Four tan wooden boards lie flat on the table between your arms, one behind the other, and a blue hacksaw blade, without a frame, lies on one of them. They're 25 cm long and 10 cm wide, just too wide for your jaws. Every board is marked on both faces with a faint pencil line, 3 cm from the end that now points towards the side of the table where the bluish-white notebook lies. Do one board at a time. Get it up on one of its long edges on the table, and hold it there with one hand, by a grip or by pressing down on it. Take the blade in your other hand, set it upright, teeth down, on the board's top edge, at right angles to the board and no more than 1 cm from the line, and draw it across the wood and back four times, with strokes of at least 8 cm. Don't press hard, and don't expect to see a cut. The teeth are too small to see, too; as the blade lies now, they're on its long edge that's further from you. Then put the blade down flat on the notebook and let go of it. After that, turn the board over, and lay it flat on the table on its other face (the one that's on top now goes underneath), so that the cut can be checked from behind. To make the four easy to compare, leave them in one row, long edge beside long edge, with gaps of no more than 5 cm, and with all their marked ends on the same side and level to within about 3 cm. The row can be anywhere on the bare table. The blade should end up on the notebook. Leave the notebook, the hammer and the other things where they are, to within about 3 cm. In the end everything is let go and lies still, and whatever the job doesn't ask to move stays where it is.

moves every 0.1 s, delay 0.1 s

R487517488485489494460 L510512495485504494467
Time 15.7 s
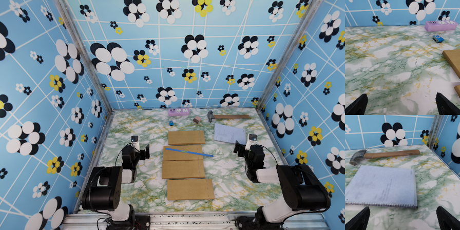C548 R608704379517536592598500482093 L452707378510542590599496490093

R474533475469477487460 L520524490471508488467
R463531470463468482461 L525515495468510485482
R455521471463462481481 L526505499470511484500
R452517472463459481490 L525501498471510484500
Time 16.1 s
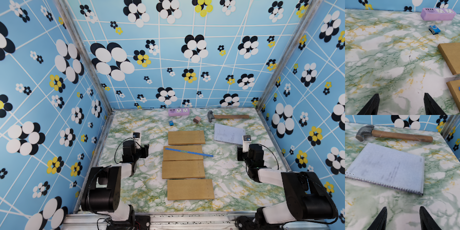C548 R602709375506554584599487501040 L456709380520557580598486486060

R452518469462458480500 L525500497471510484500
R453519466461458480500 L525504496469510484500
R454519463460457479500 L524506494468510484500
R457521461458457479500 L523505493468509484500
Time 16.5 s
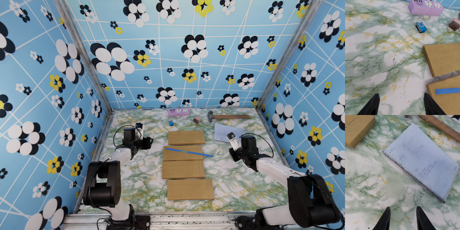C548 R589709372491574567589475539035 L462704384534567566594472481060

R460520458457458478500 L522502493469509484500
R462516457457458478500 L522499493469509484500
R464512456457458478500 L522497493469509484500
R458510473465462481500 L521496491469508484500
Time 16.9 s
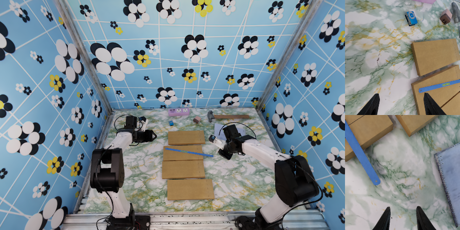C548 R571712368489595528554482582035 L469702390550576541587453482060

R451509491473466484500 L521495489468509484500
R469507492481477489500 L519494504475508486500
R490505486486487492500 L517493520483508488500
R510502477489495493500 L512496512489506491500
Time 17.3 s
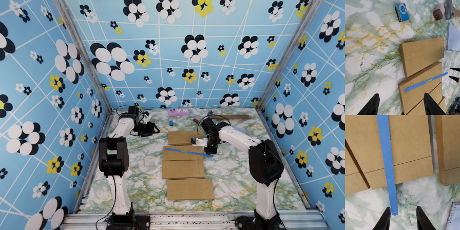C548 R553714371494599509524493597035 L474700395560577523580441488060

R512500482491498494500 L509499497491504494500
R509500487494498496500 L507501484491503495500
R508499489495498497500 L505501487493502496500
R506499491496499498500 L504500491496502497500
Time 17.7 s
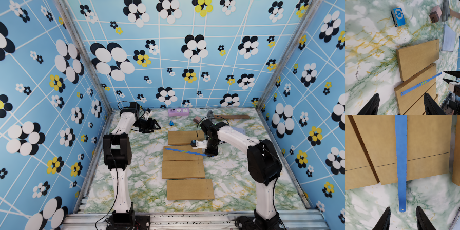C548 R554715367498600502520498598035 L475699400564575516577437490060

R504499494497499498500 L504500493497502497500
R502499496 L504500495498502497500
L503500497
L502501499
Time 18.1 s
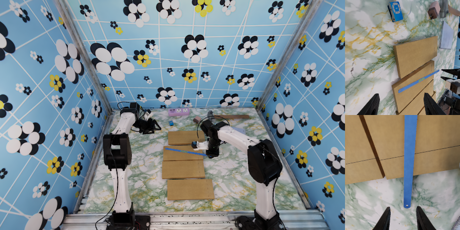C548 R556715365500600499519501598035 L476699398566574513575435490060

R498499502
R498499502
hold
hold
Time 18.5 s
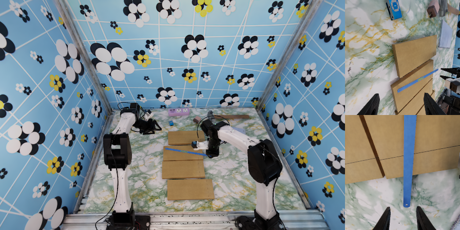C548 R556714365500600499519501598035 L477699398567573512574434490060

hold
R498508504
R496514508501500501500
R495519509
R494521508
R492519505
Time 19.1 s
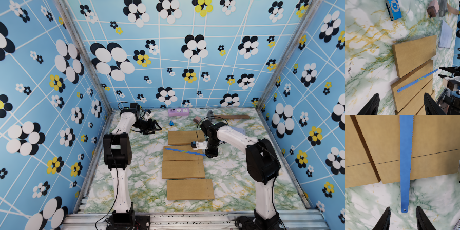C548 R555717366500600500519500598035 L477699398567573512574434490060

R492518502499500500500
R494514501
R495511499
R494506500
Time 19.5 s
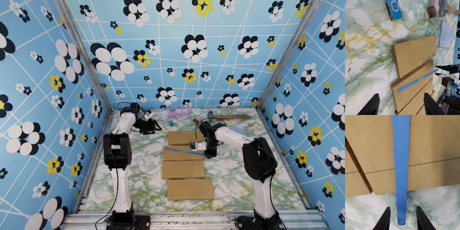C548 R555721367501600499519501598035 L477699398567573512574434490060

R494503501
R495503501
R495503501
R496503500
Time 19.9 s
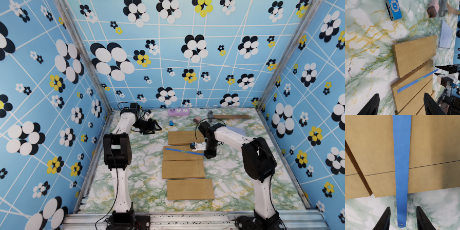C548 R554721367501600499519501598035 L477699398567573512574434490060

R497503500
R498502500
hold
hold
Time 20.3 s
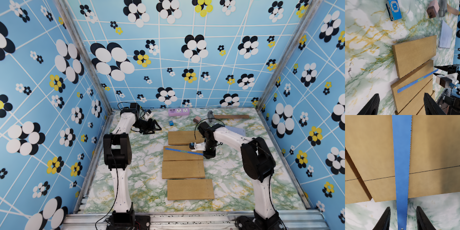C548 R553722367501600499519501598035 L477699398567573512574434490060

hold
hold
R500500499500499500465
R500500498500499500465
R501499495499499500487
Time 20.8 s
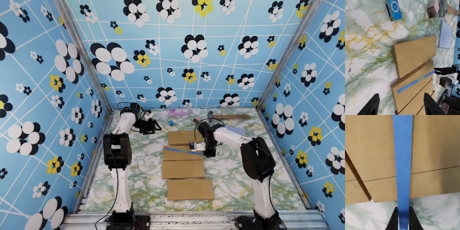C548 R553722367501600499519501598013 L477699398567573512574434490060

R503499493498499499489
R504493491497500499489
R506486489496501498489
R505476493497506499490
R504466497500511499490
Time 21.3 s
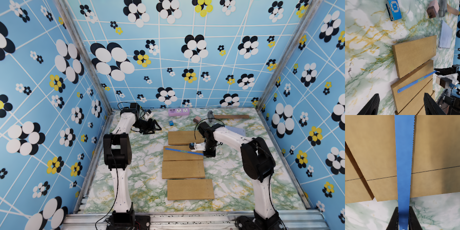C548 R553721366501600497520502598012 L477699398567573512574434490060

R507466504502522501490
R513468506503532501490
R522475508502542501490
R529479510502549500490
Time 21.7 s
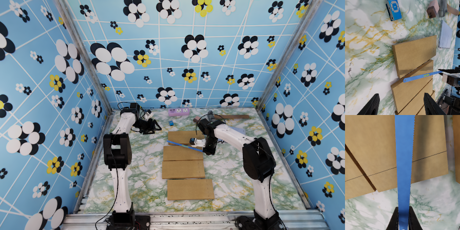C548 R554716368501600498539502592012 L477699398567573512574434490060

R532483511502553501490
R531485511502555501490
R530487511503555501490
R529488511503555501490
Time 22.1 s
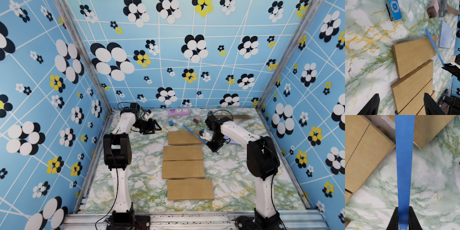C548 R563715372501600497579501562012 L477699398567573512574434490060

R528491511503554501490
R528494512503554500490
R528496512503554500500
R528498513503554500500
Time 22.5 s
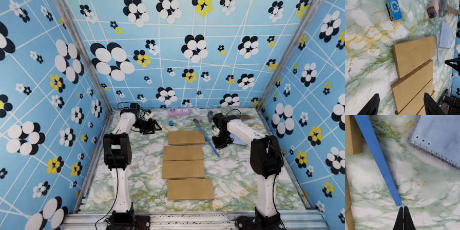C548 R572715375500600498599500513000 L477699398567573512574434490060

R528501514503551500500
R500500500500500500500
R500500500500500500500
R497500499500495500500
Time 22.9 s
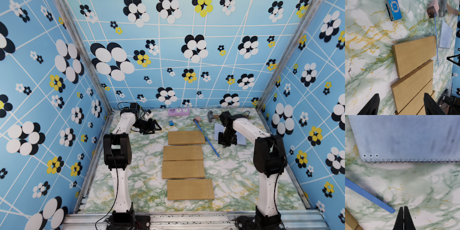C548 R578715378500600499598500479000 L477699398567573512574434490060

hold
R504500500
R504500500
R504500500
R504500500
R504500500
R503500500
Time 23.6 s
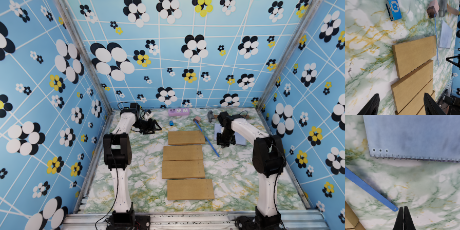C548 R576715377499600499598501482000 L477699398567573512574434490060

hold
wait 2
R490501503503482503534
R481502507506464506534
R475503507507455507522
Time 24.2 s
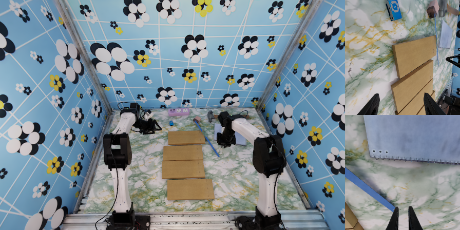C548 R576715378498600500599502487023 L477699398567573512574434490060

R471503505507453507500
R470502503506459507500
R472503501504466506500
R481503500502477504500
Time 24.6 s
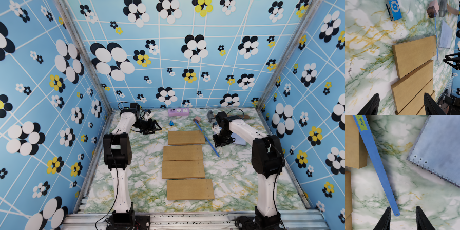C548 R570716380492600504596506527034 L477699398567573512574434490060

R488503499501486503500
R492503499500492502500
R493503499500495502500
R494503499500496502500
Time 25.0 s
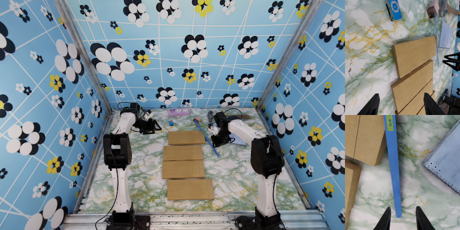C548 R568716380490599505592507539034 L477699398567573512574434490060

R494503499500496502500
R494503498499497502500
R496503497
R498503498
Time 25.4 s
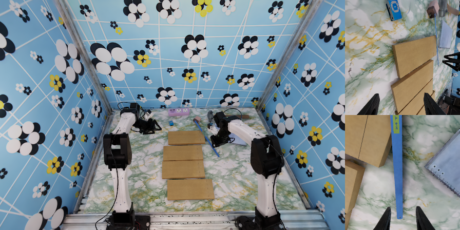C548 R566716380488599505590509542034 L477699398567573512574434490060

R500502499
R501501499
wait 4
R498505503501501500500
R495511507
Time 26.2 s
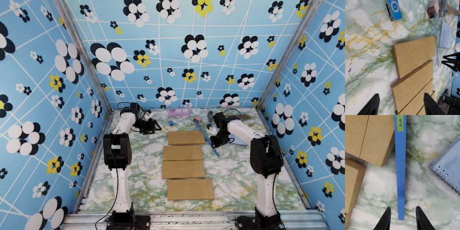C548 R566717380488599504590510542034 L477699398567573512574434490060

R494515507
R493518506
R494514504
R496511503501501500500
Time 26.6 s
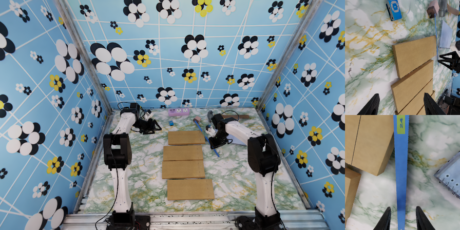C548 R565722381488599503590510543034 L477699398567573512574434490060

R497506503
R498504503
R499501502
R499501502
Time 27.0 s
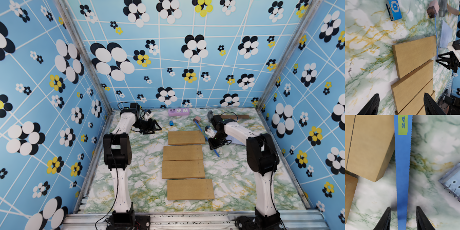C548 R564724381488599503590510543034 L477699398567573512574434490060

R499501502
R499501502
R499501502
R499501501
hold
R499501500500500499466
R499501500500500499467
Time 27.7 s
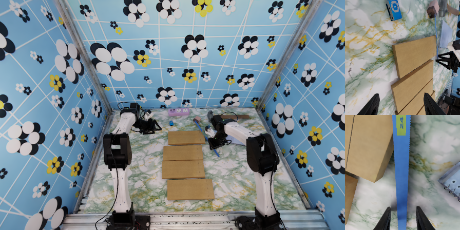C548 R564724381488599504590510542023 L477699398567573512574434490060

R500501497499500499488
R501500495498500499490
R501495493496500499490
R502490490495500498490
R503480492496504498490
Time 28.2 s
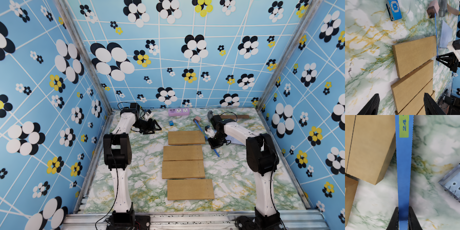C548 R564724381488599504590509542011 L477699398567573512574434490060

R504471496497508498490
R511467503499517498490
R518465509501526498490
R530473509500536496490
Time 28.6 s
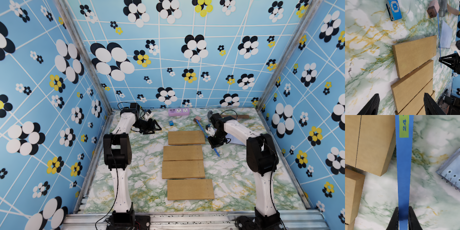C548 R563720380489599501593510536012 L477699398567573512574434490060

R540478510499543495490
R547482511499548495490
R548485511498550494490
R546490511498548495490
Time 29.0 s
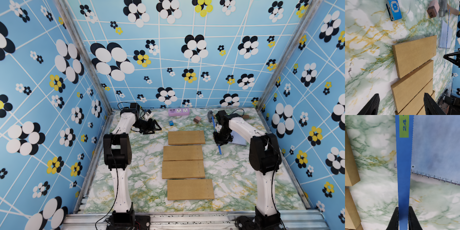C548 R571717383493600501600507500012 L477699398567573512574434490060

R543495512498545495490
R538501511498536495490
R533504510499529496490
R524505508500519496490
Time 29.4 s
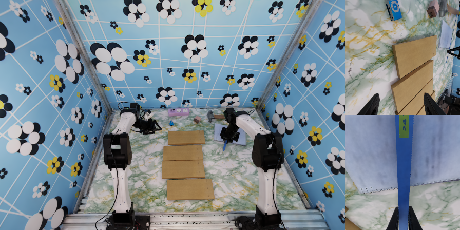C548 R585717387497600501589503454012 L477699398567573512574434490060

R517505506501513497490
R512505504501507497490
R509507501500504498490
R509505499499502498490
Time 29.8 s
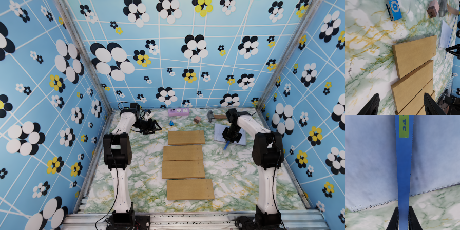C548 R588720388498600500582502443012 L477699398567573512574434490060

R509504498499502498490
R508501498
R508499499
R508498499
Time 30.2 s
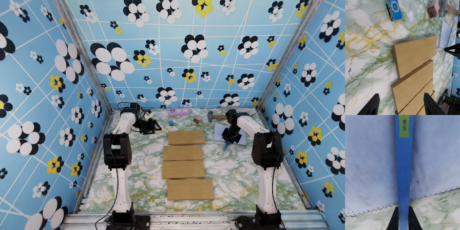C548 R588722388498600500582502442012 L477699398567573512574434490060

R508498499
R506498499
R506498499
R504497499
R502497499
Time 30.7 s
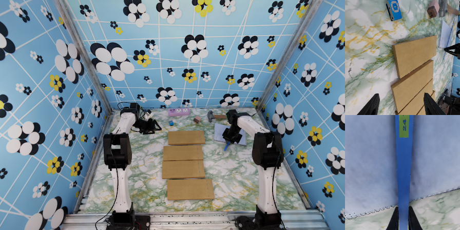C548 R590722388499600500581500442012 L477699398567573512574434490060

R500497499
R499497500
R499497500
R499497500
R499497500
R499497500
R500497500
R500497500
R500497500
R500497498499500500523
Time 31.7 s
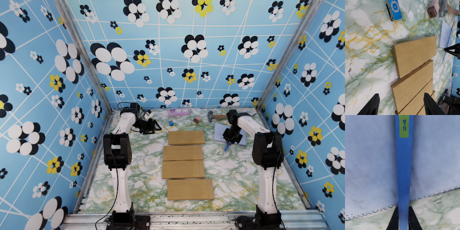C548 R590722388500600499581500441012 L477699398567573512574434490060

R500496495498500500523
R499490494498499500518
R498484494498499501500
R491474504502495505500
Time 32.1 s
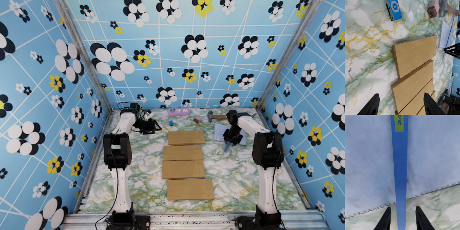C548 R590722386500600496581498442033 L477699398567573512574434490060

R484464514507492510500
R467463524513484519500
R454465525515477527500 L499500500499499500500
R442475523516470533500 L501501502498497500500
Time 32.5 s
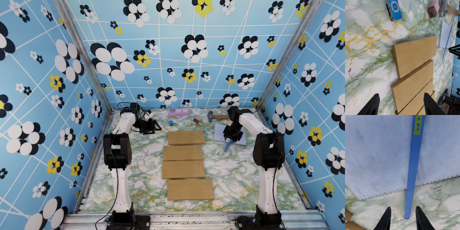C548 R586714389492600501585508447033 L477699398567573512574434490060

R432482523517466538500 L504502503497496500500
R429489524518465539500 L517509505495496500500
R429493526518465539500 L529516507494497500500
R436504529516470533500 L543524507494500500500
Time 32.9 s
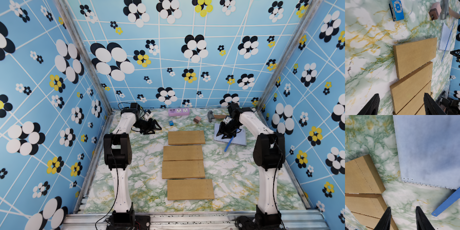C548 R571708393460591506588541475033 L478700398567574512574433496060

R445515528513475527500 L550527508495502500500
R457522520509482520500 L539525507497501500500
R467522513507487515500 L525522508
R476520508505491510500 L512517506500499500500
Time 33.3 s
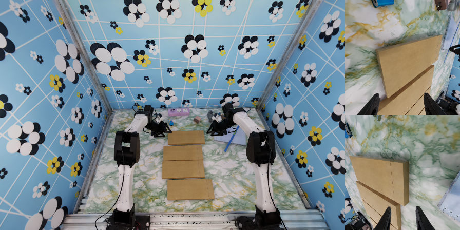C548 R558712400441580504580559496033 L492709398567574504574433498060

R481518506504494508500 L504516505
R484519503502495506500 L502517501
R486521499500496505500 L502517498498499501500
R488521498499496505500 L501512498
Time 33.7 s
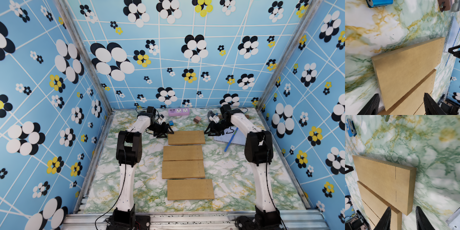C548 R555714401437577505577563501033 L495713399567574504574433498060

R489520498499496505500 L500508500
R490516499499497505500 L500506499
R490515499499497505500 L500506499
R490514499499497504500 L500506499
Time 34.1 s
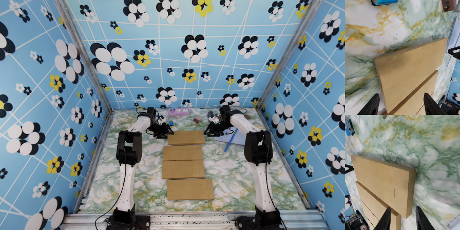C548 R554716401437577504577563502033 L495714399567574504574433499060

R490514499499497504500 L500506499
R492513498499497504500 L500505499
R494507499500498503500 L500504499
R497502500 L501502499
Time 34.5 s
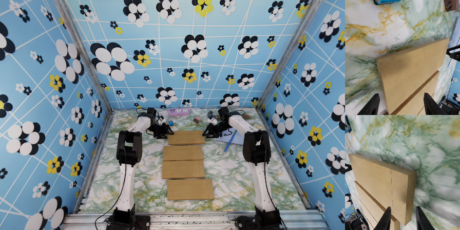C548 R552719400434575502575566502033 L495715399567574504574433500060

R499498501
hold
hold
hold
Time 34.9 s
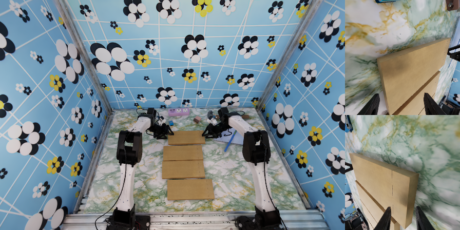C548 R552720401433574502574567503033 L495716399567575504575433500060

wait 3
R497500500 L504501500
R494501500 L507503500
R490501499500499500500 L511502499
R487501499 L513502499500501499500
R482497497500498503500 L518498497500503496500
R474493496500496506500 L525493496501505493500
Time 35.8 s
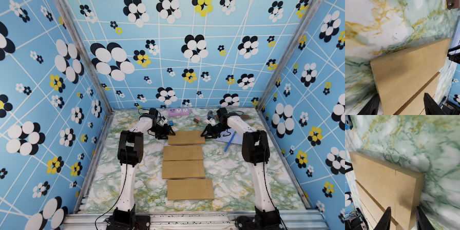C548 R550720400433574501574567504033 L498716399566575504575434500060

R467486491499495509500 L532486491501507490500
R459479487499493512500 L539479487500509487500
R458464487500493514500 L540465488501509486500
R458449488501492515500 L540450489502509485500
R457439489502492515500 L541440494505509484500
R457430492504492515500 L542430501510509484500
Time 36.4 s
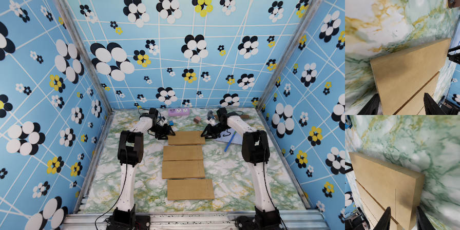C548 R550719399433574500574567503034 L497715398566575502575434502060

R453431490506490516500 L538428501513507483500
R449434486507488516500 L535427497515505482500
R441442476506485516500 L525433482513502482500
R433447468505482516500 L516439471512500483500
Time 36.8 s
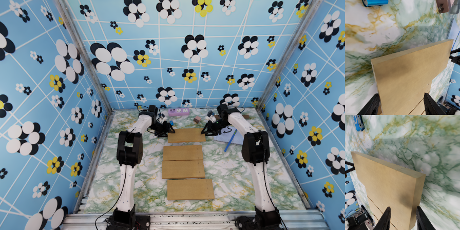C548 R549712400433574500574567503034 L497710399565576505576435501060

R428450463505480516500 L508445466512498483500
R427452460505479516500 L505449468513497483500
R428453460504479517500 L506452469514497483500
R430453460504480517500 L506454471515498484500
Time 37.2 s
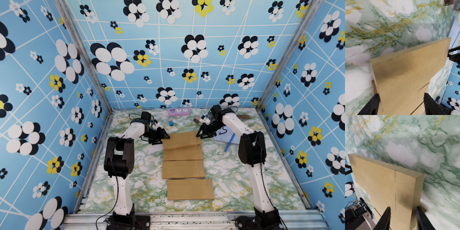C548 R541711394434575492574566510034 L489707386564576511575435511060

R430454462505481517500 L505455474516498484500
R429455464505481518500 L504456478517499484500
R434461468505483518500 L508463486518501485500
R439467472505485518500 L512469493518502486500
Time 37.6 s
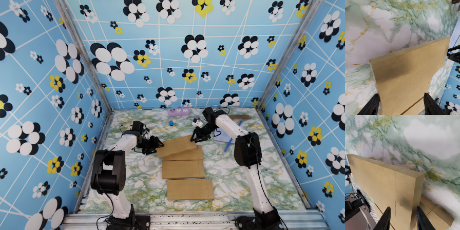C548 R530711385436575483572566521034 L480706370562576520573435521060

R448477477503488517500 L518477502517505486500
R454485479501490516500 L522483507516507486500
R463493479499492513500 L522487509513507488500
R468500480497493511500 L520492508510507489500
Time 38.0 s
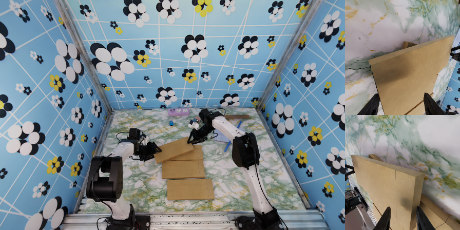C548 R526713383436575482570566526034 L477711364560576523572435524060

R477501485498495507500 L514494507507505492500
R486499493499497504500 L508495507505503495500
R497498498500499502500 L499496503504501497500
R508498503501500500500 L489498500503500498500
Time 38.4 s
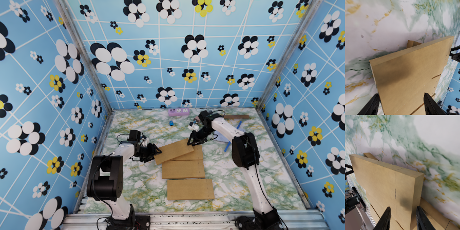C548 R526715382437575481570566526034 L477713364560576523572435525060

R526491506499507493500 L492491493507507485500
R543483509498514487500 L497483487511515473500
R565478506496526477500 L495484486511515468500
R580471503497536471500 L495485485510513467500
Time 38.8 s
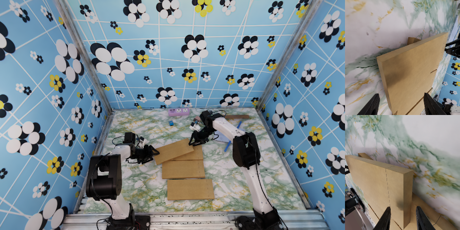C548 R531716383440578482575563521034 L474713362571567522564426519060

R587471498498542466500 L494488489509510470500
R589477498499546463500 L493489494508507473500
R589493500499548462500 L497489499508505477500
R590506499498549461500 L499487505509504481500
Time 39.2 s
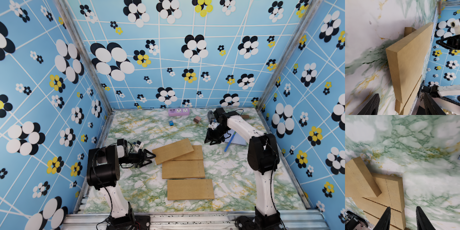C548 R556710381462592497592537486034 L471715359587546518545411513060

R582517495496543466500 L503489505507503484500
R574521492496537470500 L503494505505502487500
R552510496499525479500 L502493504503500490500
R532499501502515486500 L500490503503500493500
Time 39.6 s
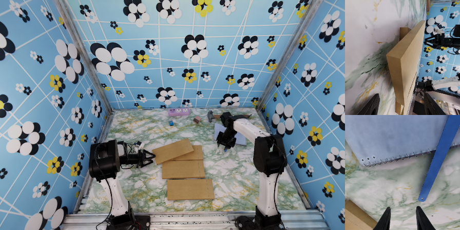C548 R577718377491599496587506450034 L472716360592535517534406509060

R518491506504509492500 L499491502503500496500
R511490505504506494500 L499491503503500496500
R510490504504504495500 L499491503502499496500
R510490504503504495500 L499491503501499496500
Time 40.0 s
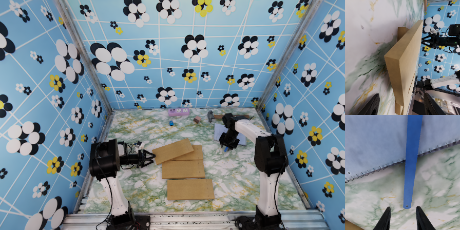C548 R581719377496600497583502444034 L472716360593533516532406507060

R508490503503503496500 L498492502501499497500
R506491503502502498500 L498493502
R504493502 L498495501
R501496501 L499497500
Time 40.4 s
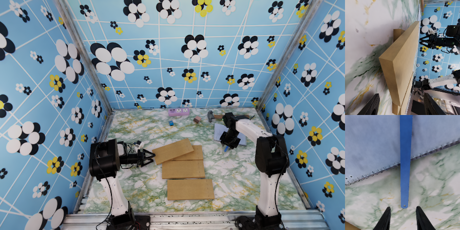C548 R583717378500600500581500442034 L472715360594530517530405506060

R500498500
hold
hold
hold
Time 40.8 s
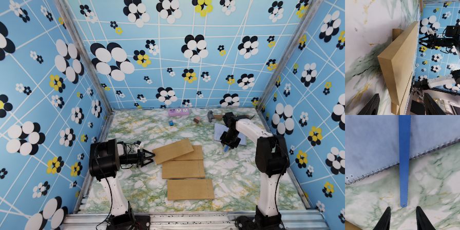C548 R583717378500600499581500442034 L472714360594530517529404507060

hold
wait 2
R502507504501499500500 L504504503501501500500
R505513509502498500500 L507508505501502500500
R507518510 L513511506501504500500
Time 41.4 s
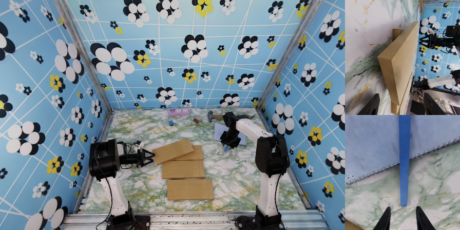C548 R583716378500600500581500442034 L472714360594530518529404506060

R508523509500498500500 L517514505499505500500
R508526507 L523513503497507499500
R507530505496499500500 L526510502496507499500
R504526503496499500500 L525505504498507500500
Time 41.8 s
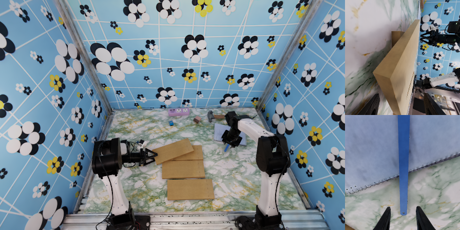C548 R586717381500600503581502441034 L475716362594530514530405504060

R501520502 L525502504499507500500
R499514502 L517503503499505500500
R498512502 L510505502498503500500
R498513502 L505507500
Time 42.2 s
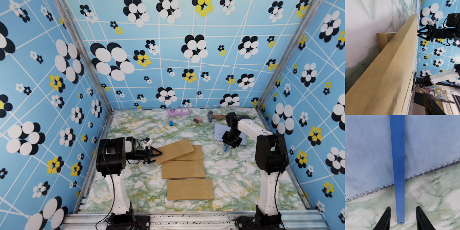C548 R587721381500600501581501441034 L482715363595530507530404501060

R498513502 L504506500
R498512501 L504506499
R499509500 L504506499
R499504500 L504505498
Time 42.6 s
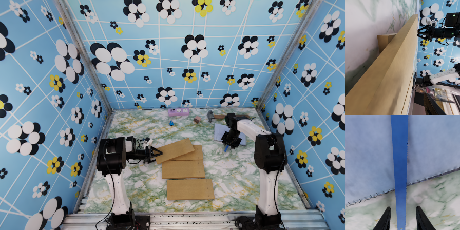C548 R587723382500600500581500442034 L482716364595530507530404501060

L503504498
L502502499
hold
hold
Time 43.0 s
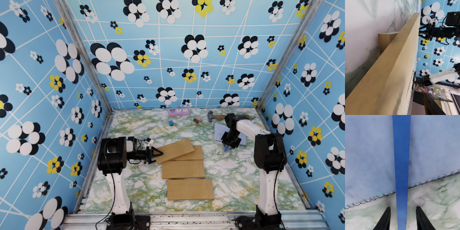C548 R587724382500600500581500442034 L483716364595529505529404503060

hold
L500502499
L500502499
L500502499
L500502499
L499502499
L500502499
R499500498500500500466 L501496497498500498460
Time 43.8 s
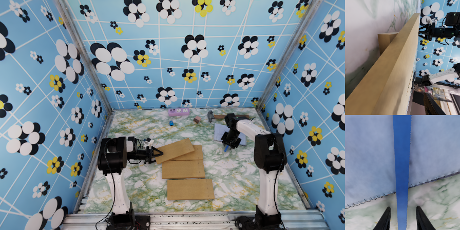C548 R587724382500600500581500442034 L483716364596529505529404503060

R497500496500500500466 L502491495496500496460
R497500495500500500488 L502482496495499493460
R498500493499500499489 L502475498495499492477
R499498490497500499489 L500477500497500496480
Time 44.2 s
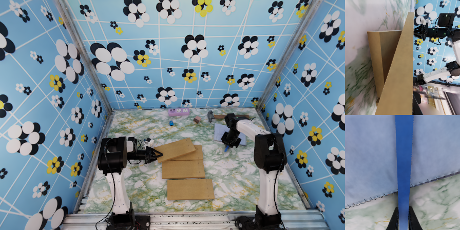C548 R587724382500600500581500442012 L484714363597523505522403505020

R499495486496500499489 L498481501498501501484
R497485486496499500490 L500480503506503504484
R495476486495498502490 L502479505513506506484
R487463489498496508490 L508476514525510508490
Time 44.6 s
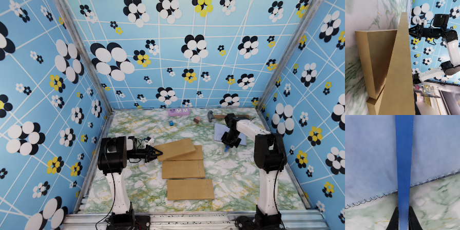C548 R587723382500600499581500442012 L484710364598520504520402506017

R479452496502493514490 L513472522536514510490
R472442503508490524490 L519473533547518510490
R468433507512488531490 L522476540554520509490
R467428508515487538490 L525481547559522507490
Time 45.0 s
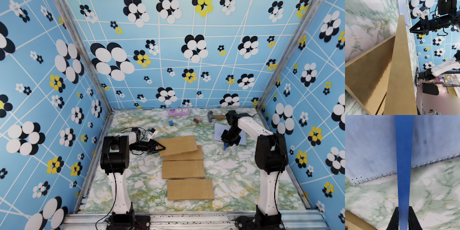C548 R581715381486599498584511447011 L489704372596529498527408471016

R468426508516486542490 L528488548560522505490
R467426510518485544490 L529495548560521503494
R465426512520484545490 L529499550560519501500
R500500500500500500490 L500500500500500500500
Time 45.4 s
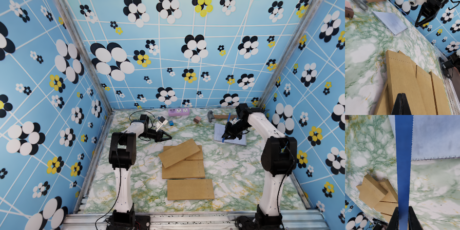C548 R575698385450586507578548459012 L499701387594535496518442421000

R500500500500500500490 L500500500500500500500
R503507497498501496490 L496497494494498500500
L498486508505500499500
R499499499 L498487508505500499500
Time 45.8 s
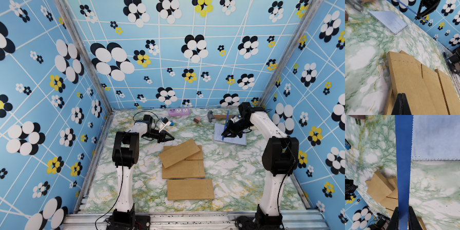C548 R574696386446584508576552461012 L502704387593536493516443419000

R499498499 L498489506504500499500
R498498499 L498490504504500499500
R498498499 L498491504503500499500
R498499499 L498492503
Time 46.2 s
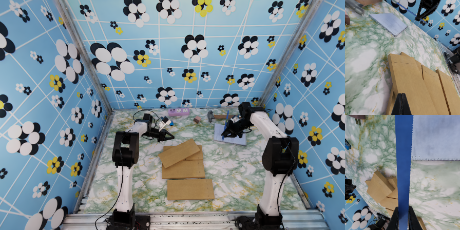C548 R574696386446584508576552461012 L502703388593535494516445418000

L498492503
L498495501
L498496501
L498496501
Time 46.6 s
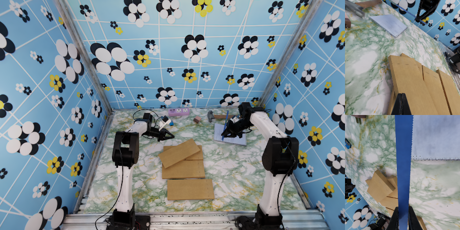C548 R574696386446584507576553461012 L502702388593535494515447417000

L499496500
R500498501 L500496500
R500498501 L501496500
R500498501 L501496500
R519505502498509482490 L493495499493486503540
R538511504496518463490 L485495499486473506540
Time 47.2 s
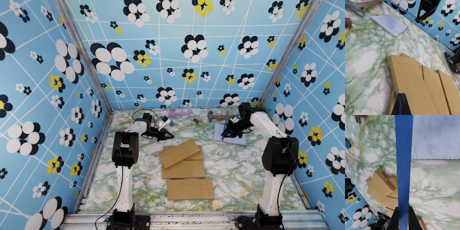C548 R574697386446584507576552460012 L501702388593535495516446417007

R539526501494519457490 L478494488481466508540
R534535498495518457490 L475492491482464510521
R525544494494514466490 L475496490482464510514
R520552491493511472490 L474502487480463510500
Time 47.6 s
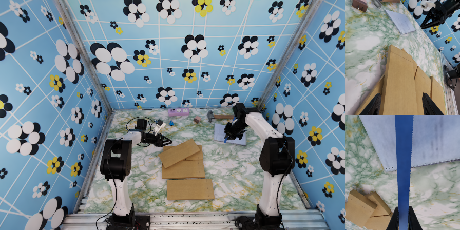C548 R581703386474596508582526450011 L496700380591541509536434435056

R516544495495508480490 L475507485479462510500
R513538499497506486490 L475510485479462510500
R511529499498504490490 L477513483479462510500
R509522499498503493490 L480516481479462510500
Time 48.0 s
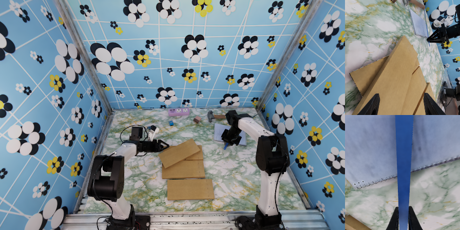C548 R584717382494600502582506443012 L489699369579553529561426470059

R507516499498503494490 L481519477478462511500
R506512499498503494490 L483520475478462511500
R506510498498502495490 L489515475483469509500
R505509498498502495490 L494511474488475508500
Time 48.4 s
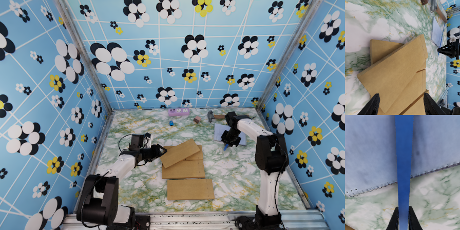C548 R584720382495600502582505443012 L486701361566564539570428501059

R505509497498502495490 L495509484492483506500
R505508497498502495490 L493509494495488505500
R504508497498501496490 L491511502496490505500
R503505498498501497490 L493511502498493504500
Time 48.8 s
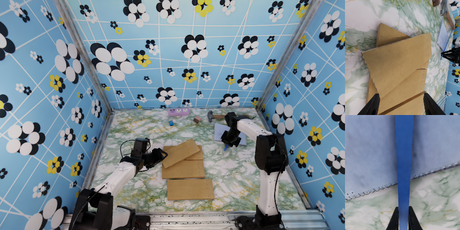C548 R585721382497600501581503442012 L487701354558570542571432518059

R501502499 L494510502499494504500
L494509502499495504500
R500498500 L496507502500496503500
R500498500 L498505502
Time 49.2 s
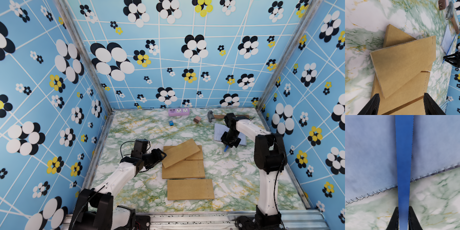C548 R586722381500600500581500441012 L485702354554573543571434523059

R500498500 L500503502
R500498500 L500501502
R500498501 L501499503
R500498501
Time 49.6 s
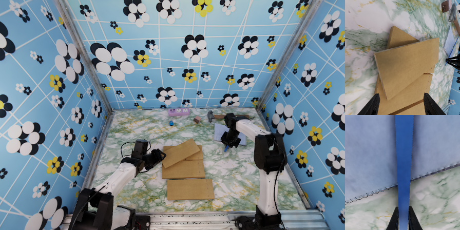C548 R586722381500600500581500441012 L485703354552573544572435524059

R500498502
R500498502
R500498502
R500498498499500500523
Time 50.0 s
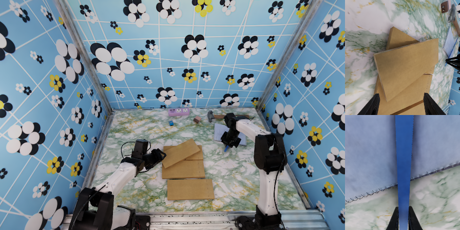C548 R586722381500600500581500441012 L485703355552573544572435524059

R500499494498500500523
R500492493497499501519
R499486492497498501500
R491475500501493506500
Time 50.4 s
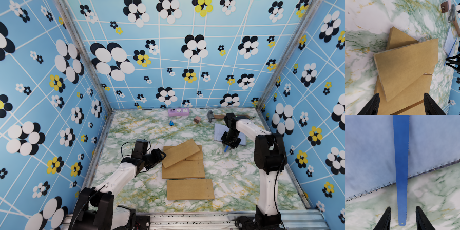C548 R586722381500600498581499441034 L485703355552573544572435524059

R483467507505487510500
R467465509509477517500
R455464508511469523500
R442468502512461528500
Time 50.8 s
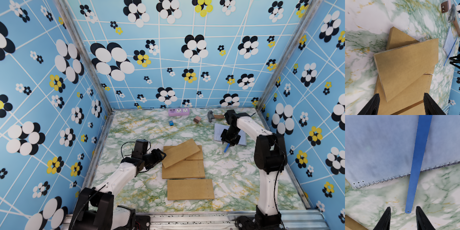C548 R582716382492600500587507451034 L485703355552573544572435524059

R434471501514456532500
R431474498514453534500 L501498501
R431475498515452536500 L501498502501501499500
R432477501515453536500 L502498504502500499500
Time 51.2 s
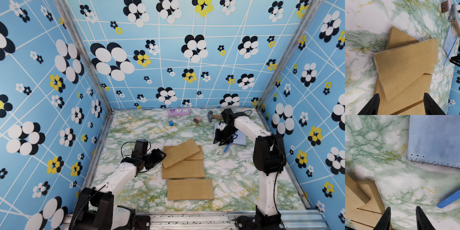C548 R567712381470595499594530483034 L485703355552573544572435524059

R434484501513454535500 L503498507504500499500
R439496504511461530500 L503504507503500499500
R445502506510467526500 L504511506
R458506503507477519500 L504518502
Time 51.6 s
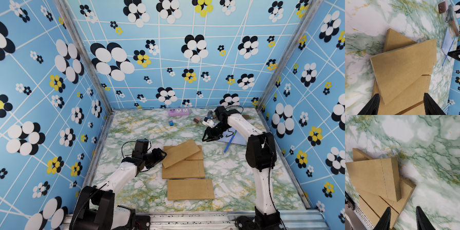C548 R547708385443582491576557531034 L486704356553572545571433522059

R468508501506484515500 L504520499499500500500
R479509495502490510500 L503518498498499501500
R485510495501494508500 L501515499
R488511495500496507500 L500510499
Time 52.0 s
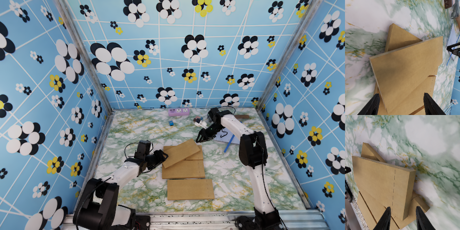C548 R539711385437576485565562544034 L488709356554573543572434521059

R490511493499497506500 L497508498
R492510493498497505500 L497505499
R492507494499498505500 L497504500
R493504495499498505500 L497505499
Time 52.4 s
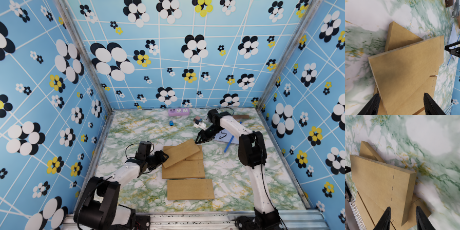C548 R538714385437576484564563545034 L488710356554572543572434521059

R493503496499498505500 L497505499
R493501496499498505500 L497505498
R493501496499498505500 L498503499
R494502496499498504500
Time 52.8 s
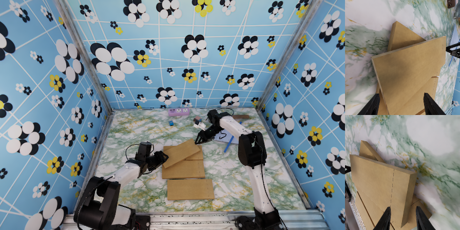C548 R538714384436575484563563545034 L487711355553573544572434523059

R496502497499499503500
R498503498
R500502499
hold
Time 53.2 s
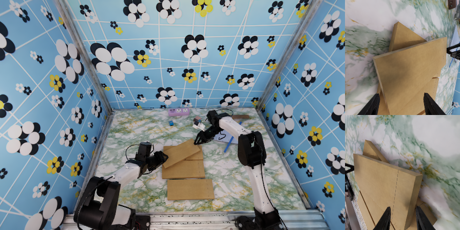C548 R536715383434573482560566546034 L487711356552573544572435523059

hold
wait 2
R498502499500499499500 L504502501
R496503497 L508504502
R492504494500498500500 L510503504
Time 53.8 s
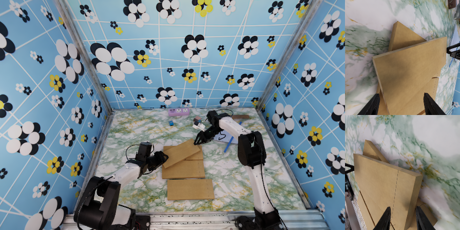C548 R536715383434573482560566546034 L488711356552573544572434523059

R489503492 L510500506500500499500
R483498487497497503500 L514487511505501495500
R476491481495496506500 L520474517510504492500
R469483475492495509500 L526465518513508489500
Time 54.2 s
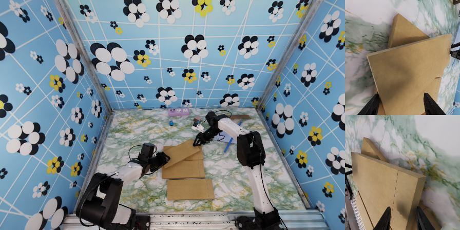C548 R535717382434573481559566546034 L490714355552574542572435525060

R462477468489494512500 L532457519516511487500
R458465474492496513500 L533444520518515486500
R453452480494498515500 L533432521521519486500
R447449483496500516500 L526433522521523486500
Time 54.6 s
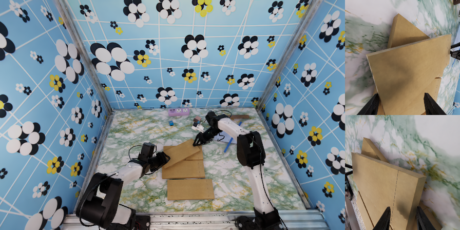C548 R534716382434572481560566545035 L490714355552575542573436525060

R442446486499501517500 L519434524521526486500
R438447483501501517500 L512440529521525485500
R438448478501500517500 L508447532519525485500
R442456475501498516500 L511459531517523484500
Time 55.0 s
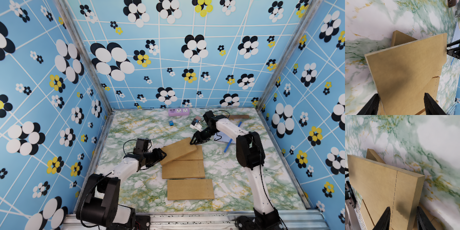C548 R529715384432572487562567541035 L483709359553575540575437518061

R445464474501496515500 L516467528516521484500
R455476474499495512500 L522479516512518485500
R463484475498494510500 L524487509508515486500
R476486483499496506500 L519488507507511489500
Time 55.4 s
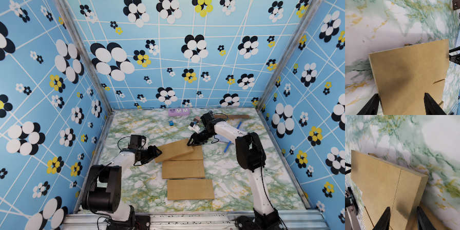C548 R526716382431571490564567537035 L477713363554576537576438516061

R487493490499499501500 L512490505505507492500
R499493496500500499500 L502489502504505494500
R511494502501502496500 L492492499502503496500
R531486501497509489500 L496487489501512482500
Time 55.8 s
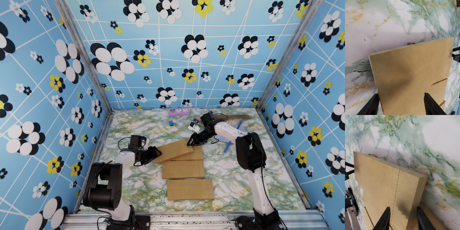C548 R526716382430571490564568537035 L477714363555576535576437516061

R550479501493517482500 L501483477499520468500
R570474499491529474500 L499485476497520463500
R583470499491538469500 L497487479496517463500
R587473496491544465500 L496485491499512467500
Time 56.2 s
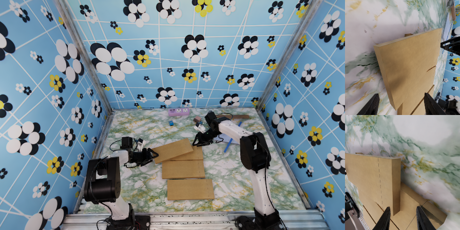C548 R534716382438578492574562525035 L474713360571564528564424511061

R588479495491547463500 L493485500501508470500
R589493493490550462500 L498487502502506475500
R591503491490551461500 L501489501502505478500
R583512491490545465500 L505492499501503482500
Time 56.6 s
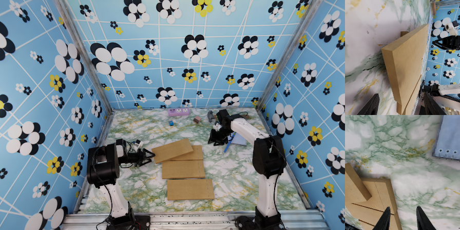C548 R561711380469595503593531478035 L471715360588543520542410507061

R576515493491539469500 L505496500499502485500
R553508497495527478500 L503494500499501489500
R533504497497516485500 L501492501499500491500
R520501497499509490500 L500490500500499493500
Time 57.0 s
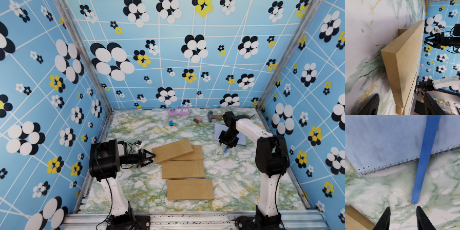C548 R579716379492600501584507447035 L472716360592535517534406505061

R513498498500505493500 L500490499499499494500
R511498498500504493500 L500491499498499494500
R510496499500503494500 L500491499498499494500
R509496499500503495500 L500493500498499495500
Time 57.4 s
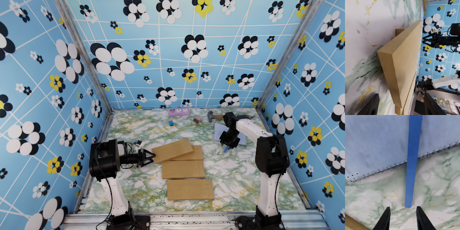C548 R582717378496600500582503443035 L472715360593533517533406505061

R506496500500502497500 L499495500499499496500
R504496501 L499498500
R502496502
R500496503
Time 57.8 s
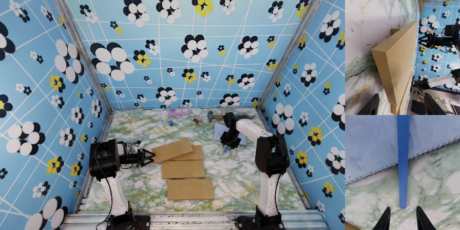C548 R583717377500600499581499441035 L472714360594529517528404506061

R499496503
R499496503
R499497503
R499498502
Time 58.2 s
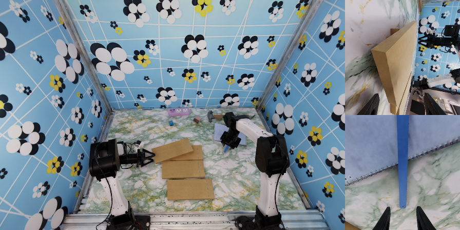C548 R584717378500600499581499441035 L472714360594529517528404506061

R499498501
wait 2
R500505504502499501500 L503505501500501501500
R501512506503498501500 L506509503500503501500
R503517506502498501500 L511512503499505501500
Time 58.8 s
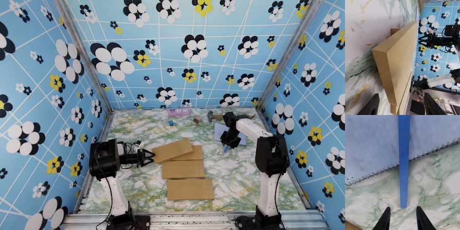C548 R583716379500600500581500441035 L472714360594529517528404506061

R504522503 L515512504499507501500
R506522502 L521508503499509501500
R506524501497498500500 L523507502498510501500
R504523499496498500500 L523504503498510502500
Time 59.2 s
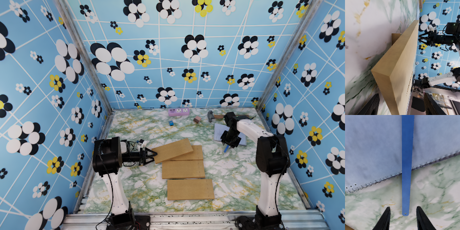C548 R584718381500600504581502442035 L475716363595528513528404504060

R502521497496498500500 L522503504500510502500
R500516498497498500500 L516503501500508503500
R500512498 L509503498499505503500
R500512498 L503504495498502503500
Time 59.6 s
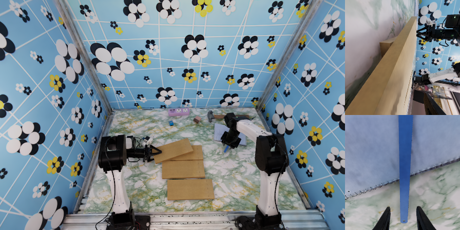C548 R585721381500600502581501442035 L481716366596527504527404500060

R500512498 L502504495498502502500
R500511498 L502504495498502502500
R500509498 L502504495498502502500
R500505498 L502504496
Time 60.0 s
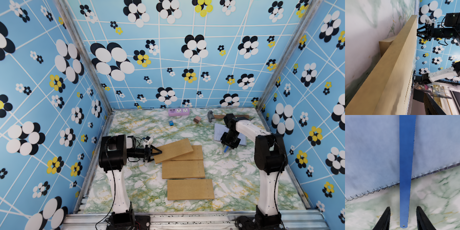C548 R585723381500600501582500443035 L482716366596528503528404501060

R500502498 L502503498
R500501498 L502502498
L501502498
L500502499
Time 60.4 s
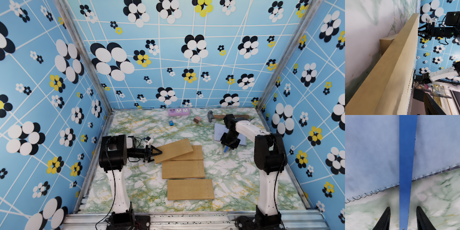C548 R585724381500600500582500443035 L482716365596528502528404501060

L500502499
L500502499
hold
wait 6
R501500499500501500465 L501496496497500498460
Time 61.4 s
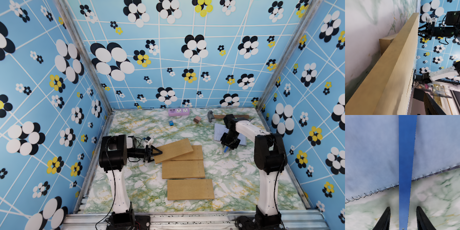C548 R585724381500600500582500443035 L482716365596529502529404501060

R501500499500501500465 L502490494495500496460
R501499498500501500487 L503478495495499492460
R501499497499501500489 L503470498496499490475
R502496493498501500489 L501473503499500494479
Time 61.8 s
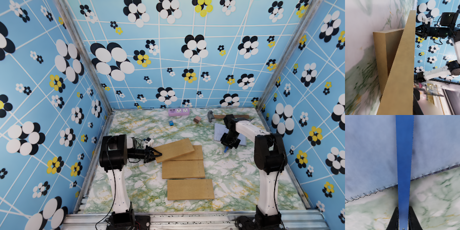C548 R585724380500600500582500443012 L483714364597524501523403506021

R502494490496501500489 L499479505499501499483
R500484490496501501490 L500482505504503501484
R498475489496500502490 L503482506509504502484
R491462493498497508490 L508480513519507503490
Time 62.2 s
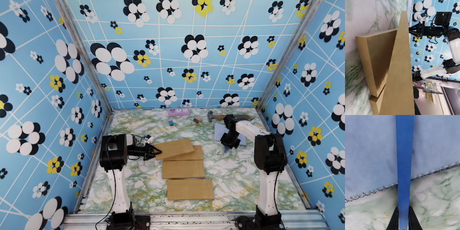C548 R586724380500600499582499443012 L483709365598522499522403504017

R482451501502494514490 L513477519528510504490
R474439508508491525490 L518475529539514506490
R469432512513488532490 L521476535546516506490
R467427512516487539490 L524478542552517504490
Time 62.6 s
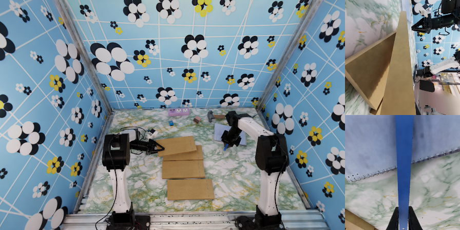C548 R582715379486599497584510446012 L488706370595530493528407478016

R465425512518486542490 L526481547555518502490
R464425515520484544490 L528485551557518498490
R463424517522484545490 L530486553559518496490
R464429520524484544490 L530487553559517493490
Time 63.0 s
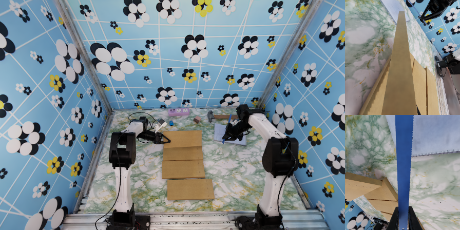C548 R575698383450586506577548457012 L497704383591540491524431432016

R465435520525484544490 L531485552558516491490
R465451516523484543490 L530485547553514487490
R465465515522484542490 L529489543548513486490
R466480512519484541490 L524494534538511487490
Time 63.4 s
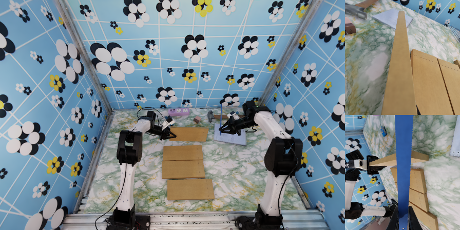C548 R567684387420558510555580477012 L506709396590543496510469405016

R468487509517485540490 L520498528531509488490
R471495508515487536490 L513497520522506490490
R474500508514489532490 L508498515517504492490
R477506508513491525490 L505500511511502495490
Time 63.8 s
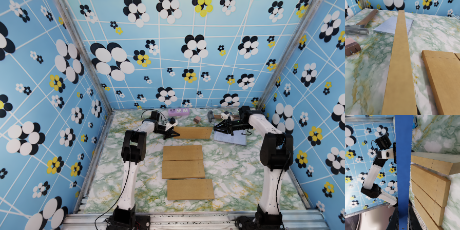C548 R559685391404528505527596490012 L511713401593537497501491400016

R481511509512493519490 L503504508508501496490
R488513507509496513490 L502502506506501497490
R492513505507498510490 L501500505505500498490
R494503503507498507490 L500499504504500499490
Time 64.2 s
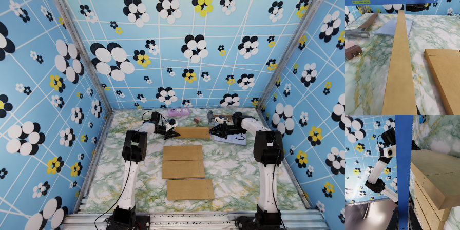C548 R555694392401514500514599494012 L512715403594534498499495400016

R495498501505498506490 L500498504503500499490
R495495501505498506490 L500498504503500499490
R495492501504499505490 L500498504503500499490
R495490502504499505490 L500498504
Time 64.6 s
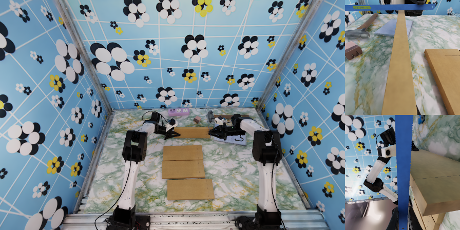C548 R555697392401512500512599496012 L512715403594534498499496400016

R495489502504499505490 L500498503
R495490501502499504490 L500498503
R497492501502499503490 L500498502
R498494501 L499497502
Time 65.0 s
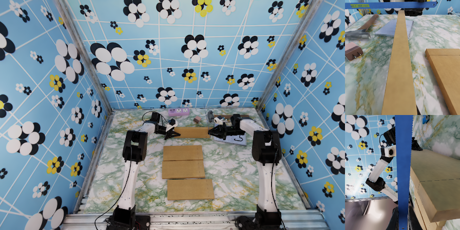C548 R554696392400509499509600497012 L512715403594534498499498400016

R500496501 L499497501
L499498501
R501502499 L499498501
R500502500 L499498501
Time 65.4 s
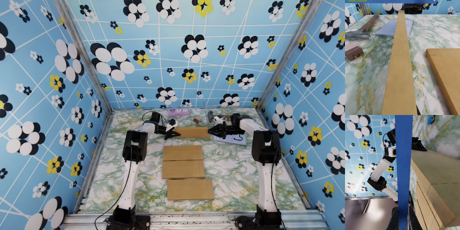C548 R553694392400507499507600500012 L512715403594534498499498400016

R501503500 L500498501
R501503500 L500498501
R500503500 L500498500
R500502501 L500498500
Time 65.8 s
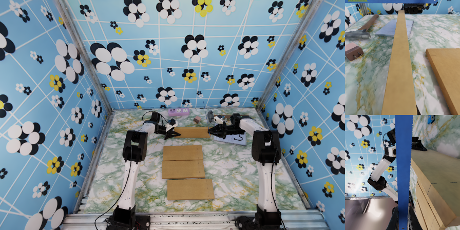C548 R553694392400507499507600499012 L512715403594534498499498400016

R500501501 L500498500
R500501501 L500498500
R504510502501502499490 L501499500
R507519503502503499490
R506523502
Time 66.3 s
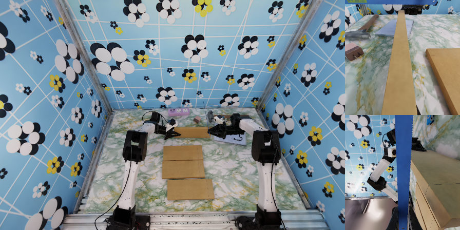C548 R553694393400507499507600500012 L512715403594534498499498400016

R504518503503502500490
R503511497505501497490
R503509489505501495490
R503508469502502494490
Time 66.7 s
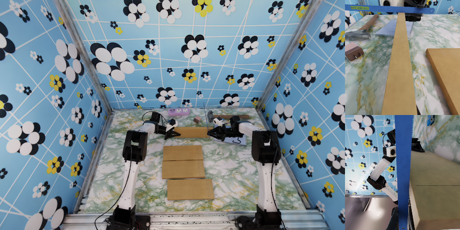C548 R553698393400502500502600503012 L512715404594534499499499400016

R502507452500502493490
R501508441497502493490
R501507441496501493490
R501508452495501494490
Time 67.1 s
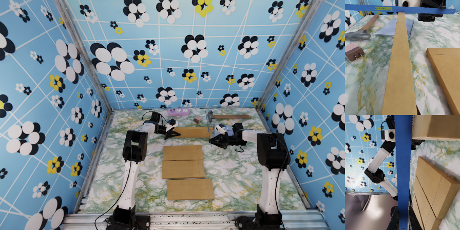C548 R554699376400503500503600503011 L512715404594534499499500400016

R502508462494501494490
R502509482493501495490
R502510498491501494490
R502510521490501494490
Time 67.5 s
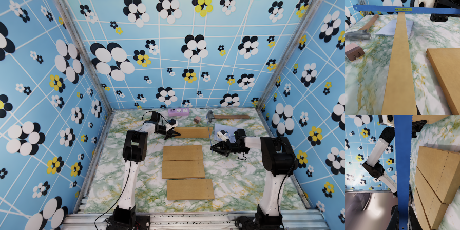C548 R554699367400503500503600502011 L512715404594534499499499400016

R503511540490501495490
R503511552492501495490
R504511554494501495490
R503510543496501495490
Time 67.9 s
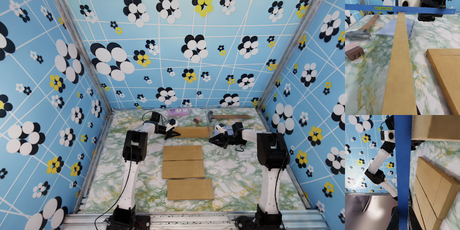C548 R554699382400503500503600502011 L512715404594534499499498400016

R503509533499501495490
R503509508500501495490
R503508493501501495490
R502508469500501496490
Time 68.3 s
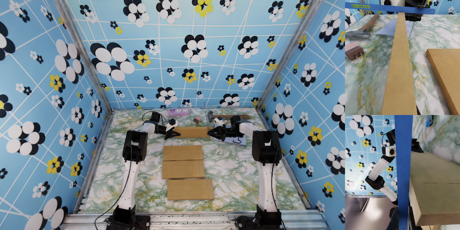C548 R554699393400504500504600504011 L512715404594534499499498400016

R501507451499501495490
R501507439496501494490
R501507438496502494490
R501507450495501494490
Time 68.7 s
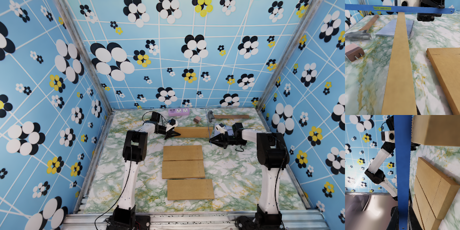C548 R554699377400502500502600503011 L512715404594534499499500400016

R501508460494501494490
R501509486493501494490
R501510499491501495490
R501509522490501495490
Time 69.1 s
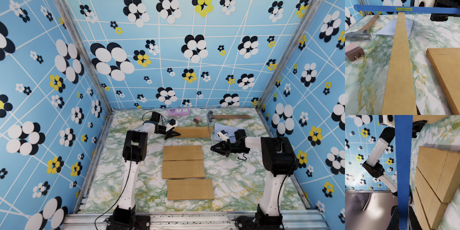C548 R554699367400503500503600502011 L512715404594534499499499400016

R502510540489501495490
R502510553492501495490
R503510555493501495490
R503510544496501495490
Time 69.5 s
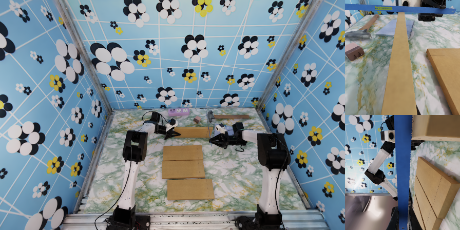C548 R554699382400503500503600502011 L512715404594534499499499400016

R503509534499501495490
R503508509500501495490
R502508493501501495490
R502507469500501495490
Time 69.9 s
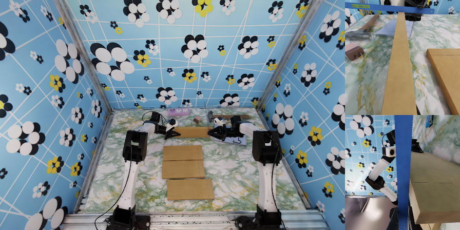C548 R554699393400503500504600505011 L512715404594534499499499400016

R501507451498501495490
R501507438496501494490
R500507437495501494490
R500506449496501494490
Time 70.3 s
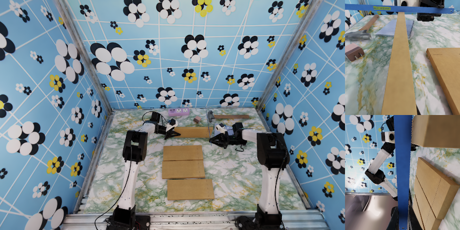C548 R554699377400503500503600503011 L512715404594534499499500400016

R500504461496501494490
R500504479497501494490
R500504489497501495490
R500504495497501495490
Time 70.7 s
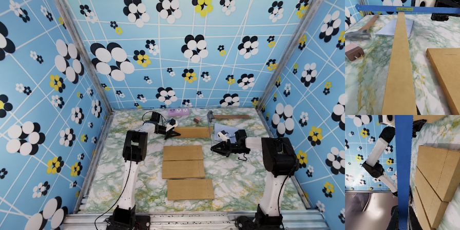C548 R555699366400504501504600502012 L512715404594534499499499400016

R500503496496501495490
R500503495496501495490
R500503495496501495490
R500503495496501496490
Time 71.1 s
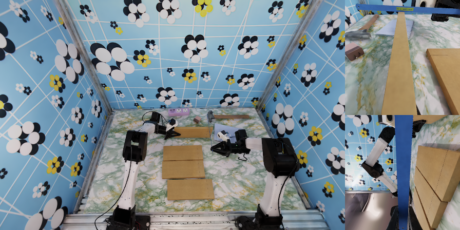C548 R555699366400505501505600502012 L512715404594534499499498400016

R500503497497500497490
R500504498497500498490
R500503498
R500503499
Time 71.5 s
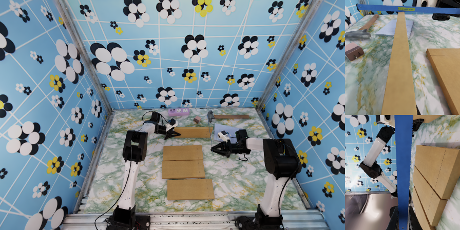C548 R555699365400507501507600502012 L512715404594534499499498400016

R500503499
R500503499
R500503499
R500504499
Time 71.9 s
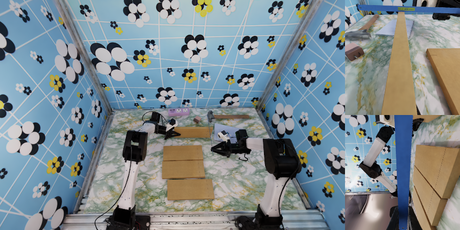C548 R555699365400508501508600501011 L512715404594534499499499400016

R500504499
R500504499
R500504500
R500507505495500500490
R500510511493500500490
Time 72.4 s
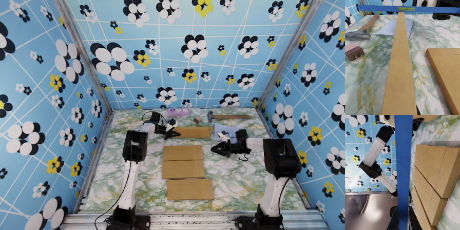C548 R555699365400507501507600501011 L512715404594534499499499400016

R501510528492500500490
R502510542492500499490
R502509553493501498490
R503508556496501497490
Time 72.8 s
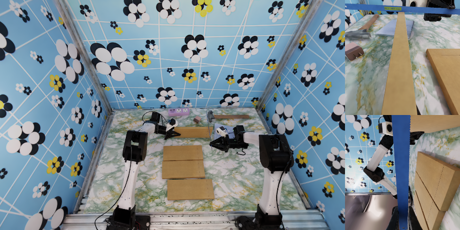C548 R554699376400504500504600500011 L512715404594534499499498400016

R503508546499501496490
R504509539503501496490
R504509515505501496490
R503508499507501496490
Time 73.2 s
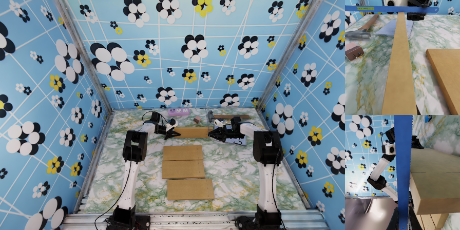C548 R554698391400504500504600499011 L512715404594534499499498400016

R503508474507501496490
R502507457506501496490
R502508445504501495490
R501508443503501495490
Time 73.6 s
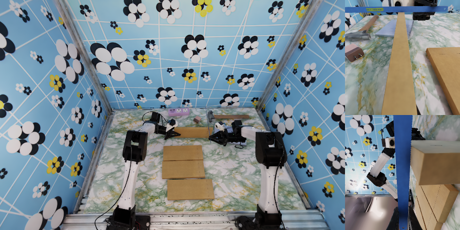C548 R554698384400503500503600499011 L512715404594534499498501400016

R501509454501501495490
R501509464498501496490
R501508488496501496490
R501508502493501497490
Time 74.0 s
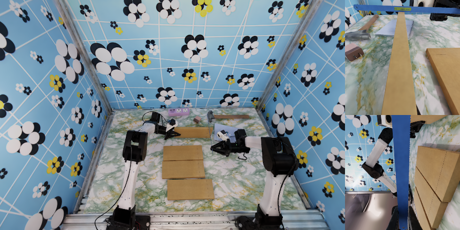C548 R555699367400504500504600501011 L512715403594534499499499400016

R501508525492501497490
R502508543492501497490
R502508557494501497490
R503508559496501497490
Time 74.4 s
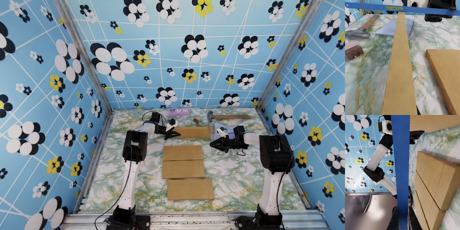C548 R554699373400504500504600500012 L512715403594534498500496400016

R504509545495501496490
R504510532495501496490
R504502517495501493490
R505495511496502489490
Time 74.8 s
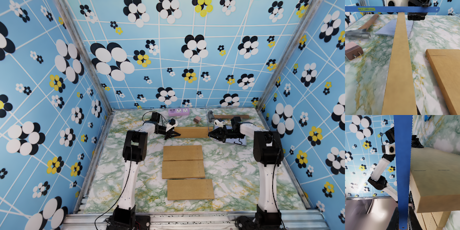C548 R554698390400504500504600497011 L512715403594534498499497400016

R512495504495504480490
R518495500494507473490
R528497495492510463490
R538498492491513456490
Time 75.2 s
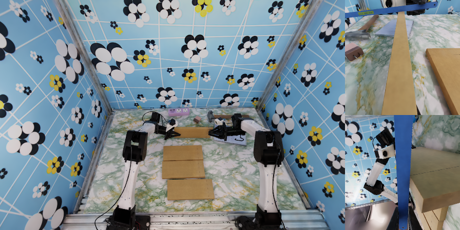C548 R555697391401516500516598488011 L512715403594534498499499400016

R546501493491516453490
R550504495492518452490
R549511495493518453490
R547511498496516454490
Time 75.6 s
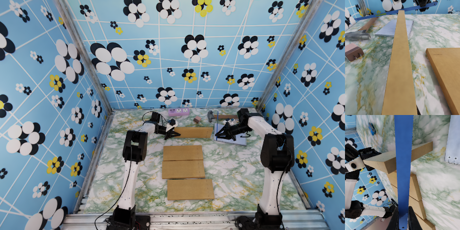C548 R567700387424564506559573466011 L512715403594534498499500400016

R545512499498515455490
R541514500498514455490
R534514501499512458490
R531513504500511461490
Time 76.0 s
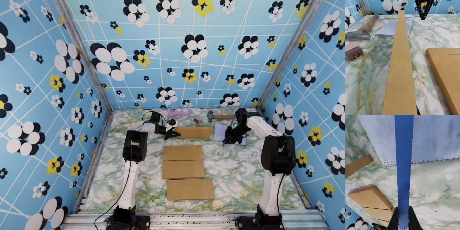C548 R579710382463593501579532448012 L512715403594534498499499400016

R523514509502508470490
R516518512503506477490
R509519515505503486490 L500495499
R504515517507501492490 L500489499
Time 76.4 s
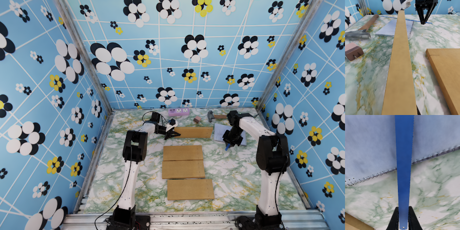C548 R585716379492600496581504442011 L512715403594534498499498400016

R501510517508500497490 L500482499
R500509516508499500490 L500474499
R498505517508499501490 L500475499
R496502517508498502490 L500475500
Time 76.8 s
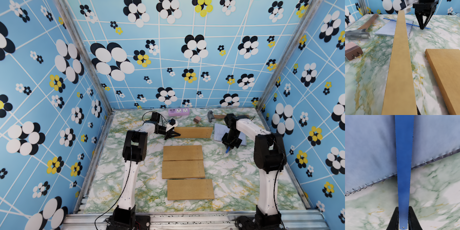C548 R587722377502600492580494441011 L512715403594534498499496400016

R496498519509498503490 L501476502503501500490
R495497518509498503490 L501477502504501499490
R495497518509498504490 L501477503505501499490
R495497518509498504490 L501479502505501499490
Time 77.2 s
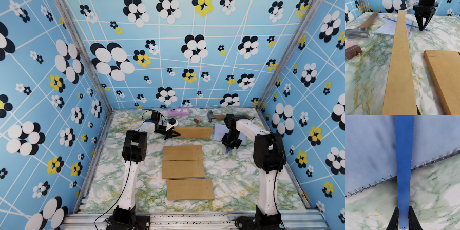C548 R587723378502600493580494441012 L512714402594535497500494400016

R495497516508498503490 L501480503505501499490
R496496513506498503490 L501483503505501498490
R497496509505499503490 L501489502504501499490
R498496506503499502490 L501497500
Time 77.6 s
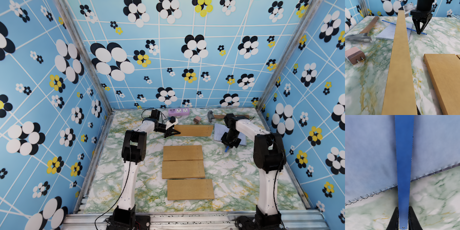C548 R587723381501600497580497441012 L512710403594535498499497400016

R499496503
R500496501 L500503499
R501496500 L500503499
R501496500 L500503499
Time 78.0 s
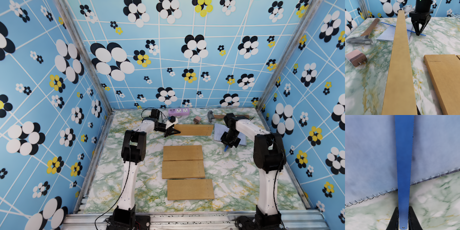C548 R586723382499600499581500442012 L512708403594535499499499400016

R501496500 L500502500
R500496500 L500502500
R500496500 L500502500
R500496500 L500503499
R501497500 L500504499
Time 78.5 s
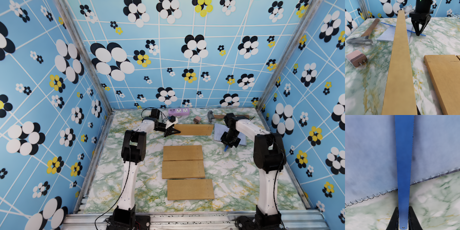C548 R586723382499600499581500442012 L512708403594535499499499400016

R501498500 L500504499
L500504499
L500504499
L500503499
R500500497498500500523 L500503499
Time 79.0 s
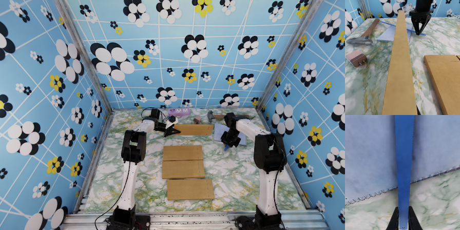C548 R586722382499600500581501442012 L512708403594535499499499400016

R501499495497500499523 L500503499
R501494494497500499519 L500503499
R501489494497500500500 L500503499
R498480501500498502500 L500503502503500500490
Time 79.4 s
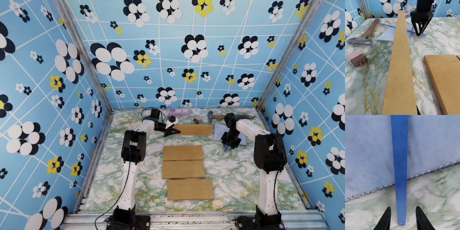C548 R586722380500600497581499442034 L512708403594535499499499400016

R494472509504495504500 L501502506506500500490
R489470519508490509500 L501500512518500501490
R486472524511486513500 L502497518528500502490
R485480527512483517500 L502493523543501503490
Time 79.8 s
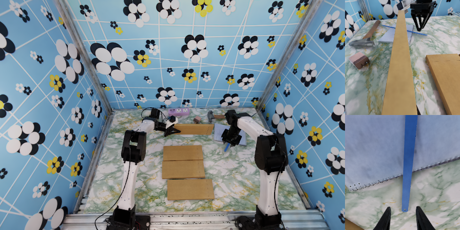C548 R584715383496600501584504446034 L512708405594534500498506400016

R486486529512480519500 L502484527555501505490
R485489533514478521500 L503474531567503506490
R483491536515477522500 L505463533576504507490
R482497535514476523500 L506459533580505506490
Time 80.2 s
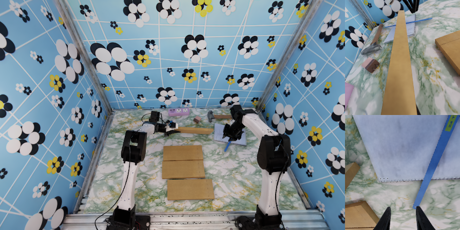C548 R582708390478597510589524462034 L512712409593534510493545411016

R481504533513476524500 L506462531580505506490
R481508530511476524500 L506472528573505505490
R481507529511476524500 L505480526566504505490
R484505535513479522500 L504492524552502504490
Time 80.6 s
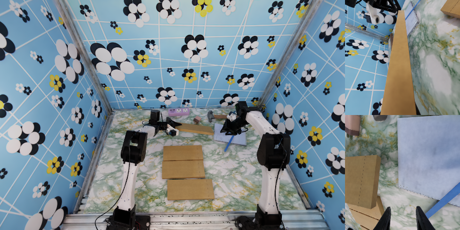C548 R579706399456589515588546485034 L514706414594526521484590460016

R486505539514481521500 L503508520539500503490
R483512539513486517500 L502518515524498503490
R479518537512490513500 L501515513515497502490
R470528520506492510500 L501506512511496501490
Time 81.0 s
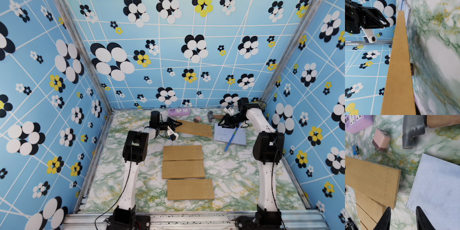C548 R577705412440578520580560506034 L515709417595520524481598492016

R462533509502494507500 L501501512509495501490
R460533502500494506500 L501498511507495501490
R462534499498496505500 L501498511506495501490
R472530499498498505500 L501498510505495501490
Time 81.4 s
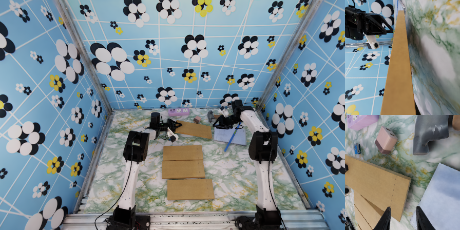C548 R569711414436575518577563512034 L515711417595520524481598496016

R481529500498499504500 L501498510505495500490
R488523501498500504500 L501498511504495500490
R491516503499500504500 L501499510504495500490
R492515503499499504500 L500499509503495501490
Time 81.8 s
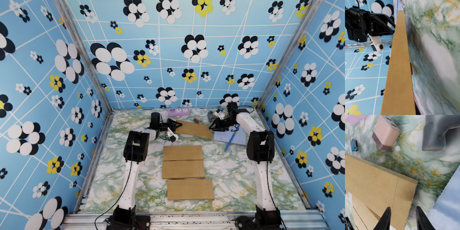C548 R564715413436575517577563512034 L515711418595519524481598499016

R492515501498499503500 L500498508502495501490
R492515501498499503500 L499498507501496500490
R492515501498499503500 L499498505
R492514501499499503500 L499499503
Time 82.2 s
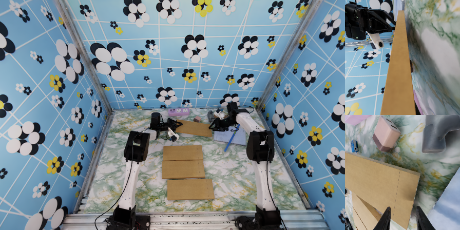C548 R564716413435574517576564512034 L515711419594519528480598500016

R494509501
R497502501
hold
hold
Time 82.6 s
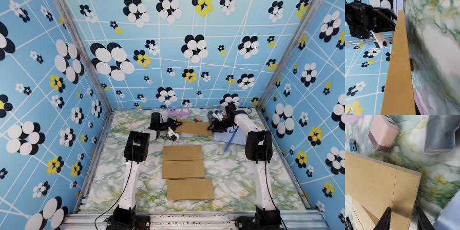C548 R562719413433573516575566512034 L515711420594519529480598500016

hold
R501501498
hold
hold
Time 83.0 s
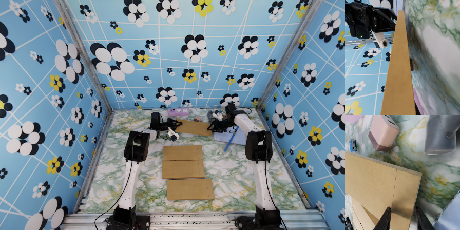C548 R562719413433573516574566512034 L515711420594519529480598500016

hold
R501498500
R501498500
R501498500
R501498501
R501498501
R501498501 L495511498487495509540
R501497501 L491523496474489517540
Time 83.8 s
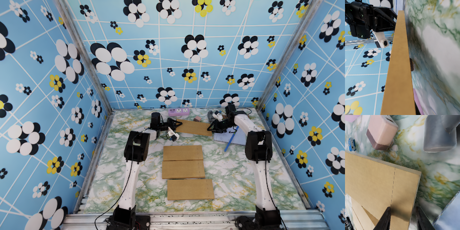C548 R562720413433573515574566512034 L515711420594519529480598499021

R501497501 L489519498472486521534
R501498501 L490506499476486521506
R501498501 L491495500483488519500
R500498501 L490497500486489518500
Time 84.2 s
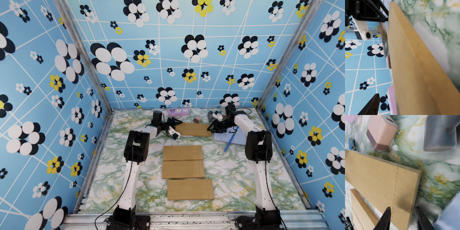C548 R562720413433573515574566512034 L513716422586538532468592476059

R500498501 L489500498488491516500
R500498501 L489499496490492514500
R501498501 L486498494491494510500
R501498501 L483497493492495507500
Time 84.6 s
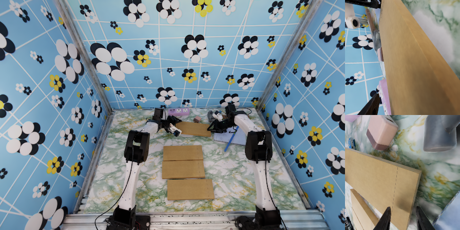C548 R562720413433573515574566512034 L511717424578552535461584464059

R500498499499500500500 L478494488489495504500
R500499497 L474493482484494502500
R501495495497500500500 L466487479475488498500
R503492494497499500500 L462481477468483495500
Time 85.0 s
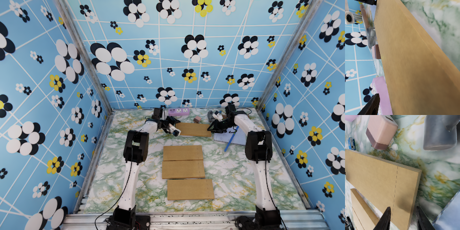C548 R562720413433573515574566511034 L509717422576555534460581457059

R505483496498500500500 L464472474463476493500
R506475500 L470467471459472491500
R501468492500501500500 L478473461454468491500
R497463484499501501500 L482482454450466492500
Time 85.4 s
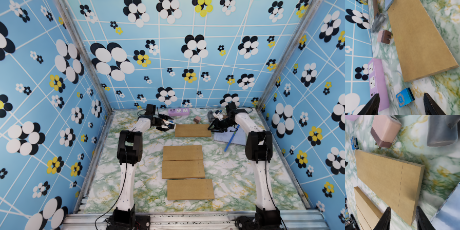C548 R562716412433573513574566510034 L498708420573559534480566427059

R485467462495501501500 L483492448447464494500
R477470448492501501500 L484496447446463496500
R466483436490500501500 L485499446446462497500
R460494435491498501500 L486501446447462497500
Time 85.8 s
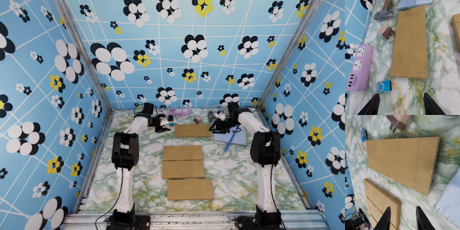C548 R560706399433574509574567504034 L495701409569566530513529405059

R464511439491498501500 L486504445447462497500
R470522445491498501500 L486506444447463497500
R479527462494500500500 L488507444448463497500
R484527475496500500500 L488506444448464497500
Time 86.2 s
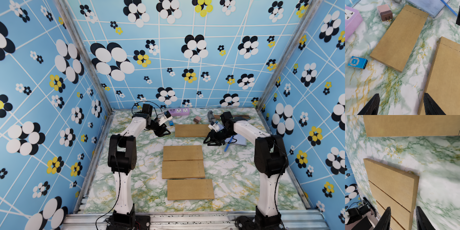C548 R550708379433574499574567500034 L493700400566572523543489410059

R488521490 L488506446450464497500
R491517498501500501500 L489506448451464496500
R493514499 L490510448452466496500
R495515497499500500500 L490512450453467495500
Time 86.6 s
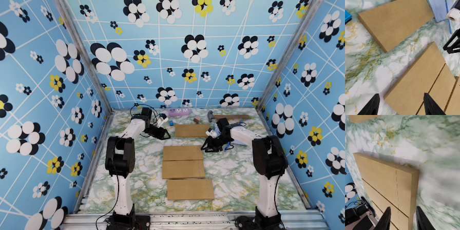C548 R546715373433574496574567497034 L491702387564576511569449448059

R496514494 L489516455459472496500
R497512494497499500500 L488518458465476497500
R498512494497499499500 L492519465474483498500
R498512494497499499500 L496518471482489499500
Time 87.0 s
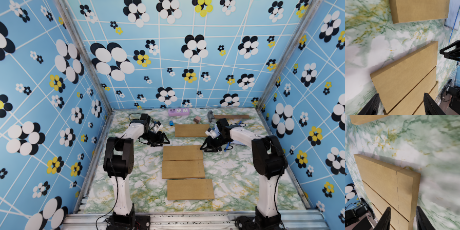C548 R545716373433574497574567498034 L489708378566575501575434490059

R498512494497499499500 L500515479489494500500
R498512494497499499500 L501514482492497500500
R498512494497499499500 L501512482493499500500
R500510495497500499500 L501513480493501501500
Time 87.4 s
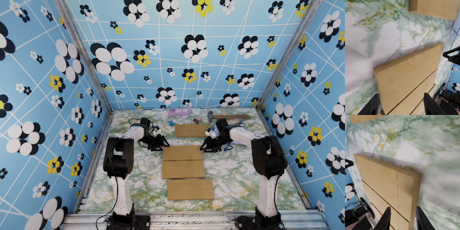C548 R545717373433574496574567498034 L489713376567574501574433502059

R500506497 L500511480493501501500
L499510480493501501500
L499510480493502501500
L499509480493502501500
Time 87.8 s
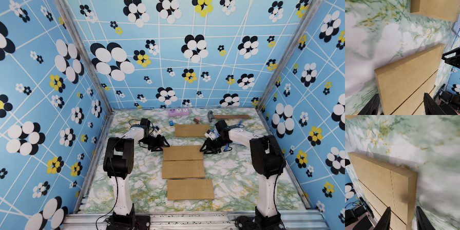C548 R545719372433574494575566496034 L489713376567574501574433503059

L499508480493502501500
L499508480493502501500
L499507482493502501500
L500504486495502501500
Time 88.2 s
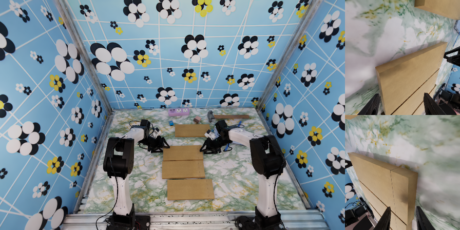C548 R545719372433574495575566496034 L489715374567574499574433505059

L500501492497502501500
L500501495
L499500498
hold
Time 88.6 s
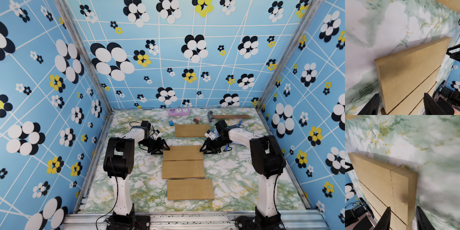C548 R545719372434575495575566496034 L489715371567574496574433506059

hold
hold
hold
L499500502
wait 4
R497502500 L503503502
R493505500 L506505502501499500500
R489504500500499501500 L510505501
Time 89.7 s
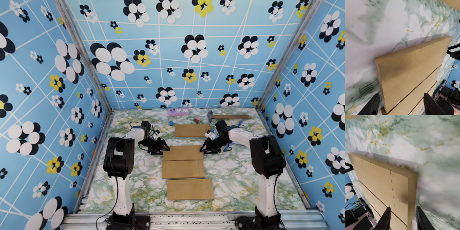C548 R544719372434575495575566496034 L489716371567574495574433505059

R488504500 L512504500500499499500
R483499498500498505500 L518500498500501496500
R475493497501495509500 L524494496500503491500
R469487493501493512500 L530488491499505488500
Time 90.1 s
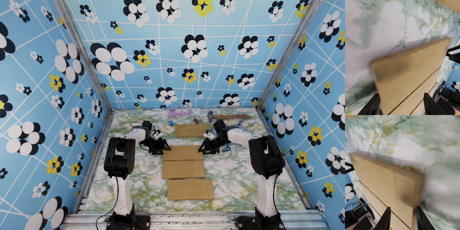C548 R543719372434575495575566496034 L490716371567575496575434505059

R463480489500491516500 L536482487498506485500
R462466490500491517500 L537469489498506484500
R461452491501491518500 L538455491499506483500
R461442493502490518500 L538445495501506483500
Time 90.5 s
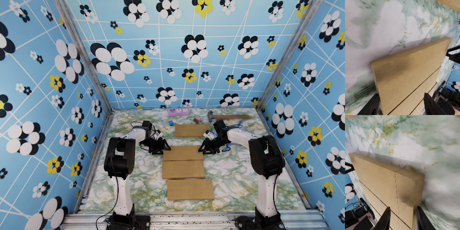C548 R543719371434575494575566495035 L491716371566575495575434506060

R460433498506490519500 L538436503506505482500
R455433495508488520500 L534436501509503482500
R452435490509485520500 L531438496510501481500
R446442481508482521500 L523447481509498481500
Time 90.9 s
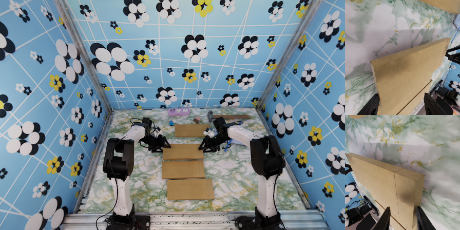C548 R543714372435575492576565494035 L491710371566575495575435507060

R439448473507479521500 L514459468506495481500
R435453467506477521500 L509468460504494482500
R435453466506477521500 L508471463505493482500
R435454470507478522500 L508471469509494483500
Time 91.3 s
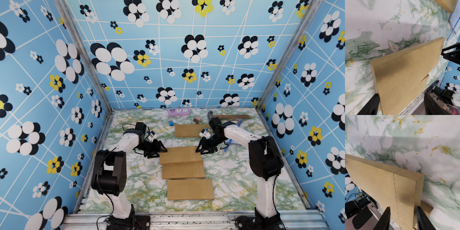C548 R538711366436576485576564500035 L486704361566575503574434513060

R434455471507478523500 L507471472511494483500
R436461475507480524500 L509476481513496484500
R439468478506482524500 L511481489515498484500
R446478481504485523500 L517489499514501484500
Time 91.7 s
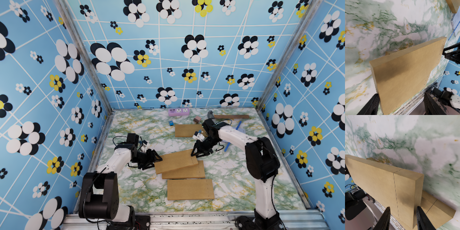C548 R530709360439576478576564511035 L480703348565575512572434522060

R451487484503487522500 L520494506513503485500
R459497484500489519500 L521498508510504486500
R466505483498491516500 L520500507507504487500
R476506487498494511500 L514501505504503490500
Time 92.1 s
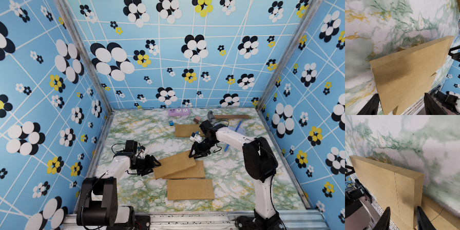C548 R527711359439576478574565517035 L478709343564575515571435525060

R485504493499496507500 L508500505503501494500
R496500499500497505500 L499499502503500496500
R507500503500498502500 L490501499501499499500
R527492503498504494500 L492494495509504486500
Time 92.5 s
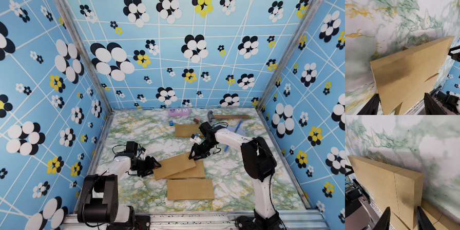C548 R527715358439576477574565516035 L478712342564576514571435527060

R547485504495511486500 L495488491517508475500
R566480513496522477500 L495490486518508470500
R576473521498530472500 L496491486518506471500
R581476528501536468500 L495493492516503474500
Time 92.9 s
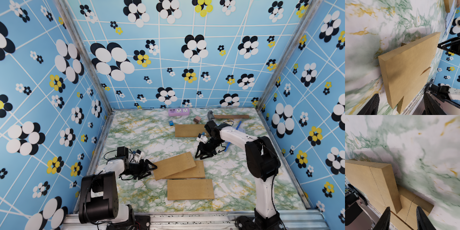C548 R540714361447583480584554505035 L473711340577560519557420519060

R584483531502540465500 L494495494513501477500
R585496532501542463500 L498497497510501480500
R586503532501543463500 L502498497508502482500
R577511529500537468500 L506499499506503485500
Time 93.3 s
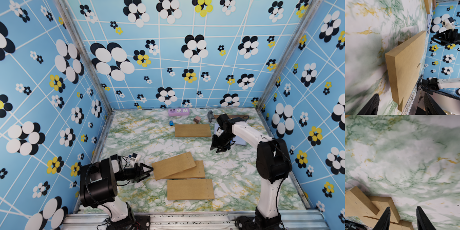C548 R563711371473596497592525471035 L470713338588542523540409511060

R568521526498532473500 L505501501503502488500
R546521516496521482500 L503498502502500492500
R527514507496512489500 L502495501502500494500
R514501503499506494500 L502493501502499495500
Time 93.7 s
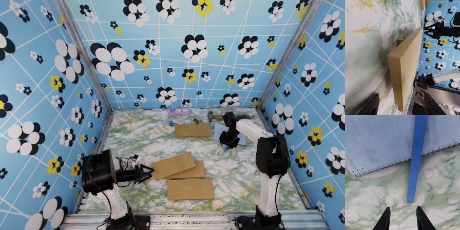C548 R581717378495600500583504445035 L471716338592533521533406508060

R507495503501503496500 L502494500501499496500
R506495502501502497500 L502495499499499496500
R505495502501502497500 L502496499499499496500
R504495502 L501496499499499497500
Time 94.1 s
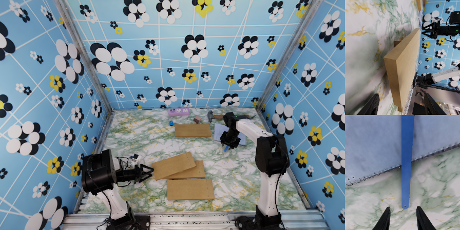C548 R583717378498600500582501442035 L472715339592532522531405506060

R503496501 L501497499
R502498500
hold
hold
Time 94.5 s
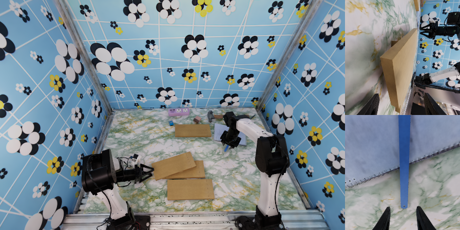C548 R584717379500600500581500441035 L472714339593530522529405507060

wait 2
R501505503501499501500 L503505502500501500500
R502511505502498501500 L506510504501502500500
R503517505 L512513505500505500500
R503521504500497501500 L518513504499508500500
R505523503498498501500 L522509504499510500500
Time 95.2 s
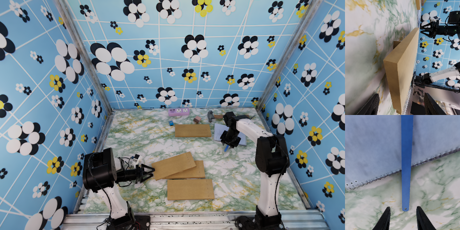C548 R584717380500600502581501442035 L474716339594529520528404507060

R506523504497498500500 L522507505499511501500
R504521502497498500500 L522505506500511502500
R501515502 L522503507501511503500
R500509503 L514504505501508504500
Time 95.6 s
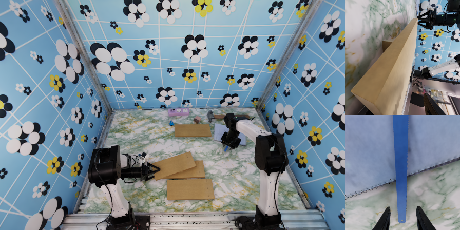C548 R586722380500600500581500442035 L481716339596527509526404504059

R500508503 L507504506501504503500
R500508503 L501506505501502503500
R500508503 L500505504501501503500
R500507502 L499505504501501503500
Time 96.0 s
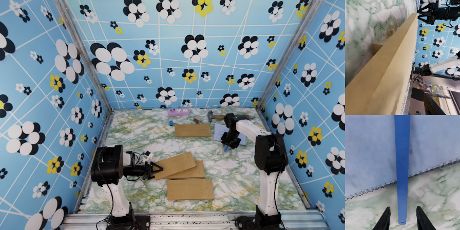C548 R586722381500600500582500442035 L484716340596527504527404503059

R500506501 L500505504501501503500
R499503501 L499504503501501503500
L500504502
L500503501
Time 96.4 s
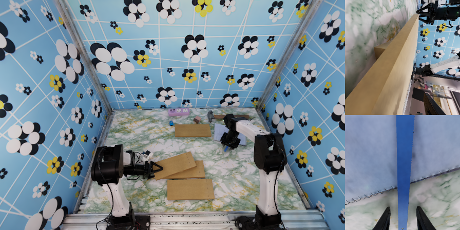C548 R586724381500600500582500443035 L484716341596528504528404502059

L500502500
hold
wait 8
R501500499500501500465 L501496497498500498460
R501500498500501500465 L502490494496500495460
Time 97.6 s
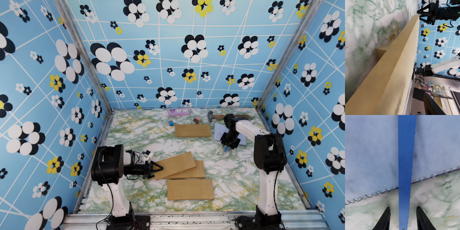C548 R586724381500600500582500443024 L484717341595530503530404502050

R501500497499501500488 L504479495495499491460
R502500496499501500489 L503472496495499490475
R502497493497501500489 L501475500497500494480
R502495489496501500490 L499481502498501499483
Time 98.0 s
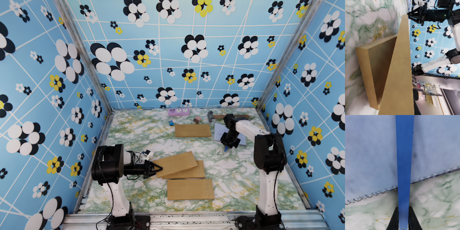C548 R586724381500600500582500443011 L485711341598519504519402505017

R501485489496500501490 L501482504503502501484
R499476490496499502490 L503481506508503502484
R491464494499496508490 L508478515520507504490
R483455500503494514490 L512474523530510506490
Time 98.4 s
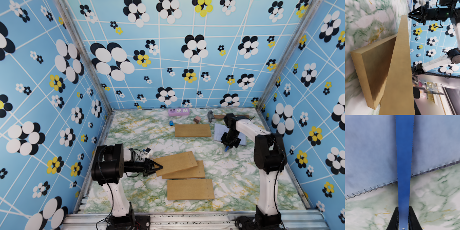C548 R585721380499600497582500443011 L485709343597522501522403502017

R475446500508490524490 L516474534540514506490
R471436498512488532490 L518476540546516506490
R469429495515486538490 L521478548552517504490
R467428493516485542490 L524481551555518502490
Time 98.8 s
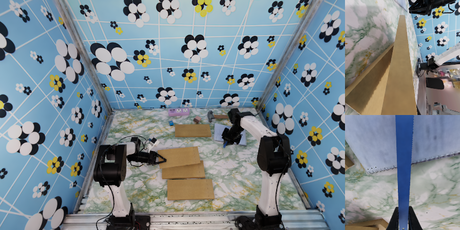C548 R580712381481598500584516449012 L490705351595531496528408471016

R465432492517484543490 L527486554556518499490
R464435492517483544490 L529485556558519496490
R465442494519483544490 L530482557558518492490
R466446496521483543490 L531480557558518489490
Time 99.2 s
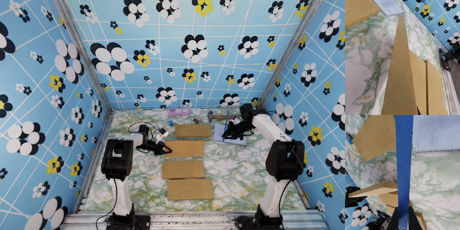C548 R572692381441580510573559465012 L499705369591542495523442422016

R466457494521484543490 L529486550551516488490
R465464493521484542490 L528492544546515487490
R466473491520485541490 L523497533535512487490
R468478491519486540490 L519501526528510489490
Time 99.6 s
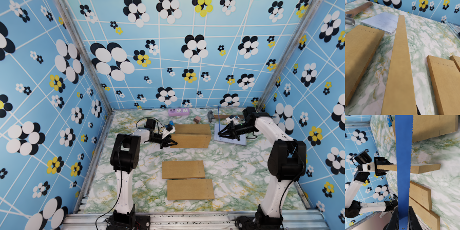C548 R565685380417554509552583479012 L506708382592540499510476403016

R472491493516487536490 L513501517520507491490
R473502494513488532490 L508501512515505493490
R477512495510491525490 L504503506509503495490
R482516495509493519490 L503508503505502497490
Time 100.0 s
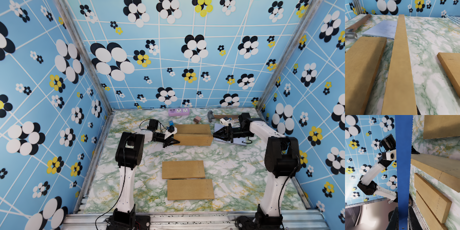C548 R557686379402522503522598495012 L510713388594533499501495400016

R490518495506496513490 L502505502503501498490
R494520496503498509490 L501503501
R496513494501499507490 L501502501
R497504495502499506490
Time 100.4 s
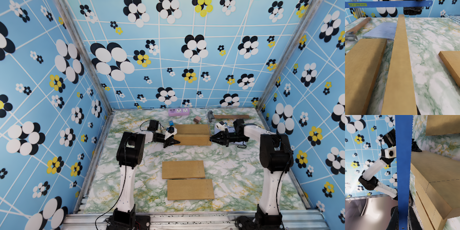C548 R554693378401513499513599497011 L511714388595531499500498400016

R497496497502499506490
R497494497502499505490
R497494497502499505490
R497494497502499505490
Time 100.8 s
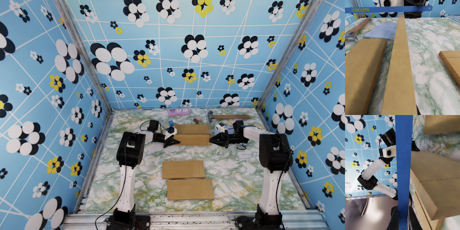C548 R554695378401512499512599498012 L511714388595531499499499400016

R497495497501499504490
R497497497
R498499497
R499500498
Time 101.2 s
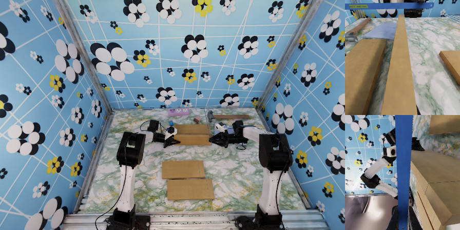C548 R553694377400508499508600499012 L511714388595531499499499400016

hold
hold
hold
R502508502501500500490 L500503500500500498490
R504517505502501500490 L500505500500500497490
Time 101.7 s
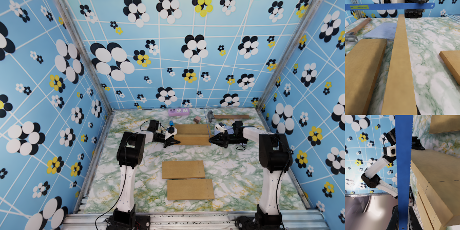C548 R553694377400507499507600499012 L511714388595531499499499400016

R504522504 L500505500500500497490
R504522504 L500503499
R503513496503501499490
R503508488504501498490
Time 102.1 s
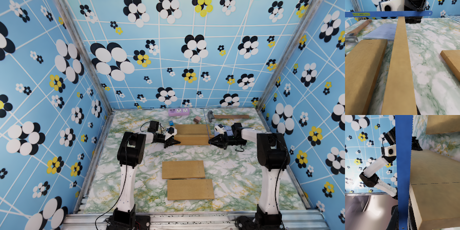C548 R553698377400506499506600501012 L512715389596529499499500400016

R503508469502501497490 L499501499
R504507454499501495490
R503507445498501494490 L499501499
R503507443497501493490 L499501498
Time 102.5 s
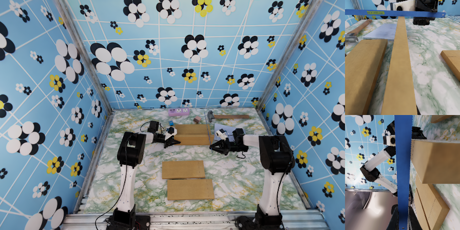C548 R553699369400502499502600503011 L512715389596529500500500400016

R503507454497501493490 L499501498
R503508466495501493490 L499501498
R503509491494501494490 L499501498
R502510507493501494490 L499501498
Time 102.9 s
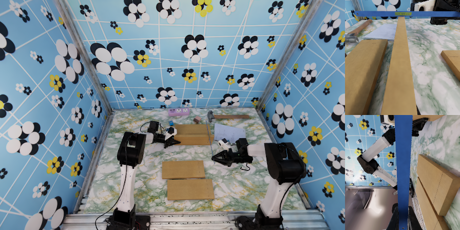C548 R554699351400502499502600501011 L512715389596529500500500400016

R502509529492501494490 L499501498
R502510547492501494490 L499501498
R502509558493501494490 L499501498
R502509559494501494490
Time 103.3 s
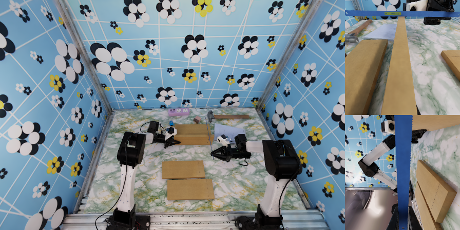C548 R553699361400503499503600502011 L512715389596529500500500400016

R502508547496501494490 L500501498
R503508537497501494490 L500501498
R503507512498501495490 L500501498
R503507496499501495490
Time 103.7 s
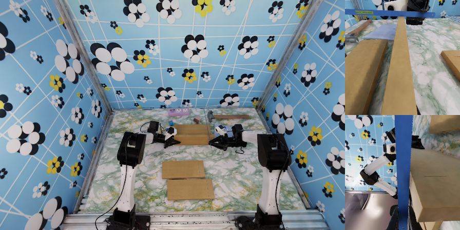C548 R553699376400503499503600504012 L512715389596529500500500400016

R503507471499501495490
R503506453498501495490
R503507442496501493490
R503507443497501493490
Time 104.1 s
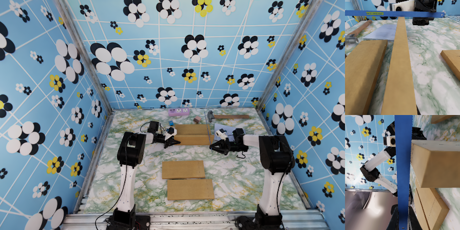C548 R553699369400502499502600504011 L512715389596528500499501400016

R503508455496501493490
R503509466496501494490
R503509490494501494490
R502510506493501494490
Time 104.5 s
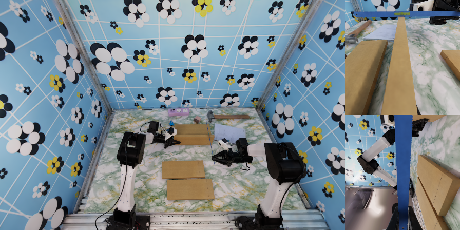C548 R554699351400502499502600502011 L512715389596528500499501400016

R502509529492501494490
R502509547492501494490
R502509559493501494490
R502509559494501494490
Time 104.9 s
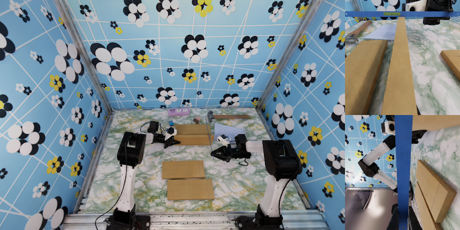C548 R553699361400503499503600502011 L512715389596528500499501400016

R502508547495501494490
R502508536497501494490
R503507512498501495490
R503507496499501495490
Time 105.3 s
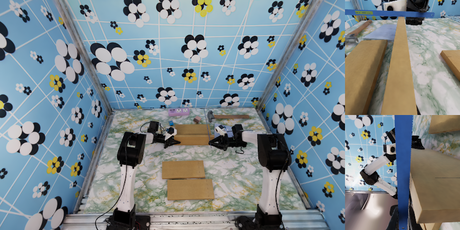C548 R553699376400503499503600505012 L512715389596528500499501400016

R503507472498501495490
R503506454497501495490
R503507442496501494490
R503507441495501493490
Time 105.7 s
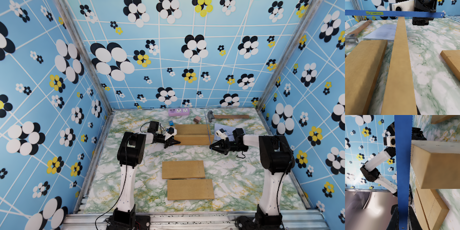C548 R553699369400502499502600504011 L512715389596528500499501400016

R503505454497501493490
R503504466497501493490
R502504484498501494490
R502505494498501494490
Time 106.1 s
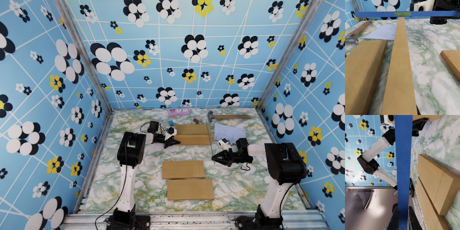C548 R554699351400503499503600501011 L512715389596528500499501400016

R502504500498501495490
R502504501498501495490
R502504500497501495490
R502504500497501495490
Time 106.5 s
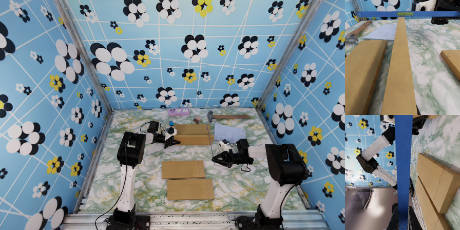C548 R554699350400503499503600501012 L512715389596528500499501400016

R502503500497501495490
R502503500497501496490
R501503499498500497490
R501503499
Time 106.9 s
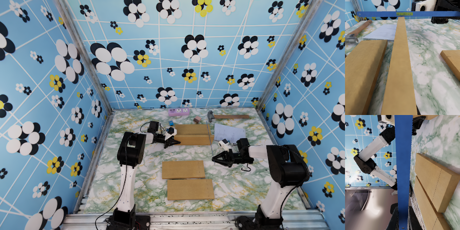C548 R554699350400506499506600501012 L512715389596528500499501400016

R500503499
R500503499
R500503500
R500503500
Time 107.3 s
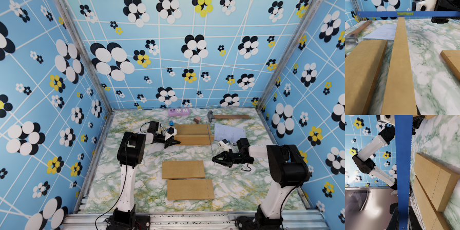C548 R554699350400508499508600501011 L512715389596528500499501400016

R500503500
R500503500
R500506507496500500490
R500508513493500500490
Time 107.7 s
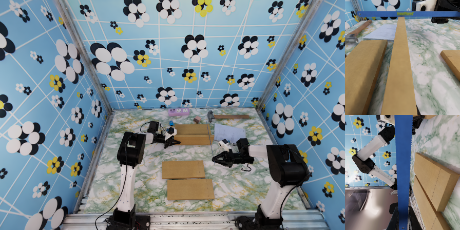C548 R554699350400508499508600502011 L512715389596528500499501400016

R500508530493500500490
R500507542492500499490
R500506551493501498490
R500507554495500497490
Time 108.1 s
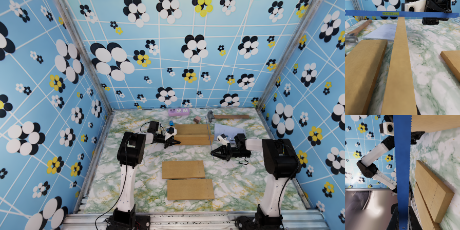C548 R553699362400504499504600502011 L512715389596528500500500400016

R500507544498500497490
R500507536501500497490
R500507510502500496490
R501507494504500496490
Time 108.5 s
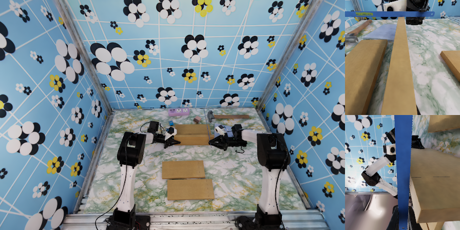C548 R553698376400503499503600500011 L512715389596528500500500400016

R501507471504500496490
R501507452503500496490
R501508440502500495490
R501508440501500495490
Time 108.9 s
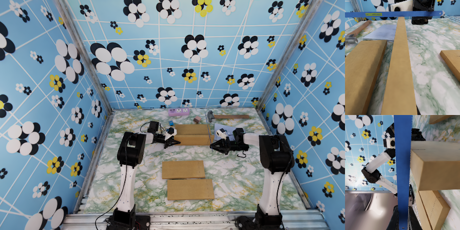C548 R554698367400502499502600500011 L512715388596528499499501400016

R500509452500500495490
R500509462498500495490
R500509486497500495490
R499508502494500496490
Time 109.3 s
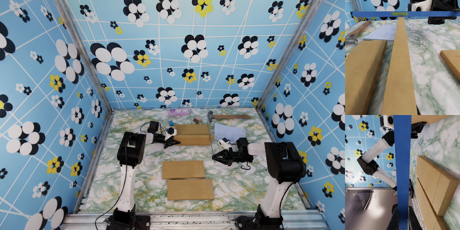C548 R554699352400504500504600501011 L512715388596528499499501400016

R499508525493500496490
R499508543493500496490
R499508555495500497490
R499508556496500496490
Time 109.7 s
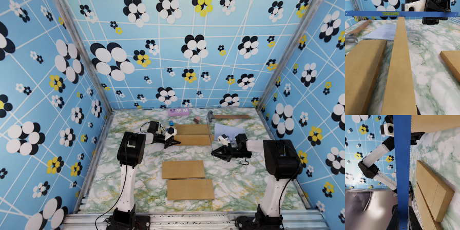C548 R554699362400504500504600500011 L512715388596528499499500400016

R499508542495500496490
R499508529494500495490
R500501515493500492490
R501493509494500489490
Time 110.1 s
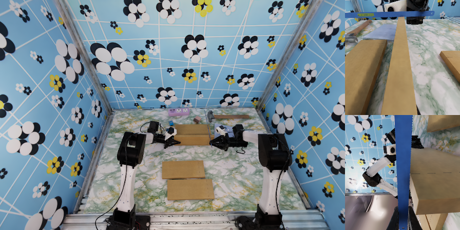C548 R554698376400504500504600497011 L512715388596528499499499400016

R507494504492503480490
R513495500490506474490
R525495499490510464490
R534498499489513457490
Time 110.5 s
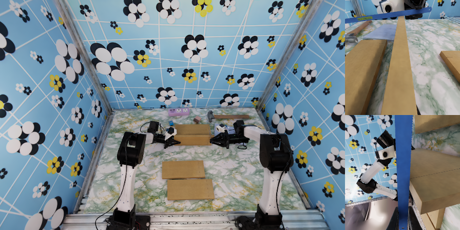C548 R555697377402522500522597486011 L512715388596528499499500400016

R543501504490516454490
R546503509492517452490
R546510511493517452490
R545510513496516452490
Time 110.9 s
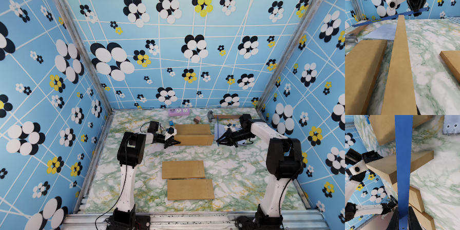C548 R565699377419559505555578469011 L512715388596528499499500400016

R544513512497516453490
R541514511497515454490
R535516514498513457490
R532518517498512460490
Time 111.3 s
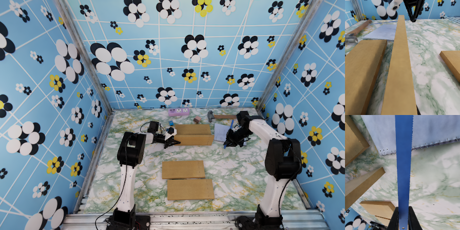C548 R579708377462593503580534450011 L512715388596528499499500400016

R522522521500509468490
R515524521501507475490
R509518520503504484490 L500493500
R504512520506502491490 L500486499500499501490
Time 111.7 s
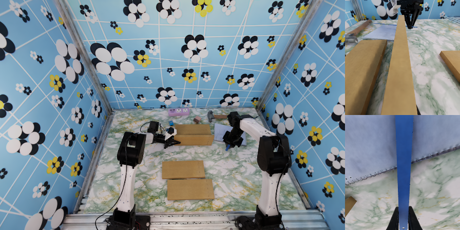C548 R585718378494600497582503443011 L512715388596528499499500400016

R501507517507501496490 L500478499
R498506514507500498490 L500471499
R496504514507499500490 L500471500
R495503512506499500490 L500472502
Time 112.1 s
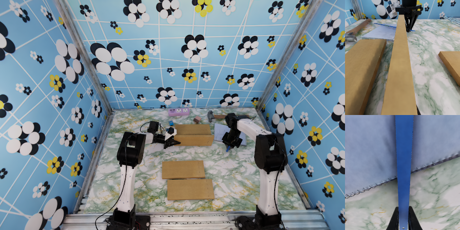C548 R587722379501600495580497441011 L511715388596529499500497400016

R495501512506499501490 L501473503503500500490
R495500512506499501490 L501473504504500499490
R495500512506499501490 L501473505505500499490
R495500512506498501490 L502472506506500499490
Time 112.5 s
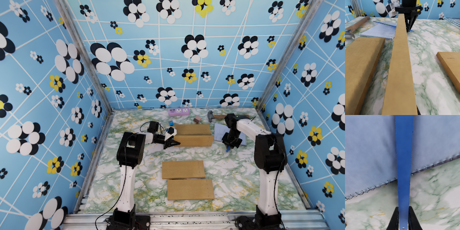C548 R588722379501600496580496440011 L511715387595530498500494400016

R495500511506498501490 L502473506506500499490
R496500508504499501490 L502476507507500498490
R498499505503499501490 L503479507507501497490
R499498503 L503481506506502496490
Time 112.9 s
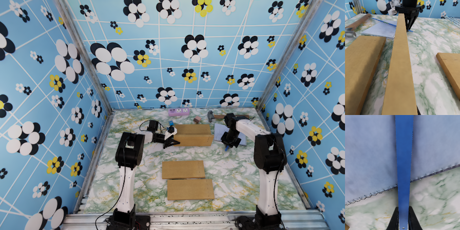C548 R586723381501600500581499441011 L510713387594533500502493400016

R499498501 L504483504506502495490
R500497500 L503485503505502495490
R500497500 L503489500503502496490
R500497499 L502493498501502496490
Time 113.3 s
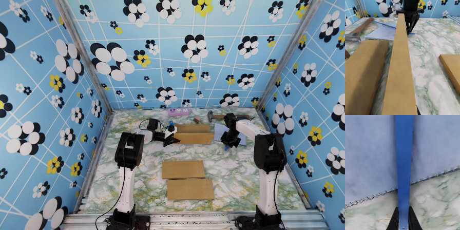C548 R586723382501600501581500441011 L511710389594533501502498400016

R500497499 L502496497500502497490
R500497500 L502497498499502497490
R500496500 L501499498
R499496500
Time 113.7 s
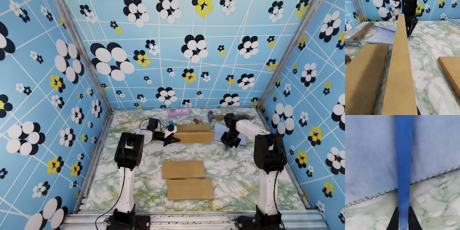C548 R586723382501600500581500441011 L511708388595530500501499400016

R500496501
R500496500 L500502500
R500497500 L500502501
R500497500 L500502501
R500497500 L500502500
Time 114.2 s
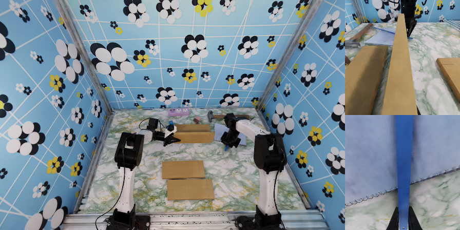C548 R586723382500600500581500442011 L511708388596529500500499400016

R500497500 L500504499
L500504499
L500504499
L500504499
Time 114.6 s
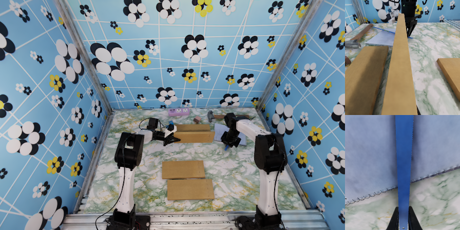C548 R586722382500600501581501442011 L511708388596529500500499400016

L499504499
R501500498498500500523 L499504499
R501500495498500500523 L500504499
R501495494497500500518 L500504499
R500490494497500500500 L500503499
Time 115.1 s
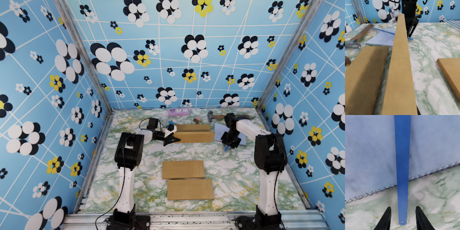C548 R586722381500600500581500442033 L511708388596529500500499400016

R497481499499498502500 L499504502503499502490
R493473507503496504500 L499504505506499502490
R489470513507491510500 L500501509518499503490
R486471514508488514500 L500498513529500505490
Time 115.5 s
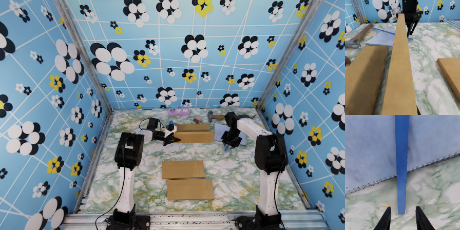C548 R586719380499600498582499442033 L511708388596529500500499400016

R484479510508484518500 L500492515545500506490
R484486508508482521500 L500485515557501507490
R485490506508481523500 L500477514568502507490
R483493505508479524500 L501468516577504507490
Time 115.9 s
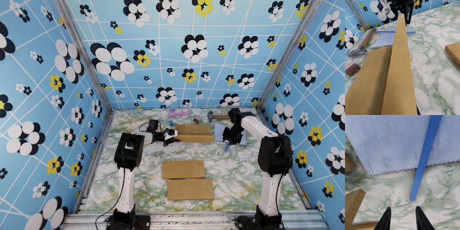C548 R582711382482598504588518455033 L511710389595532507496532405016

R482494504509479524500 L502468515581505507490
R481494504509478525500 L502473513580505506490
R481494503509478526500 L501482511573505506490
R481493504510479526500 L500488510566504505490
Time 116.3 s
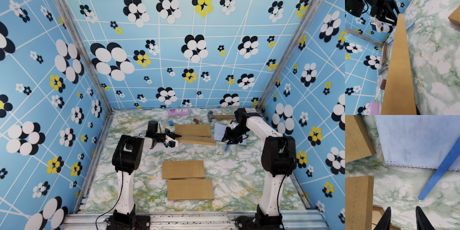C548 R579709383460592505588539473033 L513706389595527518487583446016

R483497508509481524500 L500495510553502504490
R484502513509484522500 L499506509540501504490
R482511517507488518500 L499513508526499503490
R479519518506492515500 L498517506516497503490
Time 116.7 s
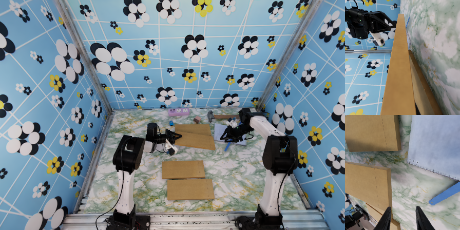C548 R576706385442581505581558492033 L513705390596519522483598490016

R471525512503495511500 L498516505510496502490
R464529508502496508500 L498514505507496502490
R462530502500496506500 L498510506505495502490
R465532499497497505500 L498508506504495502490
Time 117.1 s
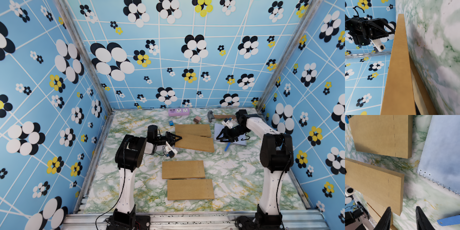C548 R571709387436577506577564498033 L513709389596519522481598497016

R475530499496499504500 L498505506504495501490
R482528499496500503500 L497505507503495501490
R488523499496500503500 L497505507503495501490
R491518500497500503500 L497506506502495502490
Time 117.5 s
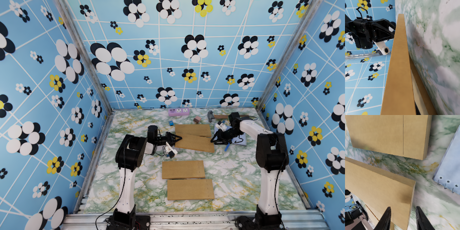C548 R562715386435576503576565500033 L513709389596518522481598499016

R494516500497500503500 L497505506502495502490
R494516500496501503500 L498504505501496501490
R494516499496500503500 L499502504501497501490
R494516499496500503500 L499501502
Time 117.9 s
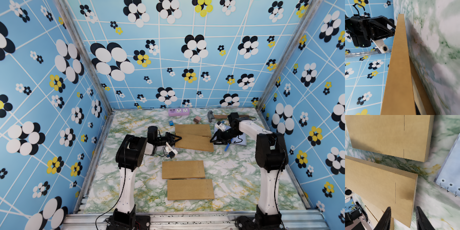C548 R562715386435576503576565500033 L513710390595519526480598499016

R495514498497500502500
R496507499
R497501500
R499498501 L500498500
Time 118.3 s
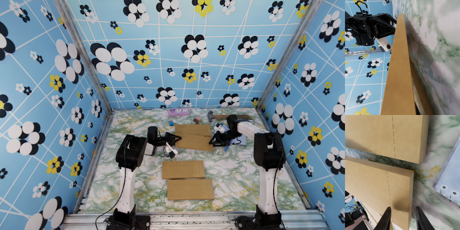C548 R561719385433575500575567498033 L512711391594520527480598499016

hold
L500498500
L501498500
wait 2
L496510499488495509540
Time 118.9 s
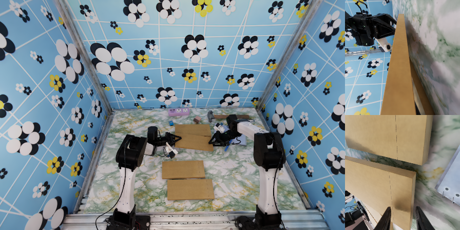C548 R560719385433574501574567498033 L512711391594520527480598499016

L491523498475489518540
L490518501473486522535
L491507505478485522506
L490503506483486520500
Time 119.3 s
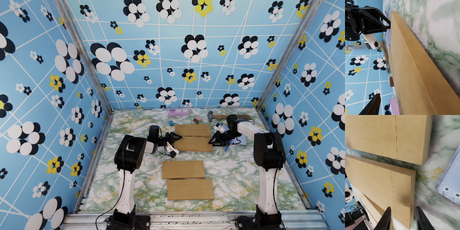C548 R560719385433574501574567498033 L512715391590533529471594483057

L490505504485488519500
L489508502487490516500
L488507501489491514500
L484504498490493510500
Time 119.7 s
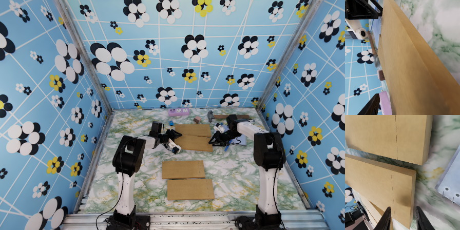C548 R560719385433574501574567498033 L510715393579552533459585466059

L482501497490494507500
R501500499499500500500 L477498494486494504500
R501500497 L474497492482493501500
R502497495497499500500 L467488496476486498500
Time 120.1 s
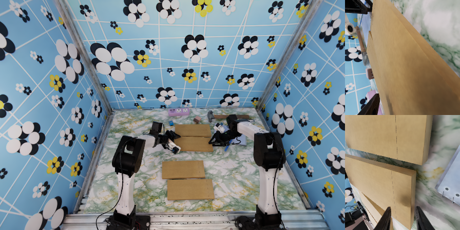C548 R560719385433574501574567498033 L508717392575559531455579458059

R503494493497499500500 L465480498470481495500
R505485497 L469470497465474492500
R506476502501501500500 L473465494462470491500
R502465500504502500500 L479471477456466491500
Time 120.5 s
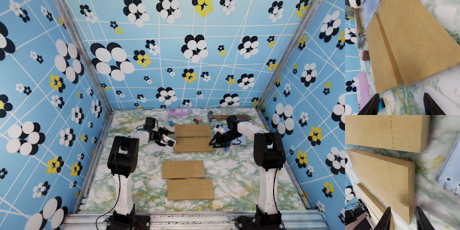C548 R561719383433574497574567496033 L498713395571563530466569436059

R498458495506502501500 L483479464452463492500
R487456477506502501500 L485487454450462493500
R479462460504502501500 L485494449448460494500
R468478446503500501500 L486501448447460495500
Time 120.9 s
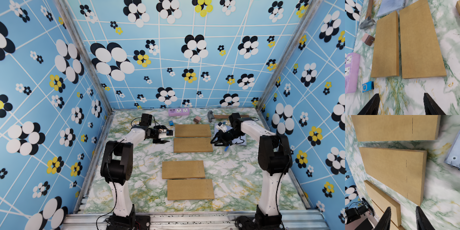C548 R561710381433574500574567496033 L494702390569566530497544410059

R463489444503499501500 L486505448447460496500
R467505448503499501500 L487507448447460496500
R472514454502499501500 L489508446448461496500
R480520471503500500500 L490508447448461496500
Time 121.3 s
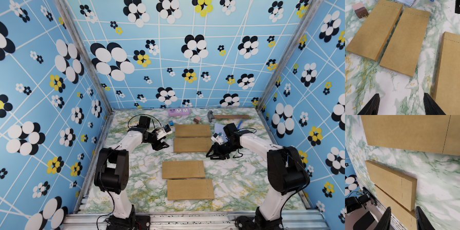C548 R550708354433574494574567497033 L491699376565573522538494408059

R485521485503500500500 L490507448449461496500
R489517500504501500500 L491508450450461496500
R492514507505502500500 L491509451451462495500
R494513507504501499500 L491512452453463495500
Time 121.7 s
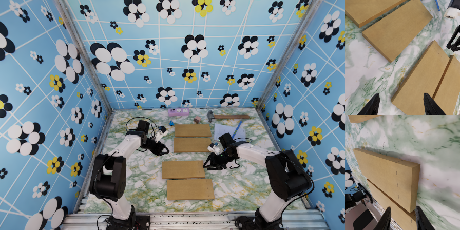C548 R546714345433574491574567496033 L490700365564576514562460433059

R496515504501501499500 L492515454454465494500
R497512503 L493518458460470495500
R498509503 L492520464466474496500
R498505503 L494521472475481497500
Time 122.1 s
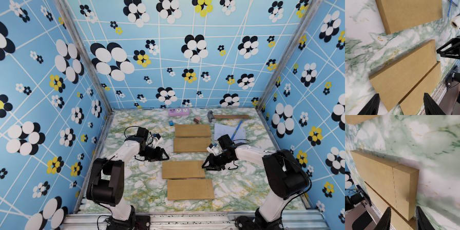C548 R545717345432573493574567497033 L489705352566575503574436482059

R498504503 L497521480483487498500
R499504503 L500518487489492499500
R499504502 L501517491492495500500
R499504502 L502516490493498500500
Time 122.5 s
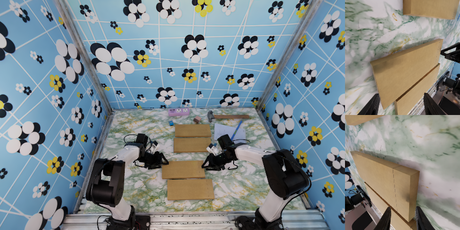C548 R544718346432573493574568497033 L488711347567574501574433501059

R500503502 L500517488492499501500
R500502502 L500515486492500501500
L500511487493500501500
L499509488493500501500
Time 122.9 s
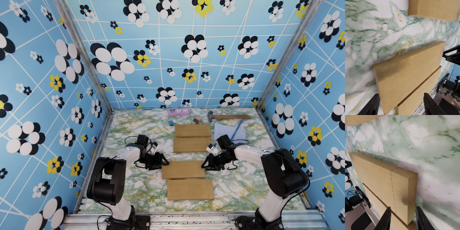C548 R544719346433574493574567497033 L488713348567574501574433503059

L499508488493500501500
L498508488493500501500
L498508487493500501500
L498507488494500501500
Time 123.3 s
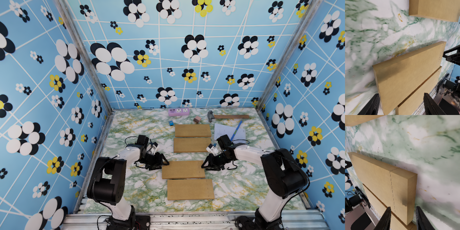C548 R544719346433574493574567497033 L489714347567574501574433504059

L499505490495500501500
L499502494496500500500
L500501496
hold
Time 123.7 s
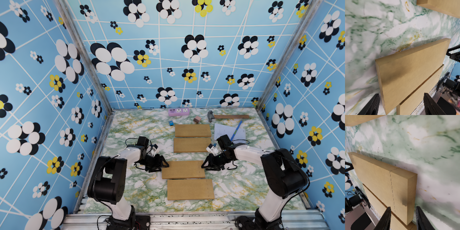C548 R544719346433574493574567497033 L488716345567574498574433507059

hold
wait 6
R496501499 L503501501
R492502498 L506503502501501500500
R489502498 L509503501
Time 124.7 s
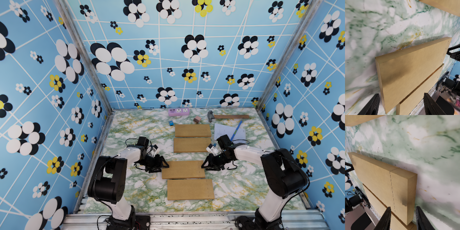C548 R544719346433574493574567497033 L489716344567574496574433508059

R488501498 L511502502
R485496500502499504500 L513497502502502496500
R479490500504496508500 L519492503503504492500
R475484496503494511500 L523487498502505488500
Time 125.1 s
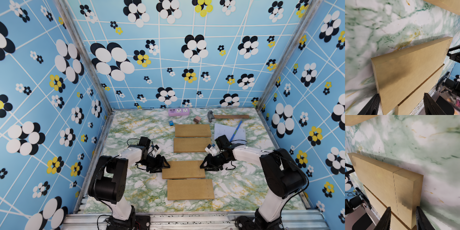C548 R542719346433574493575566495033 L490716344566575496575434508059

R470478493502492514500 L527482494500506485500
R469464493503491516500 L528468495501506484500
R468450493504490517500 L529455496502507484500
R468442495505489517500 L529445502504506483500
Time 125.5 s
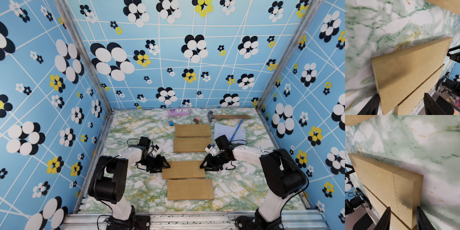C548 R542719345434575492575566494034 L490716343566575495575434509060

R469434500507488518500 L530437513508505482500
R469438512508487519500 L531441528510504482500
R469445520506485519500 L531447538510503482500
R467455531503484520500 L531456548509501482500
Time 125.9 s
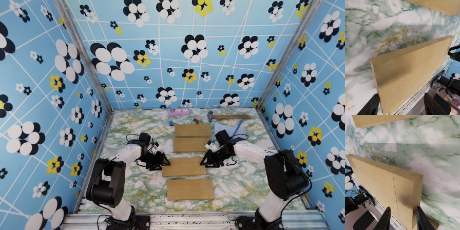C548 R542712347435576491576564495034 L490709344566575494575435510060

R465467535499483519500 L531466553508500483500
R463473535497484519500 L532471555507501483500
R462472535497484520500 L533470558509501483500
R458471537500486522500 L534470558512502483500
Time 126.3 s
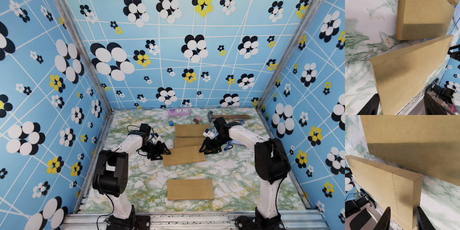C548 R543708367437577488578563501034 L491705360566575500574434514060

R454473539503486523500 L534471557514503483500
R453481524503488522500 L534480544513505484500
R453489510501489522500 L534487532512506485500
R459497489496491519500 L530497517508506487500
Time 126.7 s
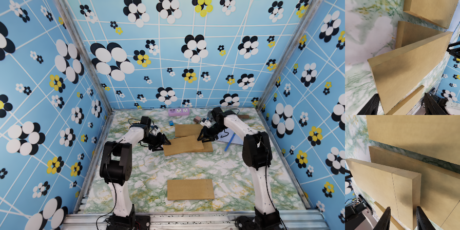C548 R542710386437577490577564509034 L491706374567574505573433516060

R463502482494492516500 L526503509506506489500
R474501484494494512500 L518503508506504492500
R484502488495496509500 L509504507505502496500
R496498492497498507500 L498501506504501498500
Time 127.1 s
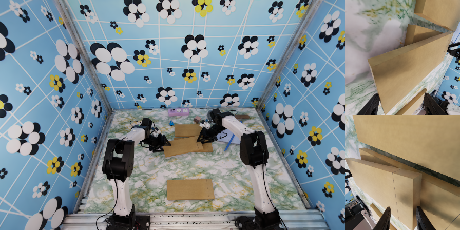C548 R542715387438577488577563508034 L491712375567575504573434518060

R508498496497499504500 L487501506503500500500
R523492496496504498500 L488494502508505487500
R536486496494509491500 L492487498513510474500
R550482496494518482500 L489490494512510469500
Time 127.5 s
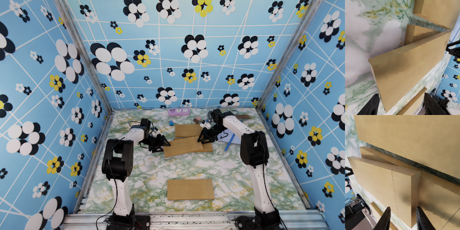C548 R544715387437577487577564507034 L490711375571570504569429516060

R557476496495526475500 L488492493512509469500
R561474491497532469500 L489497496511507473500
R563477488498535466500 L490500498509504476500
R565492487498538463500 L495501500507504480500
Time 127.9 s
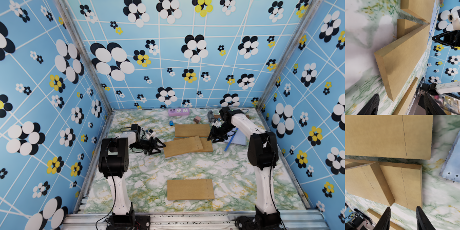C548 R558712387451587494587548487034 L485711373586551504550414508060

R566505488498540462500 L499502500506503483500
R559518484496535466500 L502504501504503487500
R551524481494529471500 L503505503503502490500
R535515487497519481500 L501502505503501493500
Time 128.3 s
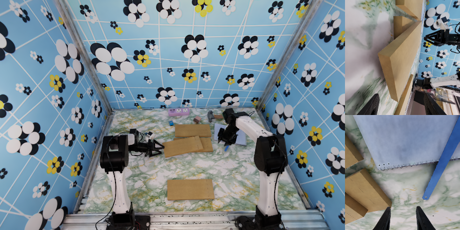C548 R575713382483599501588516456034 L484713372593536503536407504060

R522503494500512488500 L500500504503500495500
R513497499502506493500 L499497505503500497500
R509495498502504495500 L499497505503500498500
R508495497501503497500 L498498504503500498500
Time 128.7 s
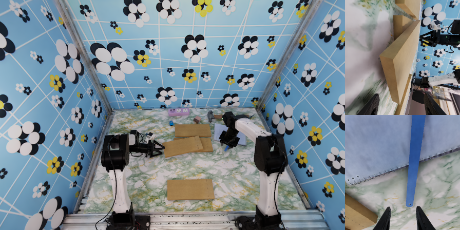C548 R582717379497600499583502444034 L485714372595531502531405504060

R507495496501502497500 L498498504503500498500
R505494497 L498499503
R504494498 L498500502
R502495500
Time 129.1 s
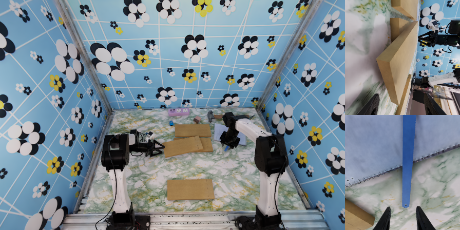C548 R583717379499600499582500442034 L485714373595530502530405502060

R501498499
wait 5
R502507504 L504505503
R505513508501499501500 L508509506501500500500
R507518509 L514512507501501500500
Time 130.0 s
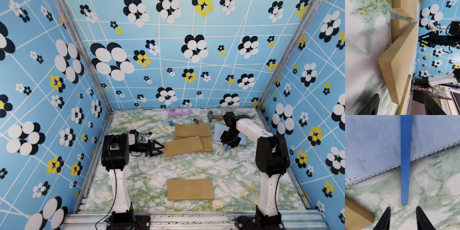C548 R584716379500600501581501442034 L484714373596529503529404502060

R508523508499499500500 L519512505500502500500
R506525506 L526508502499503500500
R505526505496499500500 L529507500498504501500
R503522504497498500500 L529505497498505502500
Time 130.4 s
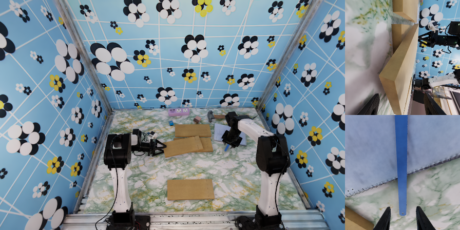C548 R586719381500600502580502441034 L489716376596528502528404501060

R501516503 L528502496499505502500
R499511503 L519502497499503502500
R498511502 L511503499
R498511501 L505503501
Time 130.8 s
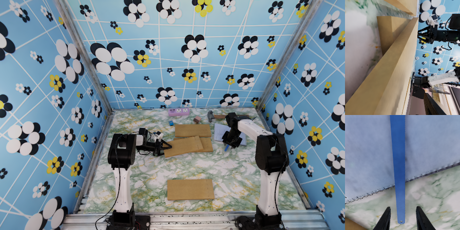C548 R587721382500600502580501440034 L496716374596528496528404501060

R499511501 L503503501
R499510501 L503503500
R499507501 L503503500
R499502502 L502503500
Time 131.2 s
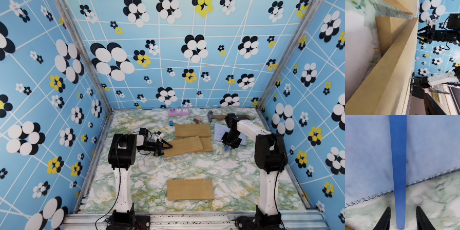C548 R587723382500600500581500441034 L497716374596528496528404501060

R499498503 L501503499
R499498502 L501503498
R499498502 L501502498
L501502498
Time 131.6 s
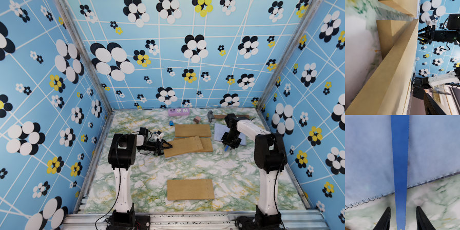C548 R587724382500600500581500442034 L497716375596528497528404501060

L501502498
L501502498
L501502498
L501502498
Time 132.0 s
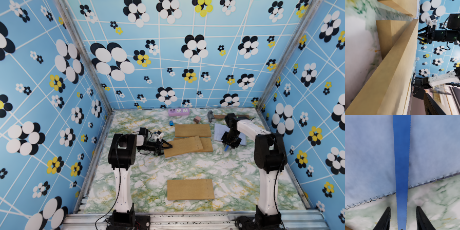C548 R587724382500600501581500442034 L497716375596528497528404500060

L500502498
L500502498
L499502499
L499502499
R500500499499501500466 L500496499498500499460
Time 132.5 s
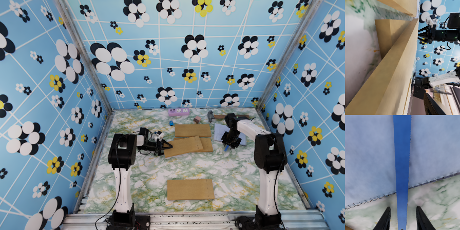C548 R587724382500600501581500442034 L497716375596528497528404500060

R500500500499500500466 L501491499496500496460
R499500498499500500488 L502479502496500492460
R500500497499500500490 L503471506498499490474
R501498493497500500489 L501473506500499493478
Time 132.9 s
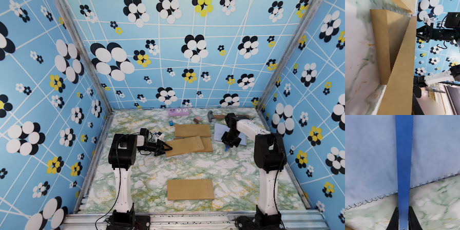C548 R587724382500600500581500442012 L498714373597523495523403504020

R501495490496500500489 L499478504501499497482
R499486491496500501490 L499484501507501501484
R497478492497499502490 L500481499515503502484
R489466498501496508490 L504476499529507503484
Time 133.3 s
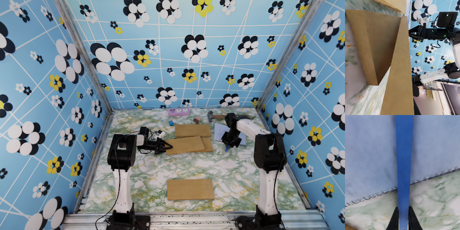C548 R587722381499600498581499442012 L499710373598521495521402503017

R482458502505494514490 L508472499541511504490
R475445495510490523490 L513471499552515503490
R471434487514488531490 L517471499559517502490
R471426475516487538490 L520470500566518499490
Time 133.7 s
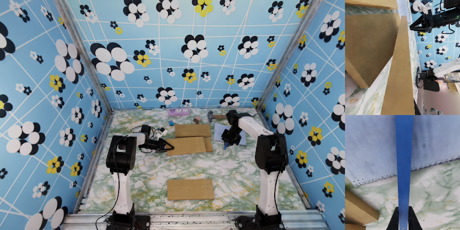C548 R582714381486599499584512446011 L502707371595531492527408471017

R470427467517486542490 L521469501571518496490
R468432467518484543490 L522469502573518492490
R467434470521483544490 L524466504574518488490
R466440475524483543490 L524472501569517486490
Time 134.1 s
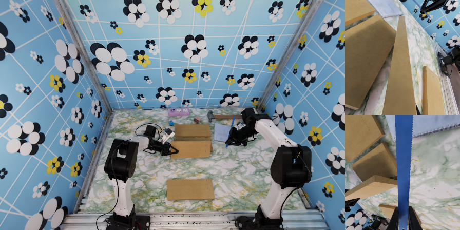C548 R577694371450586509576549458012 L508706366592540495522439424016

R467445477526484543490 L523476499564516484490
R468459476525485542490 L519485497551514485490
R468469475525485541490 L516492496541512486490
R469479473524485540490 L512494500531509488490
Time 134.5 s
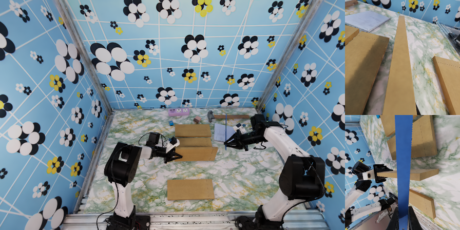C548 R569684363420558512555580476012 L513710360593537500508478403016

R471483473524486539490 L510497503524508489490
R474489474522488535490 L506502504516506491490
R476495475520490532490 L504507503509505493490
R481505482516492524490 L502504502506504495490
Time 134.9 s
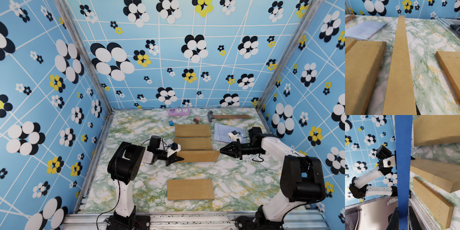C548 R562685353404528507527596491012 L515713359595532501503495400016

R484513487512494518490 L502501501504504496490
R491518493507497513490 L501499501503503497490
R494520493503498509490 L501499501503503497490
R496511495503499507490 L501499501502503497490
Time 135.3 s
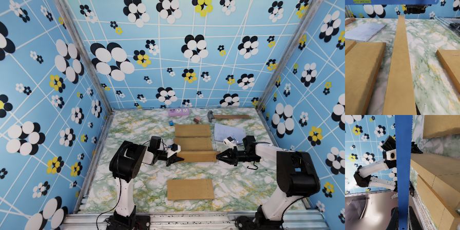C548 R558692349401514503513599495012 L516714359595530501502497400016

R497502496504499506490 L501499501502503497490
R497494496505499505490 L500499501502502497490
R497492497505499505490 L500498501501502498490
R497493497504499505490 L500497500
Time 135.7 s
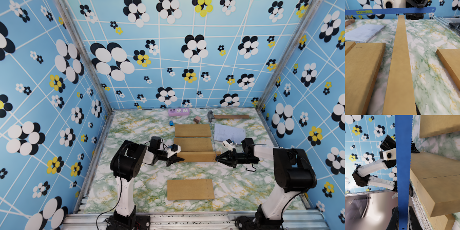C548 R558696349401512503512599495012 L516715359596529500501498400016

R497493497503499505490 L500497500
R498494497503499504490 L500497500
R498496497502500503490 L500497501
R499498497 L500497500
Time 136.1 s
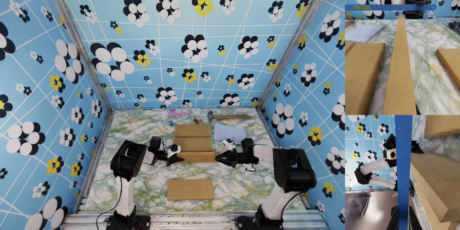C548 R557694349400509503509600499012 L516715359596529500500499400016

R500500498 L500497500
R500497501 L500497499
R500496502 L501497499
R500496501 L501497499
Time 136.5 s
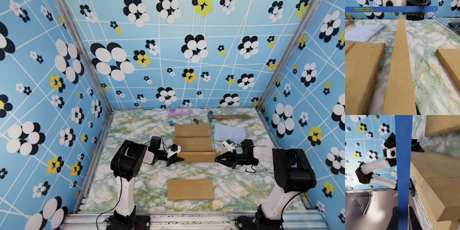C548 R557695348400507503507600498012 L516715359596529500500498400016

R500497501 L500497500
L500497500
L501497500
R500502499 L501497500
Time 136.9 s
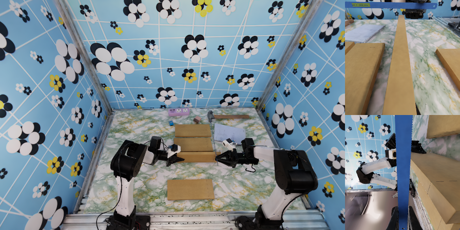C548 R557694348400507503507600499012 L516715359596529499500498400016

R500502499 L501497500
L500497500
L501497501
L500497501
R503510502501501499490 L500499501
R506519504503502499490 L500500500500500500490
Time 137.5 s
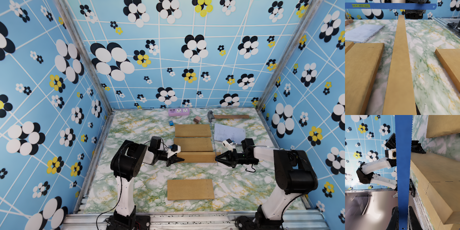C548 R557694348400507503507600499012 L516715359596529499499498400016

R506523503501502499490
R505526502
R503518494
R502510487502501499490
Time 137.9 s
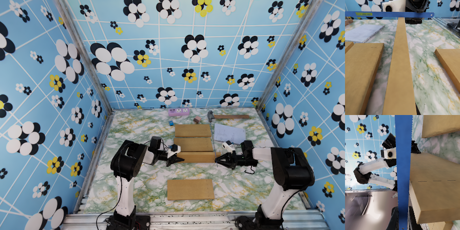C548 R557698348400506504506600499012 L516715359596529499499498400016

R501509469
R500509454499502496490
R499509445498501496490
R499509445498501495490
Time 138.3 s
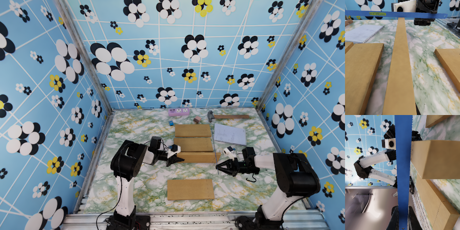C548 R557698339400504504504600501011 L516715359596529499499498400016

R499509459498501496490
R500510470499502496490
R501510492498502496490
R502510510496502496490
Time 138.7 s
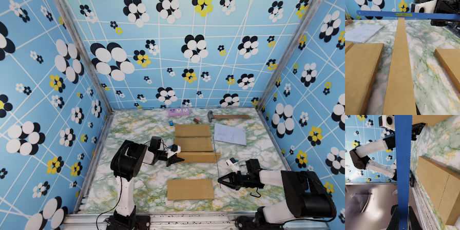C548 R557699321400504504504600501011 L516715359596529499499498400016

R504510534494501496490
R505509550493501496490
R506509560493501496490
R506509558494501495490
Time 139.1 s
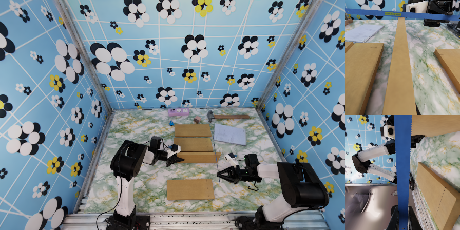C548 R557699332400503504503600502011 L516715359596529499499497400016

R505510544496501495490
R504509534497501495490
R503509510497501495490
R502508494498501496490
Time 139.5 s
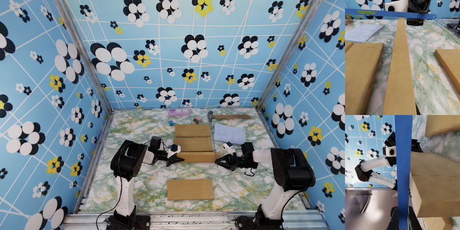C548 R557698347400504504504600502011 L516715359596529499499497400016

R501508471497501496490
R500508453497501496490
R499509444497501495490
R499509444498501495490
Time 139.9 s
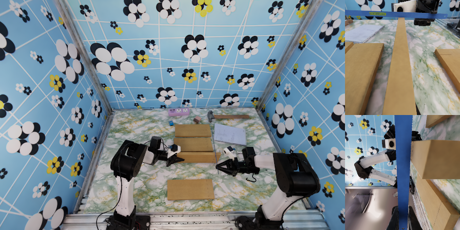C548 R557698337400503504503600501011 L516715359596529499499498400016

R499510457499501495490
R500510469499501496490
R501511493498501496490
R502511509496502496490
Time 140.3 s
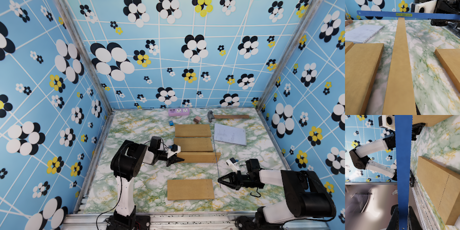C548 R557699322400504504504600501012 L516715359596529499499498400016

R504510531494502496490
R505509548493502496490
R505508561493501496490
R506509562494501496490
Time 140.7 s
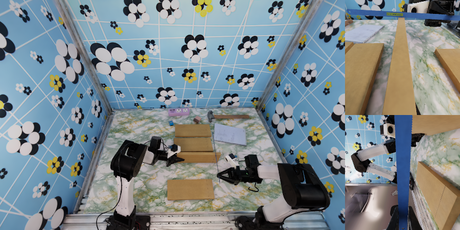C548 R557699328400504504504600502011 L516715359596529499499498400016

R505509549495501496490
R505509535497501495490
R503509510497501495490
R502508494498501495490
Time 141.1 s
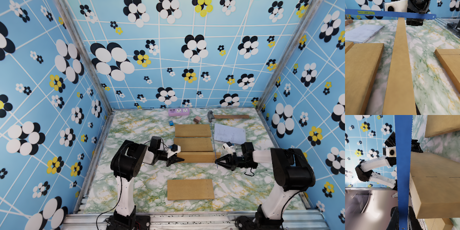C548 R557698346400503504503600502011 L516715359596529499499498400016

R501508471497501496490
R500508453497501496490
R499509443496501495490
R499509442496501495490
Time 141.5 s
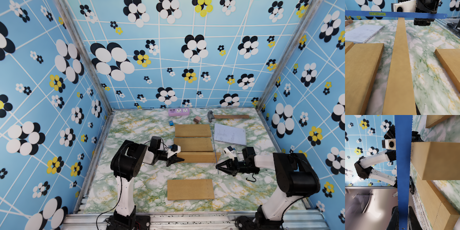C548 R557698337400503504503600500011 L516715359596529499499498400016

R499508455497501495490
R500506468498501496490
R501506486499501496490
R501506496499502496490
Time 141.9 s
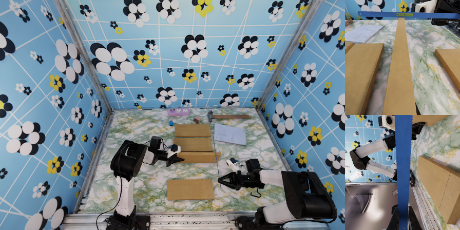C548 R557698321400505504505600500011 L516715359596529499499498400016

R502506502499501497490
R502506502498501497490
R502505503498501497490
R502505503498501497490
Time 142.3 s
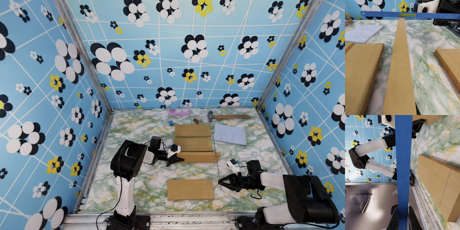C548 R557699320400505504505600500012 L516715359596529499499498400016

R501505503498501497490
R501505502498501497490
R501504501498501498490
R501503501497501498490
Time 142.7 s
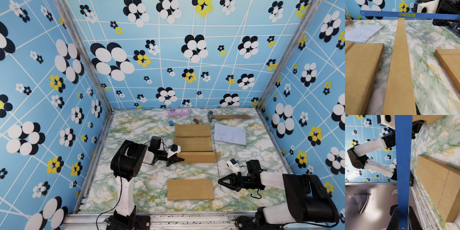C548 R557699321400506504506600501012 L516715359596529499499498400016

R500503500497501499490
R500503499497501499490
R500503498497500499490
R500503497497500499490
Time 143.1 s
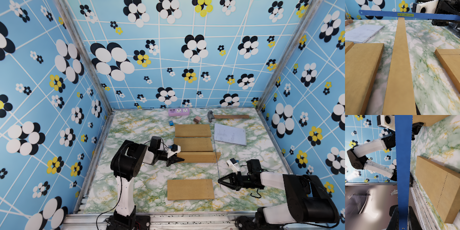C548 R557699321400507505507600502011 L516715359596529499499498400016

R500503497
R500502497
R500502497497500500490
R500502498497500500490
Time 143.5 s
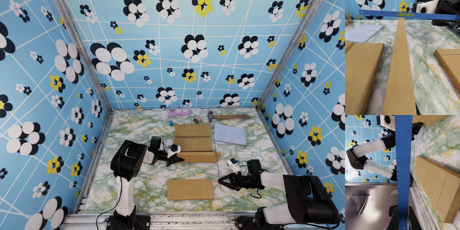C548 R557699321400507505507600502011 L516715359596529499499498400016

R500502498497500500490
R500501498497500500490
R500501498497500500490
R500504506496500500490
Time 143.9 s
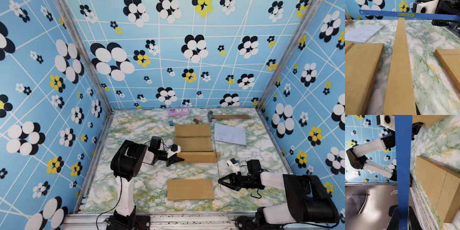C548 R557699321400507505507600502011 L516715359596529499499498400016

R501508513496500500490
R502508531496500499490
R503508545495500497490
R503507555496500496490
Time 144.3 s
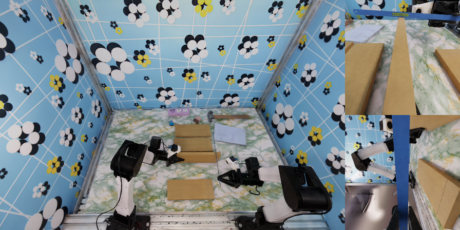C548 R557699325400503504503600501011 L516715359596529499499497400016

R504507558497500495490
R503508546499501494490
R503509536502501493490
R502510512504501493490
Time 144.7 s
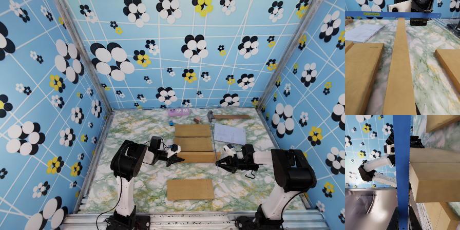C548 R557698344400501504501600496011 L516715359596529499499497400016

R501509499506500493490
R500509477506500494490
R499509458505500494490
R497509443504500494490
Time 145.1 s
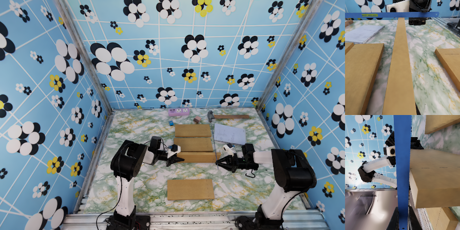C548 R558698345400502505502600497011 L516715359596529499499499400016

R496509439503500494490
R496510452503500495490
R497510465503500496490
R498510491501499497490
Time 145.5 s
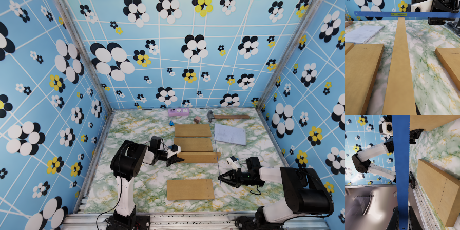C548 R557699324400504506504600499011 L516715359596529499499500400016

R499508507499499497490
R500507529497499498490
R502508544495499497490
R503507555496500496490
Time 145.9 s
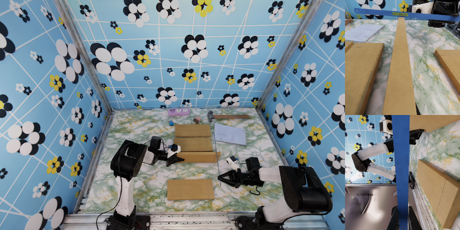C548 R557699328400503505503600500012 L516715359596529499500496400016

R503507557497500495490
R502508542495500494490
R502509529493500494490
R502502515493500490490
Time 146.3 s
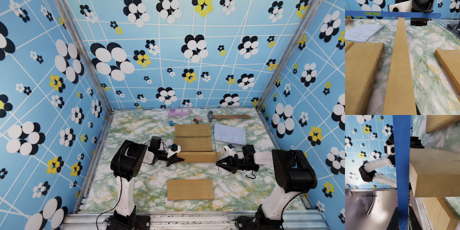C548 R558698344400501505501600497011 L516715359596529499500496400016

R502495508494500487490
R507497507493502478490
R512498509493503470490
R523500519493507462490
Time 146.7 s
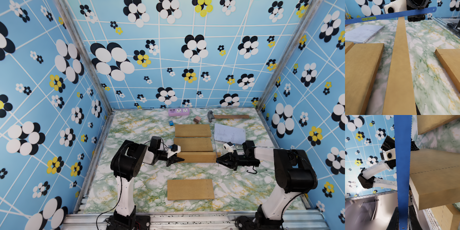C548 R558696347401509505508598484011 L516715359596529499499498400016

R532501529493510457490
R538504538494512453490
R540504542496513452490
R540509544497512453490
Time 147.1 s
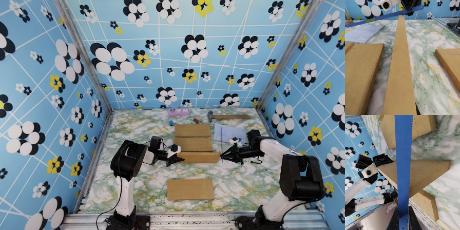C548 R567698354417555508550580466011 L516715359596529499499499400016

R539514545498512454490
R535523543496510456490
R535527541495510456490
R530525545497509459490
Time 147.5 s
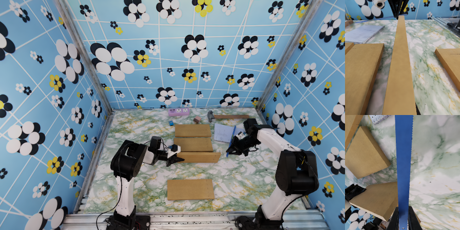C548 R579705363453588504575542449011 L516715359596529499499499400016

R525522550499507462490
R515519554503504470490
R508518554506502477490
R502513543508500487490 L500495499
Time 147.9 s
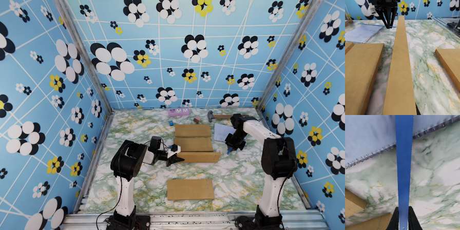C548 R586716373490599494580504441011 L516715359596529499499498400016

R499509535510499493490 L500489497501499501490
R496505525510498498490 L500481497
R494505522510497501490 L500474498
R492503522510496503490 L500477501
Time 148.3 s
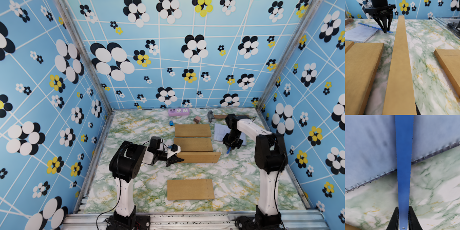C548 R588721376502600492579493439012 L516714358595530499500497400016

R490502522510496504490 L501482501
R490501522510496504490 L501489501
R490501522509496504490 L502490502502501499490
R489501521509496504490 L502489503503501498490
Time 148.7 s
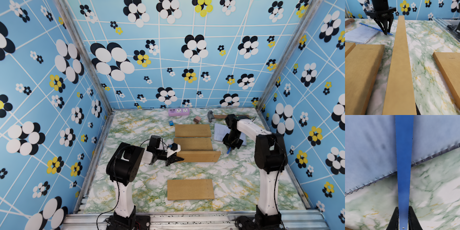C548 R589722377503600492579493439012 L515711358595531500501496400016

R489501521509496504490 L502488503504502498490
R489500521509496504490 L502488503504501498490
R491499518508496504490 L502488503504501498490
R493497515507497504490 L502491502504501498490
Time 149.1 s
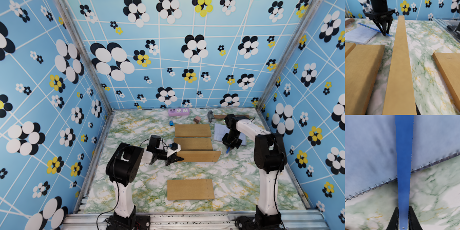C548 R588723379502600495579495439012 L515710358595531500502496400016

R496497511505498502490 L502495502502501498490
R498497507503499501490 L501498501
R500496504
R500497502
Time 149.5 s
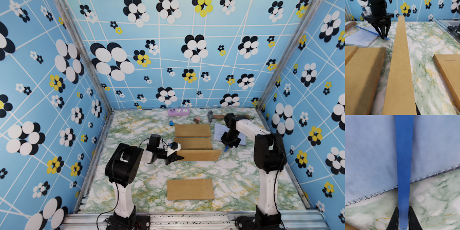C548 R586723381500600499581500441012 L516708359595531501502498400016

R500497501
R500497500
R501498500
R500498500 L500502499
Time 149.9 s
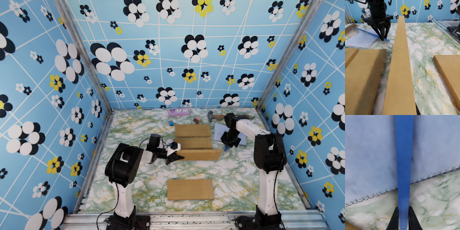C548 R586723382500600500581500441012 L516707359596530501501499400016

R501498500 L500502499
L500503499
L500503499
R501499498 L500503499
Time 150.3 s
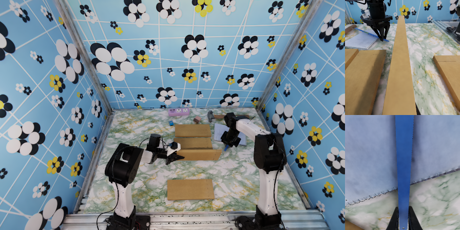C548 R586722382500600500581501441012 L516707359596529500500500400016

R501499498 L500503499
L500503499
L500503499
L500503499
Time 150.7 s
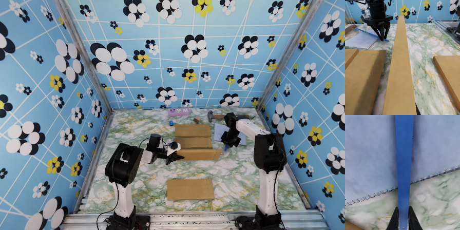C548 R586722382500600500581500441012 L516707359596529500501499400016

L500503499
L500502499
hold
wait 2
R501499497499500500523
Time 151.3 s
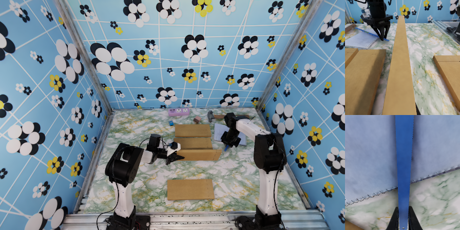C548 R586722382500600500581500441012 L516708359596529500501499400016

R501499495498500500523
R501494493498500500518
R501489493497500500500
R497480499500498502500 L500500502504500501490
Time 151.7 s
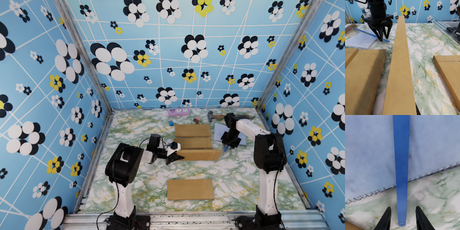C548 R586722381500600498581499441033 L516708359596529500501499400016

R493471507504496505500 L500499505507500501490
R488468509509491510500 L499499506517500502490
R484468506511487515500 L498499507527500503490
R483475493510484519500 L497493510543501504490
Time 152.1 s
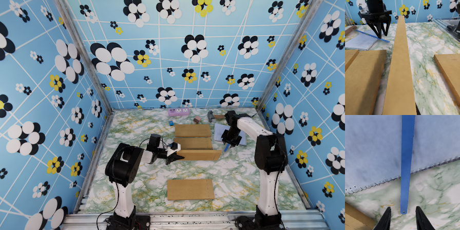C548 R585718381498600499582501443033 L516708359596529500500502400016

R482484483509481522500 L497485513555502505490
R483492476508480524500 L497475516568504505490
R482493477509479525500 L497468518577506505490
R481491479511478526500 L497472515580507505490
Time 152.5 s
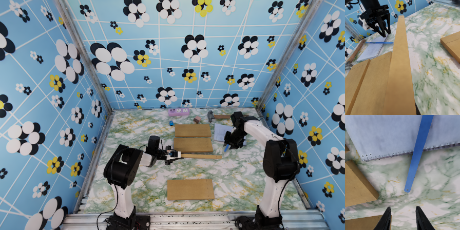C548 R582711375480598504588519457033 L515708359595531509495540408016

R480489479512477527500 L497478511579507505490
R480488479513477527500 L496487509571507505490
R480488478513478527500 L496491509565506504490
R481490483513481525500 L496501510550504504490
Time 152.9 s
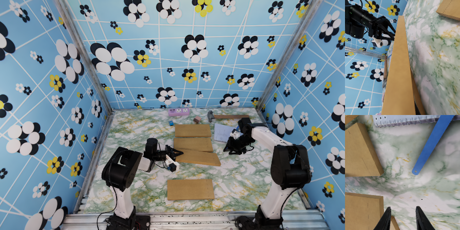C548 R578710365456590503587544477033 L514704360595523519485592463016

R483492487513484524500 L495512508536502504490
R480498495512489520500 L496513507523500503490
R477504499511493516500 L497510507516499501490
R469510500508495512500 L497508506510498501490
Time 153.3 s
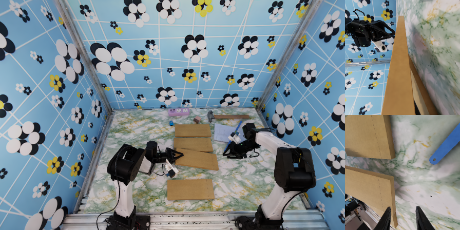C548 R576710360441581502580559490033 L514707360596520520481598493016

R462514500506495509500 L497508506506497501490
R462514500504496507500 L496505505504497501490
R467514500502498506500 L496503505503497500490
R476514499500500506500 L496501505502497500490
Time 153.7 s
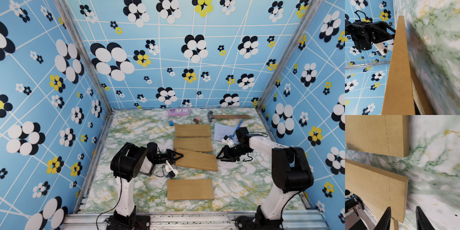C548 R567715358437577502577563498033 L514710360596520521480598499016

R481515497499500505500 L496500505502497500490
R487512498498500505500 L496500505501497501490
R491509499498500505500 L496500505501497501490
R494506499498500505500 L497501505501497501490
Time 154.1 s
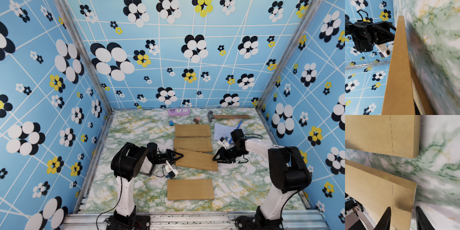C548 R562717357436577501577564499033 L514710360596519521481598500016

R494505499498500505500 L497501505501497501490
R494504498498500505500 L497500505501497501490
R494504498498500504500 L498500504
R496504497498500504500 L499500503
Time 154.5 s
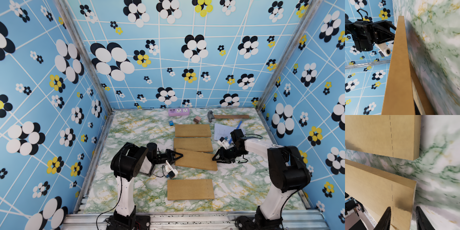C548 R561718357435576501576565498033 L514711361596519522480598500016

R497503498
R498501499
hold
hold
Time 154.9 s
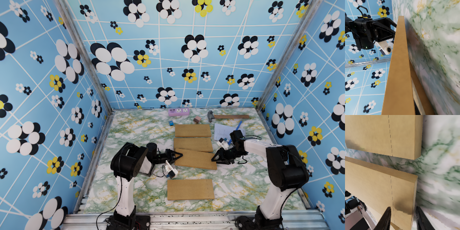C548 R560719357433574500574567497033 L513711362595520524479598500016

hold
hold
L495514497487495511540
L490528494475489522540
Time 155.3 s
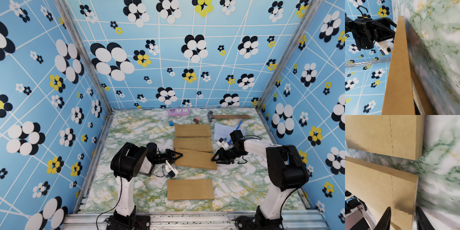C548 R560719357433574500574567497033 L513711362595521524479598499021

L489524496473487526534
L490520499476487527506
L492520499479489525500
L492520497481490524500
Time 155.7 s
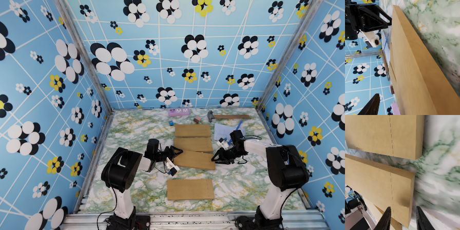C548 R560719357433574500574567497033 L511711364587538530465592484059

L491519495483492520500
L491515494486493516500
L487512492487494512500
L484510491486495509500
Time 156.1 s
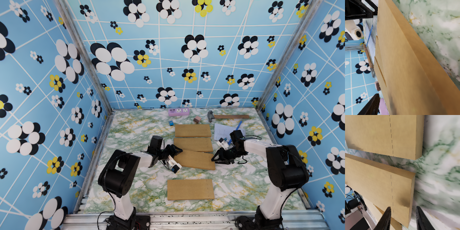C548 R560719357433574500574567497033 L509714365576557532452581468059

R501500499 L479508488482494505500
R501500497499499499500 L475506486477493502500
R502498494498499499500 L469497490471485499500
R503495492497498499500 L470487492466480495500
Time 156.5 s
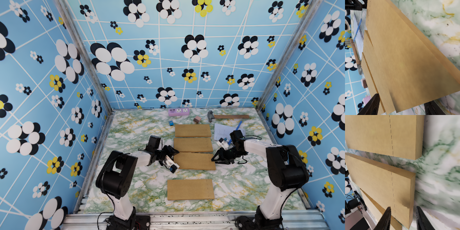C548 R560719356433574500574567497033 L503716364570565529450574454059

R505487493497499499500 L476477491462473493500
R507479495 L480474487457468492500
R506468493500501499500 L487480471452464492500
R504460491503502500500 L491486460449462492500
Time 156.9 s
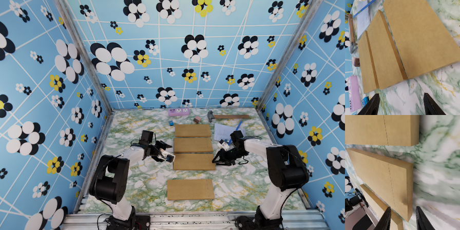C548 R561718354433574496574567494033 L495707366568567530472561426059

R497459474504502500500 L494492451448460493500
R491465458502502500500 L495497448447460495500
R486481440500501500500 L497504445446460496500
R482493435 L497508445446459496500
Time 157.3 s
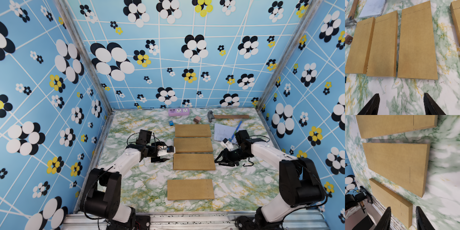C548 R560706346432574501573568496033 L494699358566570527508528404059

R483508441500500500500 L496512445445459496500
R485517450502499500500 L495513445445459497500
R489522468502500500500 L496512448446459497500
R491523482502500499500 L497511448447459497500
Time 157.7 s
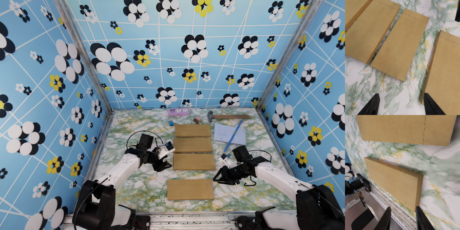C548 R555710323432573495573568496033 L495698345564575518544484412059

R493519497 L497512450449460496500
R493516503503501499500 L498512452449460496500
R495513504 L499516453451462495500
R497512501501500499500 L500518454452464495500
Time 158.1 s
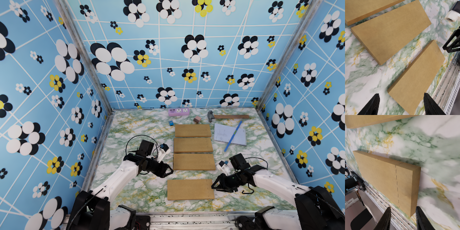C548 R553716318432574494574567496033 L495700334564576511569449448059

R499507501 L501521458459470495500
R499504502 L502522464466475496500
R499502503 L504523473476483497500
R499501502 L504523479483489498500
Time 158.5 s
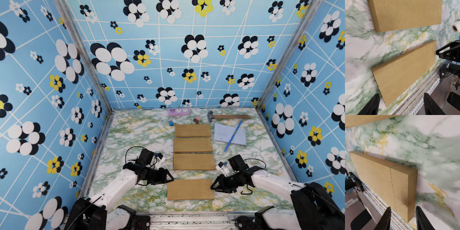C548 R553718318433574494574567495033 L495706324567574503574434491059

L505521485488494500500
L505520488491498501500
L503519489492500502500
L500519487492500503500
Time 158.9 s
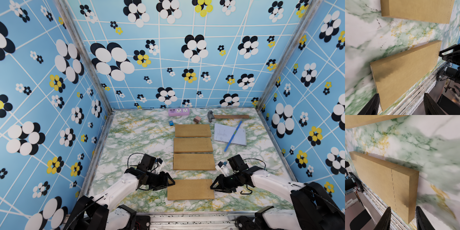C548 R552718318433574494574567496033 L497712321568573501573432502059

L499514487493500502500
L498510488494501502500
L498508490494501502500
L498508489494501503500
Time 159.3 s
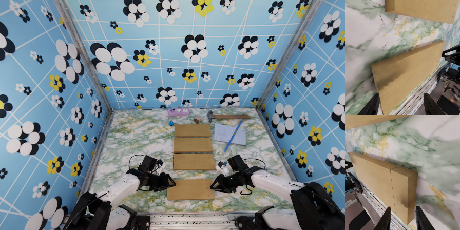C548 R553719318433574495574567496033 L497714320568573501573432503059

L498508489494501503500
L497507489494501503500
L497507490495501503500
L497506491495501502500
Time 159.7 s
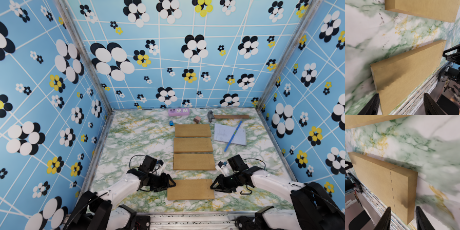C548 R553719318433574495574567496033 L498714320568573500573432503059

L497504493496500502500
L498503495
L499501497
hold
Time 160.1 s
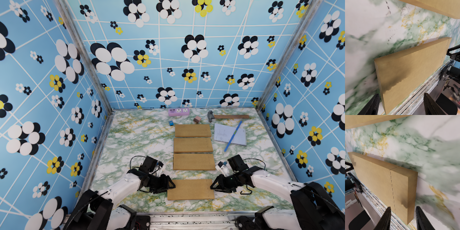C548 R553719318433574495574567496033 L497716318567574496574433506059

hold
hold
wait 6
R497502500 L503501501
R493503500 L507503501
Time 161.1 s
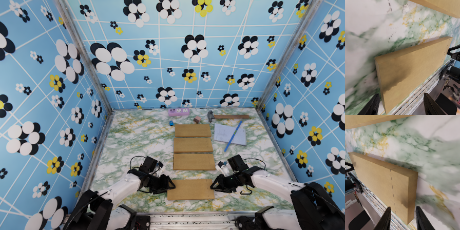C548 R552719318433574495574567497033 L497716317567575496575434506059

R490502501 L510502501502500499500
R490501502500500500500 L511501504
R486495505501499505500 L515493508504501494500
R480488507504496510500 L521484511506504489500
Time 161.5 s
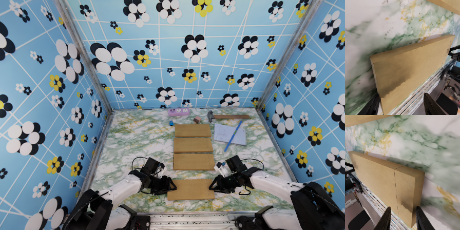C548 R551719317433574494575567497033 L498717316566575495575434506059

R477482503502494513500 L525477508505506485500
R473477500501492516500 L528472505504508482500
R472464500502492517500 L529460506505508481500
R471452501503491518500 L530448506506509481500
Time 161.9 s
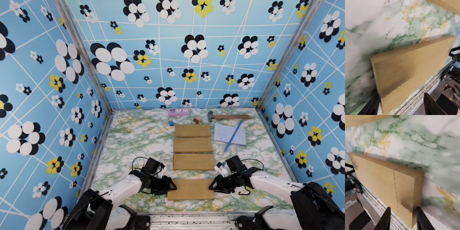C548 R551719317434575494575566496034 L498717316565576495576435507060

R470442505505491519500 L531438508508511480500
R470435512509491520500 L532430512512512478500
R467437522510491521500 L531434521513512477500
R465441530511491521500 L530438530514513477500
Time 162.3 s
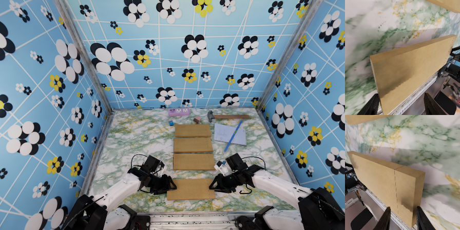C548 R550713317434575492575566495034 L498711315564576493577436507060

R463449543511492521500 L528447543512512477500
R462457549509492521500 L527455550510512477500
R461463552508491520500 L526460553508512476500
R460464552507491520500 L526462553507512476500
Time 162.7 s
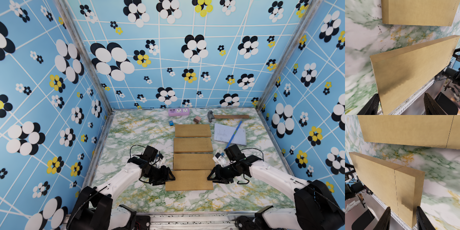C548 R548708326434575495575566495034 L496707324563578494578437506060

R458464553508491521500 L527461555508511476500
R458464553509491521500 L528462556508511475500
R458468547509491522500 L530466551508510475500
R458472542509490521500 L532471545508510474500
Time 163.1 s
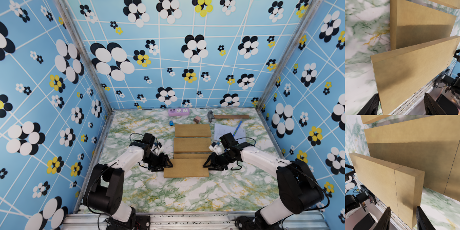C548 R545707344434575497575566495034 L493706343562578495579439505060

R460480527508489521500 L534478529507509474500
R461485517508489521500 L535483518506509475500
R467492507506490518500 L534488509504508477500
R472497503504491516500 L531493504503507479500
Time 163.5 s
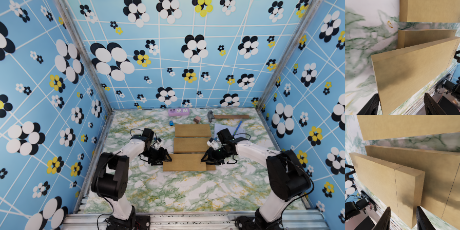C548 R543711352434575498575565494034 L492710351561579495579439505060

R481502501502494512500 L523496503502505483500
R490505500501496507500 L515497504501503488500
R501501501500498504500 L504495506501502491500
R512500501499499502500 L493497506501501494500
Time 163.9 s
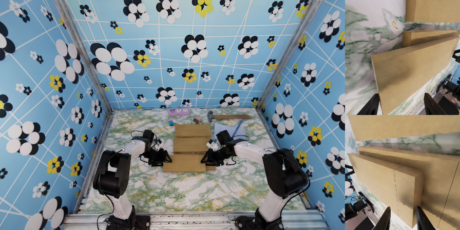C548 R544715351435576498576565494034 L492713351562578494578438505060

R535494498493505491500 L493490507506502480500
R555489493486510480500 L495484507509503468500
R569483511487520469500 L492488503509501465500
R573478529490525462500 L491491501508500466500
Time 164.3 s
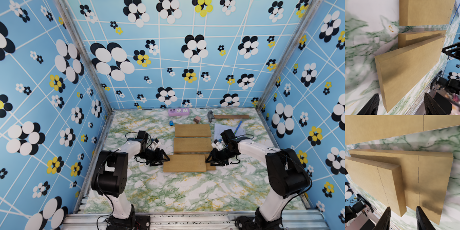C548 R551715351439579496579560487034 L490711352572570497570428503060

R575488543492530457500 L491496501506499470500
R577501547490534455500 L491499502505498473500
R567527545487531460500 L495500502505499477500
R557541543486527466500 L499500501504500480500
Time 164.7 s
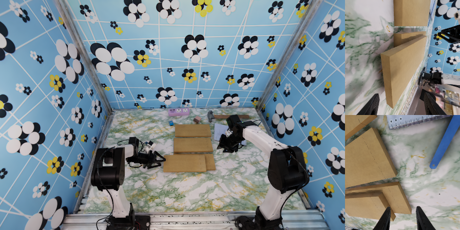C548 R569706368470595508588531464034 L486711352588548501548412503060

R539532526489518477500 L503503502503502485500
R526517510493511486500 L504506501501502488500
R517502498496506492500 L502503502501501491500
R512498498498503494500 L501499505502500493500
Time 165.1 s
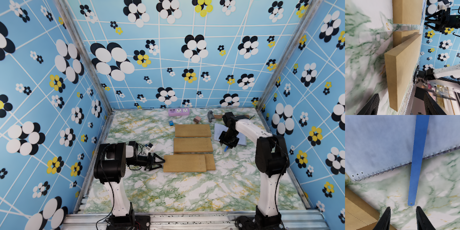C548 R580717379495600501583505444034 L486715351594535500535406503060

R510497500499502496500 L500495506503500494500
R509497500499502496500 L500496506503499495500
R507498500499502498500 L499497505502499496500
R505500500 L499498504501499496500
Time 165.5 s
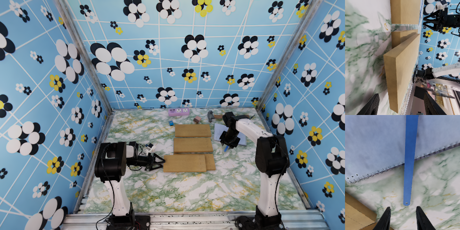C548 R582716379498600501582502443034 L486714351595533500533405501060

R503501499 L499499503500499497500
L498499503
L498498503
R499502500 L499499502
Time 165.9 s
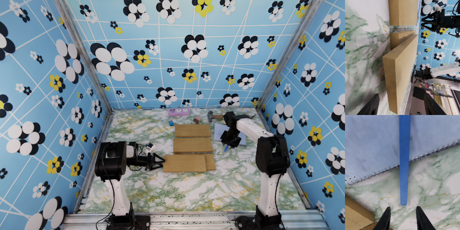C548 R584716378499600500581500442034 L486714351595530501530405502060

R499502501
R499502501
R499502500
R499502500
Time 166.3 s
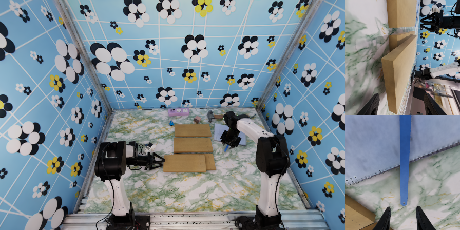C548 R583716379499600500581501442034 L486714352596529502529404501060

R499502500
R499502500
hold
hold
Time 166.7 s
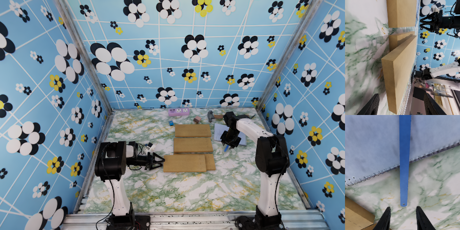C548 R584716379500600500581500442034 L486714352596529502529404501060

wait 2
R501506504501499500500 L504505500500501500500
R503512507502499500500 L507510501501503500500
R505517508 L513512500499504500500
R507519506 L518511499498506500500
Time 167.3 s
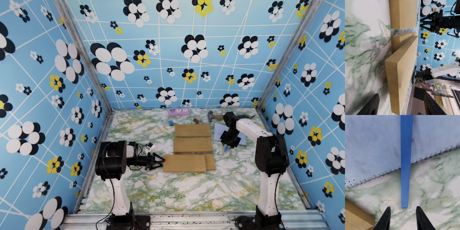C548 R584718380499600500581501442034 L486716352596529501529404501060

R508519504499499500500 L523507498499508501500
R508518502 L524508497498509502500
R505513501 L524505496499508503500
R502507501 L523503497500508503500
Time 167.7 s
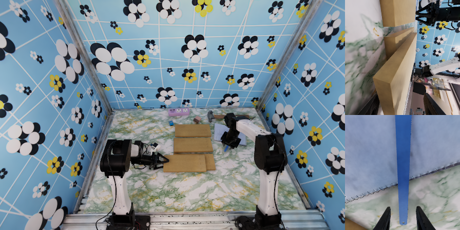C548 R586723381500600500581500441034 L493716352596527494527404499059

R500502501 L516503498500506504500
L509503500500503503500
L503503502500501503500
L501504501499501503500
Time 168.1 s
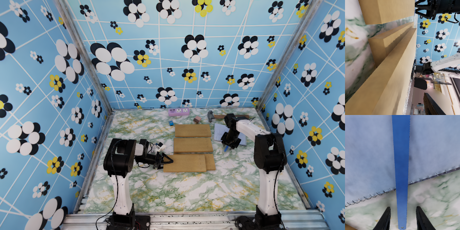C548 R586723381500600499581500441034 L498716351596527488527404497059

L500504500499500503500
L500504501
R500501498 L500503500
R500501498 L500503500
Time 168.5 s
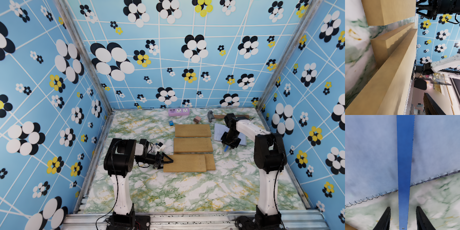C548 R586723382499600500582501442034 L498716352595528488528404497059

R500501498 L500503499
L500502500
L500502499
L500502499
L500502499
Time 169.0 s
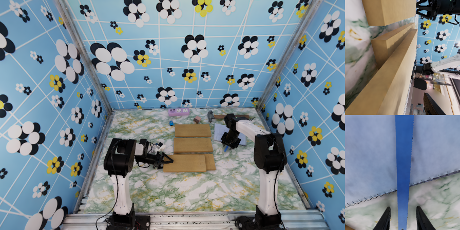C548 R586724382500600500582500442034 L498716352595528488528404498059

L500502499
hold
R500499499500500500466 L501496498499501499460
R500499500500501500466 L501491496497500497460
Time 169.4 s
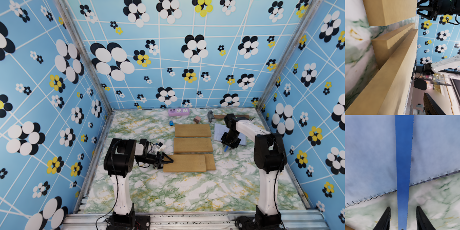C548 R586724382500600500582500442024 L498717352595530488530404498050

R500500498499501500488 L503480498496500492460
R501499497499501500489 L503473499496500490475
R501496493497501499489 L501474501499500493478
R501493490496501499489 L500478502501500497483
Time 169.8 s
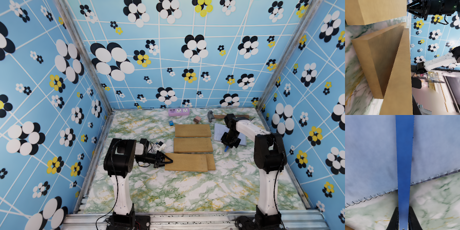C548 R586724381499600500582500442011 L499711352597520488520402500017

R498483492496500501490 L500480502508501499484
R496473494497499503490 L502478503515502498484
R487460496502496510490 L506473503528504497484
R479450502508493517490 L509469503538506495490
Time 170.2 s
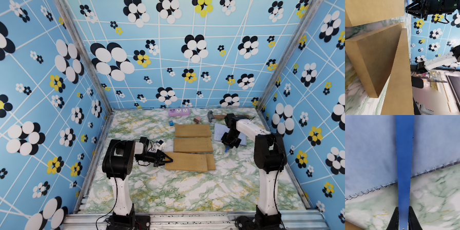C548 R586722380498600496582499443011 L499709352596524487523403495017

R472438488512489527490 L513467501549508493490
R469430474514487534490 L516467501556511491490
R468428456514485540490 L518467500562512488490
R466429451516484543490 L519466500566513486490
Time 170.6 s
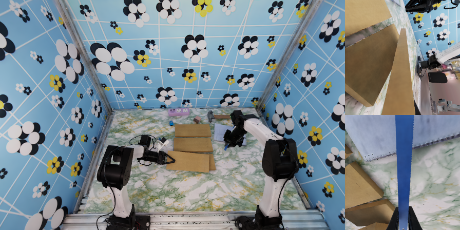C548 R580706374474597503583524450011 L503704350595530490523413457016

R465432453518484545490 L519467498569512485490
R464433456521483546490 L520466498571512483490
R465441461523483545490 L519468497569512482490
R466448462524484544490 L518468495566512481490
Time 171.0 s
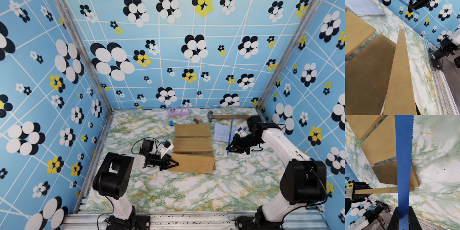C548 R574690359442581509573557463011 L507704346595530496515441421016

R466462461524484543490 L516477492557512483490
R466471462524485542490 L514487489547511484490
R468479463523486541490 L510498489534510487490
R471483465523488539490 L507504489525509490490
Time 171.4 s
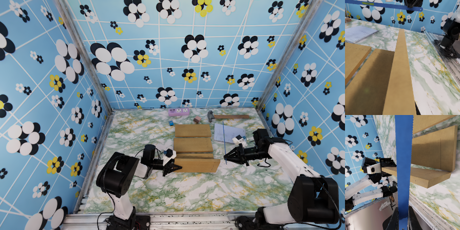C548 R564683342412546508544588483011 L512706342597523501505482402016

R474490470520489533490 L505496495522508490490
R477496473518490528490 L504494497519507492490
R483503483516492521490 L502502495512507494490
R489510490514495515490 L501510494507506496490
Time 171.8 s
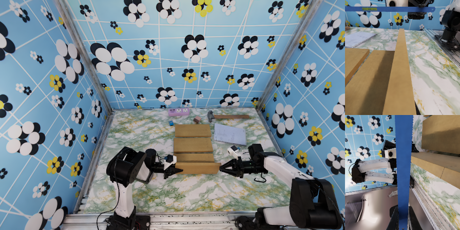C548 R557687330402519502519598494011 L513710341598518501502494400016

R494516496507498511490 L500508493504506497490
R496520496502499508490 L500506493502505498490
R497510499501499506490 L499503493501504498490
R498500502502499505490 L499503493500504498490
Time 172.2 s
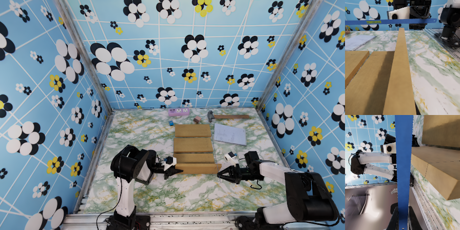C548 R556695327401513501513599496011 L514712342599516500501499400016

R498492504504499505490 L499502493500504499490
R498491503504499505490 L499502493499504499490
R498491503504499505490 L499501493499504499490
R498490503504499505490 L499501494499504499490
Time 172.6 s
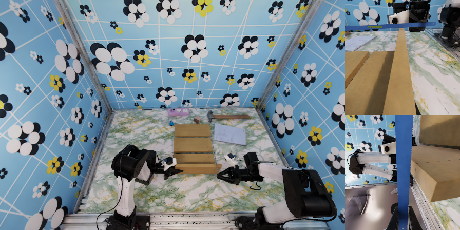C548 R555696326401512501512599496011 L514712341599516500500500400016

R498492503503499504490 L499501494499504499490
R498494503503500503490 L499501495499503499490
R499496502 L500500496
L500498498
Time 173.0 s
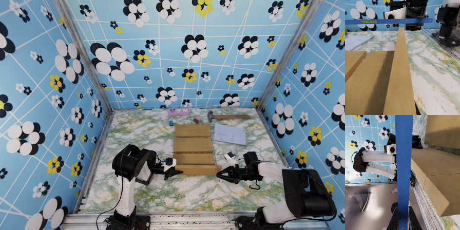C548 R555694327400508500508600499011 L514713340599516498498499400016

R500500498 L500498500
R500501497 L500498501
R500502497 L500498501
R500501498 L500498501
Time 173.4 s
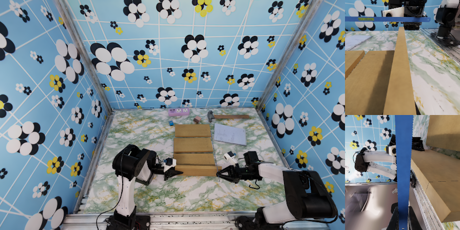C548 R555694328400507501507600500011 L514713340599515497497498400016

L500498501
L500498500
L500498500
L500498500
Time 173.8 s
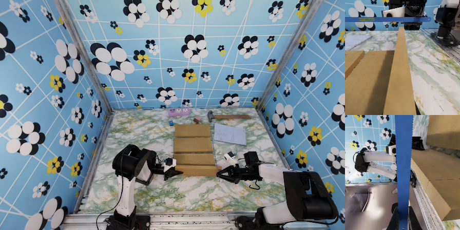C548 R555694327400507501507600499011 L514713340599515497497498400016

L500498500
R502509507502500499490 L500499500
R504518515503501499490 L500500500500500500490
R504522513501501499490
R503521509500501500490
R503511501
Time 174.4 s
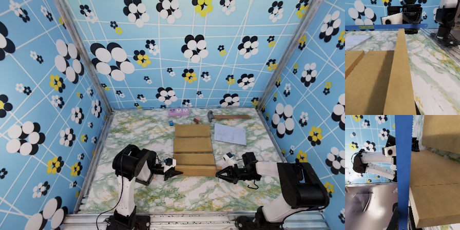C548 R555698329400507500507600497011 L513713339599515497497498400016

R503510496501501497490
R502509474498501495490
R501509452494501495490
R500509436495501495490
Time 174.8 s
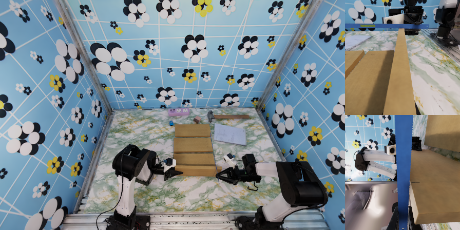C548 R555698325400503500503600500011 L513713339599515497497499400016

R500510437498501495490
R500510457500501496490
R500510476502501496490
R500509497500501497490
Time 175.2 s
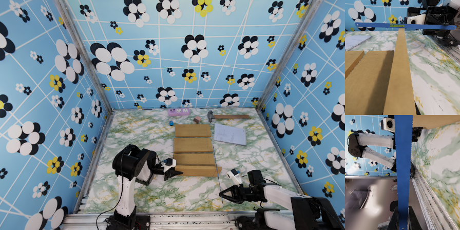C548 R555699306400505501505600502011 L513713339599515497497499400016

R501508507500500497490
R501507528496500497490
R502506547494500497490
R503506563494501496490
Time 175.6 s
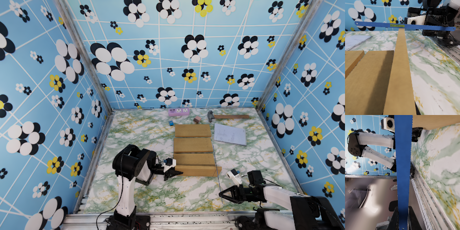C548 R555699309400504501504600504011 L513713339599515497497498400016

R503507565496501495490
R503509546496501494490
R503509529495501494490
R503509508495501494490
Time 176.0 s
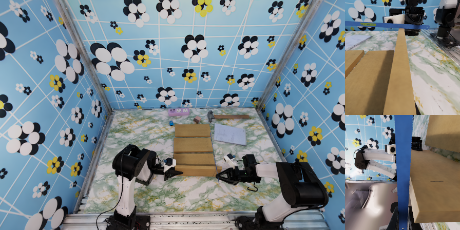C548 R555698328400503500503600503011 L513713339599515497497498400016

R502508497495501494490
R501509473494501495490
R501508452492501495490
R500509437494501495490
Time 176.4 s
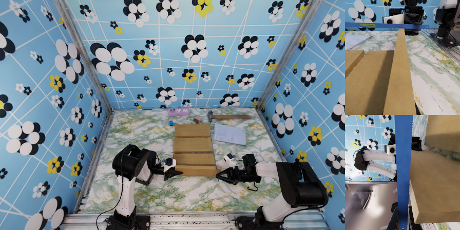C548 R555698327400503500503600502012 L513713339599515497497498400016

R500509437497501495490
R500510456500501495490
R500510475501501496490
R501508497500501497490
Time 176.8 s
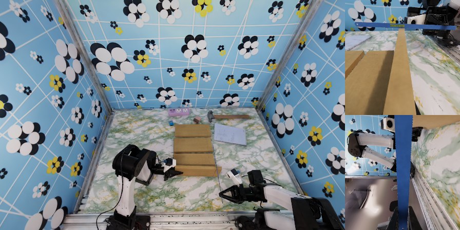C548 R555699306400505501505600503012 L513713339599515496497499400016

R501508507
R501507529496500497490
R502506548494500497490
R503506564494501496490
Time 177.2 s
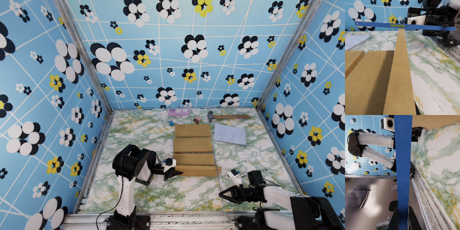C548 R555700306400504501504600504011 L513713339599515496497499400016

R503507565496501495490
R503509546496501494490
R503509529495501494490
R503509508495501494490
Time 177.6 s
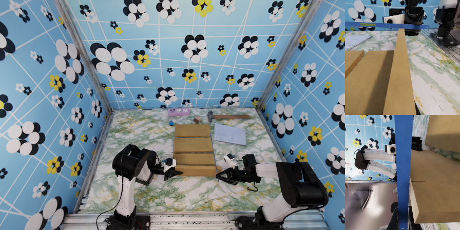C548 R555698328400503500503600503011 L513713339599515496497498400016

R502509496496501494490
R501509473495501494490
R501509451493501495490
R501509437493501495490
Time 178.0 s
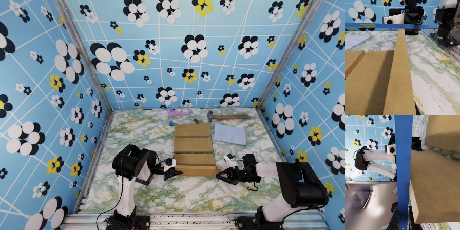C548 R555698324400503500503600501011 L513713339599515496497498400016

R500509436494501495490
R500507455496501495490
R500506472498501496490
R500504491497501497490
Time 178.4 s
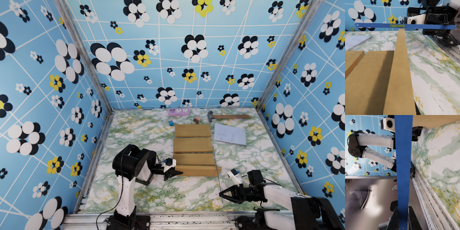C548 R555699305400505501505600502012 L513713339599515496497499400016

R501505497495501497490
R501505500496501497490
R500505501497500497490
R500505501497500497490
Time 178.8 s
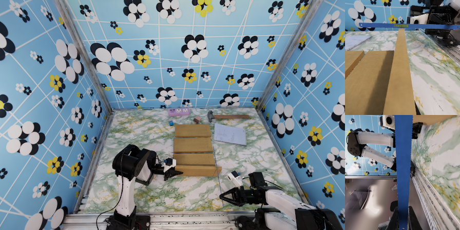C548 R555699304400505501505600501012 L513713339599515496497499400016

R501504501498500497490
R501504501498501497490
R500503502
R500503501
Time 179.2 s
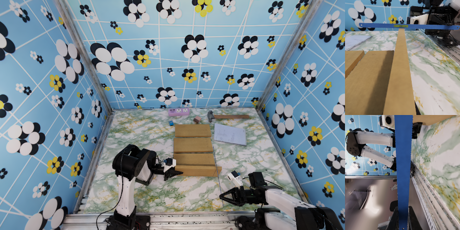C548 R555699304400506501506600501012 L513713339599515496497498400016

R500503501497501498490
R500503500
R500503498
R500503497
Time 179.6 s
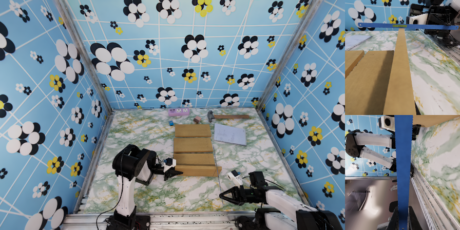C548 R555699305400507502508600502012 L513713339599515496497498400016

R500503497
R500506502500500500490
R500509507502499500490
R501507527500499500490
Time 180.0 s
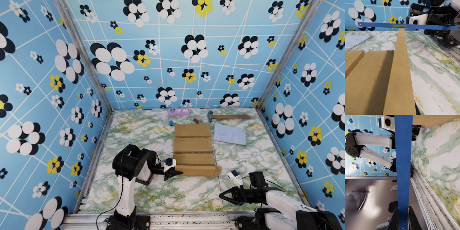C548 R555699305400507502507600503011 L513713339599515496497498400016

R502506546496500499490
R503505562496501497490
R503506565498501495490
R503509546498500493490
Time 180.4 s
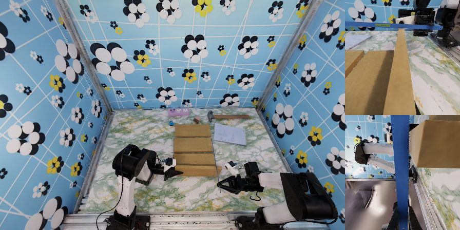C548 R555698320400500500500600500012 L514713339599515496497497400016

R503509531499501493490
R503509509500501493490
R502509496501501493490
R502509474500501493490
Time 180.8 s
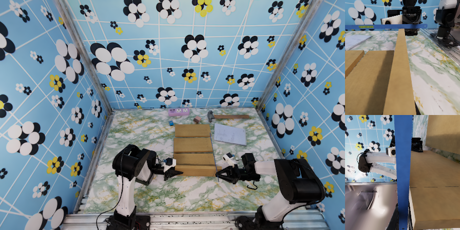C548 R555698329400501500501600497011 L514713339599515497497498400016

R501508452498501493490
R499509438499500494490
R499509436501500495490
R499509455502500496490
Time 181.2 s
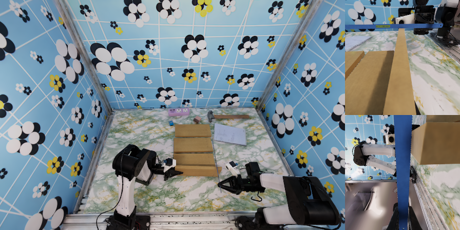C548 R555698317400503502503600498011 L514713339599515496496500400016

R499509472503500496490
R499507493
R499506504500499499490
R500505526497499499490
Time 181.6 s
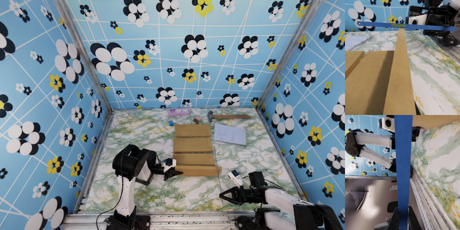C548 R555700305400507502507600505011 L514713339599515496497499400016

R501504544493500499490
R502503561494500497490
R503505565496501496490
R503507544493501494490
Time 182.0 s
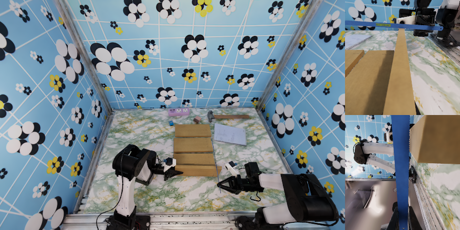C548 R555699320400501500501600501011 L514713339599515497497497400016

R503509523489500493490
R503502507489500489490
R503494503491500486490
R510495508491502477490
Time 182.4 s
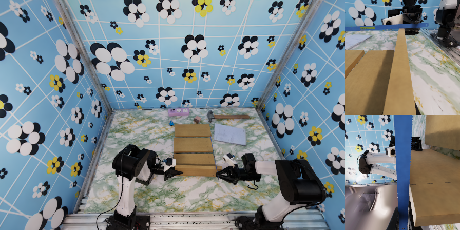C548 R555697329400502500502600493011 L514713339599515497497497400016

R516495515490504471490
R526497531490509464490
R533498543491512460490
R539499553493514457490
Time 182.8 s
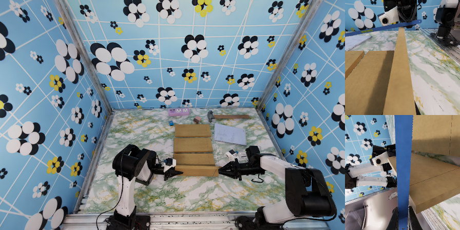C548 R560697334406535503533592479012 L514713339599515497497499400016

R542502558494515455490
R543511557492515455490
R543522554489515455490
R541530548487514455490
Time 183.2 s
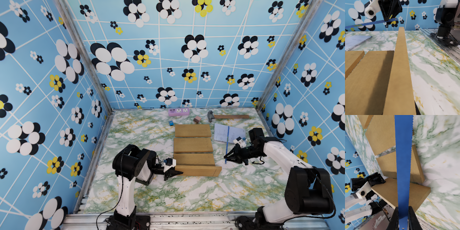C548 R572698352432573511565566464012 L514713339599515497497499400016

R541532546487513455490
R537529549490512457490
R533527552492510460490
R524524553495507468490
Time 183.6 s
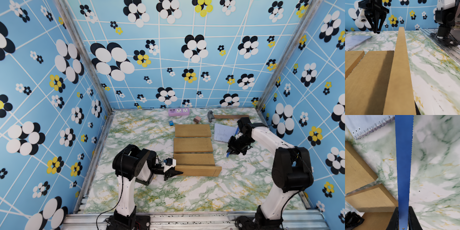C548 R581710367472596503580525446012 L514713339599515497497499400016

R516522552498504475490
R510517537501502484490 L500494498
R506513524502500490490 L500488497500501500490
R503510511501498495490 L500480497
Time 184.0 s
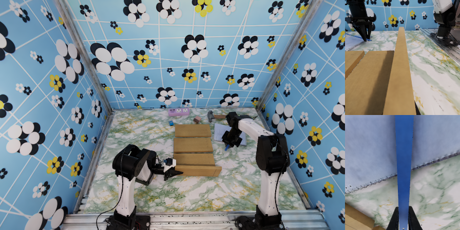C548 R586719380496600499580502440012 L513713339599516497497498400016

R501509508502497498490 L500473499
R499505509502497500490 L500477500
R497502509503496501490 L500486500
R497501509503496501490 L500494499
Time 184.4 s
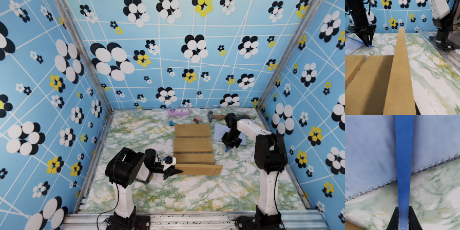C548 R587722380500600497579498439012 L513707339599516496497498400016

R497501509503496501490 L501495499
R497501509503496501490 L501494500503500499490
R497501509503496501490 L501493501504500499490
R497501508502496501490 L500493501504500499490
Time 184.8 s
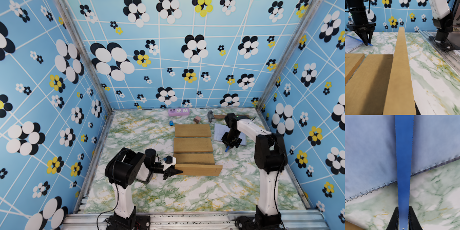C548 R587722380500600497579498439012 L513708339599517496497496400016

R497500507502497501490 L501493501504501499490
R498498506502497501490 L500495501
R498497505
R499497503
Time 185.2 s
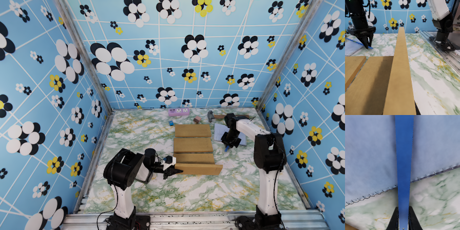C548 R587723381500600498581499441012 L513706339599516497497498400016

R499498502
R499498500
R499498500
L501498500
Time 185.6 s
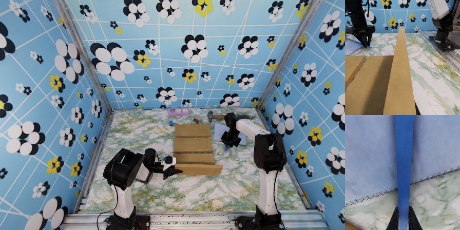C548 R586723382500600499581500442012 L513707339599516497497498400016

hold
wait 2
R500498497499501500523
R501498495498501500523
R501493493497501500519
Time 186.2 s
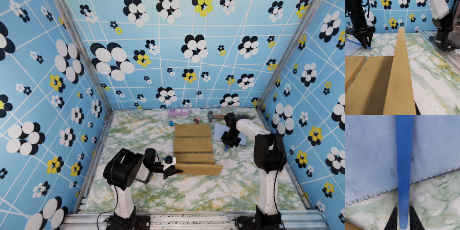C548 R586723382499600499581500442024 L513706339599516497497499400016

R501488492496500500500
R497479499500499502500 L500501501502499500490
R494473505504497504500 L500502502505499500490
R489472499507492509500 L499503501515499502490
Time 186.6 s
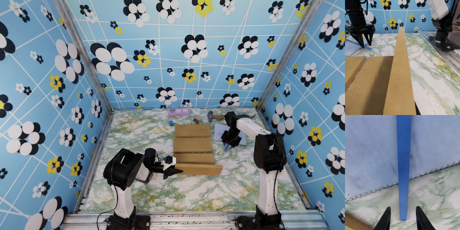C548 R586720382499600498581500442034 L513706339599516496496499400016

R486470492509488513500 L498504499524499503490
R485473471510484517500 L497500498539499504490
R486480456509482520500 L497498497550499505490
R485487445508480522500 L498497496560501506490
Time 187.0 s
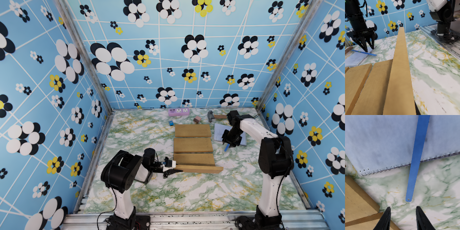C548 R582713377486599504587514452034 L513704339599517500495526404016

R486489446509480523500 L499496496567502507490
R484490447511479524500 L499501494569502507490
R483489447511479525500 L498505492569503507490
R482489447511478526500 L498510492564503506490
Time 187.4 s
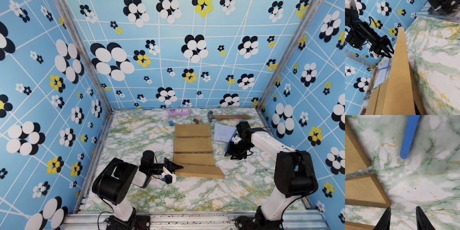C548 R579711357465594503589534469034 L513700336598517506490579440016

R482489447511479526500 L499509495560503505490
R484492452512483524500 L500512496547502504490
R486494458512487522500 L500519497534501504490
R483500472512492518500 L499522499520499504490
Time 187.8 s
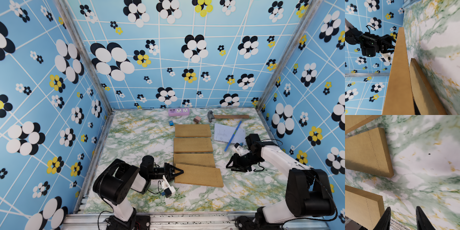C548 R576709340445584503583555487034 L513702332598516509485598489016

R479506483510496514500 L498520501512498503490
R470514489507497510500 L498519502505497503490
R463518492504496508500 L498521501501496503490
R465517494502497506500 L497518500499496503490
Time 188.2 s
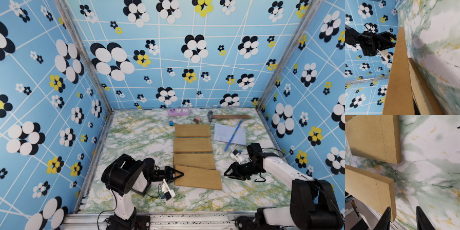C548 R572711333437577505577563495034 L513706332598517509483598502016

R471516497501499505500 L497513500499496503490
R480515496499501504500 L498508500499496502490
R485514493497501503500 L498508501499496502490
R491509494497501503500 L498508501498496502490
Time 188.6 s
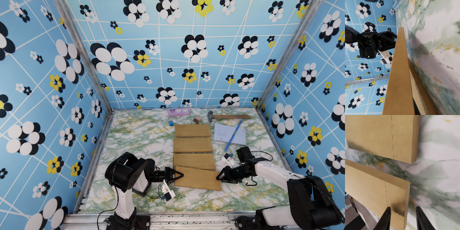C548 R562717329435576501576565500034 L513709331598518509482598502016

R494506495498501502500 L498508500498497502490
R497505495498501502500 L499507500498497502490
R498504494498501502500 L499506500498498501490
R499504494498501502500 L499504500
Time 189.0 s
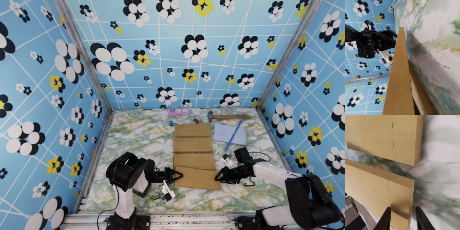C548 R560718329434575501575566500034 L513710332598519511481598501016

R499504494498501502500 L499502501
R499502495
R499500498
hold
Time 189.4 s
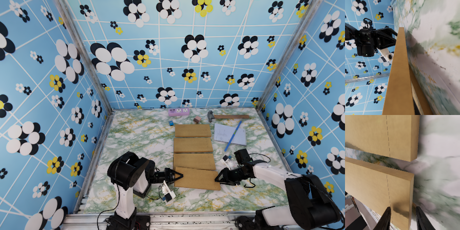C548 R560719328434575501575566498034 L513711331597520512480598501016

hold
hold
hold
hold
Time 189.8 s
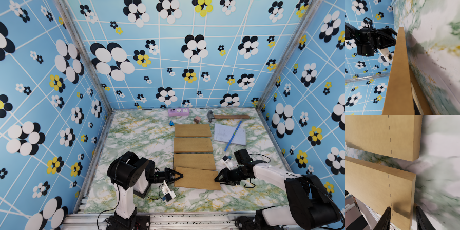C548 R560719328433574500574567498034 L513711331597520512480598500016

L494517497488495515540
L487535495476489529540
L487529500478487533534
L488529502480486533506
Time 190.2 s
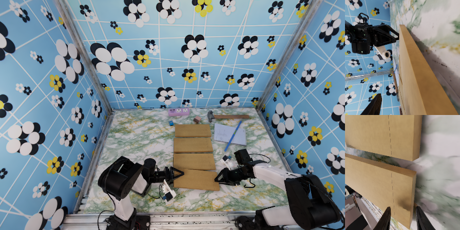C548 R560719328433574500574567498034 L512710333595528515473596494055

L487531500481488532500
L486528498484489530500
L485524496487492526500
L485518495489494521500
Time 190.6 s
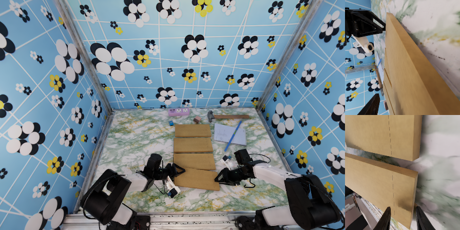C548 R560719328433574500574567498034 L512712335584550520453586479059

L480516492488495516500
L477515490486495513500
R500500497499499499500 L470513486481493510500
R501501495497499499500 L466510485476491508500
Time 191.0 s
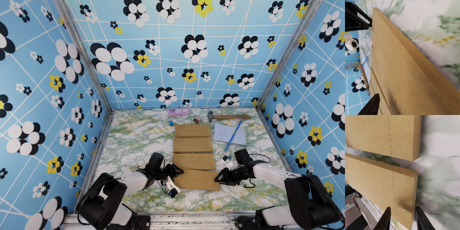C548 R560719328433574500574567498034 L508715334576562519445577468059

R503498492496498499500 L464499483469487505500
R504495489495498499500 L466489479462485502500
R507486485495496499500 L466472477457481499500
R509476484496495500500 L465461473452478498500
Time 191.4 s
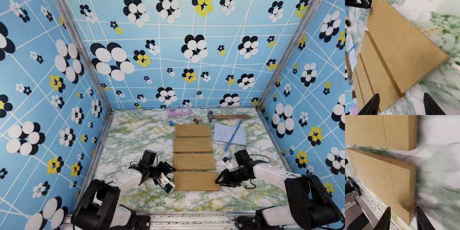C548 R561719325434575496575566496034 L498712336572567517451567444059

R515461485497493501500 L462446489462475495500
R520452484497492501500 L459437505472474494500
R529444502502498501500 L471457498480482495500
R535439518506503501500 L487482485483492497500
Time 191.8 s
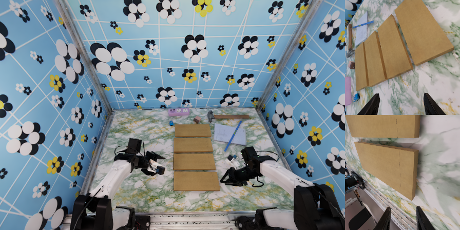C548 R566708324434575495575566497034 L486693343571566523475555421059

R525456515505502501500 L498503473483499498500
R511476503 L501507475485501499500
R499493489497496501500 L501505479488501499500
R498497490497497501500 L501504481490501499500
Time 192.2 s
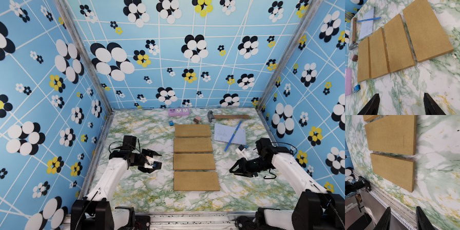C548 R575696331434575505575566498034 L483690343571566523480551416059

R498497494498498501500 L500504484491501500500
R498497496 L500503487493501500500
R498497498 L500502491495500500500
R499498500 L500501495
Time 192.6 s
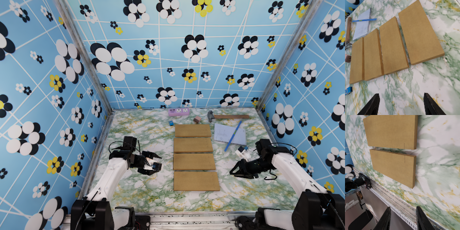C548 R574696328434575501575566498034 L484691339572567518480545413059

R499498501 L500500498
R499498502
R499498502
R500499502
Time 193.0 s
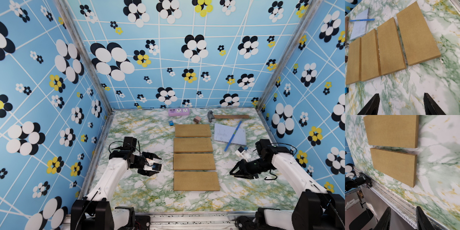C548 R574695328433574500574567498034 L484691338572568516480543412059

hold
hold
hold
hold
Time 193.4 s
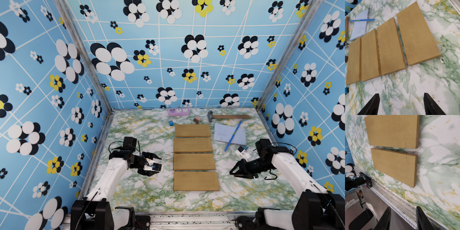C548 R574695328433574500574567498034 L484691338572568516480543412059

hold
hold
hold
hold
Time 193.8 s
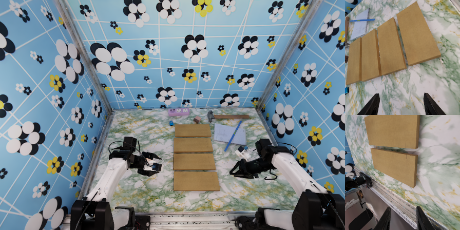C548 R574695328433574500574567498034 L484691338572568516480543412059

hold
hold
hold
hold
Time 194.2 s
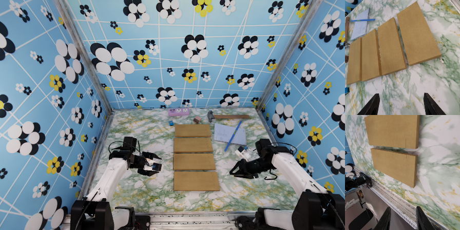C548 R574695328433574500574567498034 L484691338572567517480543412059

done
